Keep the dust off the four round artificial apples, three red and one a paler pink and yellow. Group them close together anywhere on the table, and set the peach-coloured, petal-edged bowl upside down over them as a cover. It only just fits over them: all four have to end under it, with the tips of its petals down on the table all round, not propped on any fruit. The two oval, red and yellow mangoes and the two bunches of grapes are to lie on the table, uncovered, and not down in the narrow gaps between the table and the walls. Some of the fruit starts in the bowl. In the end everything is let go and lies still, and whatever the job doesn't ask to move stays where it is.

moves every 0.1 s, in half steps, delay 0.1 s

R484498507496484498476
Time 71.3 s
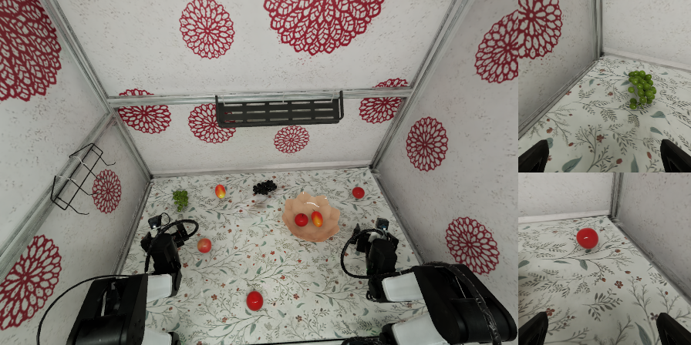C547 R599693351532529590595494468093 L406687350454528584587499548093

R469494514490470493476
R457490520487458489488
R451482525487450487500
R447486525485446487500
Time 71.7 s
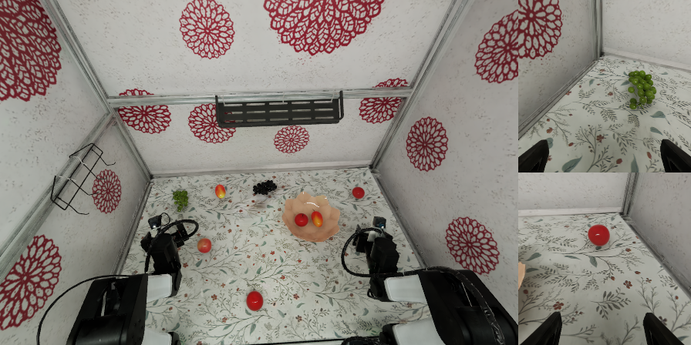C547 R596693353522532592598491480070 L406687350454528584587499548093

R445494521481444487500
R443498517481442485500
R441498515481442485500
R441498513481440485500
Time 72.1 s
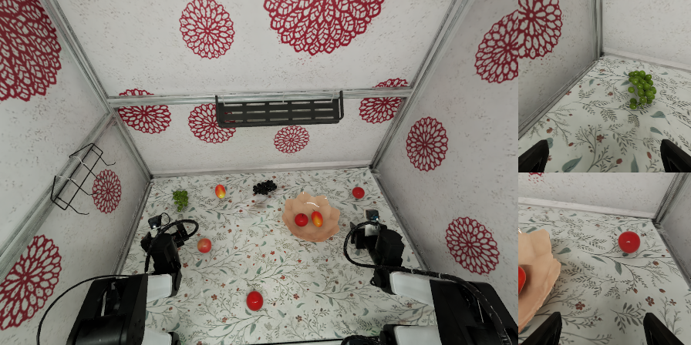C547 R589691357498540592599485508070 L406687350454528584587499548093

R441496513483440487500
R443494511483440487500
R443496509483440487500
R444502507481440487500
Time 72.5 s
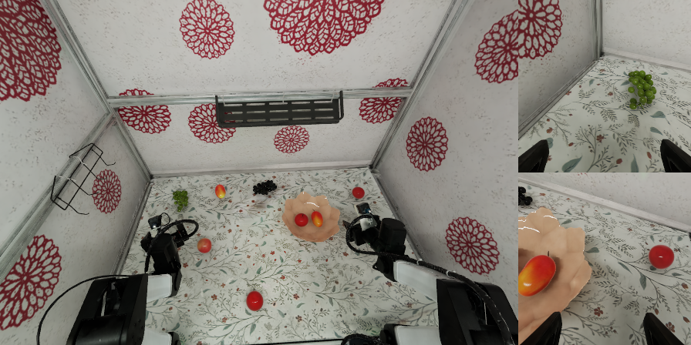C547 R582689360479546586593482532070 L406687350454528584587499548093

R444510503479442487500
R444514499477442489500
R446512497477442489500
R444510497477440489500
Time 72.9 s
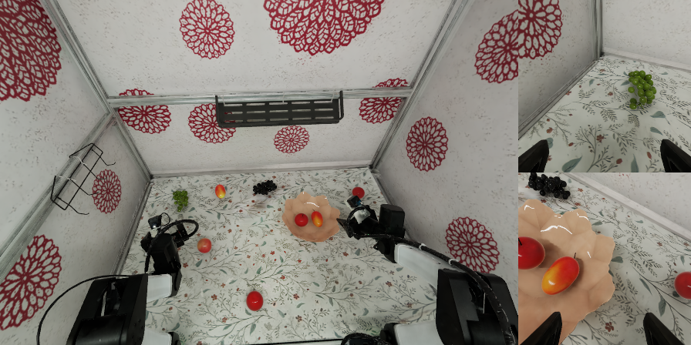C547 R576687364461554575580480556070 L406687350454528584587499548093

R444510495477440489500
R444512493477440489500
R439516489476440491500
R437518485476440491500
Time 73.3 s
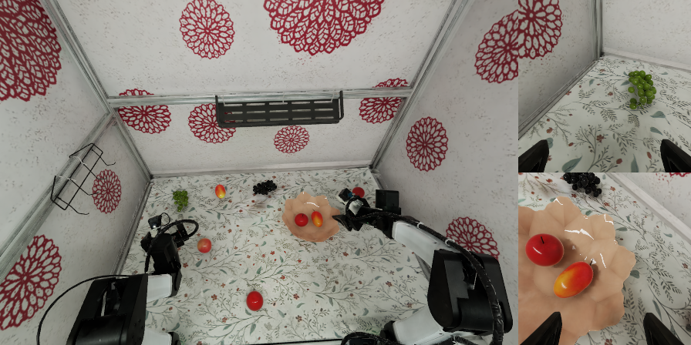C547 R569686369447563556559481578070 L406687350454528584587499548093

R439520483474440493500
R441522481474440493500
R441524481474440493500
R445528475474444493500
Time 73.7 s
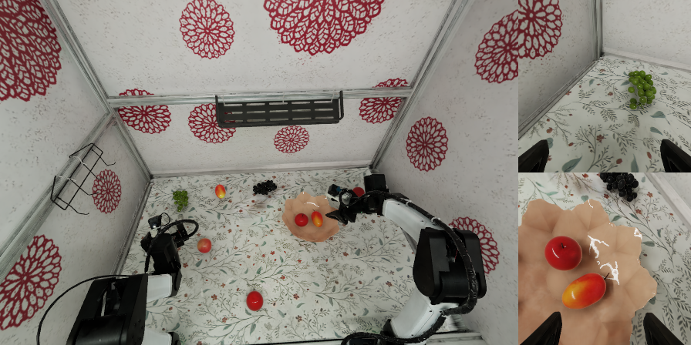C547 R561688372439571535535485592070 L406687350454528584587499548093

R452528469474448495500
R460524466476456497500
R472518464480468499500
R476514467482474501500
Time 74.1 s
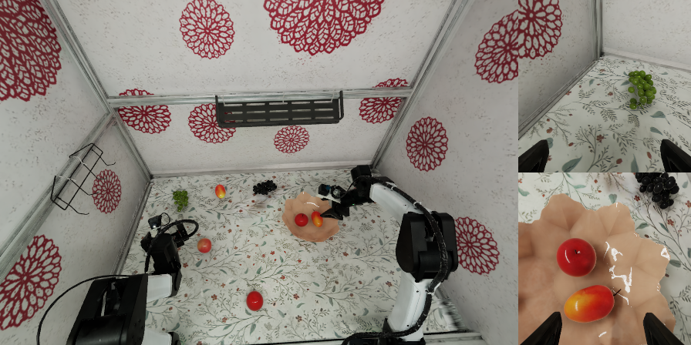C547 R556691374437575519517489598070 L406687350454528584587499548093

R476512471484476501500
R473512479484476501500
R473514479484476501500
R473514477484476501500
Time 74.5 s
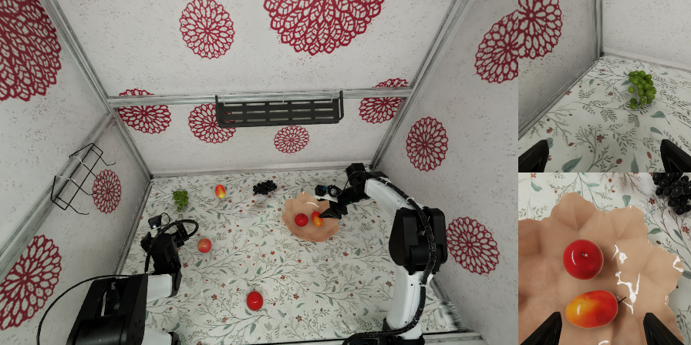C547 R554693374437577510505492600070 L406687350454528584587499548093

R477512475484480501500
R483510473484484501500
R488506471486490503500
R491506473488494503500
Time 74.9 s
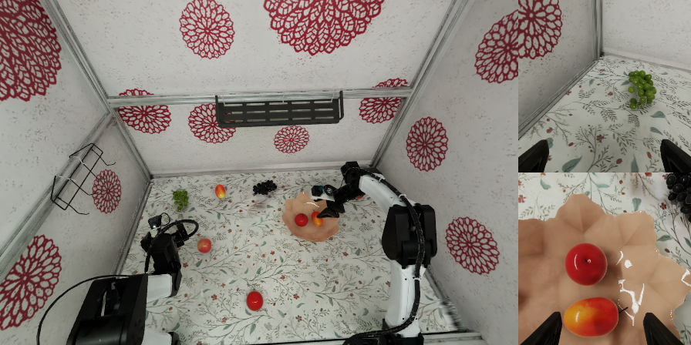C547 R552694374437578504499494600070 L406687350454528584587499548093

R491504475488494503500
R491504477488494503500
R491504479490496503500
R493502488494498504500
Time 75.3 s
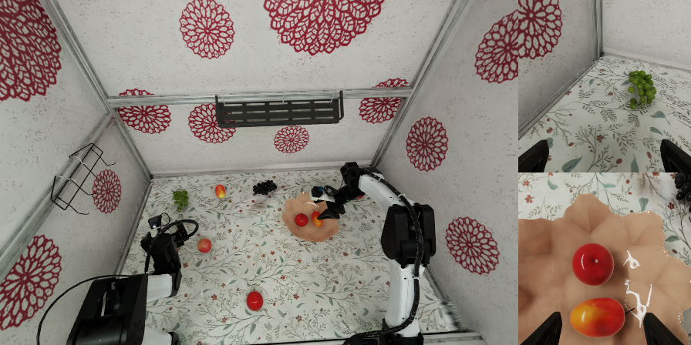C547 R552694371437578500497498600070 L406687350454528584587499548093

R494500492
R498500496
hold
hold
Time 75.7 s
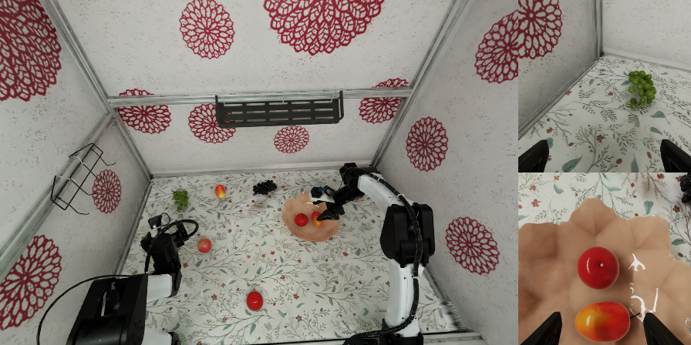C547 R551694371436577499496499600070 L406687350454528584587499548093

hold
hold
hold
hold
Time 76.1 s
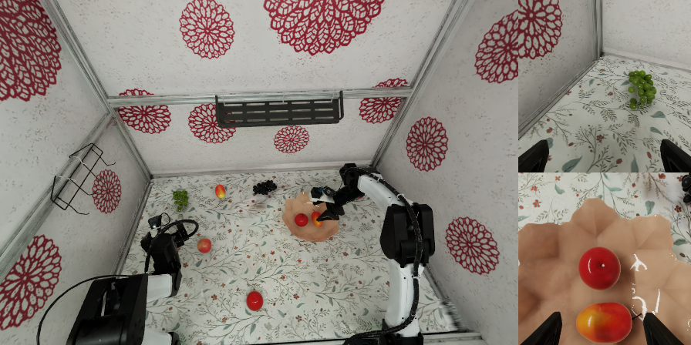C547 R551694370436577498496499600070 L406687350454528584587499548093

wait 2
R478518497
R458536494500500498500
R456534494
R456526506
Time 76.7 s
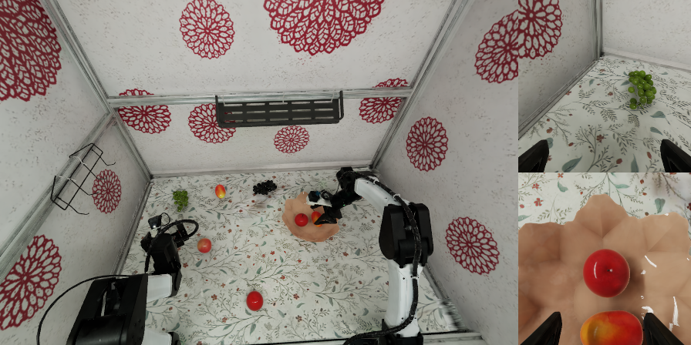C547 R546699367436577495494502600070 L406687350454528584587499548093

R469524514506504498500
R475528515504506498500
R477528513
R483522511
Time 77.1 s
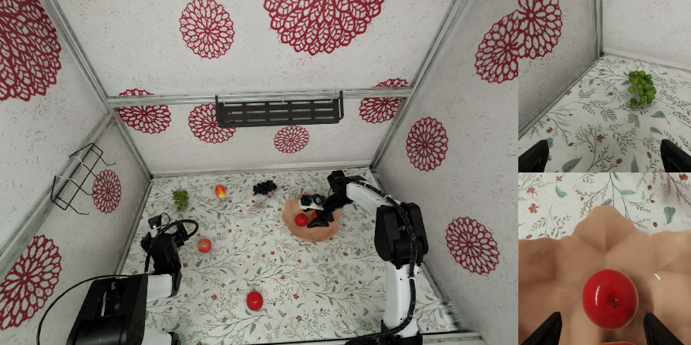C547 R541703367436576496494500600070 L406687350454528584587499548093

R487524511
R491524512
R491526510
R490528505
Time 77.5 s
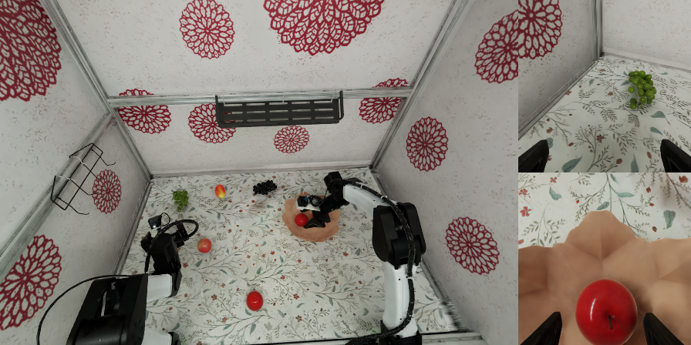C547 R539704368435576497494499600070 L406687350454528584587499548093

R490526505
R490526505
R494522508
R498518508
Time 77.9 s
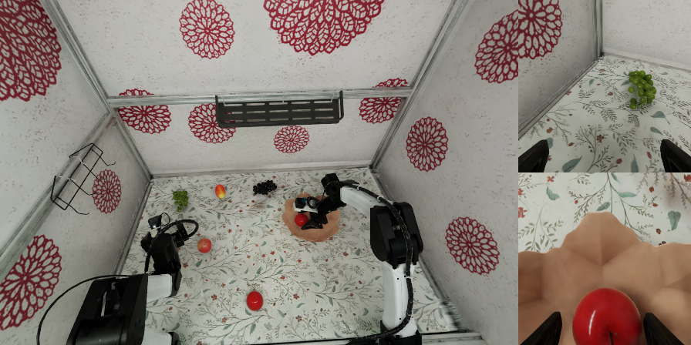C547 R537707368435576497494499600070 L406687350454528584587499548093

R502514508
R502512506
R502512506
R504512506
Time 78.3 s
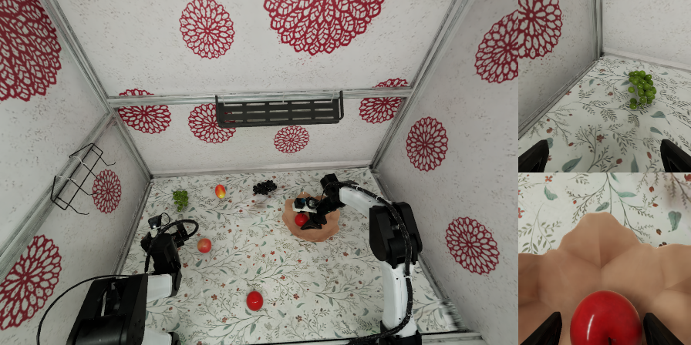C547 R537707368435576497495499600070 L406687350454528584587499548093

R504512504
R502508504
hold
hold
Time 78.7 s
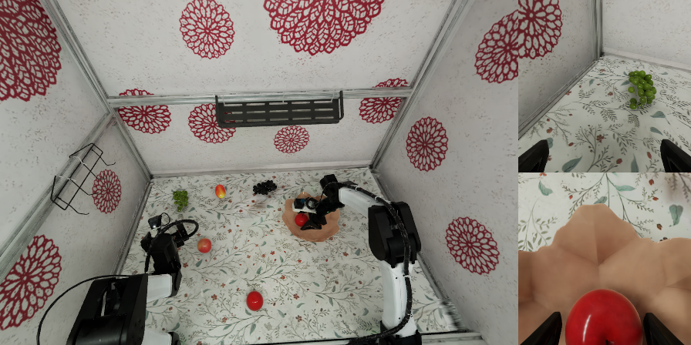C547 R537709369436577498496500600070 L406687350454528584587499548093

hold
hold
hold
R500498500500500502495
R500498500500500502495
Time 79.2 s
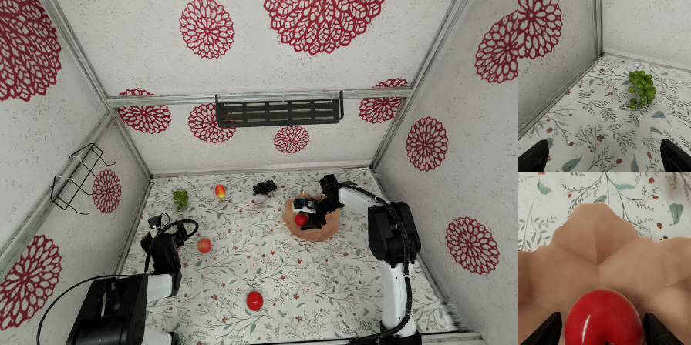C547 R537709369437577498496500600068 L406687350454528584587499548093

R500498500500500502490
R500498500500500502490
R500498500500500502490
R500498500500500502490
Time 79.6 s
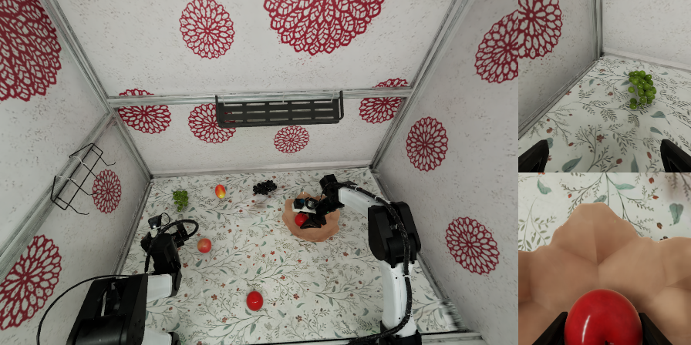C547 R537709369437577498496500600056 L406687350454528584587499548093

R500498500500500502490
R500498500500500502490
R500498500500500502490
R500498500500498502495
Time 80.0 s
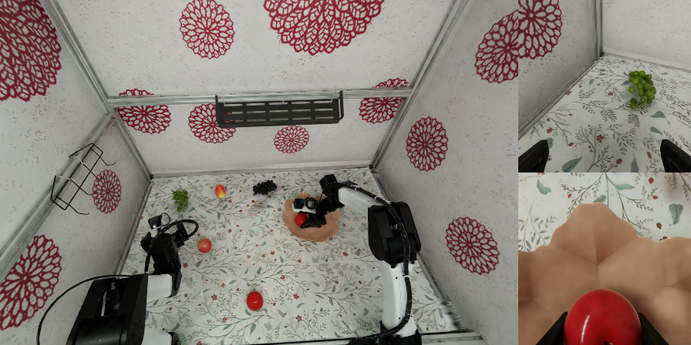C547 R537709369437577498496500600053 L406687350454528584587499548093

R498498500500498502495
R498498500500498500495 L503496478488502493500
R498498500500498500505 L506490456475504489500
R500468500 L507484436465504484500
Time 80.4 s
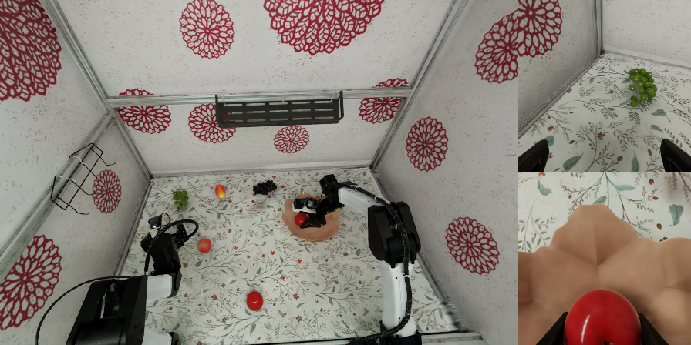C547 R537709369436577498496500600053 L406686348454530583588500548093

R500438500 L510494428459506480500
R500438500 L509520446459504482500
R496422494502500500500 L511536449457506482500
R493408488 L513536449457506482500
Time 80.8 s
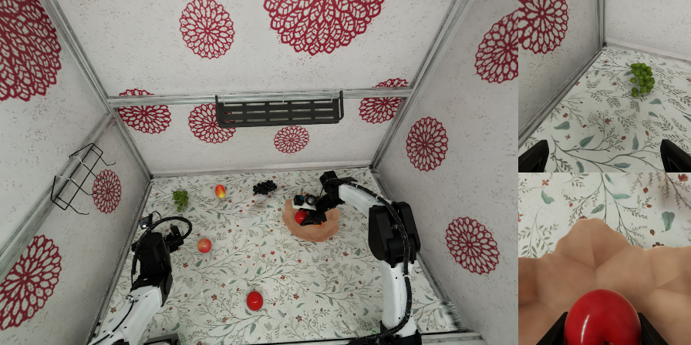C547 R537704369437577496496502600053 L407681339458544579588501547093

R489386487 L511516445461506482500
R467382482508504502500 L511498447467504482500
R444392469506504502500 L513496445467504482500
R432410458504506500500 L513502443465504482500
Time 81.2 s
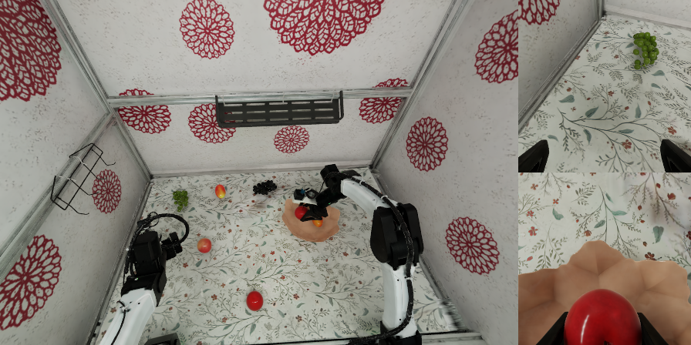C547 R533692368436577497496500600053 L407681332463559572589502545093

R424440454500506500500 L513504439465506482500
R426462456500510500500 L513502439465506482500
R426474462502512498500 L515500439465506484500
R426478468506512498500 L517500439467508484500
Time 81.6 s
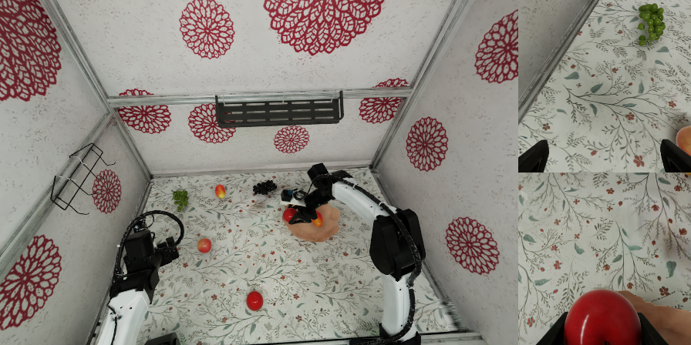C547 R521688360436576494495504600053 L408681326468571563590501544093

R423472474510512499500 L515500437467508484500
R423470478512514501500 L515500437467508484500
R423468480514514501500 L517498437467508486500
R421470482514514501500 L517498439467508486500
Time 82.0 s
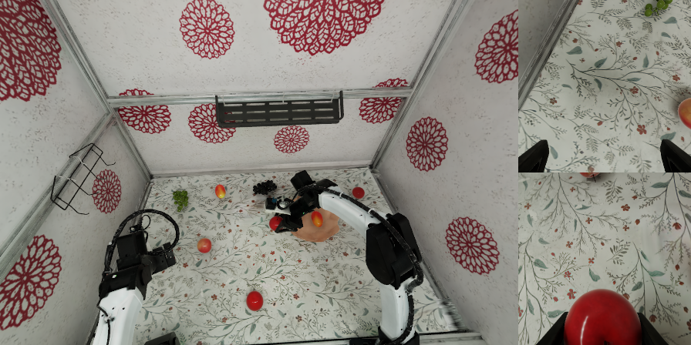C547 R507689352437577493497507600053 L409681318476582551591501542093

R421468482514514501500 L517502437467508484500
R421468482514514503500 L513502451475506489500
R423470482512516503500 L512502467482506491500
R423472482512516503500 L511500481490506495500
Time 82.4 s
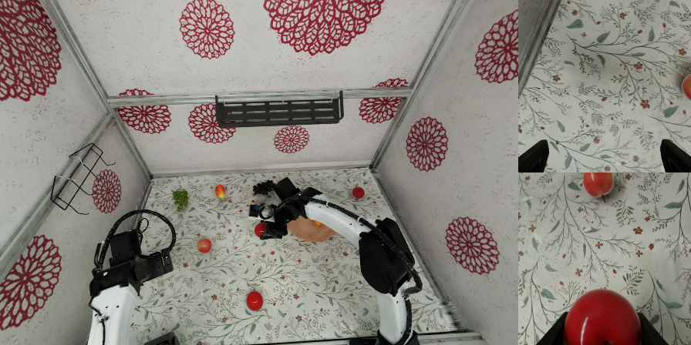C547 R493689345437578494498506600053 L410682311481589541591501540093

R421474484512516503500 L507494488494504496500
R419476484512516505500 L504490492
R415476487512516505500 L504490494
R410480491512514505500 L502492496
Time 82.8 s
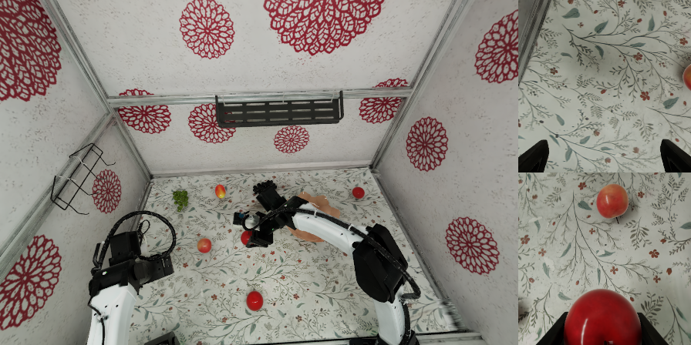C547 R483689338438578496500505600053 L411682310483590539592501539093

R410484493512514505500 L502496496
R412488491510516505500
R414492489510516505500
R410494489510516505500
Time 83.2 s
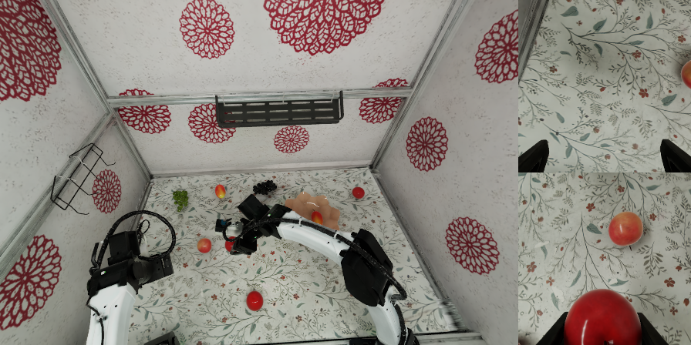C547 R468690332438578497502505600053 L411681310484591539592500539093

R410494489512516505500
R420514496510516505500
R432534500510514507500
R443544509510514507500
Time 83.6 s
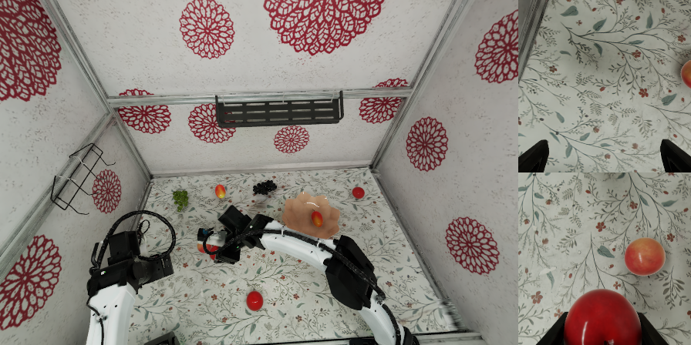C547 R456694326439579498503505600053 L411681310484591539592500539093

R459544520512514507500
R471534526512512509500
R477522527513510511500
R483520525512508509500
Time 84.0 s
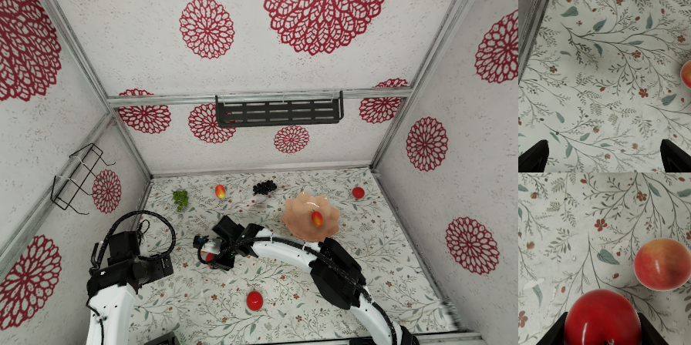C547 R453703326439579500506504600053 L411681310484591539592500539093

R487520523512508507500
R489516525510508507500
R491512528510508507500
R488508529510508507500
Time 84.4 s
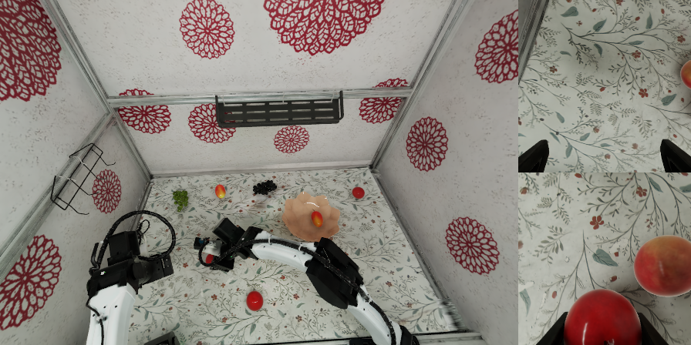C547 R452707327438579501506504600053 L411681310484591539592500539093

R489508527510506505500
R490510530510506505500
R492504530510506507500
R490496530510506507500
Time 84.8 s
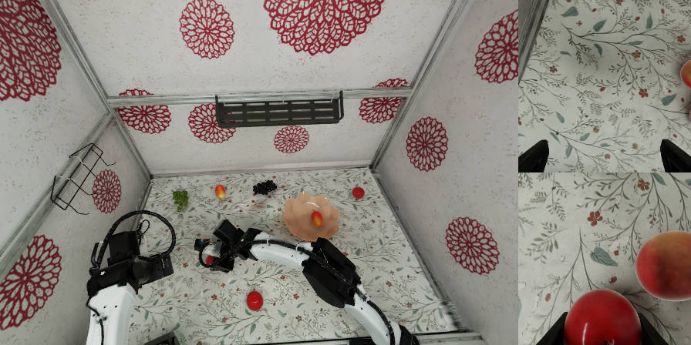C547 R452710327438579501506504600053 L411681310484591539592500539093

R493496528510506507500
R493496526510506505500
R495496526510506505500
R495496526510506505500
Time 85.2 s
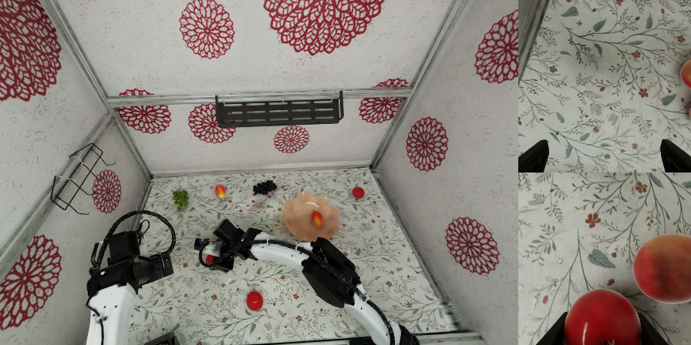C547 R451710328438578501506504600053 L411681310484591539592500539093

R495496524508506502500
R497498518506506502500
R499496510
R500496506
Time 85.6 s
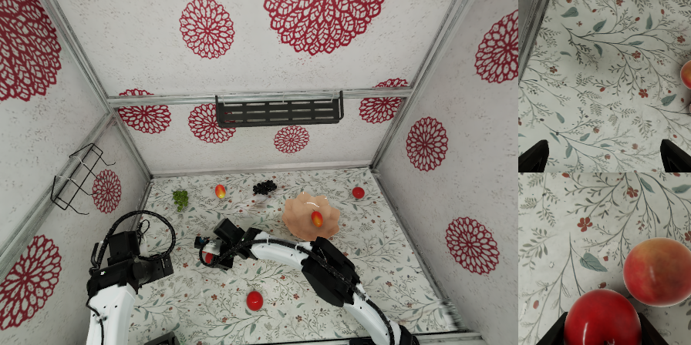C547 R451709331437577505508500600053 L411681310484591539592500539093

hold
hold
R500500494
R500500494
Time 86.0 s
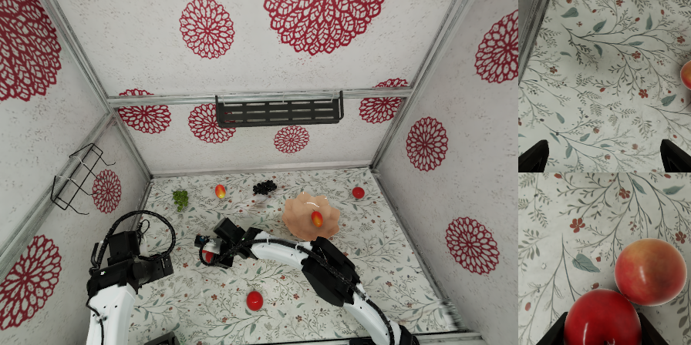C547 R451709332437577506509499600053 L411681310483591539592500539093

R500500494
R500498494
R498498496
R498498496
R498498496
R498498496
R498498496
R500498496
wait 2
R500498498500498500514 L500500500500500500495
R500498498500498500511 L500500500500500500495
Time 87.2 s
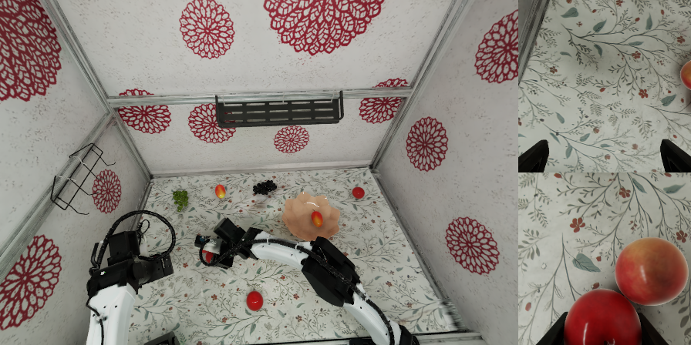C547 R451710331437577506509500600055 L411681310483591539592500539093

R500498498500498500506 L500500500500500500490
L500500500500500500490
L500500500500500500490
L500500500500500500495
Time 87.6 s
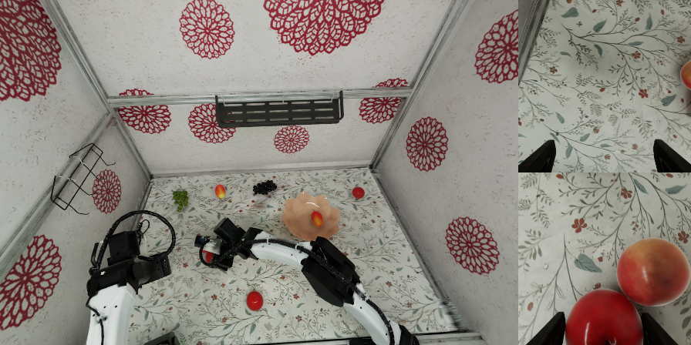C547 R451710331436577505509500600063 L411681310483591539592500539079

hold
hold
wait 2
R520476499
R538452498
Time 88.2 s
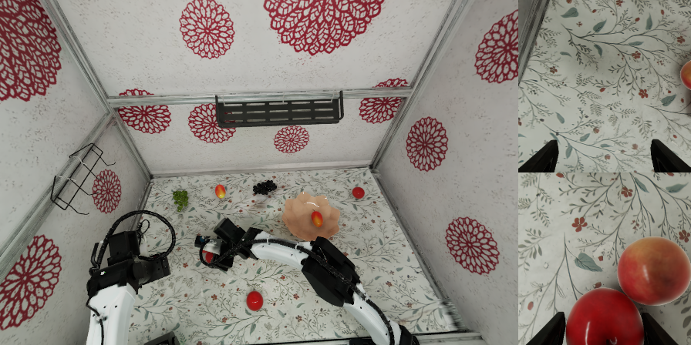C547 R451710331437577505509501600063 L411681310483591539592500539077

R542444496
R546414504504502504500 L520502495500506500500
R549402511504504506500 L539504490500512500500
R560406507502504504500 L557508485498518500500
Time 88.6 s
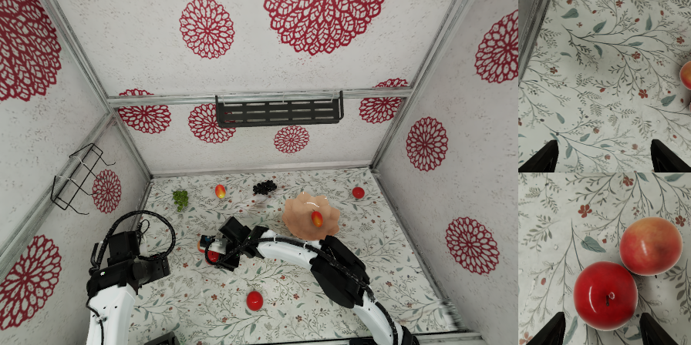C547 R458705330438579505509501600063 L412680310483590541593500538077

R548430505 L549516481494514498500
R556444509500508500500 L556528469486514497500
R565456512496514496500 L564532463484516497500
R581456516494520494500 L582534458484522499500
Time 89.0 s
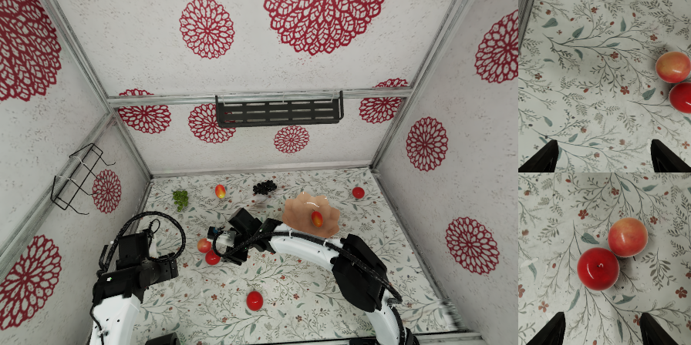C547 R467695331439579506513502599063 L422678310489588545597499525077

R563456517496518498500 L558532461486514499500
R563460523496524498500 L554532459486512501500
R567472526494528496500 L558532459484514501500
R578482530492534492500 L574532458484520501500
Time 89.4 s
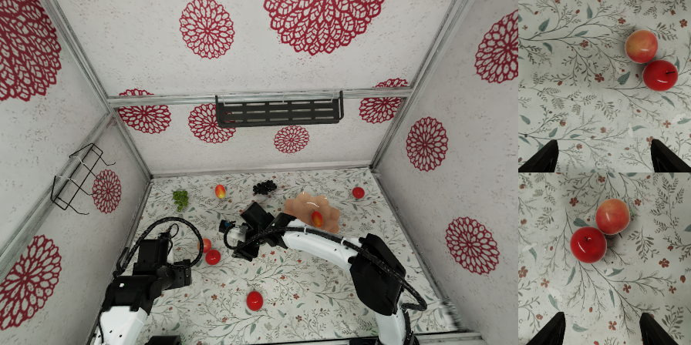C547 R476690333440580509520504598063 L432679307494589546599499514077

R582482536493538490500 L576532456484520501500
R578480538492540492500 L572532456486516503500
R574482536492538492500 L568532456486516505500
R576488534493540490500 L564532459488514507500
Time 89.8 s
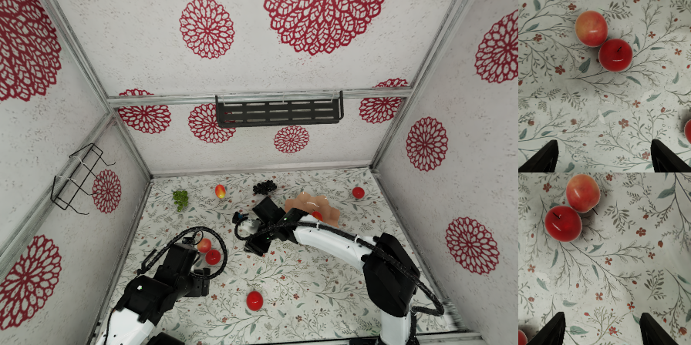C547 R488689338447583515537507593063 L450680302506590544600497494077

R578490534493540490500 L562530461488514507500
R576490532493540490500 L562530465487514509500
R576488532493540490500 L564526469492516508500
R576486532493540490500 L568520474496516508500
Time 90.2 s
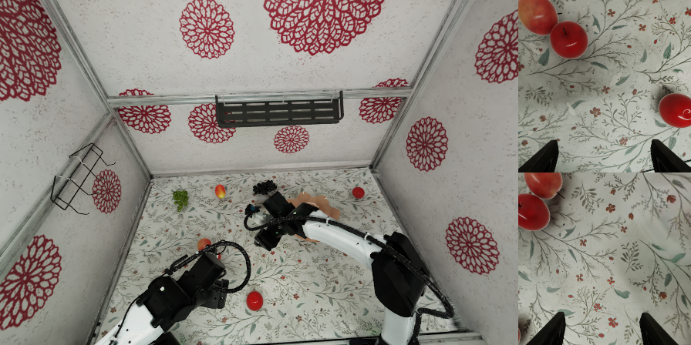C547 R498689343454587519553509585063 L462684296509593537598498479077

R576486532493540490500 L571512480498516504500
R578486532493540490500 L577510482500518502500
R578486532493540490500 L579514484502518502500
R576482532493540490500 L577520484502520502500
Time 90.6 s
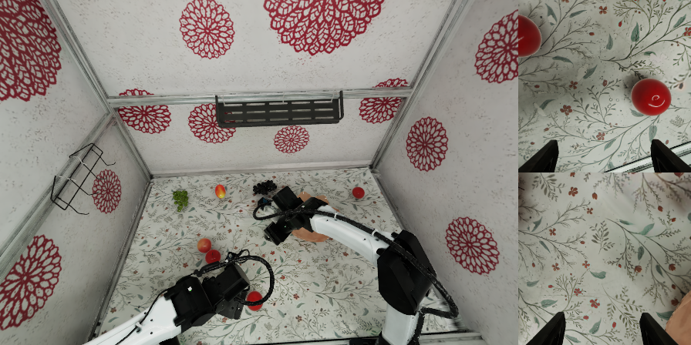C547 R509690347462590521567511574063 L475687292513594532594499466077

R582478536493542490500 L573528484502520502500
R586474541495544490500 L573534486502520500500
R570474536496538492500 L557528489502514500500
R574478534497540490500 L534518496502508500500
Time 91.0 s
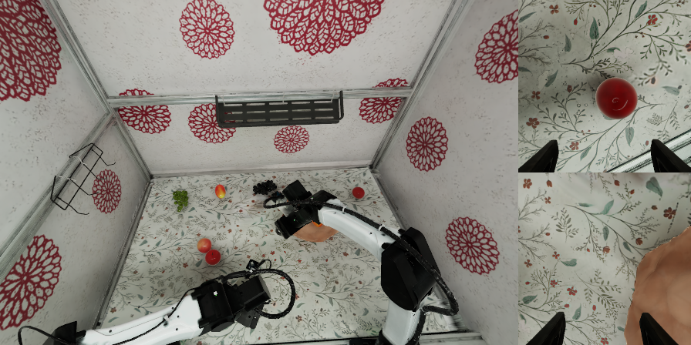C547 R519690352470593521578511561063 L485691289516594530590499456077

R578480534495540488500 L514506501
R570482532495536490500 L504502500
R578488536495540488500 L500504498
R582498534491542485500 L498506498
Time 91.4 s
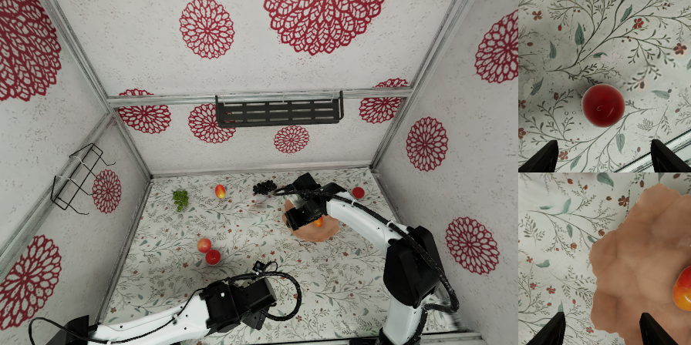C547 R530687357478595524589510545063 L489692290518593531589498455077

R574504530491536485500 L496506496
R580514532489538485500 L496506496
R579520528489536485500 L496504498
R575520526489536485500 L494504500
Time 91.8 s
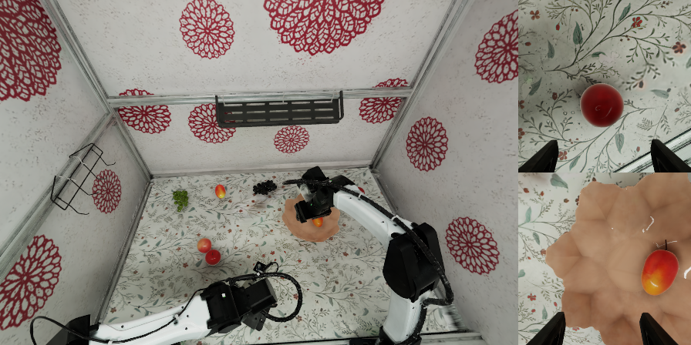C547 R540687361485596523595508531063 L489692289518594530589498454077

R557516519491528487500 L494502502
R545516516493524490500 L496500500
R539516514495520490500 L496500500
R539518516495520490500 L496502500
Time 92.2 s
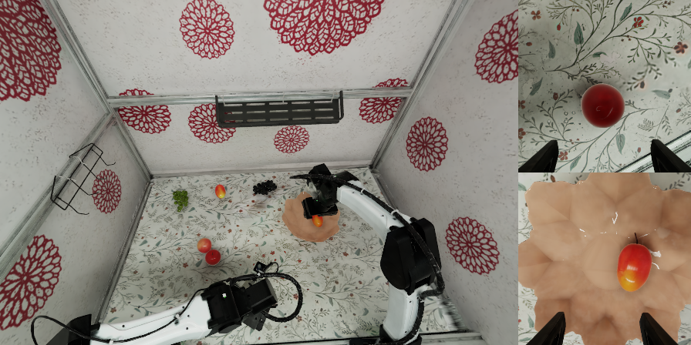C547 R547689364491598520598505518063 L489692289517594531589499454077

R539518516495518490500
R535516514496516492500
R531514512496514492500
R529512512496514492500
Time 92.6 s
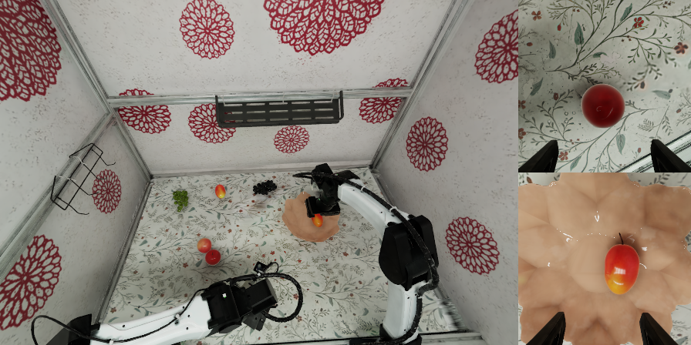C547 R551691366493598519599504513063 L489692289517594531589499454077

R529514512496514492500
R527514511496514492500
R524512509498512492500
R520508507498508492500
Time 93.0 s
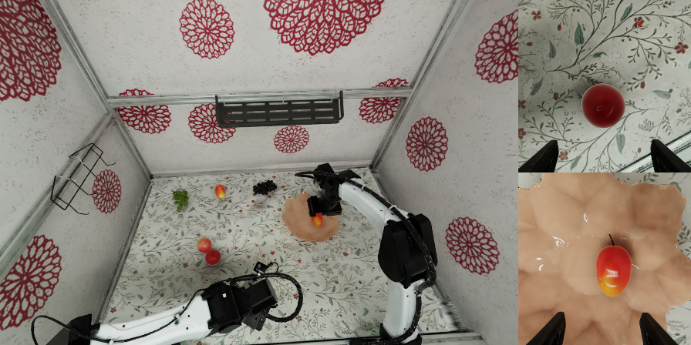C547 R553692366495598517599503510063 L489692289517594531589499454077

R516506507498508492500
R516504507498506494500
R516506507498506494500
R516506505498506494500
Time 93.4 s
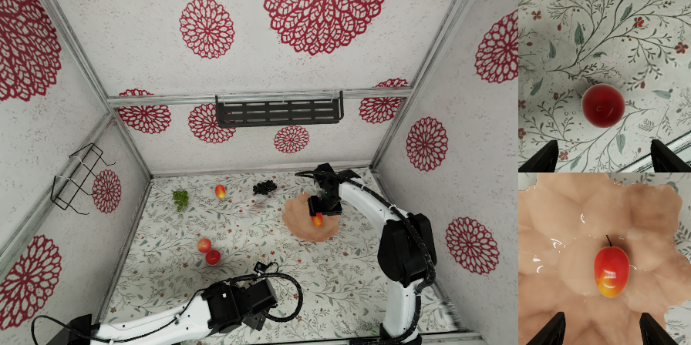C547 R553693367496598517600503509063 L489692289517594531589499454077

R514506505500506494500
R508504502500504496500
R504500500
hold
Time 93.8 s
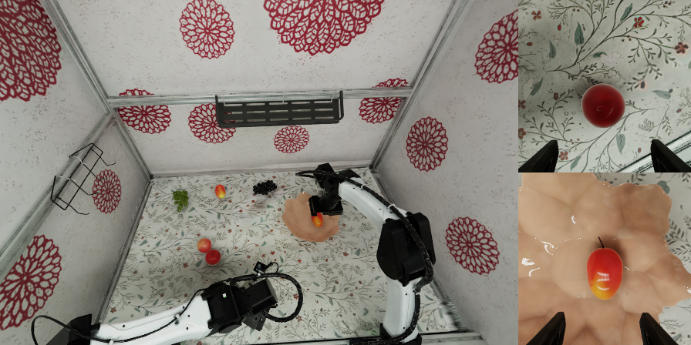C547 R555693367499598517600500506063 L489692289517594531589499454077

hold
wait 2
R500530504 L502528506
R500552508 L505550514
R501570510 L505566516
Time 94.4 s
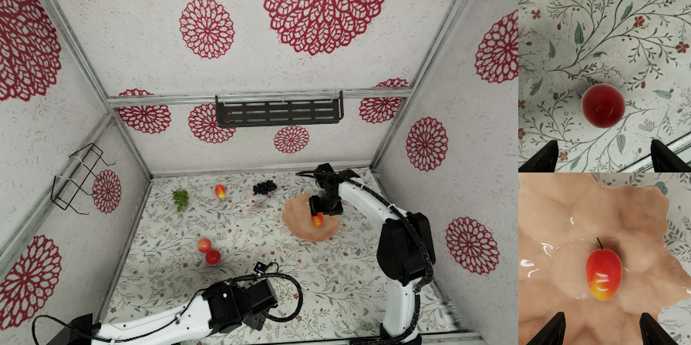C547 R555694368499598518600500506063 L489694290516594531589500454077

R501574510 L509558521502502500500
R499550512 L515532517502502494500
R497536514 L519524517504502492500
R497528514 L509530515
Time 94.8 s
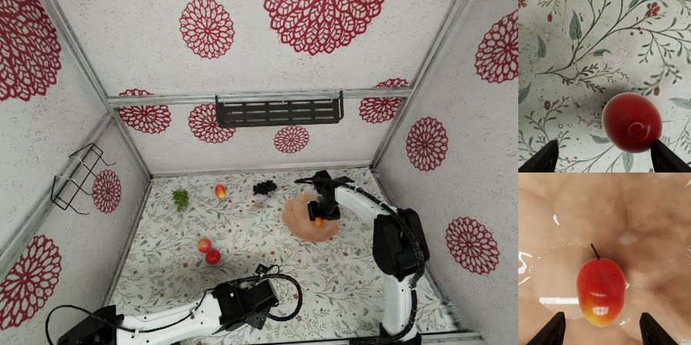C547 R555704369499599516600500505063 L490701292516594531589500454077

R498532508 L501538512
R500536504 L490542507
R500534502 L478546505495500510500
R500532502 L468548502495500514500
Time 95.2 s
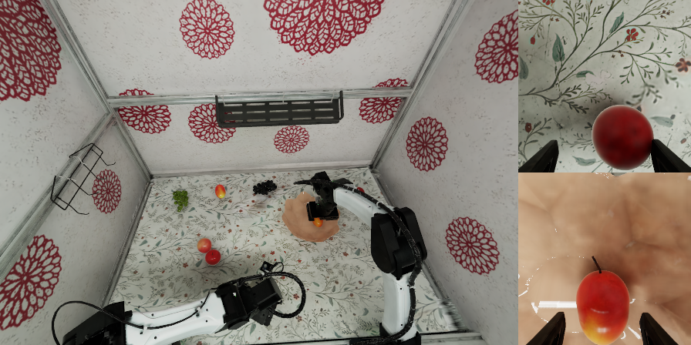C547 R555707370499598517600500505063 L496702294524591533588494453077

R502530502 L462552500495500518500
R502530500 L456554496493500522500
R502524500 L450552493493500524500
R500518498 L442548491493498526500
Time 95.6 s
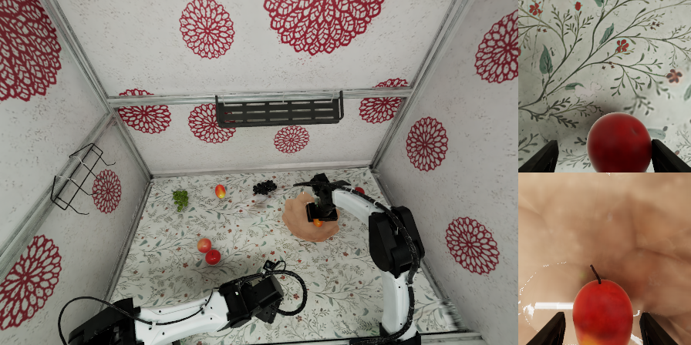C547 R555710371499598518600500505063 L499704296528590533587490453077

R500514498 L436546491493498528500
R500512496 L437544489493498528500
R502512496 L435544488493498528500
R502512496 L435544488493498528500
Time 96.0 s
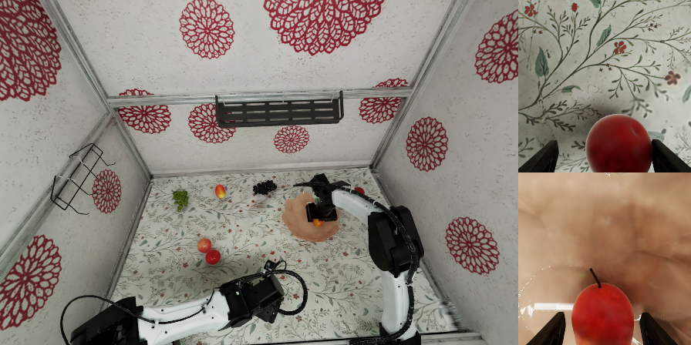C547 R555710371498598518600501505063 L499704296529590533587490452077

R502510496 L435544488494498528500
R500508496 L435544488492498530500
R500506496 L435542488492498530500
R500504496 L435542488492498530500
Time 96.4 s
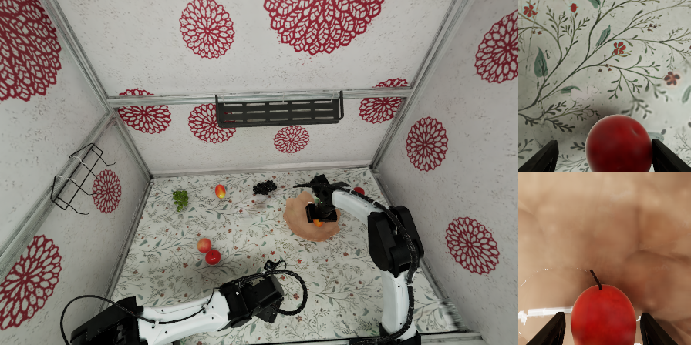C547 R555711371499598518600500505063 L500704296529590533587489452077

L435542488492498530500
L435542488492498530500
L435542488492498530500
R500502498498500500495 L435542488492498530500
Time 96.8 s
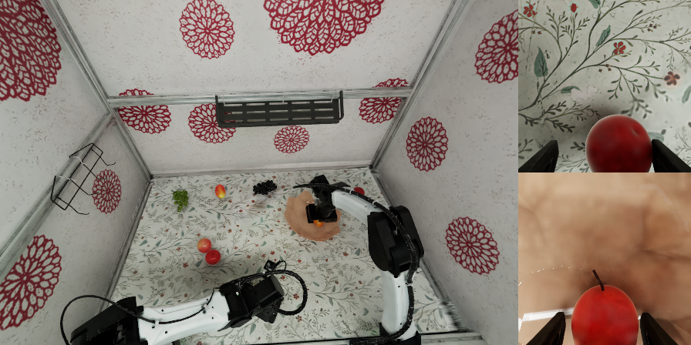C547 R555711371499598518600500506063 L500704296529590533587489452077

R500502498498500500495 L435542488492498530500
R500502498498500500490 L435542488492498530500
R498500498498500500490 L435542488492496530500
R498498500498500500490 L433542488492496530500
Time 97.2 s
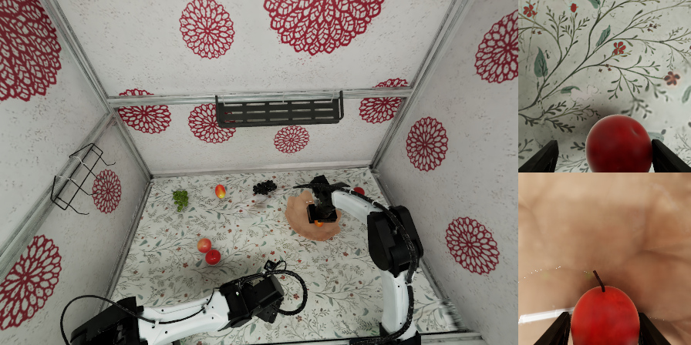C547 R555712370499598518600500506053 L500704296529590533587489452077

R498498500500500500490 L435542488492498530500
R496496502500500500490 L435542488492496530500
R496496504502500500490 L435542488492496530500
R496496504502500500490 L435542488492496530500
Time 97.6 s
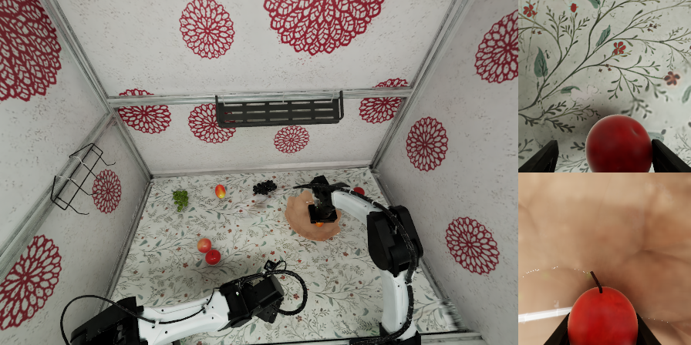C547 R556712370500598517600499506044 L500704296529590533587489452077

R498496504502500502490 L435542488492496530500
R498496504502500502495 L435542488492496530500
R498496504502500502495 L435542488492496530500
R498496502502500500495 L456524490492496530500
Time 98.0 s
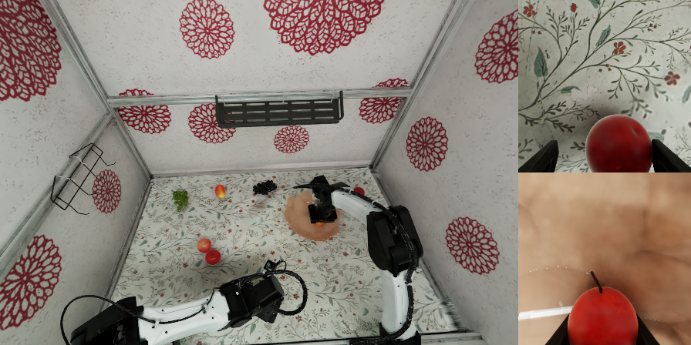C547 R556712370500598517600499506043 L500704296529590533587490452077

R498496502502500500505 L480504491492496530500
L491496489494496528500
R500464502 L493476474497496522500
R502434500 L498458456497498514500
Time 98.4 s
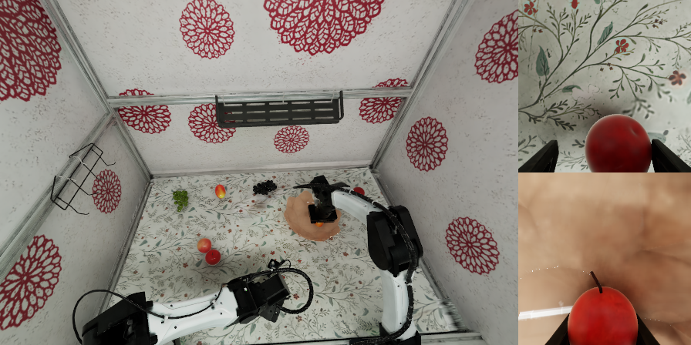C547 R556712370499599517600500506043 L500703295519593531588497453077

R511410491500504500500 L500462466500498508500
R519400477 L497472482
R528394465502506500500 L490484495500494500500
R543402452504508500500 L492488500
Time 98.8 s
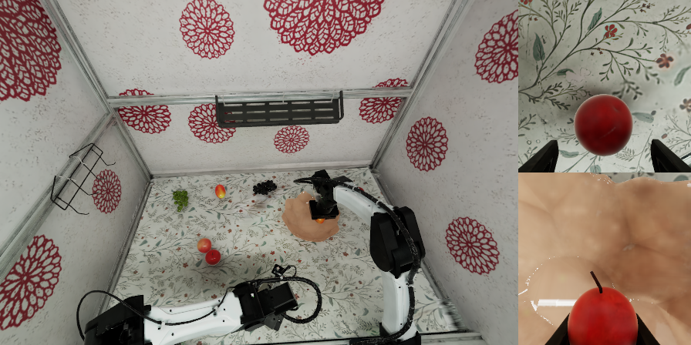C547 R557702369500599515600499505043 L500700291515594530588501452077

R555416447504510500500 L500486500
R562434435502510500500 L502486502502496496500
R566454427500508500500 L504488502
R566466425500508500500 L504492502
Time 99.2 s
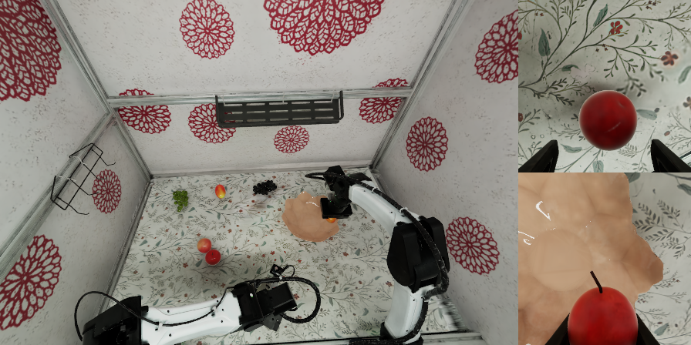C547 R564692362500599517600500500043 L499700290515594530589501454077

R564468425502506500500 L504494502
R543472452 L504496500
R541480452504502500500
R545490448504502500500
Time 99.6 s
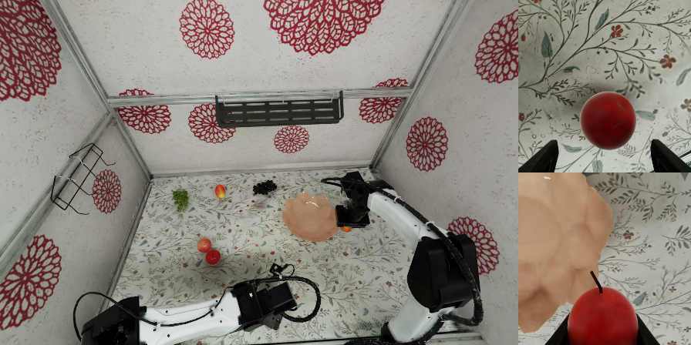C547 R574689352502599516600499495043 L500699291516594531589500455077

R558498435504504500500
R553516447506504500500
R540538464508502500500
R527558477508500498500
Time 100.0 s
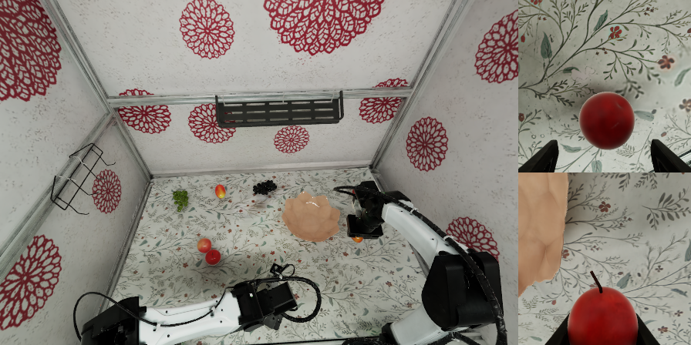C547 R582693341502599513600499491043 L500699291516594531589500454077

R516540493510498499500
R510532507512498499500
R505524518516496501500
R503532514512498501500
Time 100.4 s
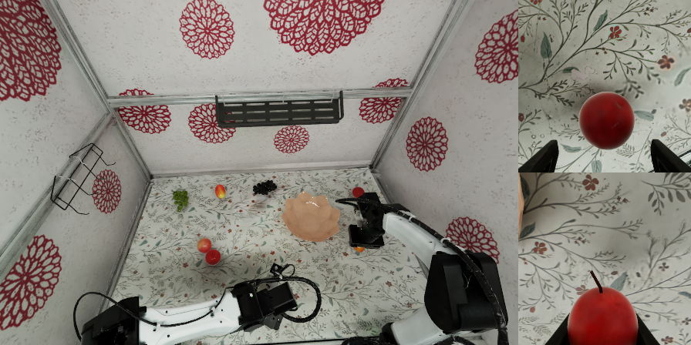C547 R584701339502599513600499491043 L500699291516594531589500454077

R504534508508498500500
R502528508508498498500
R502528506
R502526504
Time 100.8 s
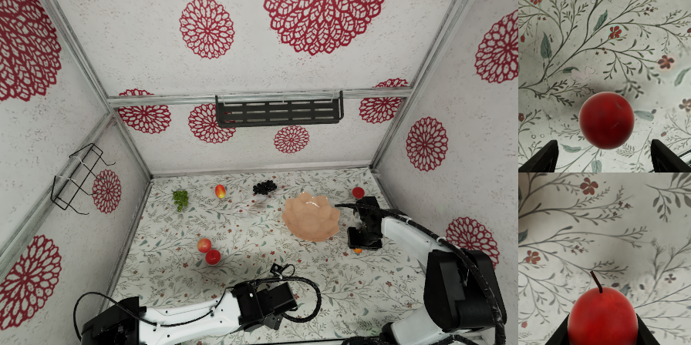C547 R584705339502599515600500491043 L500699291516594531589500454077

R502524504
R502524502
R502524500
R502520500
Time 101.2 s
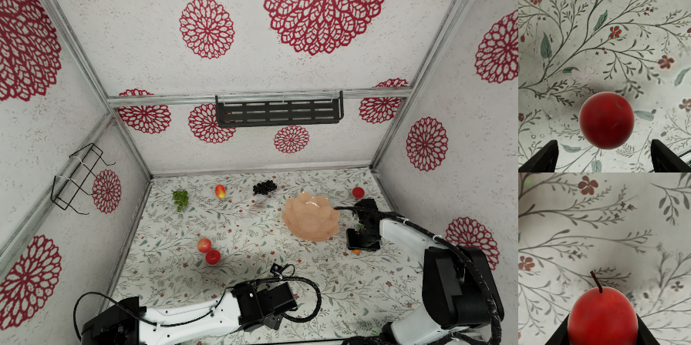C547 R584708340502599516600500491043 L500699291516594531589500454077

R500514498
R502510498
R502508498
R502506496
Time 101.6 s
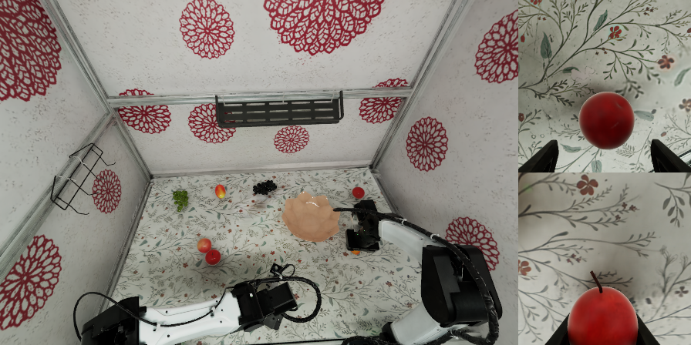C547 R584709340502599517600500491043 L500699291516594531589500454077

R500506496
R500506496
R502506496
hold
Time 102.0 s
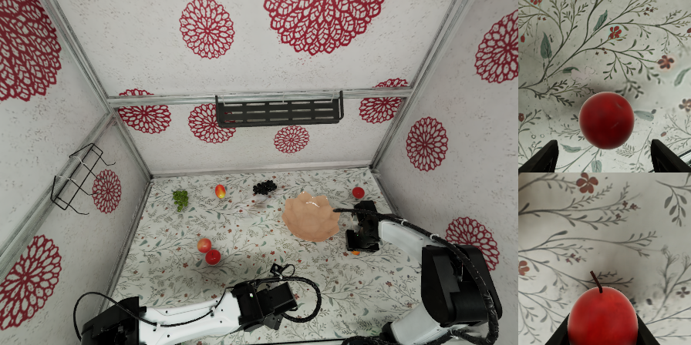C547 R584710340502599517600500491043 L500699291516594531589500454077

hold
hold
hold
hold
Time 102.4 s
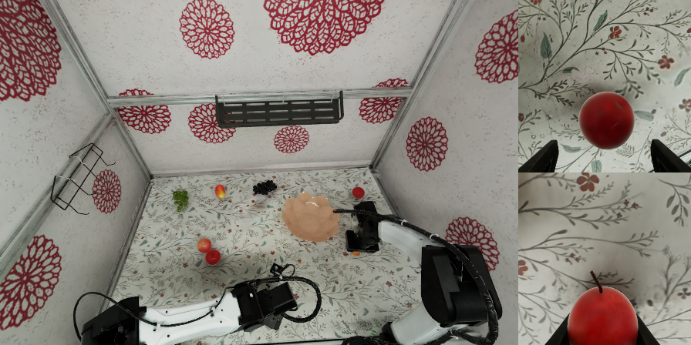C547 R584710340502598517600500492043 L500699291516594531589500454077

hold
R500498498500500500516
R500498498500500500516
R500498500500500500511
hold
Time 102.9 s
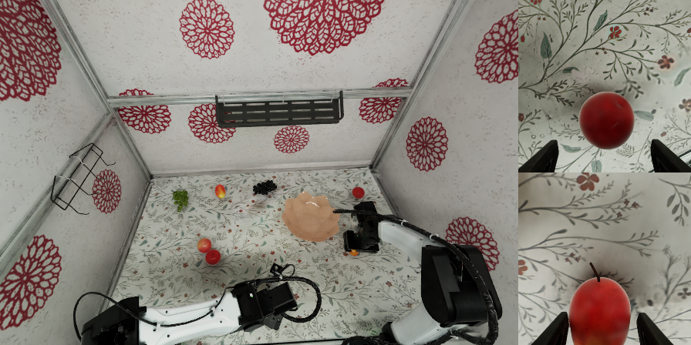C547 R584711340502599517600500492058 L500699291516594531589500454077

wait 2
R500468494 L504520504
R499438488 L507540510500502498500
R499428490 L507548510
R504410504506500500500 L503554512
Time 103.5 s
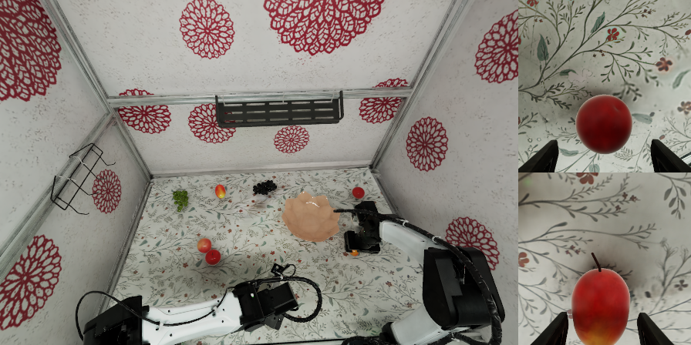C547 R584707338502599516600500492059 L501700291517594531589500454077

R507410510506500500500 L503552512
R511406513506498500500 L503550514
R520422533512496501500 L499540512
R529442552518494501500 L496528508
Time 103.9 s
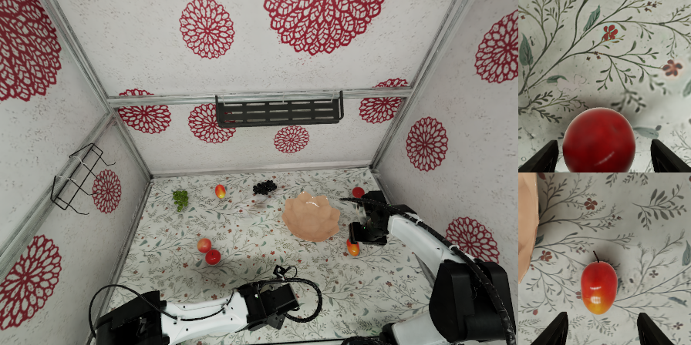C547 R586693342502598522600499492059 L503707292517593531588500453077

R534458568520494501500 L494518504
R523474557516494501500 L490518501
R520484571520492501500 L488518501
R522490581522490501500 L488516499
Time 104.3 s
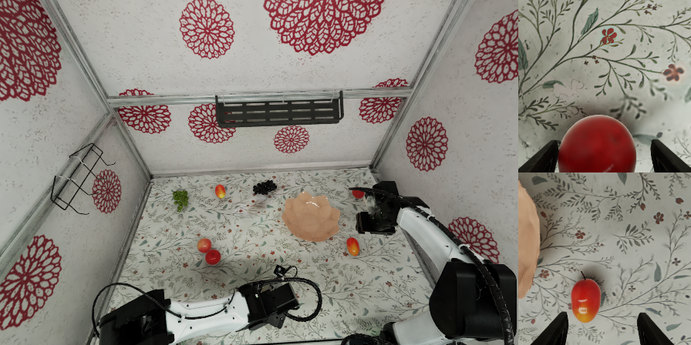C547 R592688349503596529600499493059 L502708293517593532588500453077

R531490598528490502500 L494510498
R523488587524492501500 L498506498
R521486589528492500500 L500504498
R523484595528490500500
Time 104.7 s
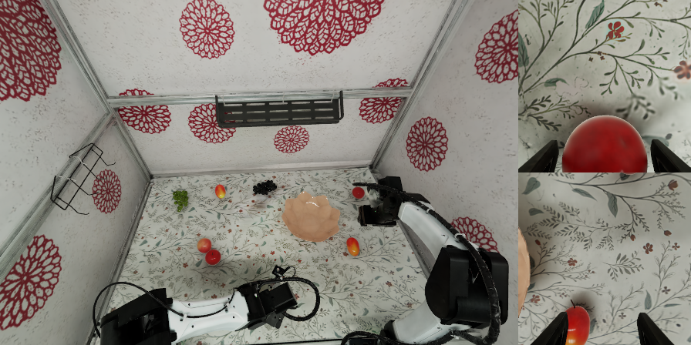C547 R597689359502593536600500496059 L502709293517594531588500453077

R530484608532490500500
R525484589528492502500
R523488589528492502500
R523492591530490502500
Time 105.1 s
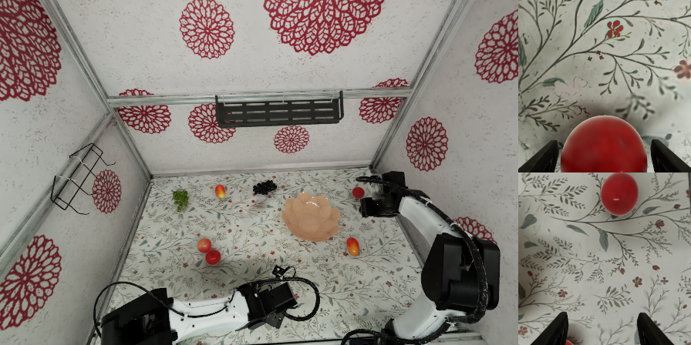C547 R601690370501589545600500498059 L502709293517594531588499453077

R525494599530492502500
R523496591528492502500
R518494579526492499500
R512494569524492499500
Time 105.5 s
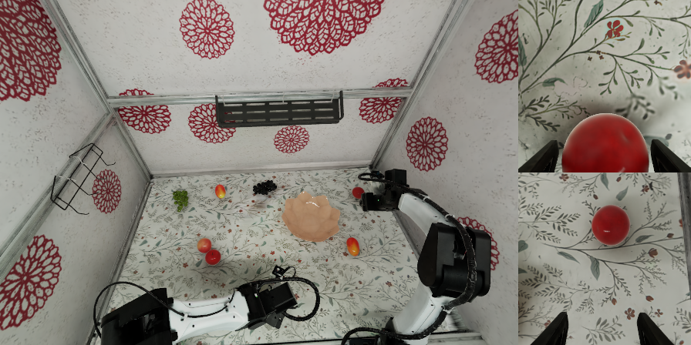C547 R605693380500585553600500501059 L502709293517594531588499453077

R511494561522494501500
R509496555520496501500
R509494551518496501500
R508492546516496501500
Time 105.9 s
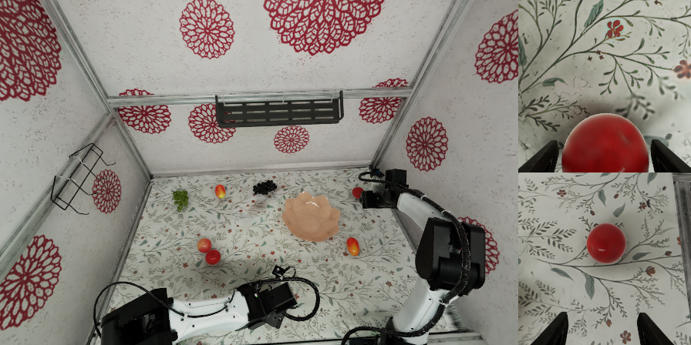C547 R607694385499582557600500502059 L502709293517594531588499453077

R508492544516496501500
R508492542516496501500
R506494540514496501500
R504492536512496501500
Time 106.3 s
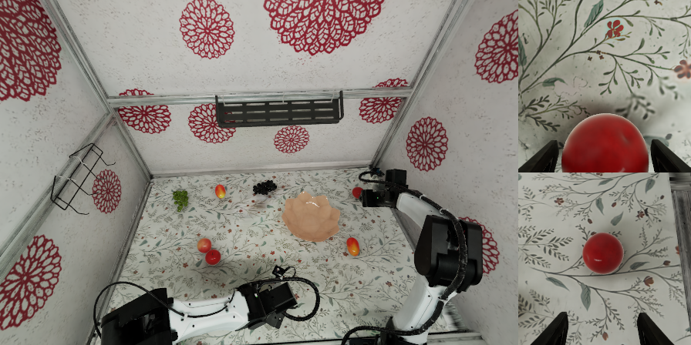C547 R608695388499580559600499503059 L502709293517594531588499453077

R502490532512498501500
R501488526510498501500
R501488524510498503500
R501488522508498502500
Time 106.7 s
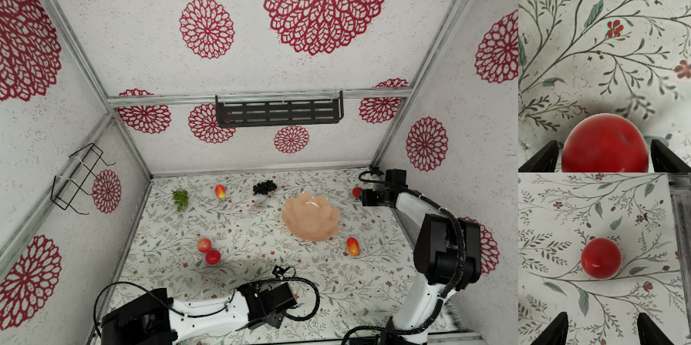C547 R609696389499580560600499503059 L502709293517594531588499453077

R501490522508498502500
R501490520508498500500
R499494512
R500498506
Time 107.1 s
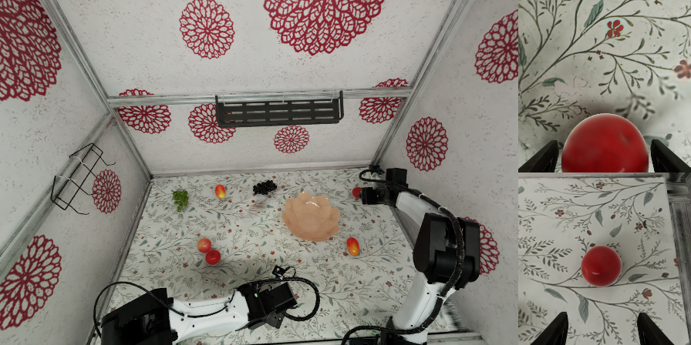C547 R609695392498578563600500504059 L502709293517594531588499453077

hold
hold
hold
hold
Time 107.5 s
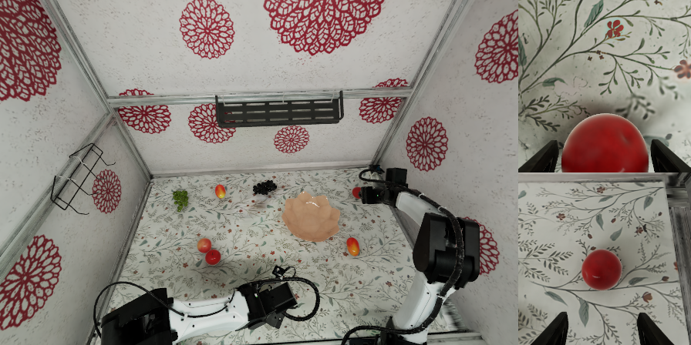C547 R609694392498577564600500504059 L502709293517594531588499453077

hold
R500500500500500500517 L500500500500500502495
R500500500500500500517 L500500500500500502495
R500500500500500500509 L500498500500500500490
L502496500500500498490
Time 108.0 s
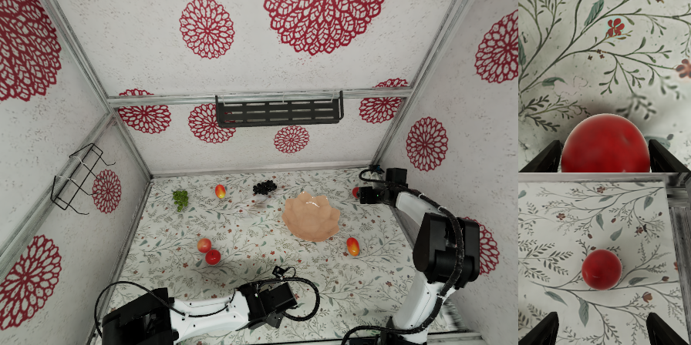C547 R609694392498577564600500504075 L502710293516594530588500453069

L504496502500500498490
L504496502500500498490
L504496500500500498490
L504496502500500498490
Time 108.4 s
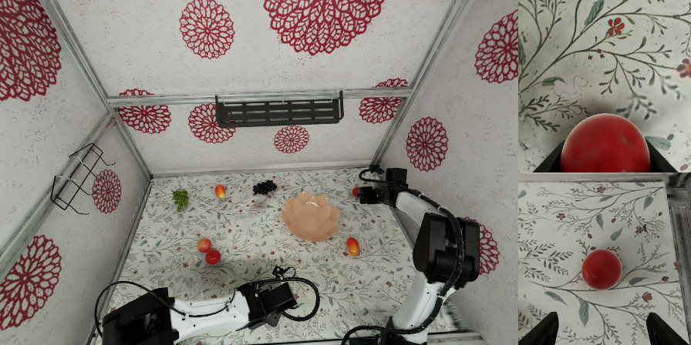C547 R609694392498577564600500504075 L502710293516594530588500453057

L504496502500500498490
L504496502500500498490
L502496500500500498490
L502496500500500498495
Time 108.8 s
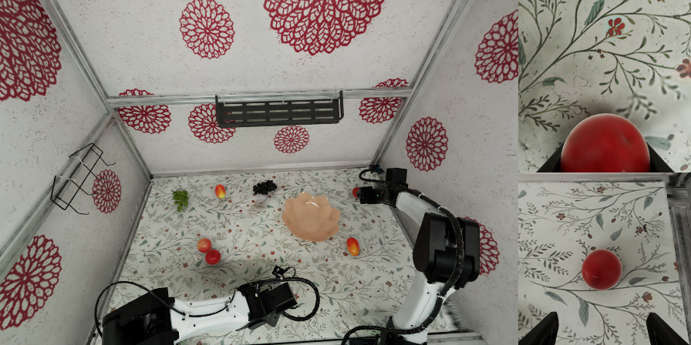C547 R609694392498577564600500504075 L502710293516594530588500453054

L502496500500500500495
R497522520 L502496500500500500495
R494544540 L502496500500500498505
R494546540 L504496500
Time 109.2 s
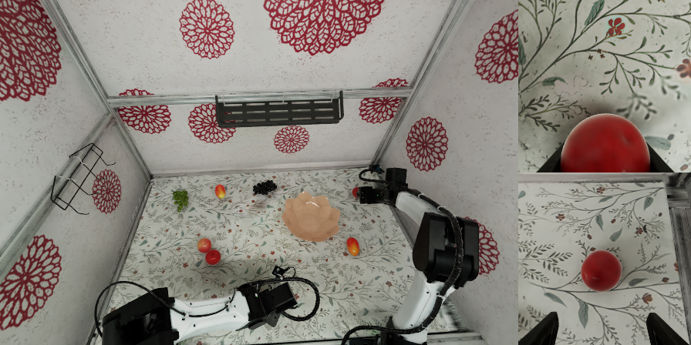C547 R609696393498577564600500504075 L502710293516594530588500453054

R494552542 L502466500
R489548548 L502436500
R490528546 L504436502
R490526538 L489434513
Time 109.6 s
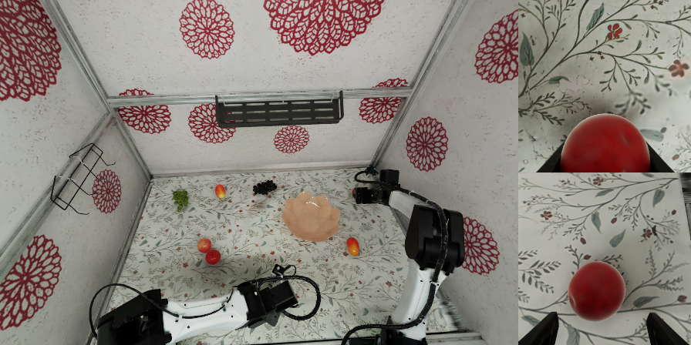C547 R609705400497578563600500505075 L502704293517594530588499453054

R493524528 L469442520
R494520532 L459442526497502510500
R495516522 L454450540500504508500
R493510510 L449466549500506506500
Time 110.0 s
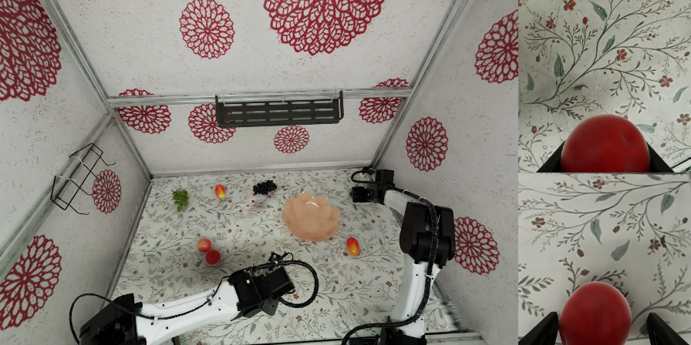C547 R609710405497577564600500506075 L500694298518593531590498456054

R492502504 L439482557500506508500
R494498504 L458490536498508506500
R494498504 L466492536500512504500
R494498504 L466492544500512500500
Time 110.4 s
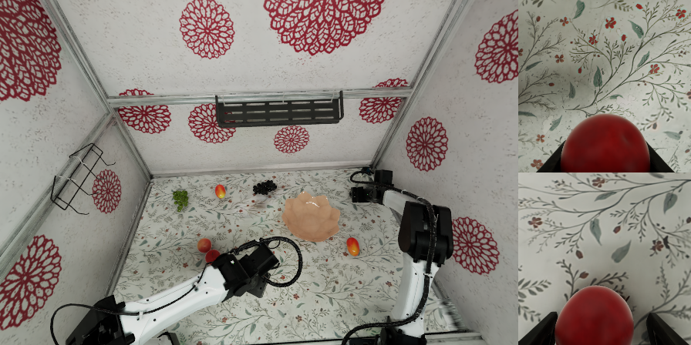C547 R609711405497577564600500505075 L490691307514594531590500457054

R494498504 L457492562502510500500
R496498502 L471492547502508498500
L477490547504512498500
L475490553504512498500
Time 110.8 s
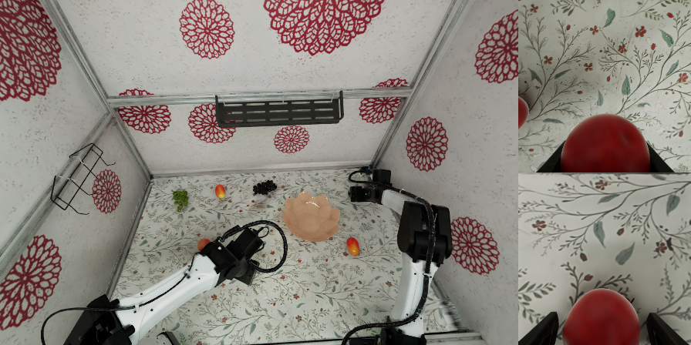C547 R608710406497577564600500505075 L482690315513594530590501457054

L462492568504510498500
L475496555504510498500
L479502553502512500500
L477500557502512498500
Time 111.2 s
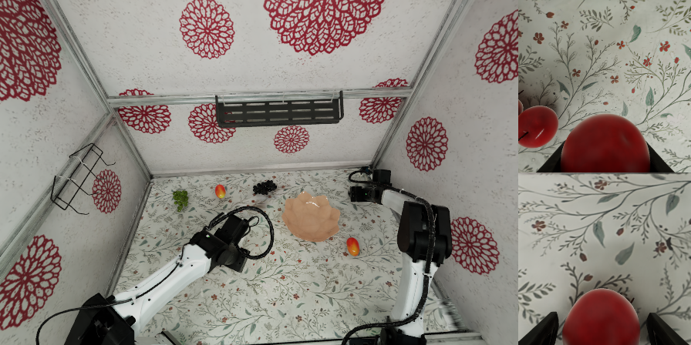C547 R608710406497577564600500504075 L475689323513594531591501458054

L466498572502510498500
L475500555502508498500
L477500555502512498500
L475502557502512498500
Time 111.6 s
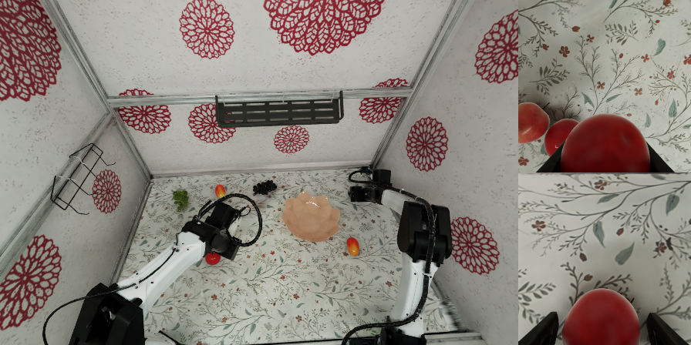C547 R608710406497577564600500504075 L468688332513594531590501457054

L464500572502510498500
L473502553502508500500
L477506551500510500500
L473510555500510498500
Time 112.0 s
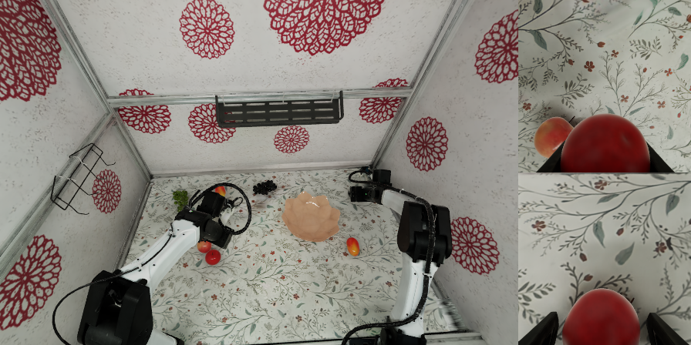C547 R608710406497577564600500504075 L461687341513594531590502457054

L462514568498510498500
L469514550498508500500
L480534541500510500500
L486554535500510498500
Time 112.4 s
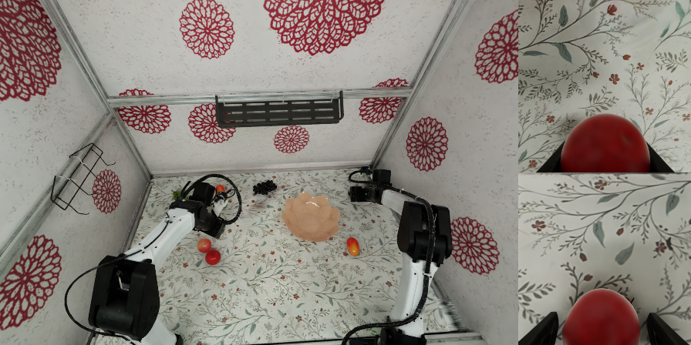C547 R608710406497577564600500504075 L454689350513594531590502457054

L484568541500508496500
L486574531500506498500
L499570518502506498500
L510562505502508496500
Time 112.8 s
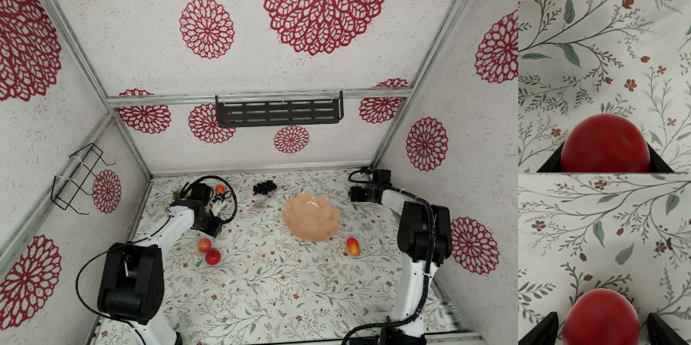C547 R608710406497577564600500504075 L451697354513595530590501456054

L512556503502506496500
L512550505502506496500
L512544501502504496500
L510540497
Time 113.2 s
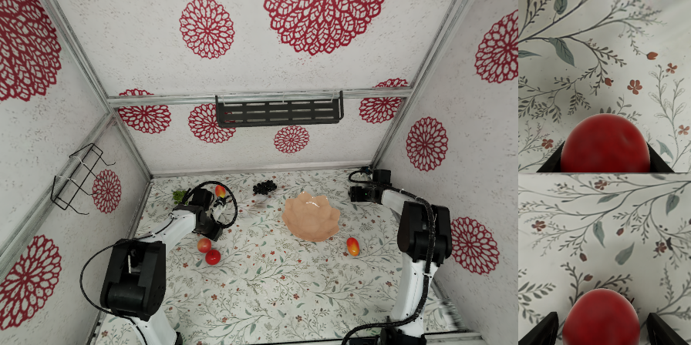C547 R608710406497577564600500504075 L451703354513594530589502455054

L510536493
L510534493
L511534491
L510532493
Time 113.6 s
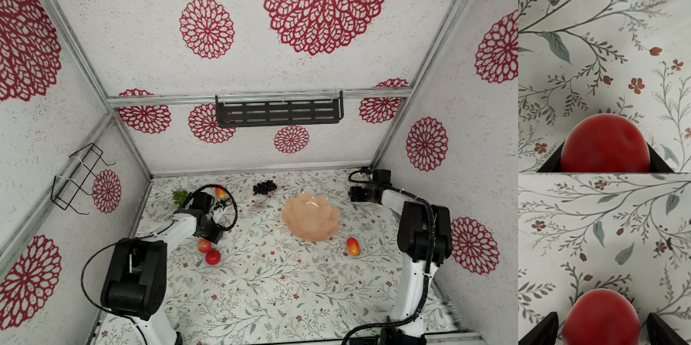C547 R608710406497577564600500504075 L451706353514594531589502455054

L510526493
L512520499
L512518499
L510518497
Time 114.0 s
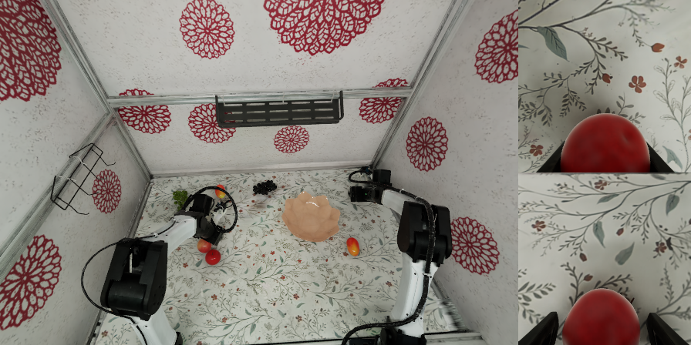C547 R608710406497577564600500504075 L450707352514594531589502455054

L510518495
L508518494
L506514496
L504508498
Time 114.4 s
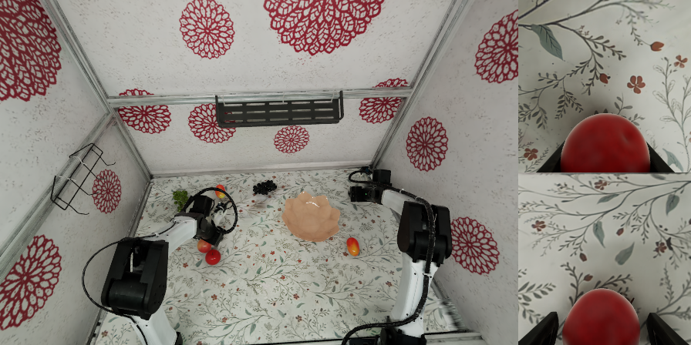C547 R608710406497577564600500504075 L451709352515594530589500455054

hold
hold
hold
hold
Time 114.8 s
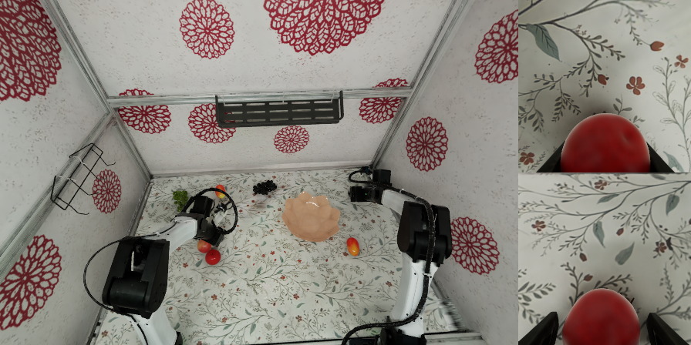C547 R608710406497577564600500504075 L451709352515594531589500454054

R500502500500500500495 L500500498500500502514
R500502500500500500495 L500500498500500502511
R500500500500500500490 L500500500500500502506
R500500500500500500490
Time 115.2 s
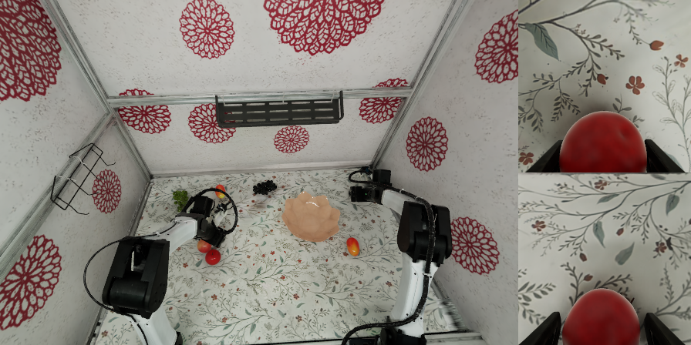C547 R608710406497577564600500504068 L451709352515594531589500454065

R500502500500502500490
R500502500500500500490
R500500500500500500490
R500500500500500500490
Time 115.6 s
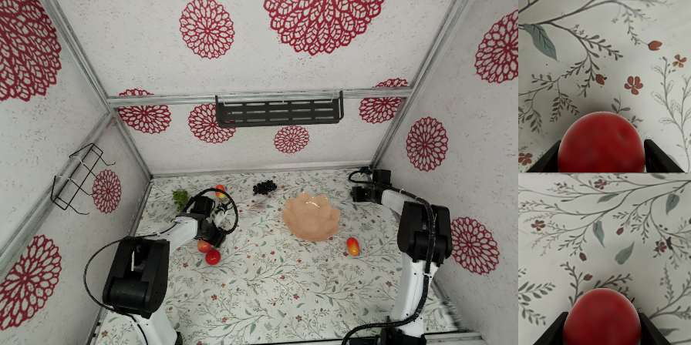C547 R608710405497577564600500504054 L452709352515594530589500454065

R500500500500500500490
R500500500500500500490
R500500500500500500490
R500500500500500500495
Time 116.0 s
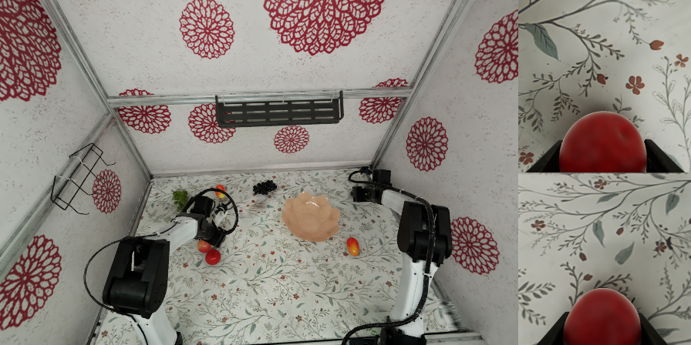C547 R608710405497577564600500504052 L451709352515594531589501454065

R500500500500500500495
R500500500500500500495 L497470490
R500500500500500500505 L491442481
L491436481
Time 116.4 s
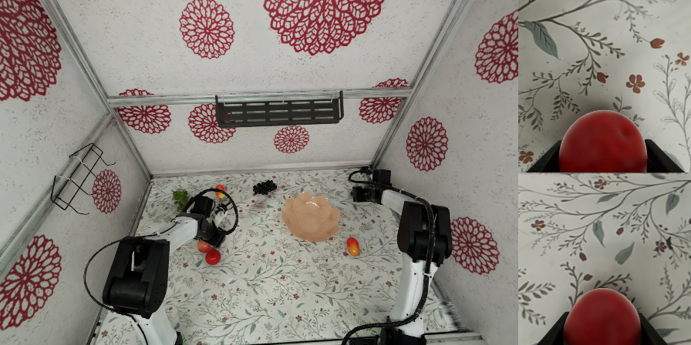C547 R608710405497577564600500504052 L451709351514595529589501454065

R500468500500496500500 L483400473504498498500
R498436500500492500500 L476380463506496498500
R490392495500484500500 L462378432506484496500
R480352493502476500500 L449386413506470496500
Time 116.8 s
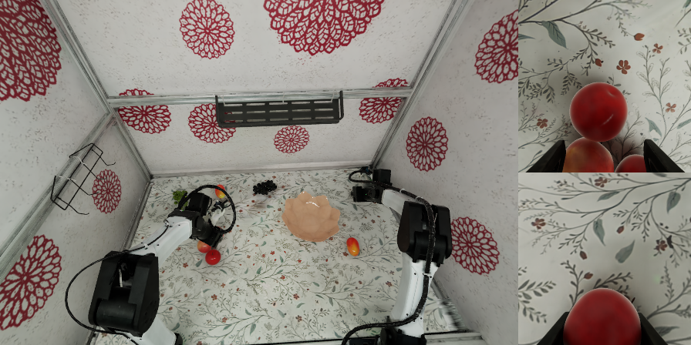C547 R607709405496579561600500506052 L449694346514594532589502455065

R457348486506470500500 L447424405502464496500
R437368475506466500500 L449466403496460496500
R422406462502464500500 L453492411494460496500
R406446457498464502500 L454498419496460496500
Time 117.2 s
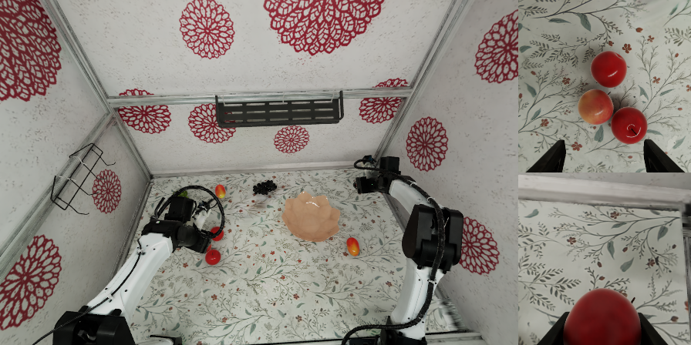C547 R603690403490577563599499517052 L443683332511592538595502469065

R396470452498464502500 L454490425500458496500
R395478450498466502500 L456486430504458496500
R426476464502474502500 L467490450502468498500
R430468470506476502500 L467496450500470498500
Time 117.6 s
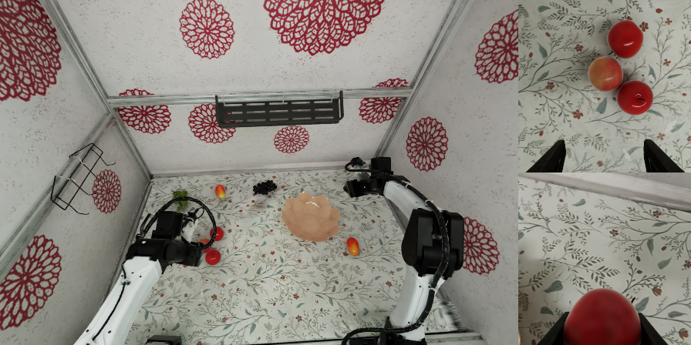C547 R588691397480579558595500532052 L437681322505591541599501486065

R426466468506476502500 L467502448500468498500
R412466463508472500500 L459504436500464498500
R425462476510476503500 L469500450502472498500
R425462476510474503500 L480500471500480498500
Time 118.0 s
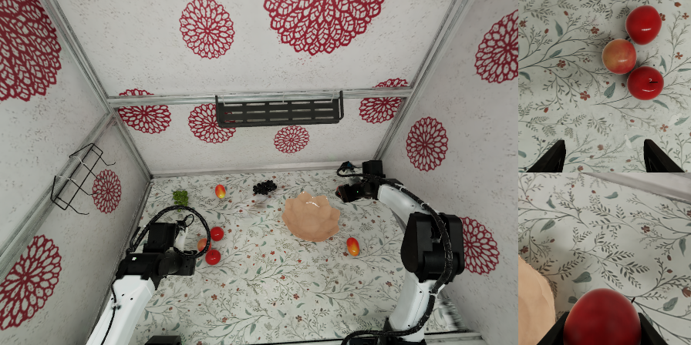C547 R580691392476580555592501539052 L434681316501591542600501496065

R427464476510474503500 L489504485498488498500
R416468467508470502500 L490506491498492498500
R427468474508476502500 L490506491498492500500
R425466474510474503500 L492506494498494500500
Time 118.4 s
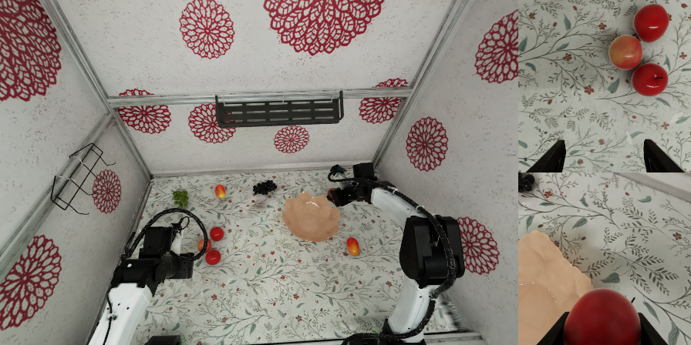C547 R568691387469580552586501550052 L433681314499591542600500501065

R425466472510474505500 L494502494
R414468465508470504500 L496500496
R427468474508476504500 L496498498
R425468472508474504500
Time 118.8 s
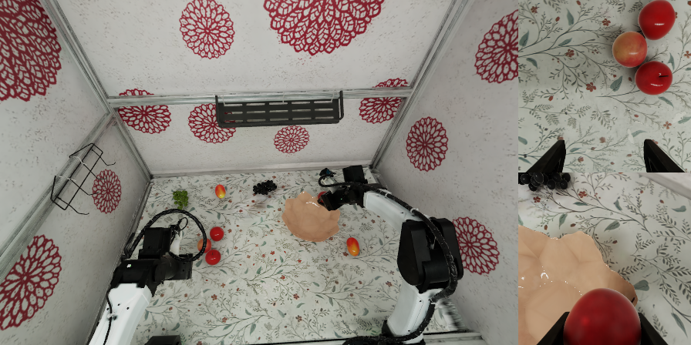C547 R557691383463580548580501559052 L432681313499591542600500503065

R426470468508474504500
R414470461508470504500
R430468470508476504500
R428468470508476504500
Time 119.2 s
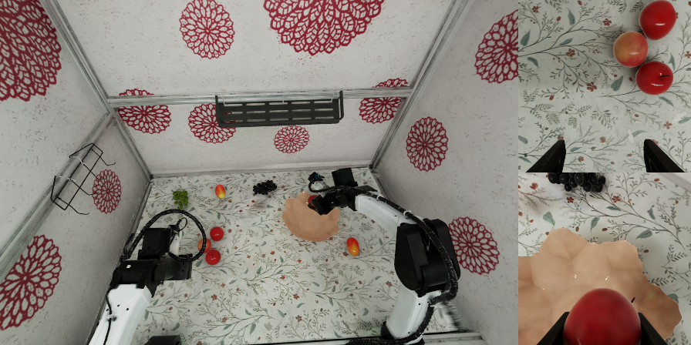C547 R546691378458580544573501568052 L432681313499591542600500503065

R428468468508474504500
R416470461508470504500
R430470468506476504500
R430470466506476506500
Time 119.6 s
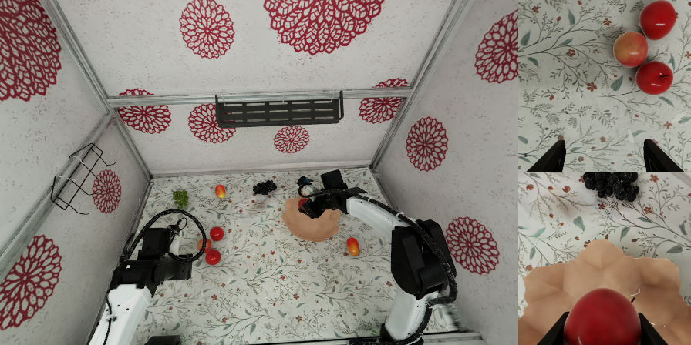C547 R536691374454579540566501575052 L432681313499591542600500503065

R428470466506474506500
R416472459506470504500
R430472466506476504500
R428472468504474506500
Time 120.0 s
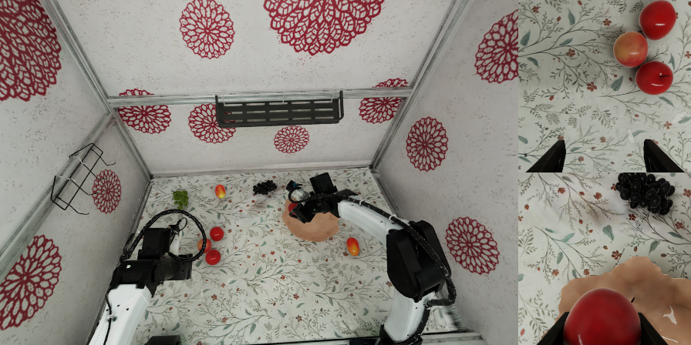C547 R525691369450579535557500582052 L432681313499591542600500503065

R428472470504474506500
R414472465504472506500
R430478470502476504500
R426488466500474504500
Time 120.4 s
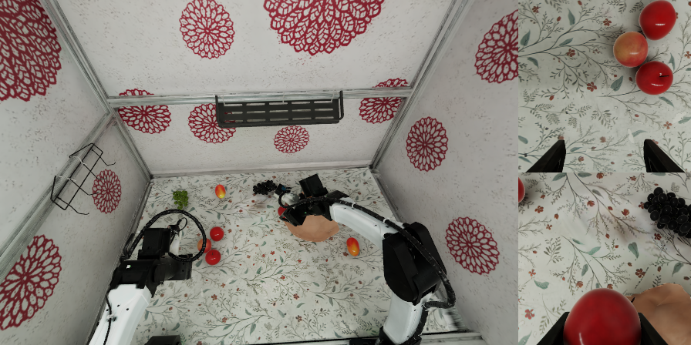C547 R515688364445577531548499588052 L432681313499591542600500503065

R428498466498474502500
R416500461498472502500
R432498466498476502500
R430494464498476502500
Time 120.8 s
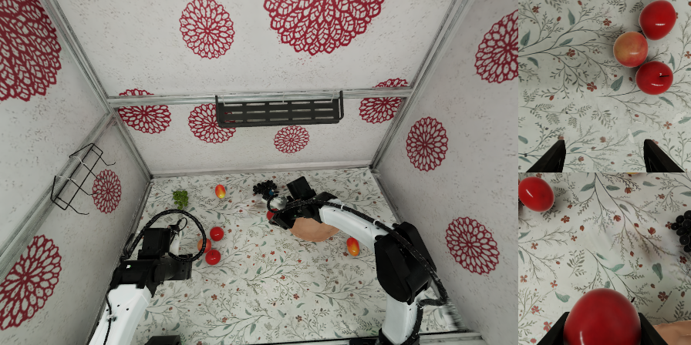C547 R506688361442577526540499592052 L432681313499591542600500503065

R430494464498476502500
R416494461498472502500
R434498464496476502500
R432498462496476502500
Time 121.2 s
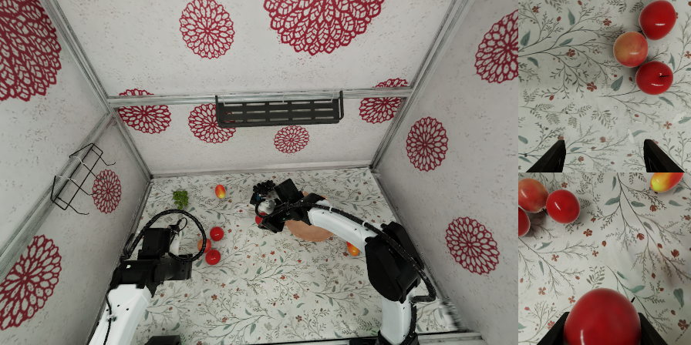C547 R493688356439577520529498596052 L432681313499591542600500503065

R432498460496476500500
R418496458496472502500
R434498462496476502500
R434504458496476500500
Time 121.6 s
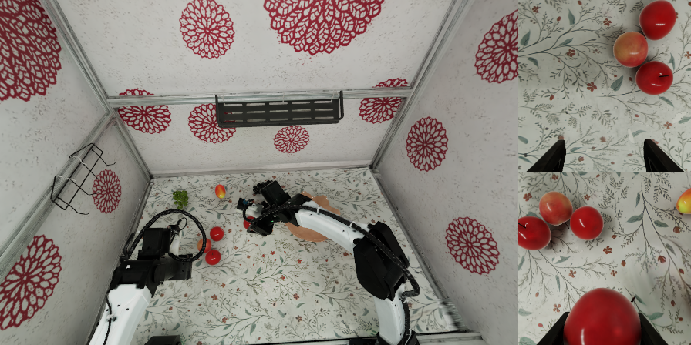C547 R483688351437577514519498598052 L432681313499591542600500503065

R434508458494476500500
R420510456496472500500
R440508461496476500500
R448528459494478500500
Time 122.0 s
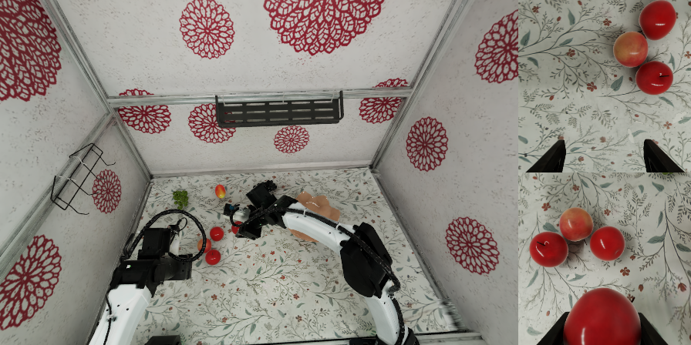C547 R472690347437577508509498600052 L432681313499591542600500503065

R454544463494478500500
R448556469496478500500
R455562478498482502500
R465554480498484504500
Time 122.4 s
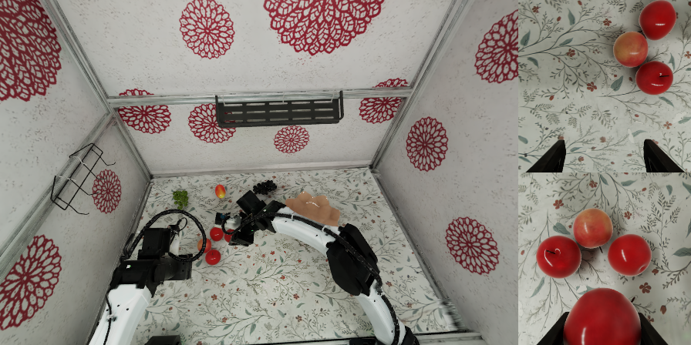C547 R467699343439579501502500600052 L432681313499591542600500503065

R475538489500488506500
R482532493500490506500
R486532491500492504500
R487534489498492502500
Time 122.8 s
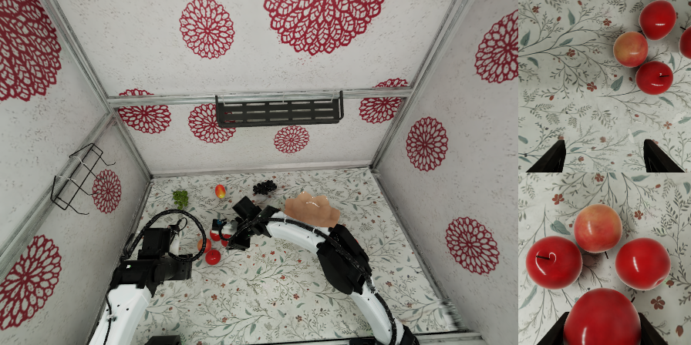C547 R465703344437578501500499600052 L432681313499591542600500503065

R485532487496492502500
R483528487496492502500
R481524487496492502500
R479518487498492504500
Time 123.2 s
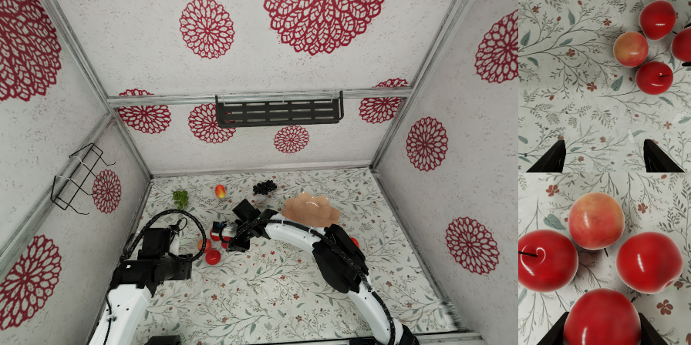C547 R464708343438578500500500600052 L432681313499591542600500503065

R479510489498492504500
R478502491500492506500
R482498491500494504500
R484496491498494504500
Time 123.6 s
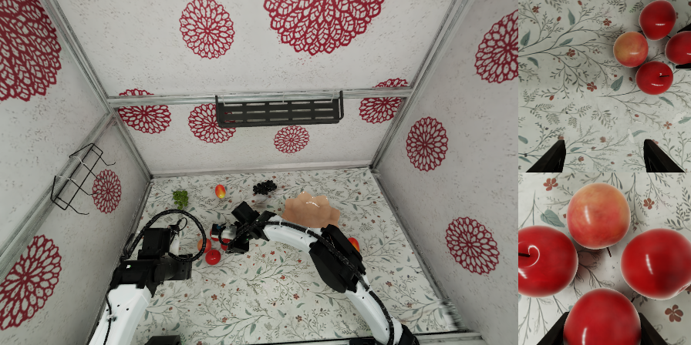C547 R464710343438578500499500600052 L432681313499591542600500503065

R484496491498494504500
R484496491498494504500
R489500489498494502500
R495502490
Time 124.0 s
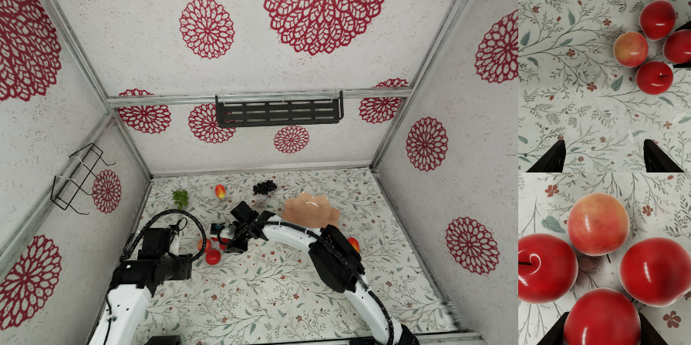C547 R462709343436577499498500600052 L432681313499591542600500503065

R498502494
R502502498
hold
R504502500
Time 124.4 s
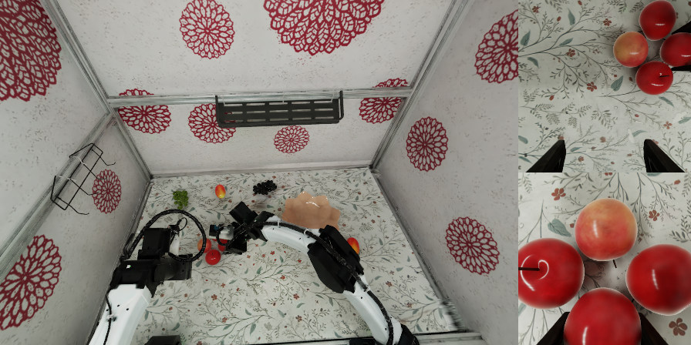C547 R461709342436577498496500600052 L432681313499591542600500503065

hold
hold
hold
R502500502500500500514 L500500500500500500495
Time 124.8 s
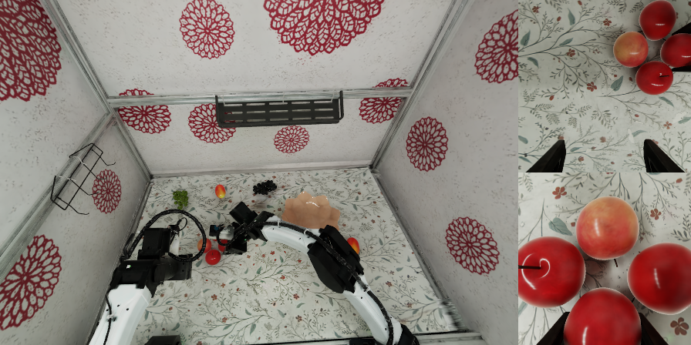C547 R461710342437577497496500600052 L432681313499591542600500503065

R502500502500500500511 L500500500500500500495
R500500500500500500506 L500500500500500500490
L500500500500500500490
L500500500500500500490
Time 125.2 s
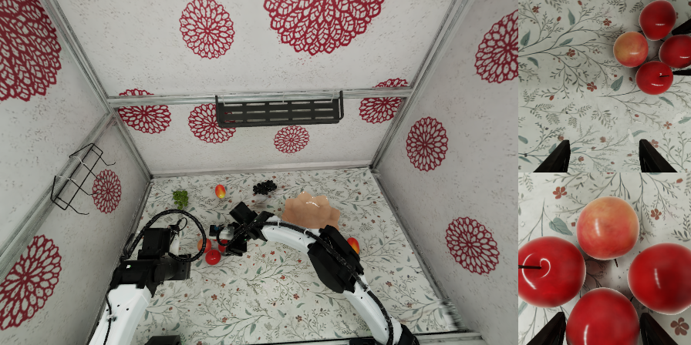C547 R461710342437577497496500600063 L432681313499591542600500503052

L500500500500500500492
L500500500500500500495
hold
hold
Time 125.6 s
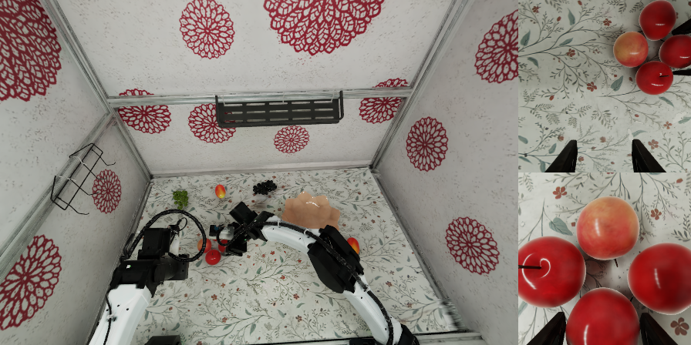C547 R461710342437577497496500600063 L432681313499591542600500503045

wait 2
R520478501
R540456502
R542450498
R556426501
R558402505506502504500
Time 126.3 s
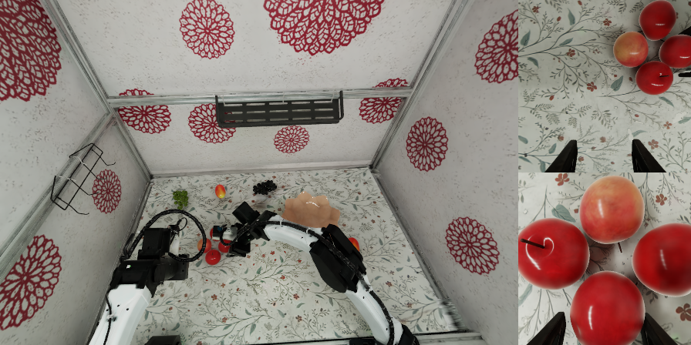C547 R466709342439579496496503600063 L432681313499591542600500503045

R566394502506502504500
R548416499504500504500
R558432495504502500500 L520500505502506504500
R571448490502504496500 L540502508504514508500
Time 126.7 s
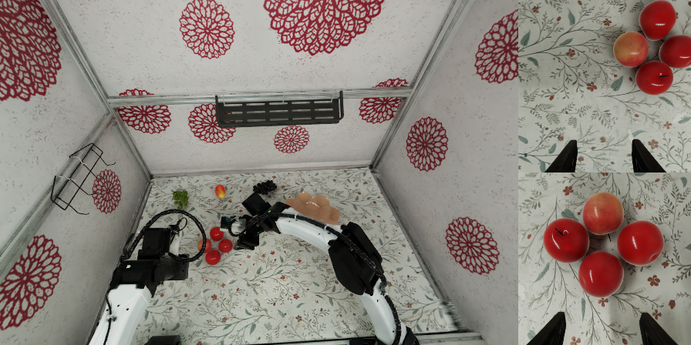C547 R473697343437577499498500600063 L432681313498591542600500503045

R589448487502506494500 L557502513505522510500
R566448494504506496500 L541504512506514508500
R568448498508508496500 L539504514505512510500
R577462492508510492500 L543508516505514512500
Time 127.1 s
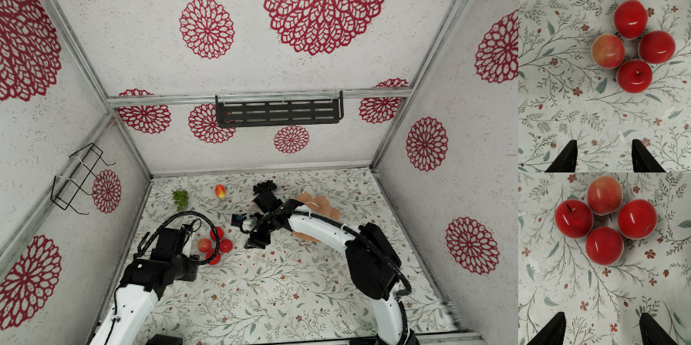C547 R484692342439579500501501600063 L440681314499590544599505491045

R597472487507514488500 L559510519507520514500
R576472498507512490500 L541506516507512510500
R576472500511514491500 L539504518507512510500
R582478496511514489500 L543504518507514512500
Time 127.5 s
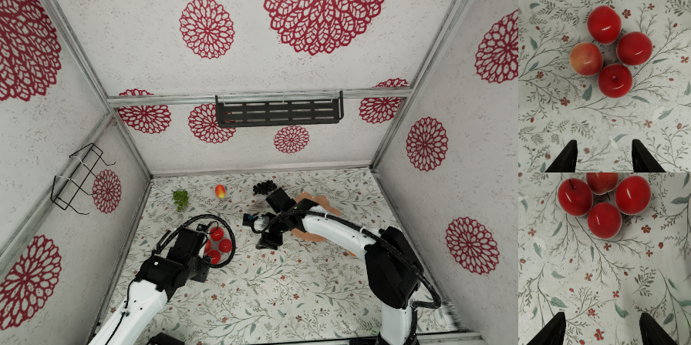C547 R495689341442582503506500600063 L447682316499589546597512480045

R601486489509518484500 L557506521509520515500
R576480498511514489500 L543500520510514509500
R578478500511514489500 L541494522512512509500
R584484497511514487500 L547492525511516511500
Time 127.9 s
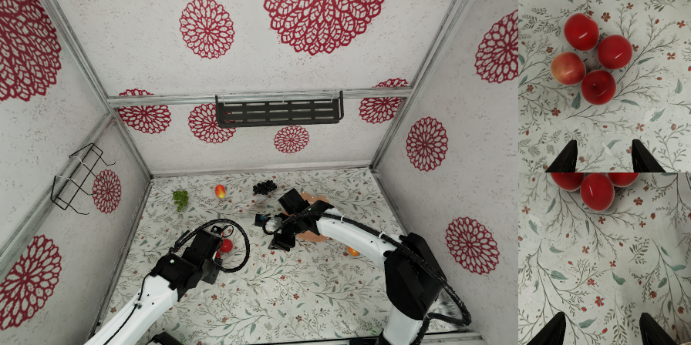C547 R506688339447584509513497599063 L454684316498588547594518470045

R603490490509518482500 L563494525511522513500
R581486492509514486500 L547492523512516509500
R578484494509514486500 L545490524514516509500
R585488493509516486500 L549488525513520511500
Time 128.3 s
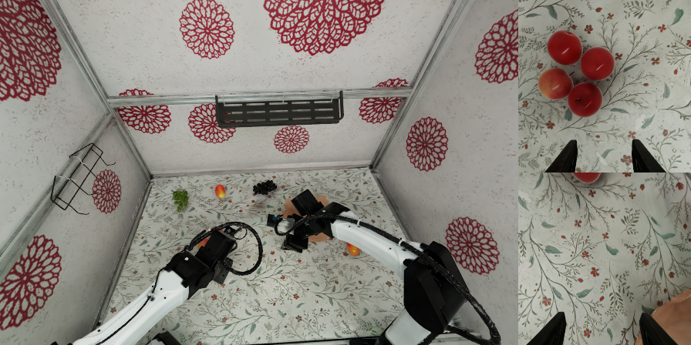C547 R517687339452587514519495598063 L461684318498588548589523461045

R605494488509518482500 L563492525513526515500
R583492488509514484500 L549492523511520511500
R581488490509514484500 L547492523511520511500
R585492489507514484500 L551490523511522511500
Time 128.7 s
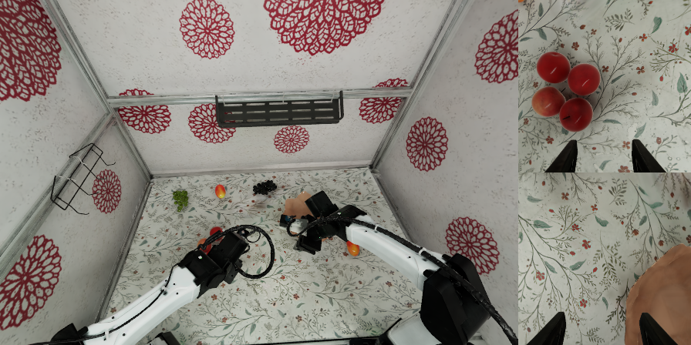C547 R529686338459589520526490596063 L469685320499586551582530452045

R605496486507518482500 L565490524511526515500
R583494486507514484500 L551492519509520511500
R581492486507514484500 L549492519511520511500
R585494485507514482500 L551494519511522513500
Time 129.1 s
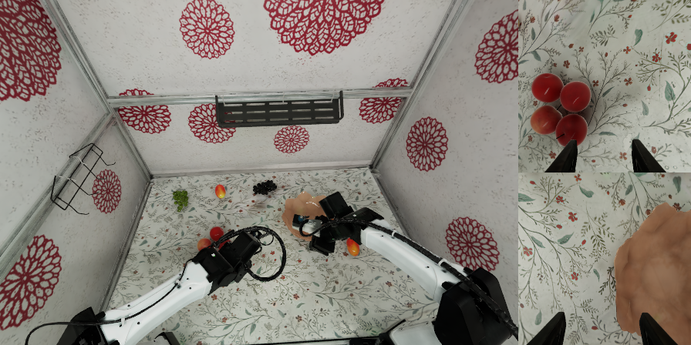C547 R540685337466591525533487594063 L476684322500585553574536444045

R603498482505518480500 L565494522511528515500
R583498482505514484500 L553494519509522511500
R581496482505512484500 L551494519511522511500
R585498481505512482500 L553494517511524511500
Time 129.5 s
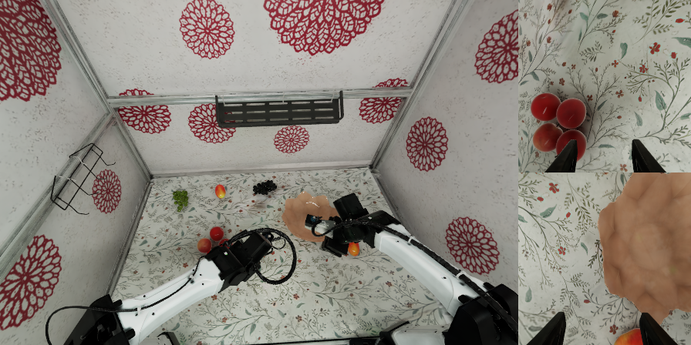C547 R552684336473592529539483590063 L483685323501583555565542436045

R601498479505516480500 L567496518511528515500
R579498482505512482500 L553496515509522511500
R577498480505512482500 L553496517509522511500
R583500478503512482500 L555496517511522513500
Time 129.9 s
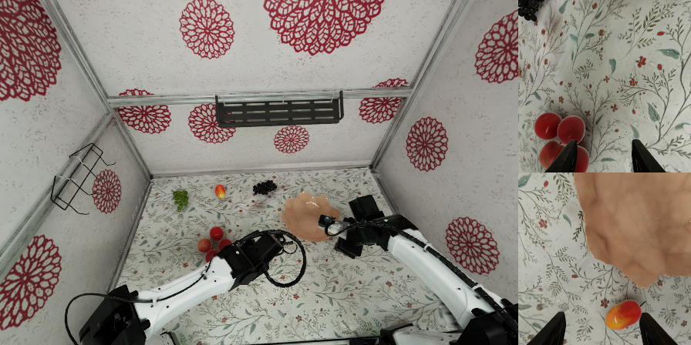C547 R563684335480592533544479587063 L490685325503582557555546431045

R601500475503516480500 L569496520511528515500
R579500478503512482500 L555498513509522511500
R575500478503510482500 L553498513509522511500
R579502476503512482500 L557498515509524513500
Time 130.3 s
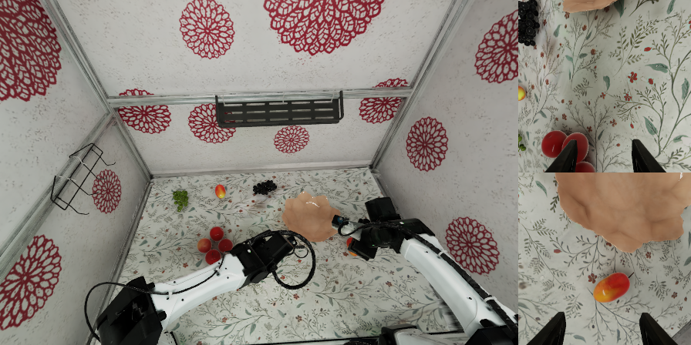C547 R575683334488593536549474583063 L497685327504581559543552426045

R597500475503516480500 L571498518511528515500
R575500478503512484500 L557500513509522511500
R571498478503510482500 L555500511509522511500
R577500476501510482500 L559500511509524513500
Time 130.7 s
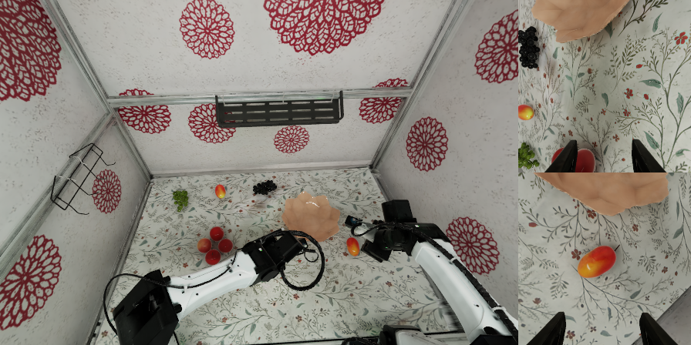C547 R587682333497592538554470578063 L505685329506580560531556423045

R593500475501514480500 L575500516511528515500
R571500478501510484500 L559502511509524511500
R569502478501508484500 L565506512509526513500
R575502478503510482500 L573508514509530517500
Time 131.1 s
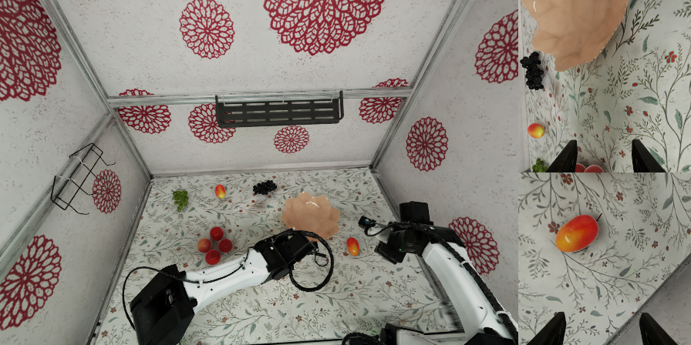C547 R599682331504592538557466575063 L513686331509578562518560422045

R573500480505512482500 L575508514509528515500
R547498486505506486500 L580516510509532517500
R521496491503500490500 L574520510509530517500
R510498493502500492500 L573520512509530515500
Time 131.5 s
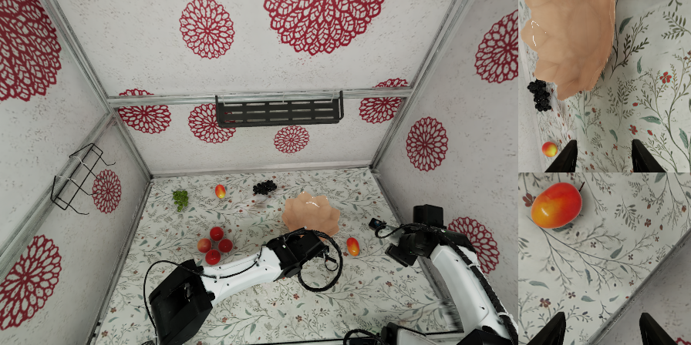C547 R607683330510592539559463572063 L523687333512577562502563422045

R506498492502500494500 L558516507507522510500
R506498492502502494500 L548518505508520508500
R507498490502502494500 L544516502506516506500
R506500492502502494500 L544520502506516506500
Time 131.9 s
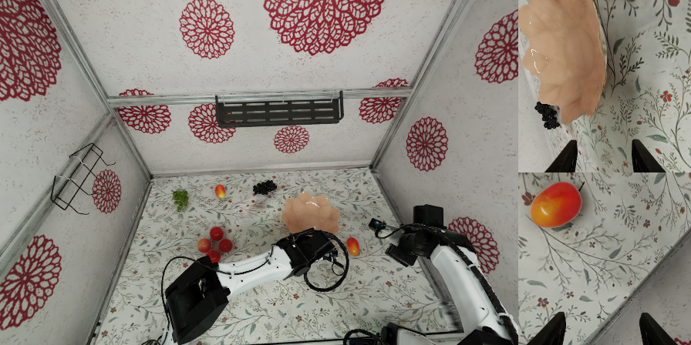C547 R607682330511591539559462572063 L529689334514577563492564424045

R506500494 L542520502506514506500
R504500498 L538520500506512504500
L536516500506510502500
L534516500504510502500
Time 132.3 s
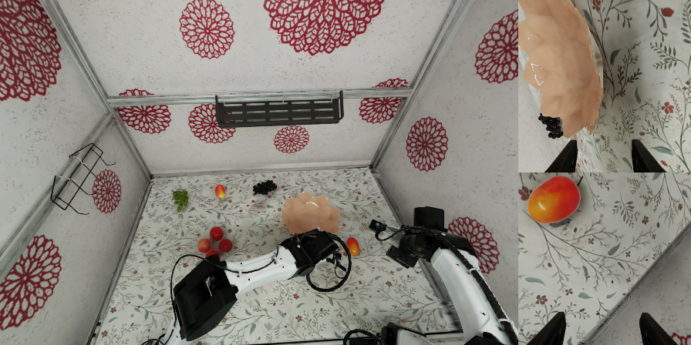C547 R608682329513591540558460571063 L532692335515576563485565425045

L534514500504510502500
L532514500504510502500
L528512498504508500500
L524512497
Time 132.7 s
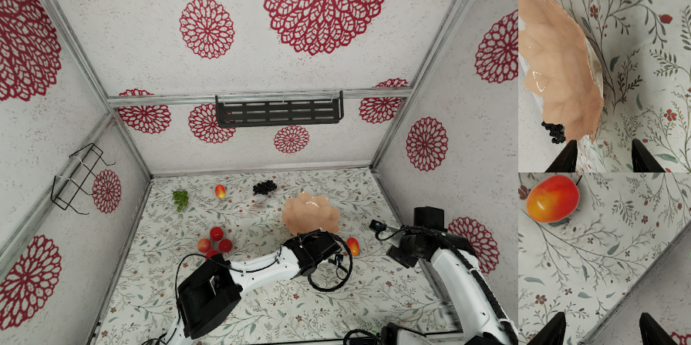C547 R608682329513591540558460571063 L534693336515576563481565426045

L522510495
L520510495
L518510495
L518512495
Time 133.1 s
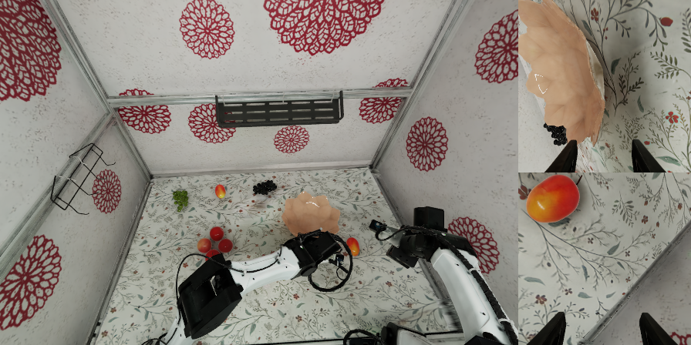C547 R608682329513591540558460571063 L535693336516575564481566427045

L516510495
L510504499
L506498500
L502494504
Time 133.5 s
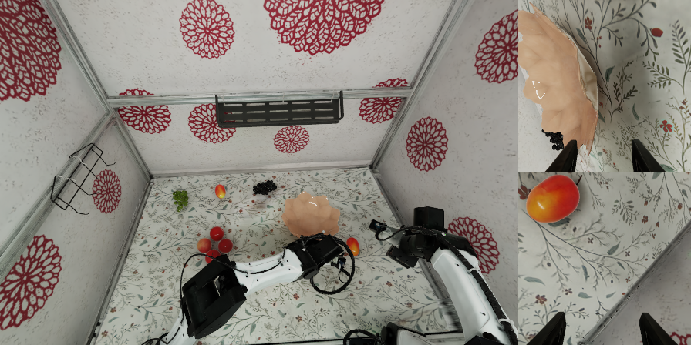C547 R608682329513591540558460571063 L537695335517576563480566427045

L500496502
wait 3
L499516518
L500528532
L504538540500502500500
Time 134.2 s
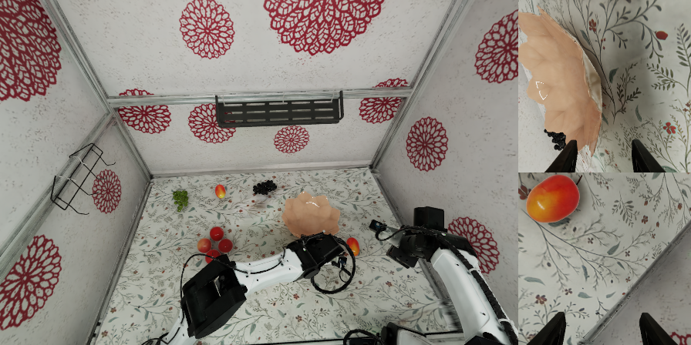C547 R608682329513591540558460571063 L538695336518575564480566428045

L500538540
L502528536
L506520528
L511516521
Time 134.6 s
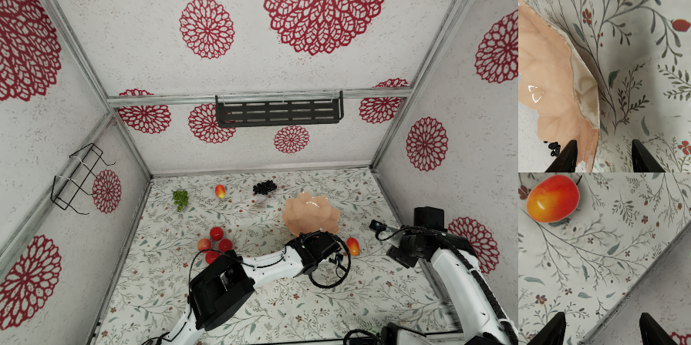C547 R608682329513591540558460571063 L538701341516575565479567428045

L509516519
L507516516
L505516518
L503518518
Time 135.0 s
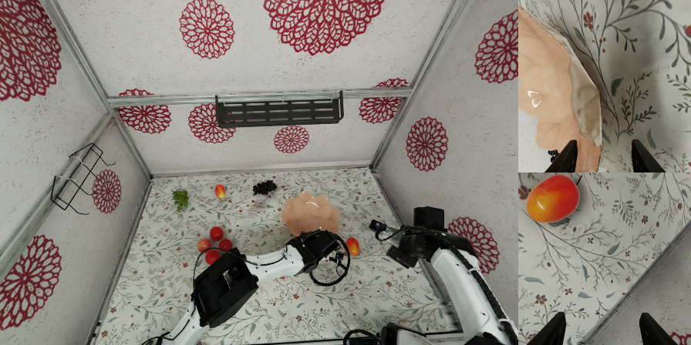C547 R608682329513591540558460571063 L539702343517574565479567429045

L501514514
L499510510
L502506508
L502506506
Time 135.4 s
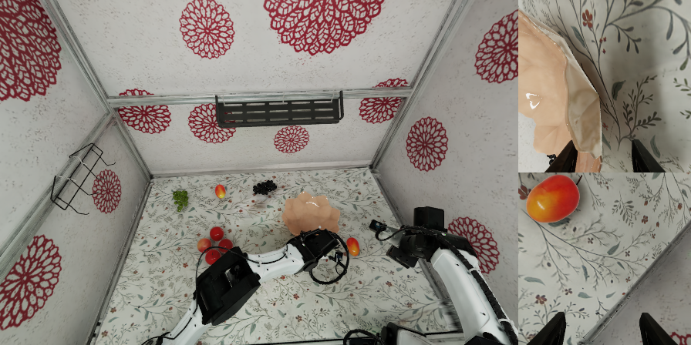C547 R608682329513591540558460571063 L539704344517574565479567429045

L500506506
L498506504
L498506502
hold
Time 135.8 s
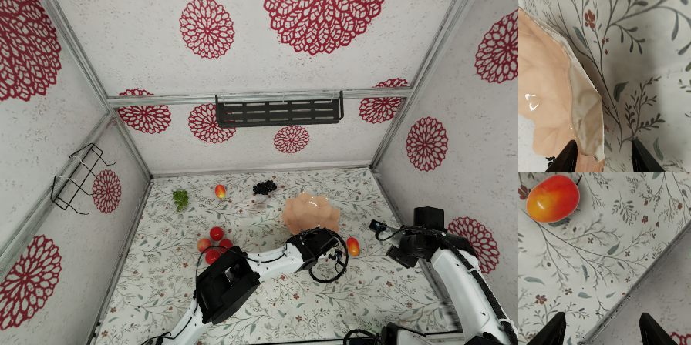C547 R608682329513591540558460571063 L539704345518575564480567428045

hold
hold
hold
hold
L500500500500500502460
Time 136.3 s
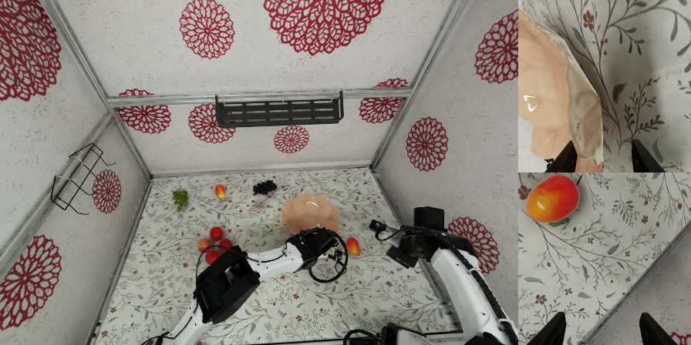C547 R608682329513591540558460571063 L539704345519575564480566428045

L500500500500500502460
L500500500500500502477
hold
hold
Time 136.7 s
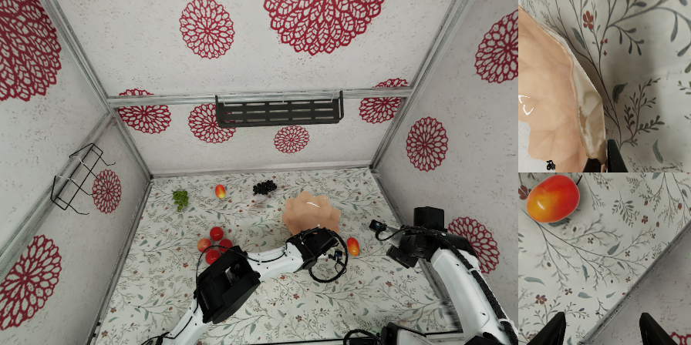C547 R608682329513591540558460571063 L539705345519575564479566428005

hold
hold
hold
L498464500506496492496
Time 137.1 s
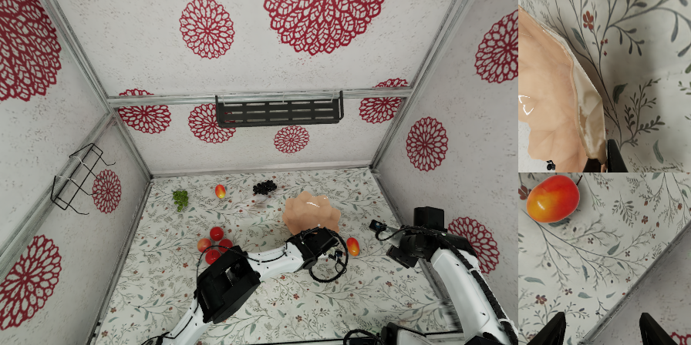C547 R608682329513591540558460571063 L539704345518575563479566428005

L498430500515492485496
L498384500525486473496
L496338502534480462496
L504350504532482464496
L502348504532480456496
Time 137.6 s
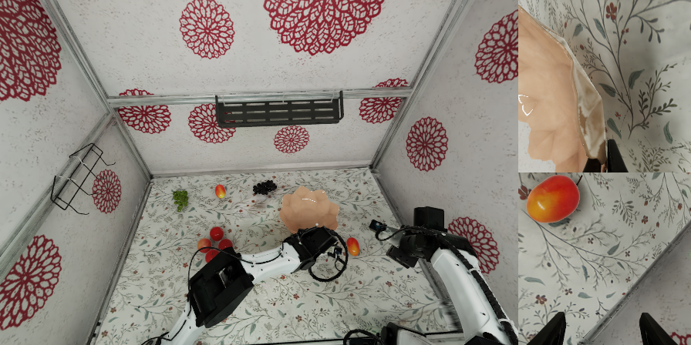C547 R608682329513591540558460571063 L538692346520567571489574433005

L492362502529480453496
L472378498523478449496
L464376498519480441496
L458384500516480433496
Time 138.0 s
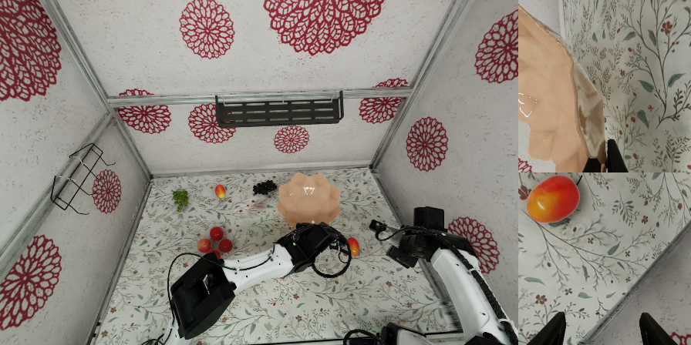C547 R608682329513591540558460571063 L535679345525557578506580440005

L454394502512482429496
L450408507508484428496
L450416507506486426496
L454418504506490426496
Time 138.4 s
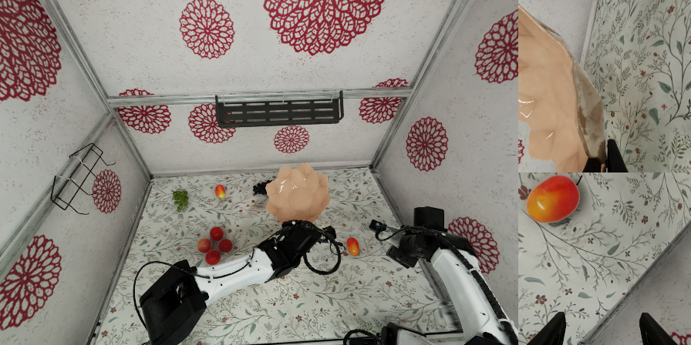C547 R608682329513591540558460571063 L526671345531548582531576443005

L458418500506492424496
L460416498506492424496
L460414498506492422496
L458414498506492422496
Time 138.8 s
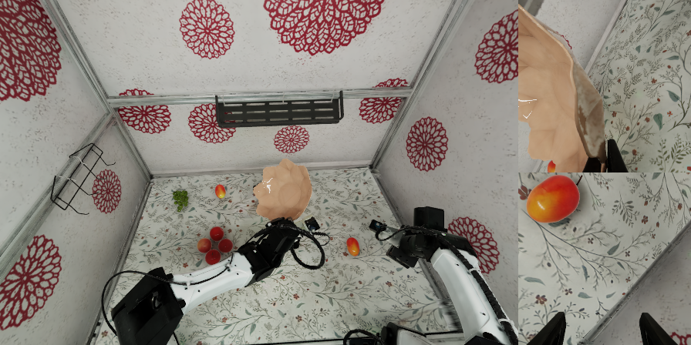C547 R608682329513591540558460571063 L518665345538539584554564446005

L456414496506494424496
L452414495506494424496
L452414493506494424496
L450416493506494424496
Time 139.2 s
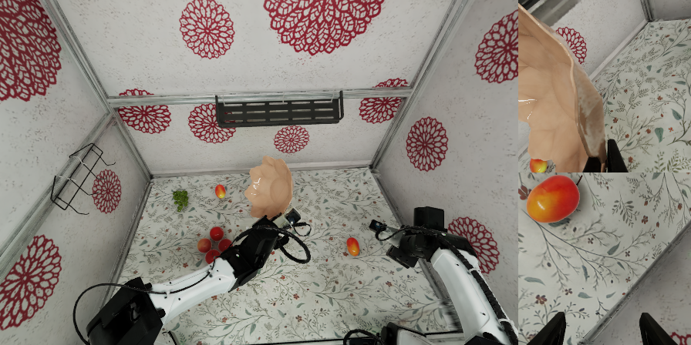C547 R608682329513591540558460571063 L510659346542528586574545449005

L450418491506494426496
L448422491506496426496
L447424489504498428496
L445428489502500428496
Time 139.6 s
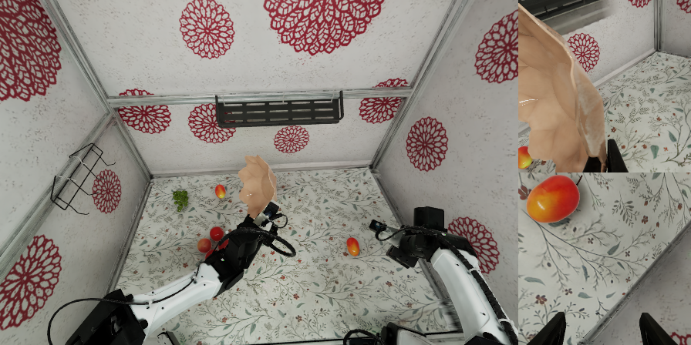C547 R608682329513591540558460571063 L502654346543517589586521454005

L445432487500502428496
L449440485498506430496
L451448483494508432496
L455456484492512433496
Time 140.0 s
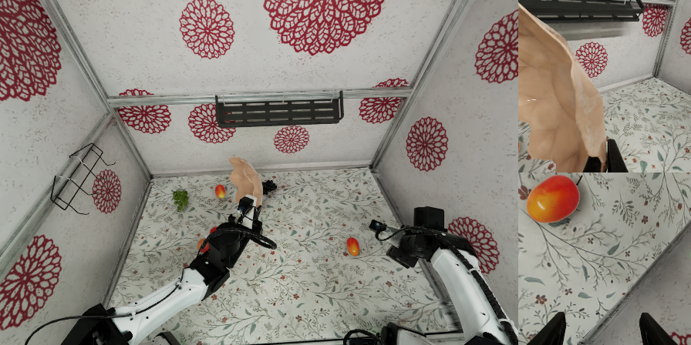C547 R608682329513591540558460571063 L492649347544509589590493457005

L457460482489514435496
L459464480487518435496
L461466478487518437496
L465466476487520437496
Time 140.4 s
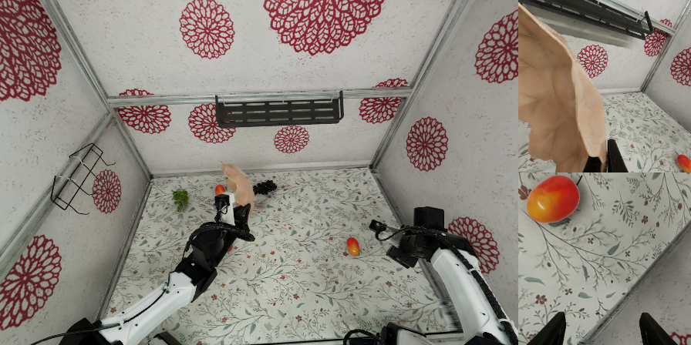C547 R608682329513591540558460571063 L485648347547506588585467458005

L467466476489520437496
L469468476489520439496
L467468476489520439496
L467464474491520439496
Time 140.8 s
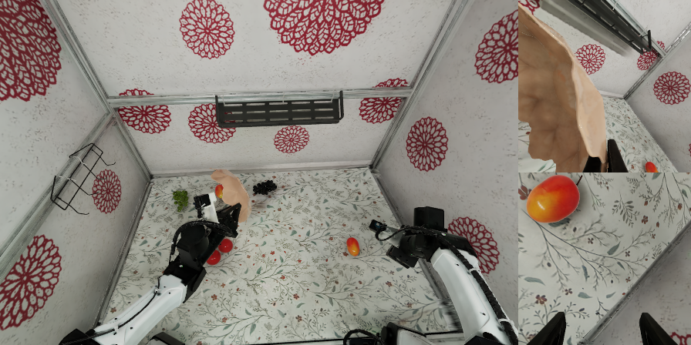C547 R608682329513591540558460571063 L477649348551503586569438461005

L467462472491520439496
L469460472491520439496
L469460472491520441496
L467460472493520442496
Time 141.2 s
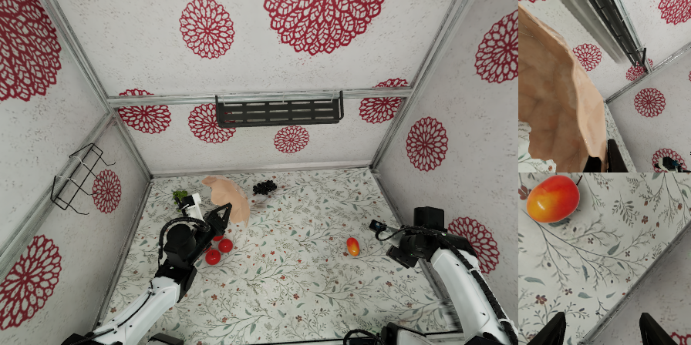C547 R608682329513591540558460571063 L469648348554498584548418467005

L467464472493520442496
L467468472491520443496
L467472474491522443496
L467478474489520445496
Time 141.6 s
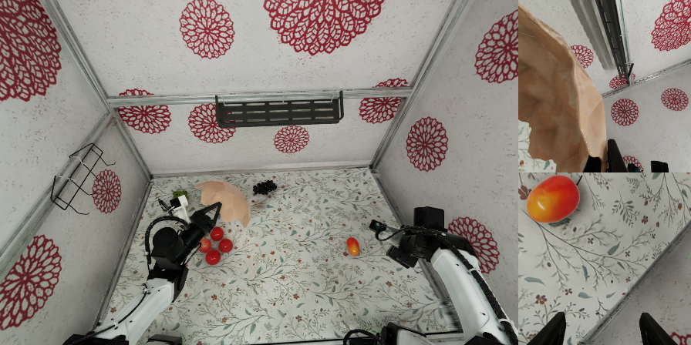C547 R608682329513591540558460571063 L462647347555490583522406474005

L467486474487520447496
L473514475484518457496
L479538479482516467496
L489544479483514477496
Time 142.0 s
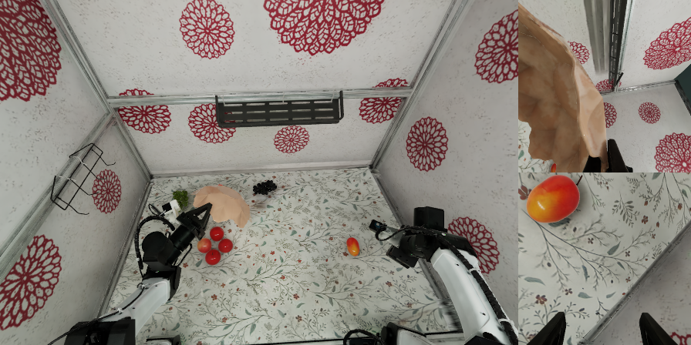C547 R608682329513591540558460571063 L455652347556489582499401487005

L499542480489512489496
L507532480496510498496
L509530482500506504496
L507530484502504506496
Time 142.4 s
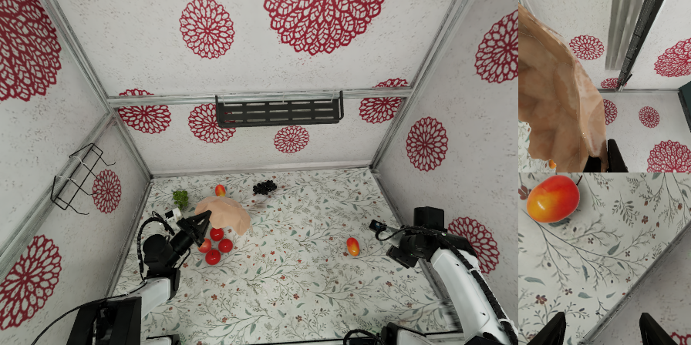C547 R608682329513591540558460571063 L454661347558496581494400499005

L507520484504504508496
L507514486506504508496
L507508486508504508496
L507512486506504506496
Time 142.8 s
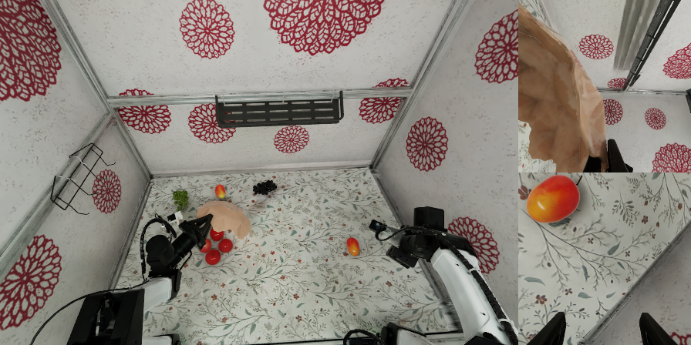C547 R608682329513591540558460571063 L454665347558499581496400501005

L507514486506504506496
L507512484506504506496
L507508484508504506496
L507504484506504506496
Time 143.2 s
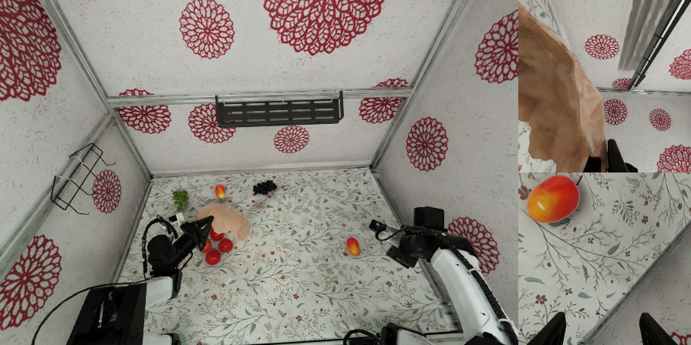C547 R608682329513591540558460571063 L454668348559501581498400503005

L507504484506502504496
L505502484504502504496
L505502484
L505502486
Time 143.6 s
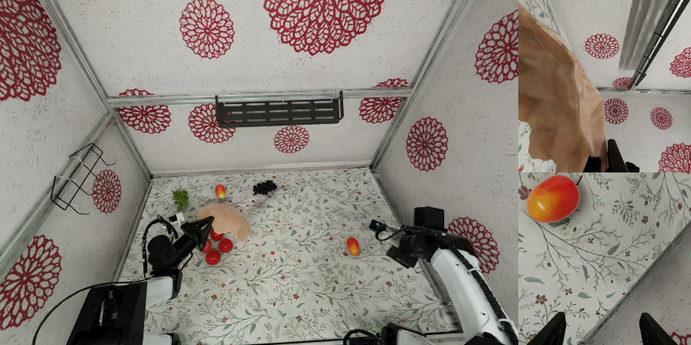C547 R608682329513591540558460571063 L454668348559501581499400502005

L505502484
L503502486
L503500490
L502500494
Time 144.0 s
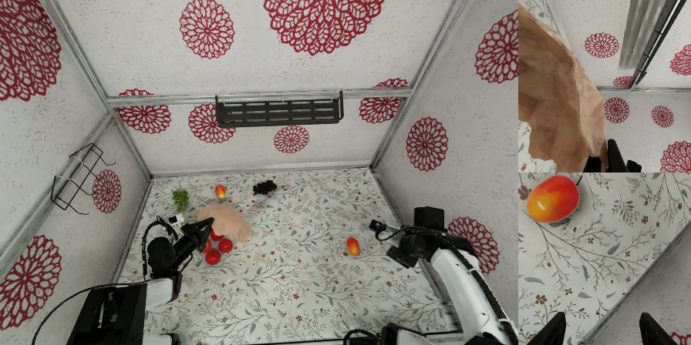C547 R608682329513591540558460571063 L454668346559501581500400501005

hold
hold
hold
hold
L487494481500500498540
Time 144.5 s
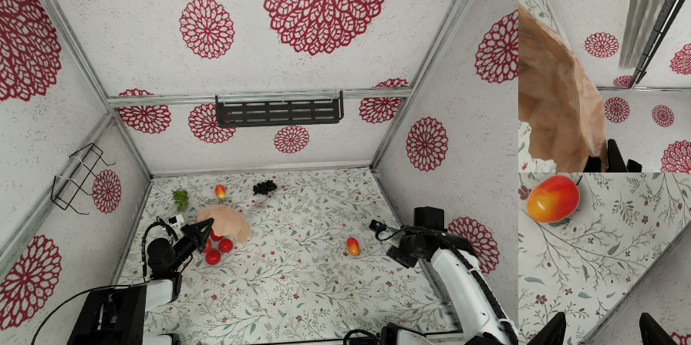C547 R608682329513591540558460571063 L455668346559501581500400501005

L472490462500500498540
L464494454502502500540
L466496458504502500540
L476510465502506500540
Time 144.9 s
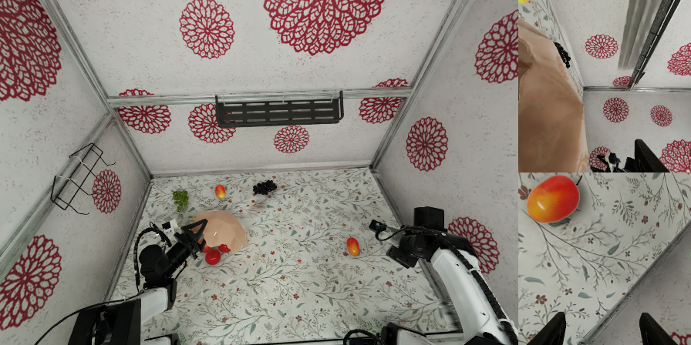C547 R608682329513591540558460571063 L450668340558501582500400501059

L482518465502506500525
L484518469506506500508
L487516475508506502500
L491514481510504503500
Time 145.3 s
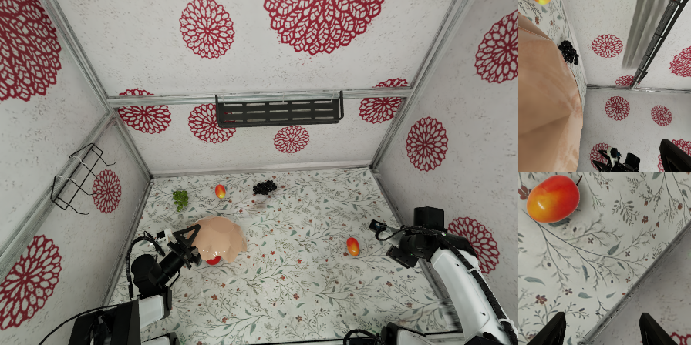C547 R608682329513591540558460571063 L446673335558503581498400505093

L495500488512504505500
L494496492512504505500
L494494496512502507500
L492502496508502506500
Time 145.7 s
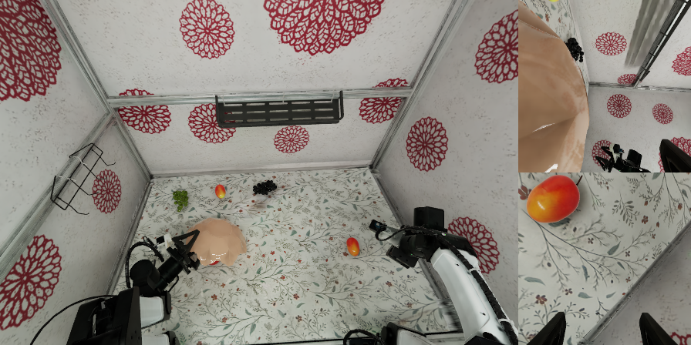C547 R608682329513591540558460571063 L445676332559503581498400505093

L494506496506502506500
L492506496506502506500
L492508496504502506500
L494504498506500504500
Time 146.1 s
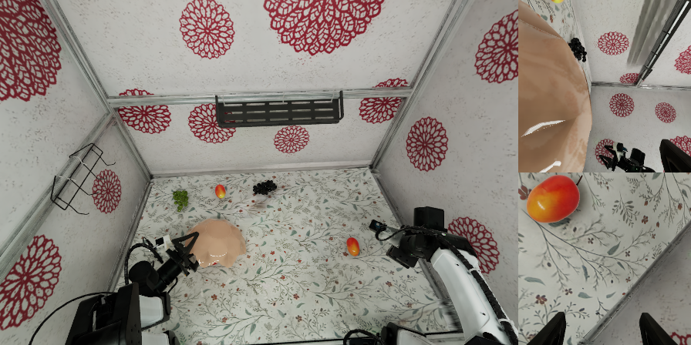C547 R608682329513591540558460571063 L444679331559504580500400505093

L496500500506500504500
hold
L498492502506500502500
L498492502506500502500
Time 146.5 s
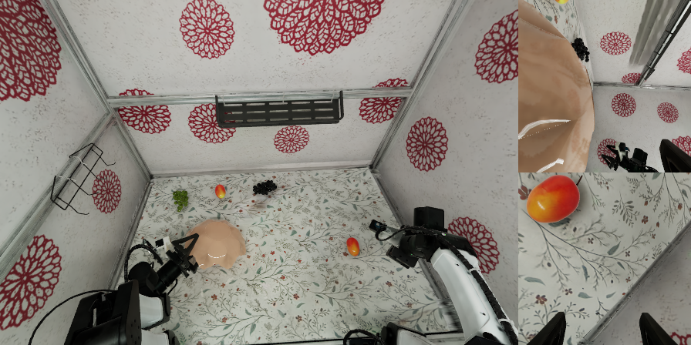C547 R608682329513591540558460571063 L444680331559505580501400506093

L498492502506500502500
L498492502
L498494502
L498496502
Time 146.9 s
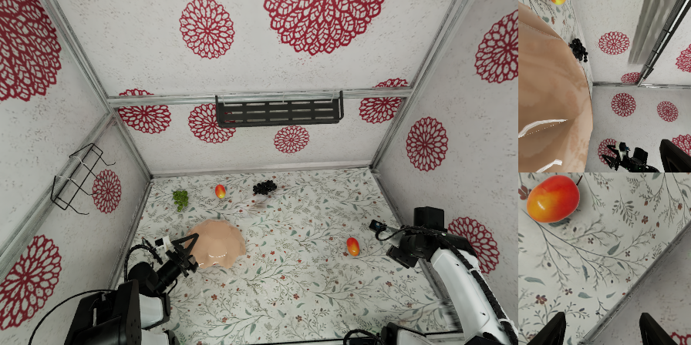C547 R608682329513591540558460571063 L444679331559504580502400503093

hold
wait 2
L496518498496500504500
L492536492489500509500
L492552494483500511500
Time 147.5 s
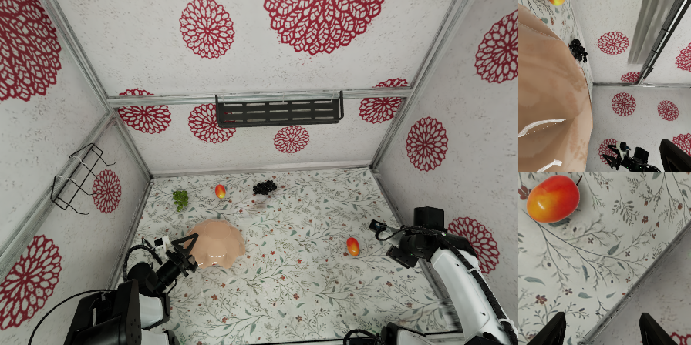C547 R608682329513591540558460571063 L444679331559504581503400503093

L494564494479500513500
L498568498475502515500
L498572504473500517500
L498574508469500518500
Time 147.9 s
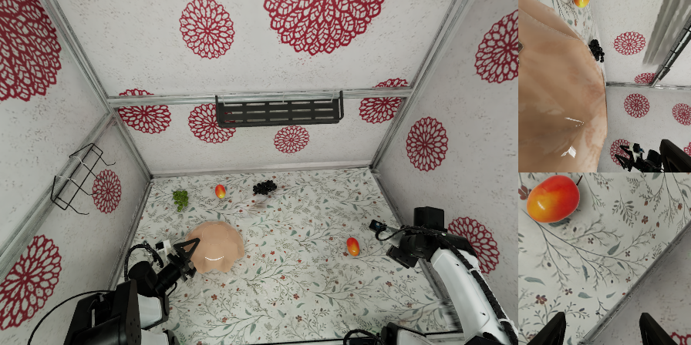C547 R608682329513591540558460571063 L443688330559516579511401512093

L500576508467498520500
L502572504465498522500
L504566500465498522500
L502550496467498520500
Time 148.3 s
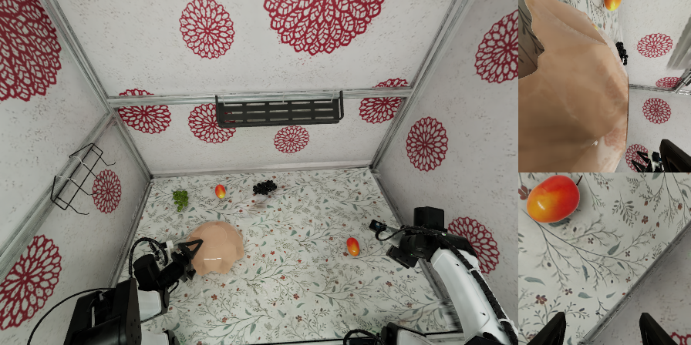C547 R608682329513591540558460571063 L442697332556532576520405525093

L500532494471498518500
L495522486475498515500
L491520477477498513500
L486522467479498509500
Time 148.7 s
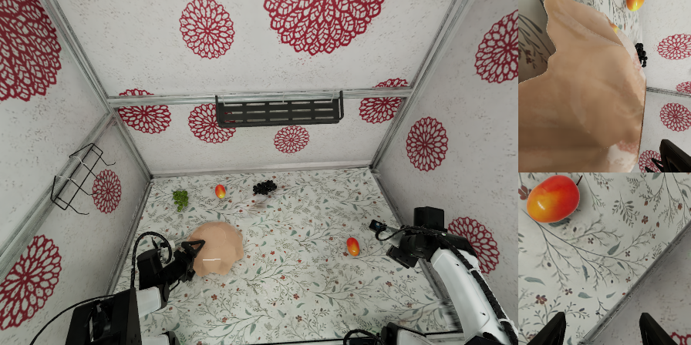C547 R608682329513591540558460571063 L442699331553543573528410533093

L482520463482500507500
L474516459484500505500
L474510455486502505500
L479488451488504503500
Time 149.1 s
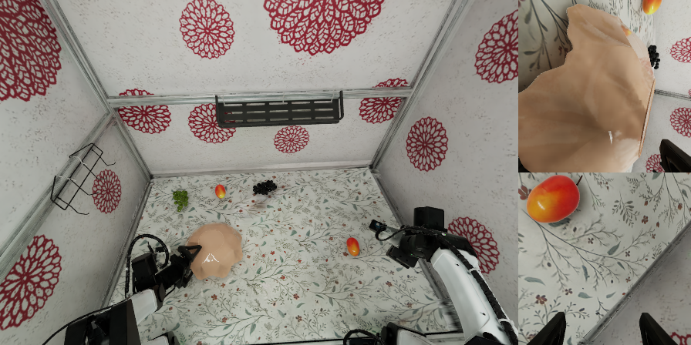C547 R608682329513591540558460571063 L436701327549550572530413539093

L483470447488506501500
L487432445486508501500
L495408442482508499500
L511434449480510495500
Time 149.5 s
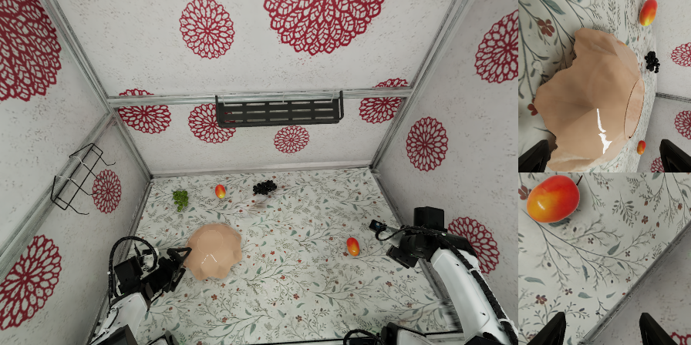C547 R608682329513591540558460571063 L429690323544552573536415539093

L525476453479510489500
L534516458477508485500
L528518467481504485500
L519506479489502489500
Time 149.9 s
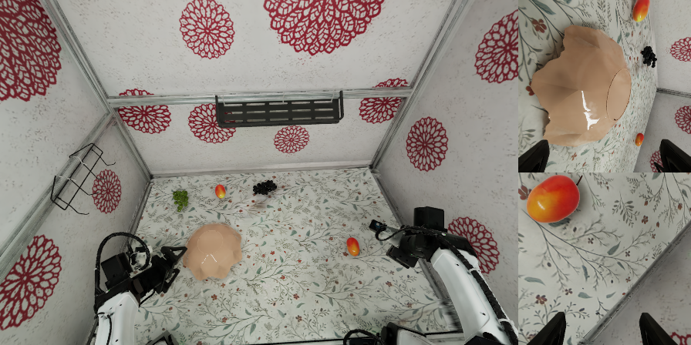C547 R608682329513591540558460571063 L430687319546556569537417542093

L517504483492502492500
L513502487494502494500
L508500492
L506500496
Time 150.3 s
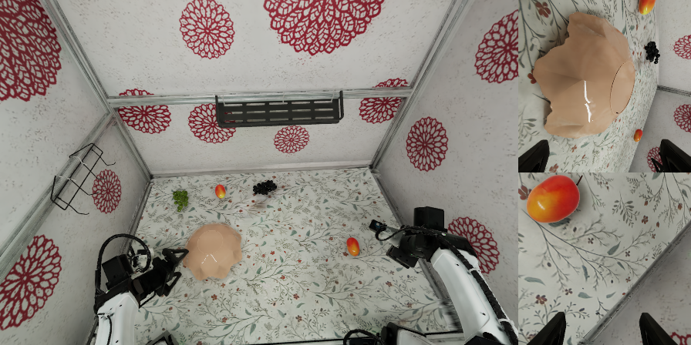C547 R608682329513591540558460571063 L432687317548556567535417545093

hold
hold
hold
hold
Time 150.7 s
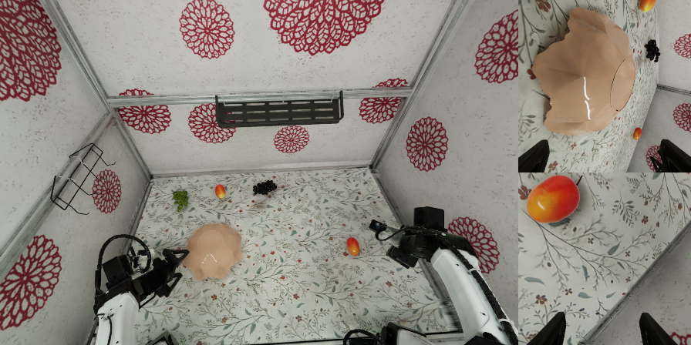C547 R608682329513591540558460571063 L432687317549556567534417545093

hold
hold
hold
hold
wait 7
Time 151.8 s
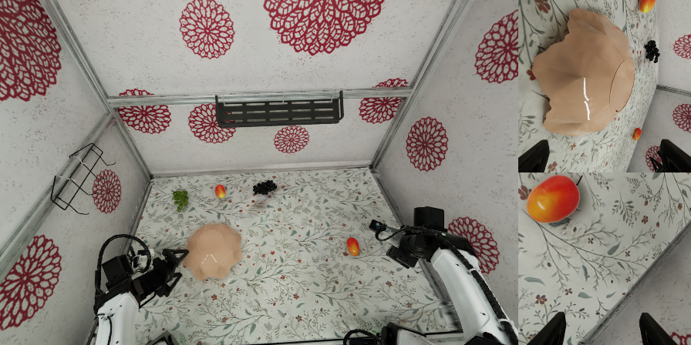C547 R608682329513591540558460571063 L432687317549556567534417545093

done
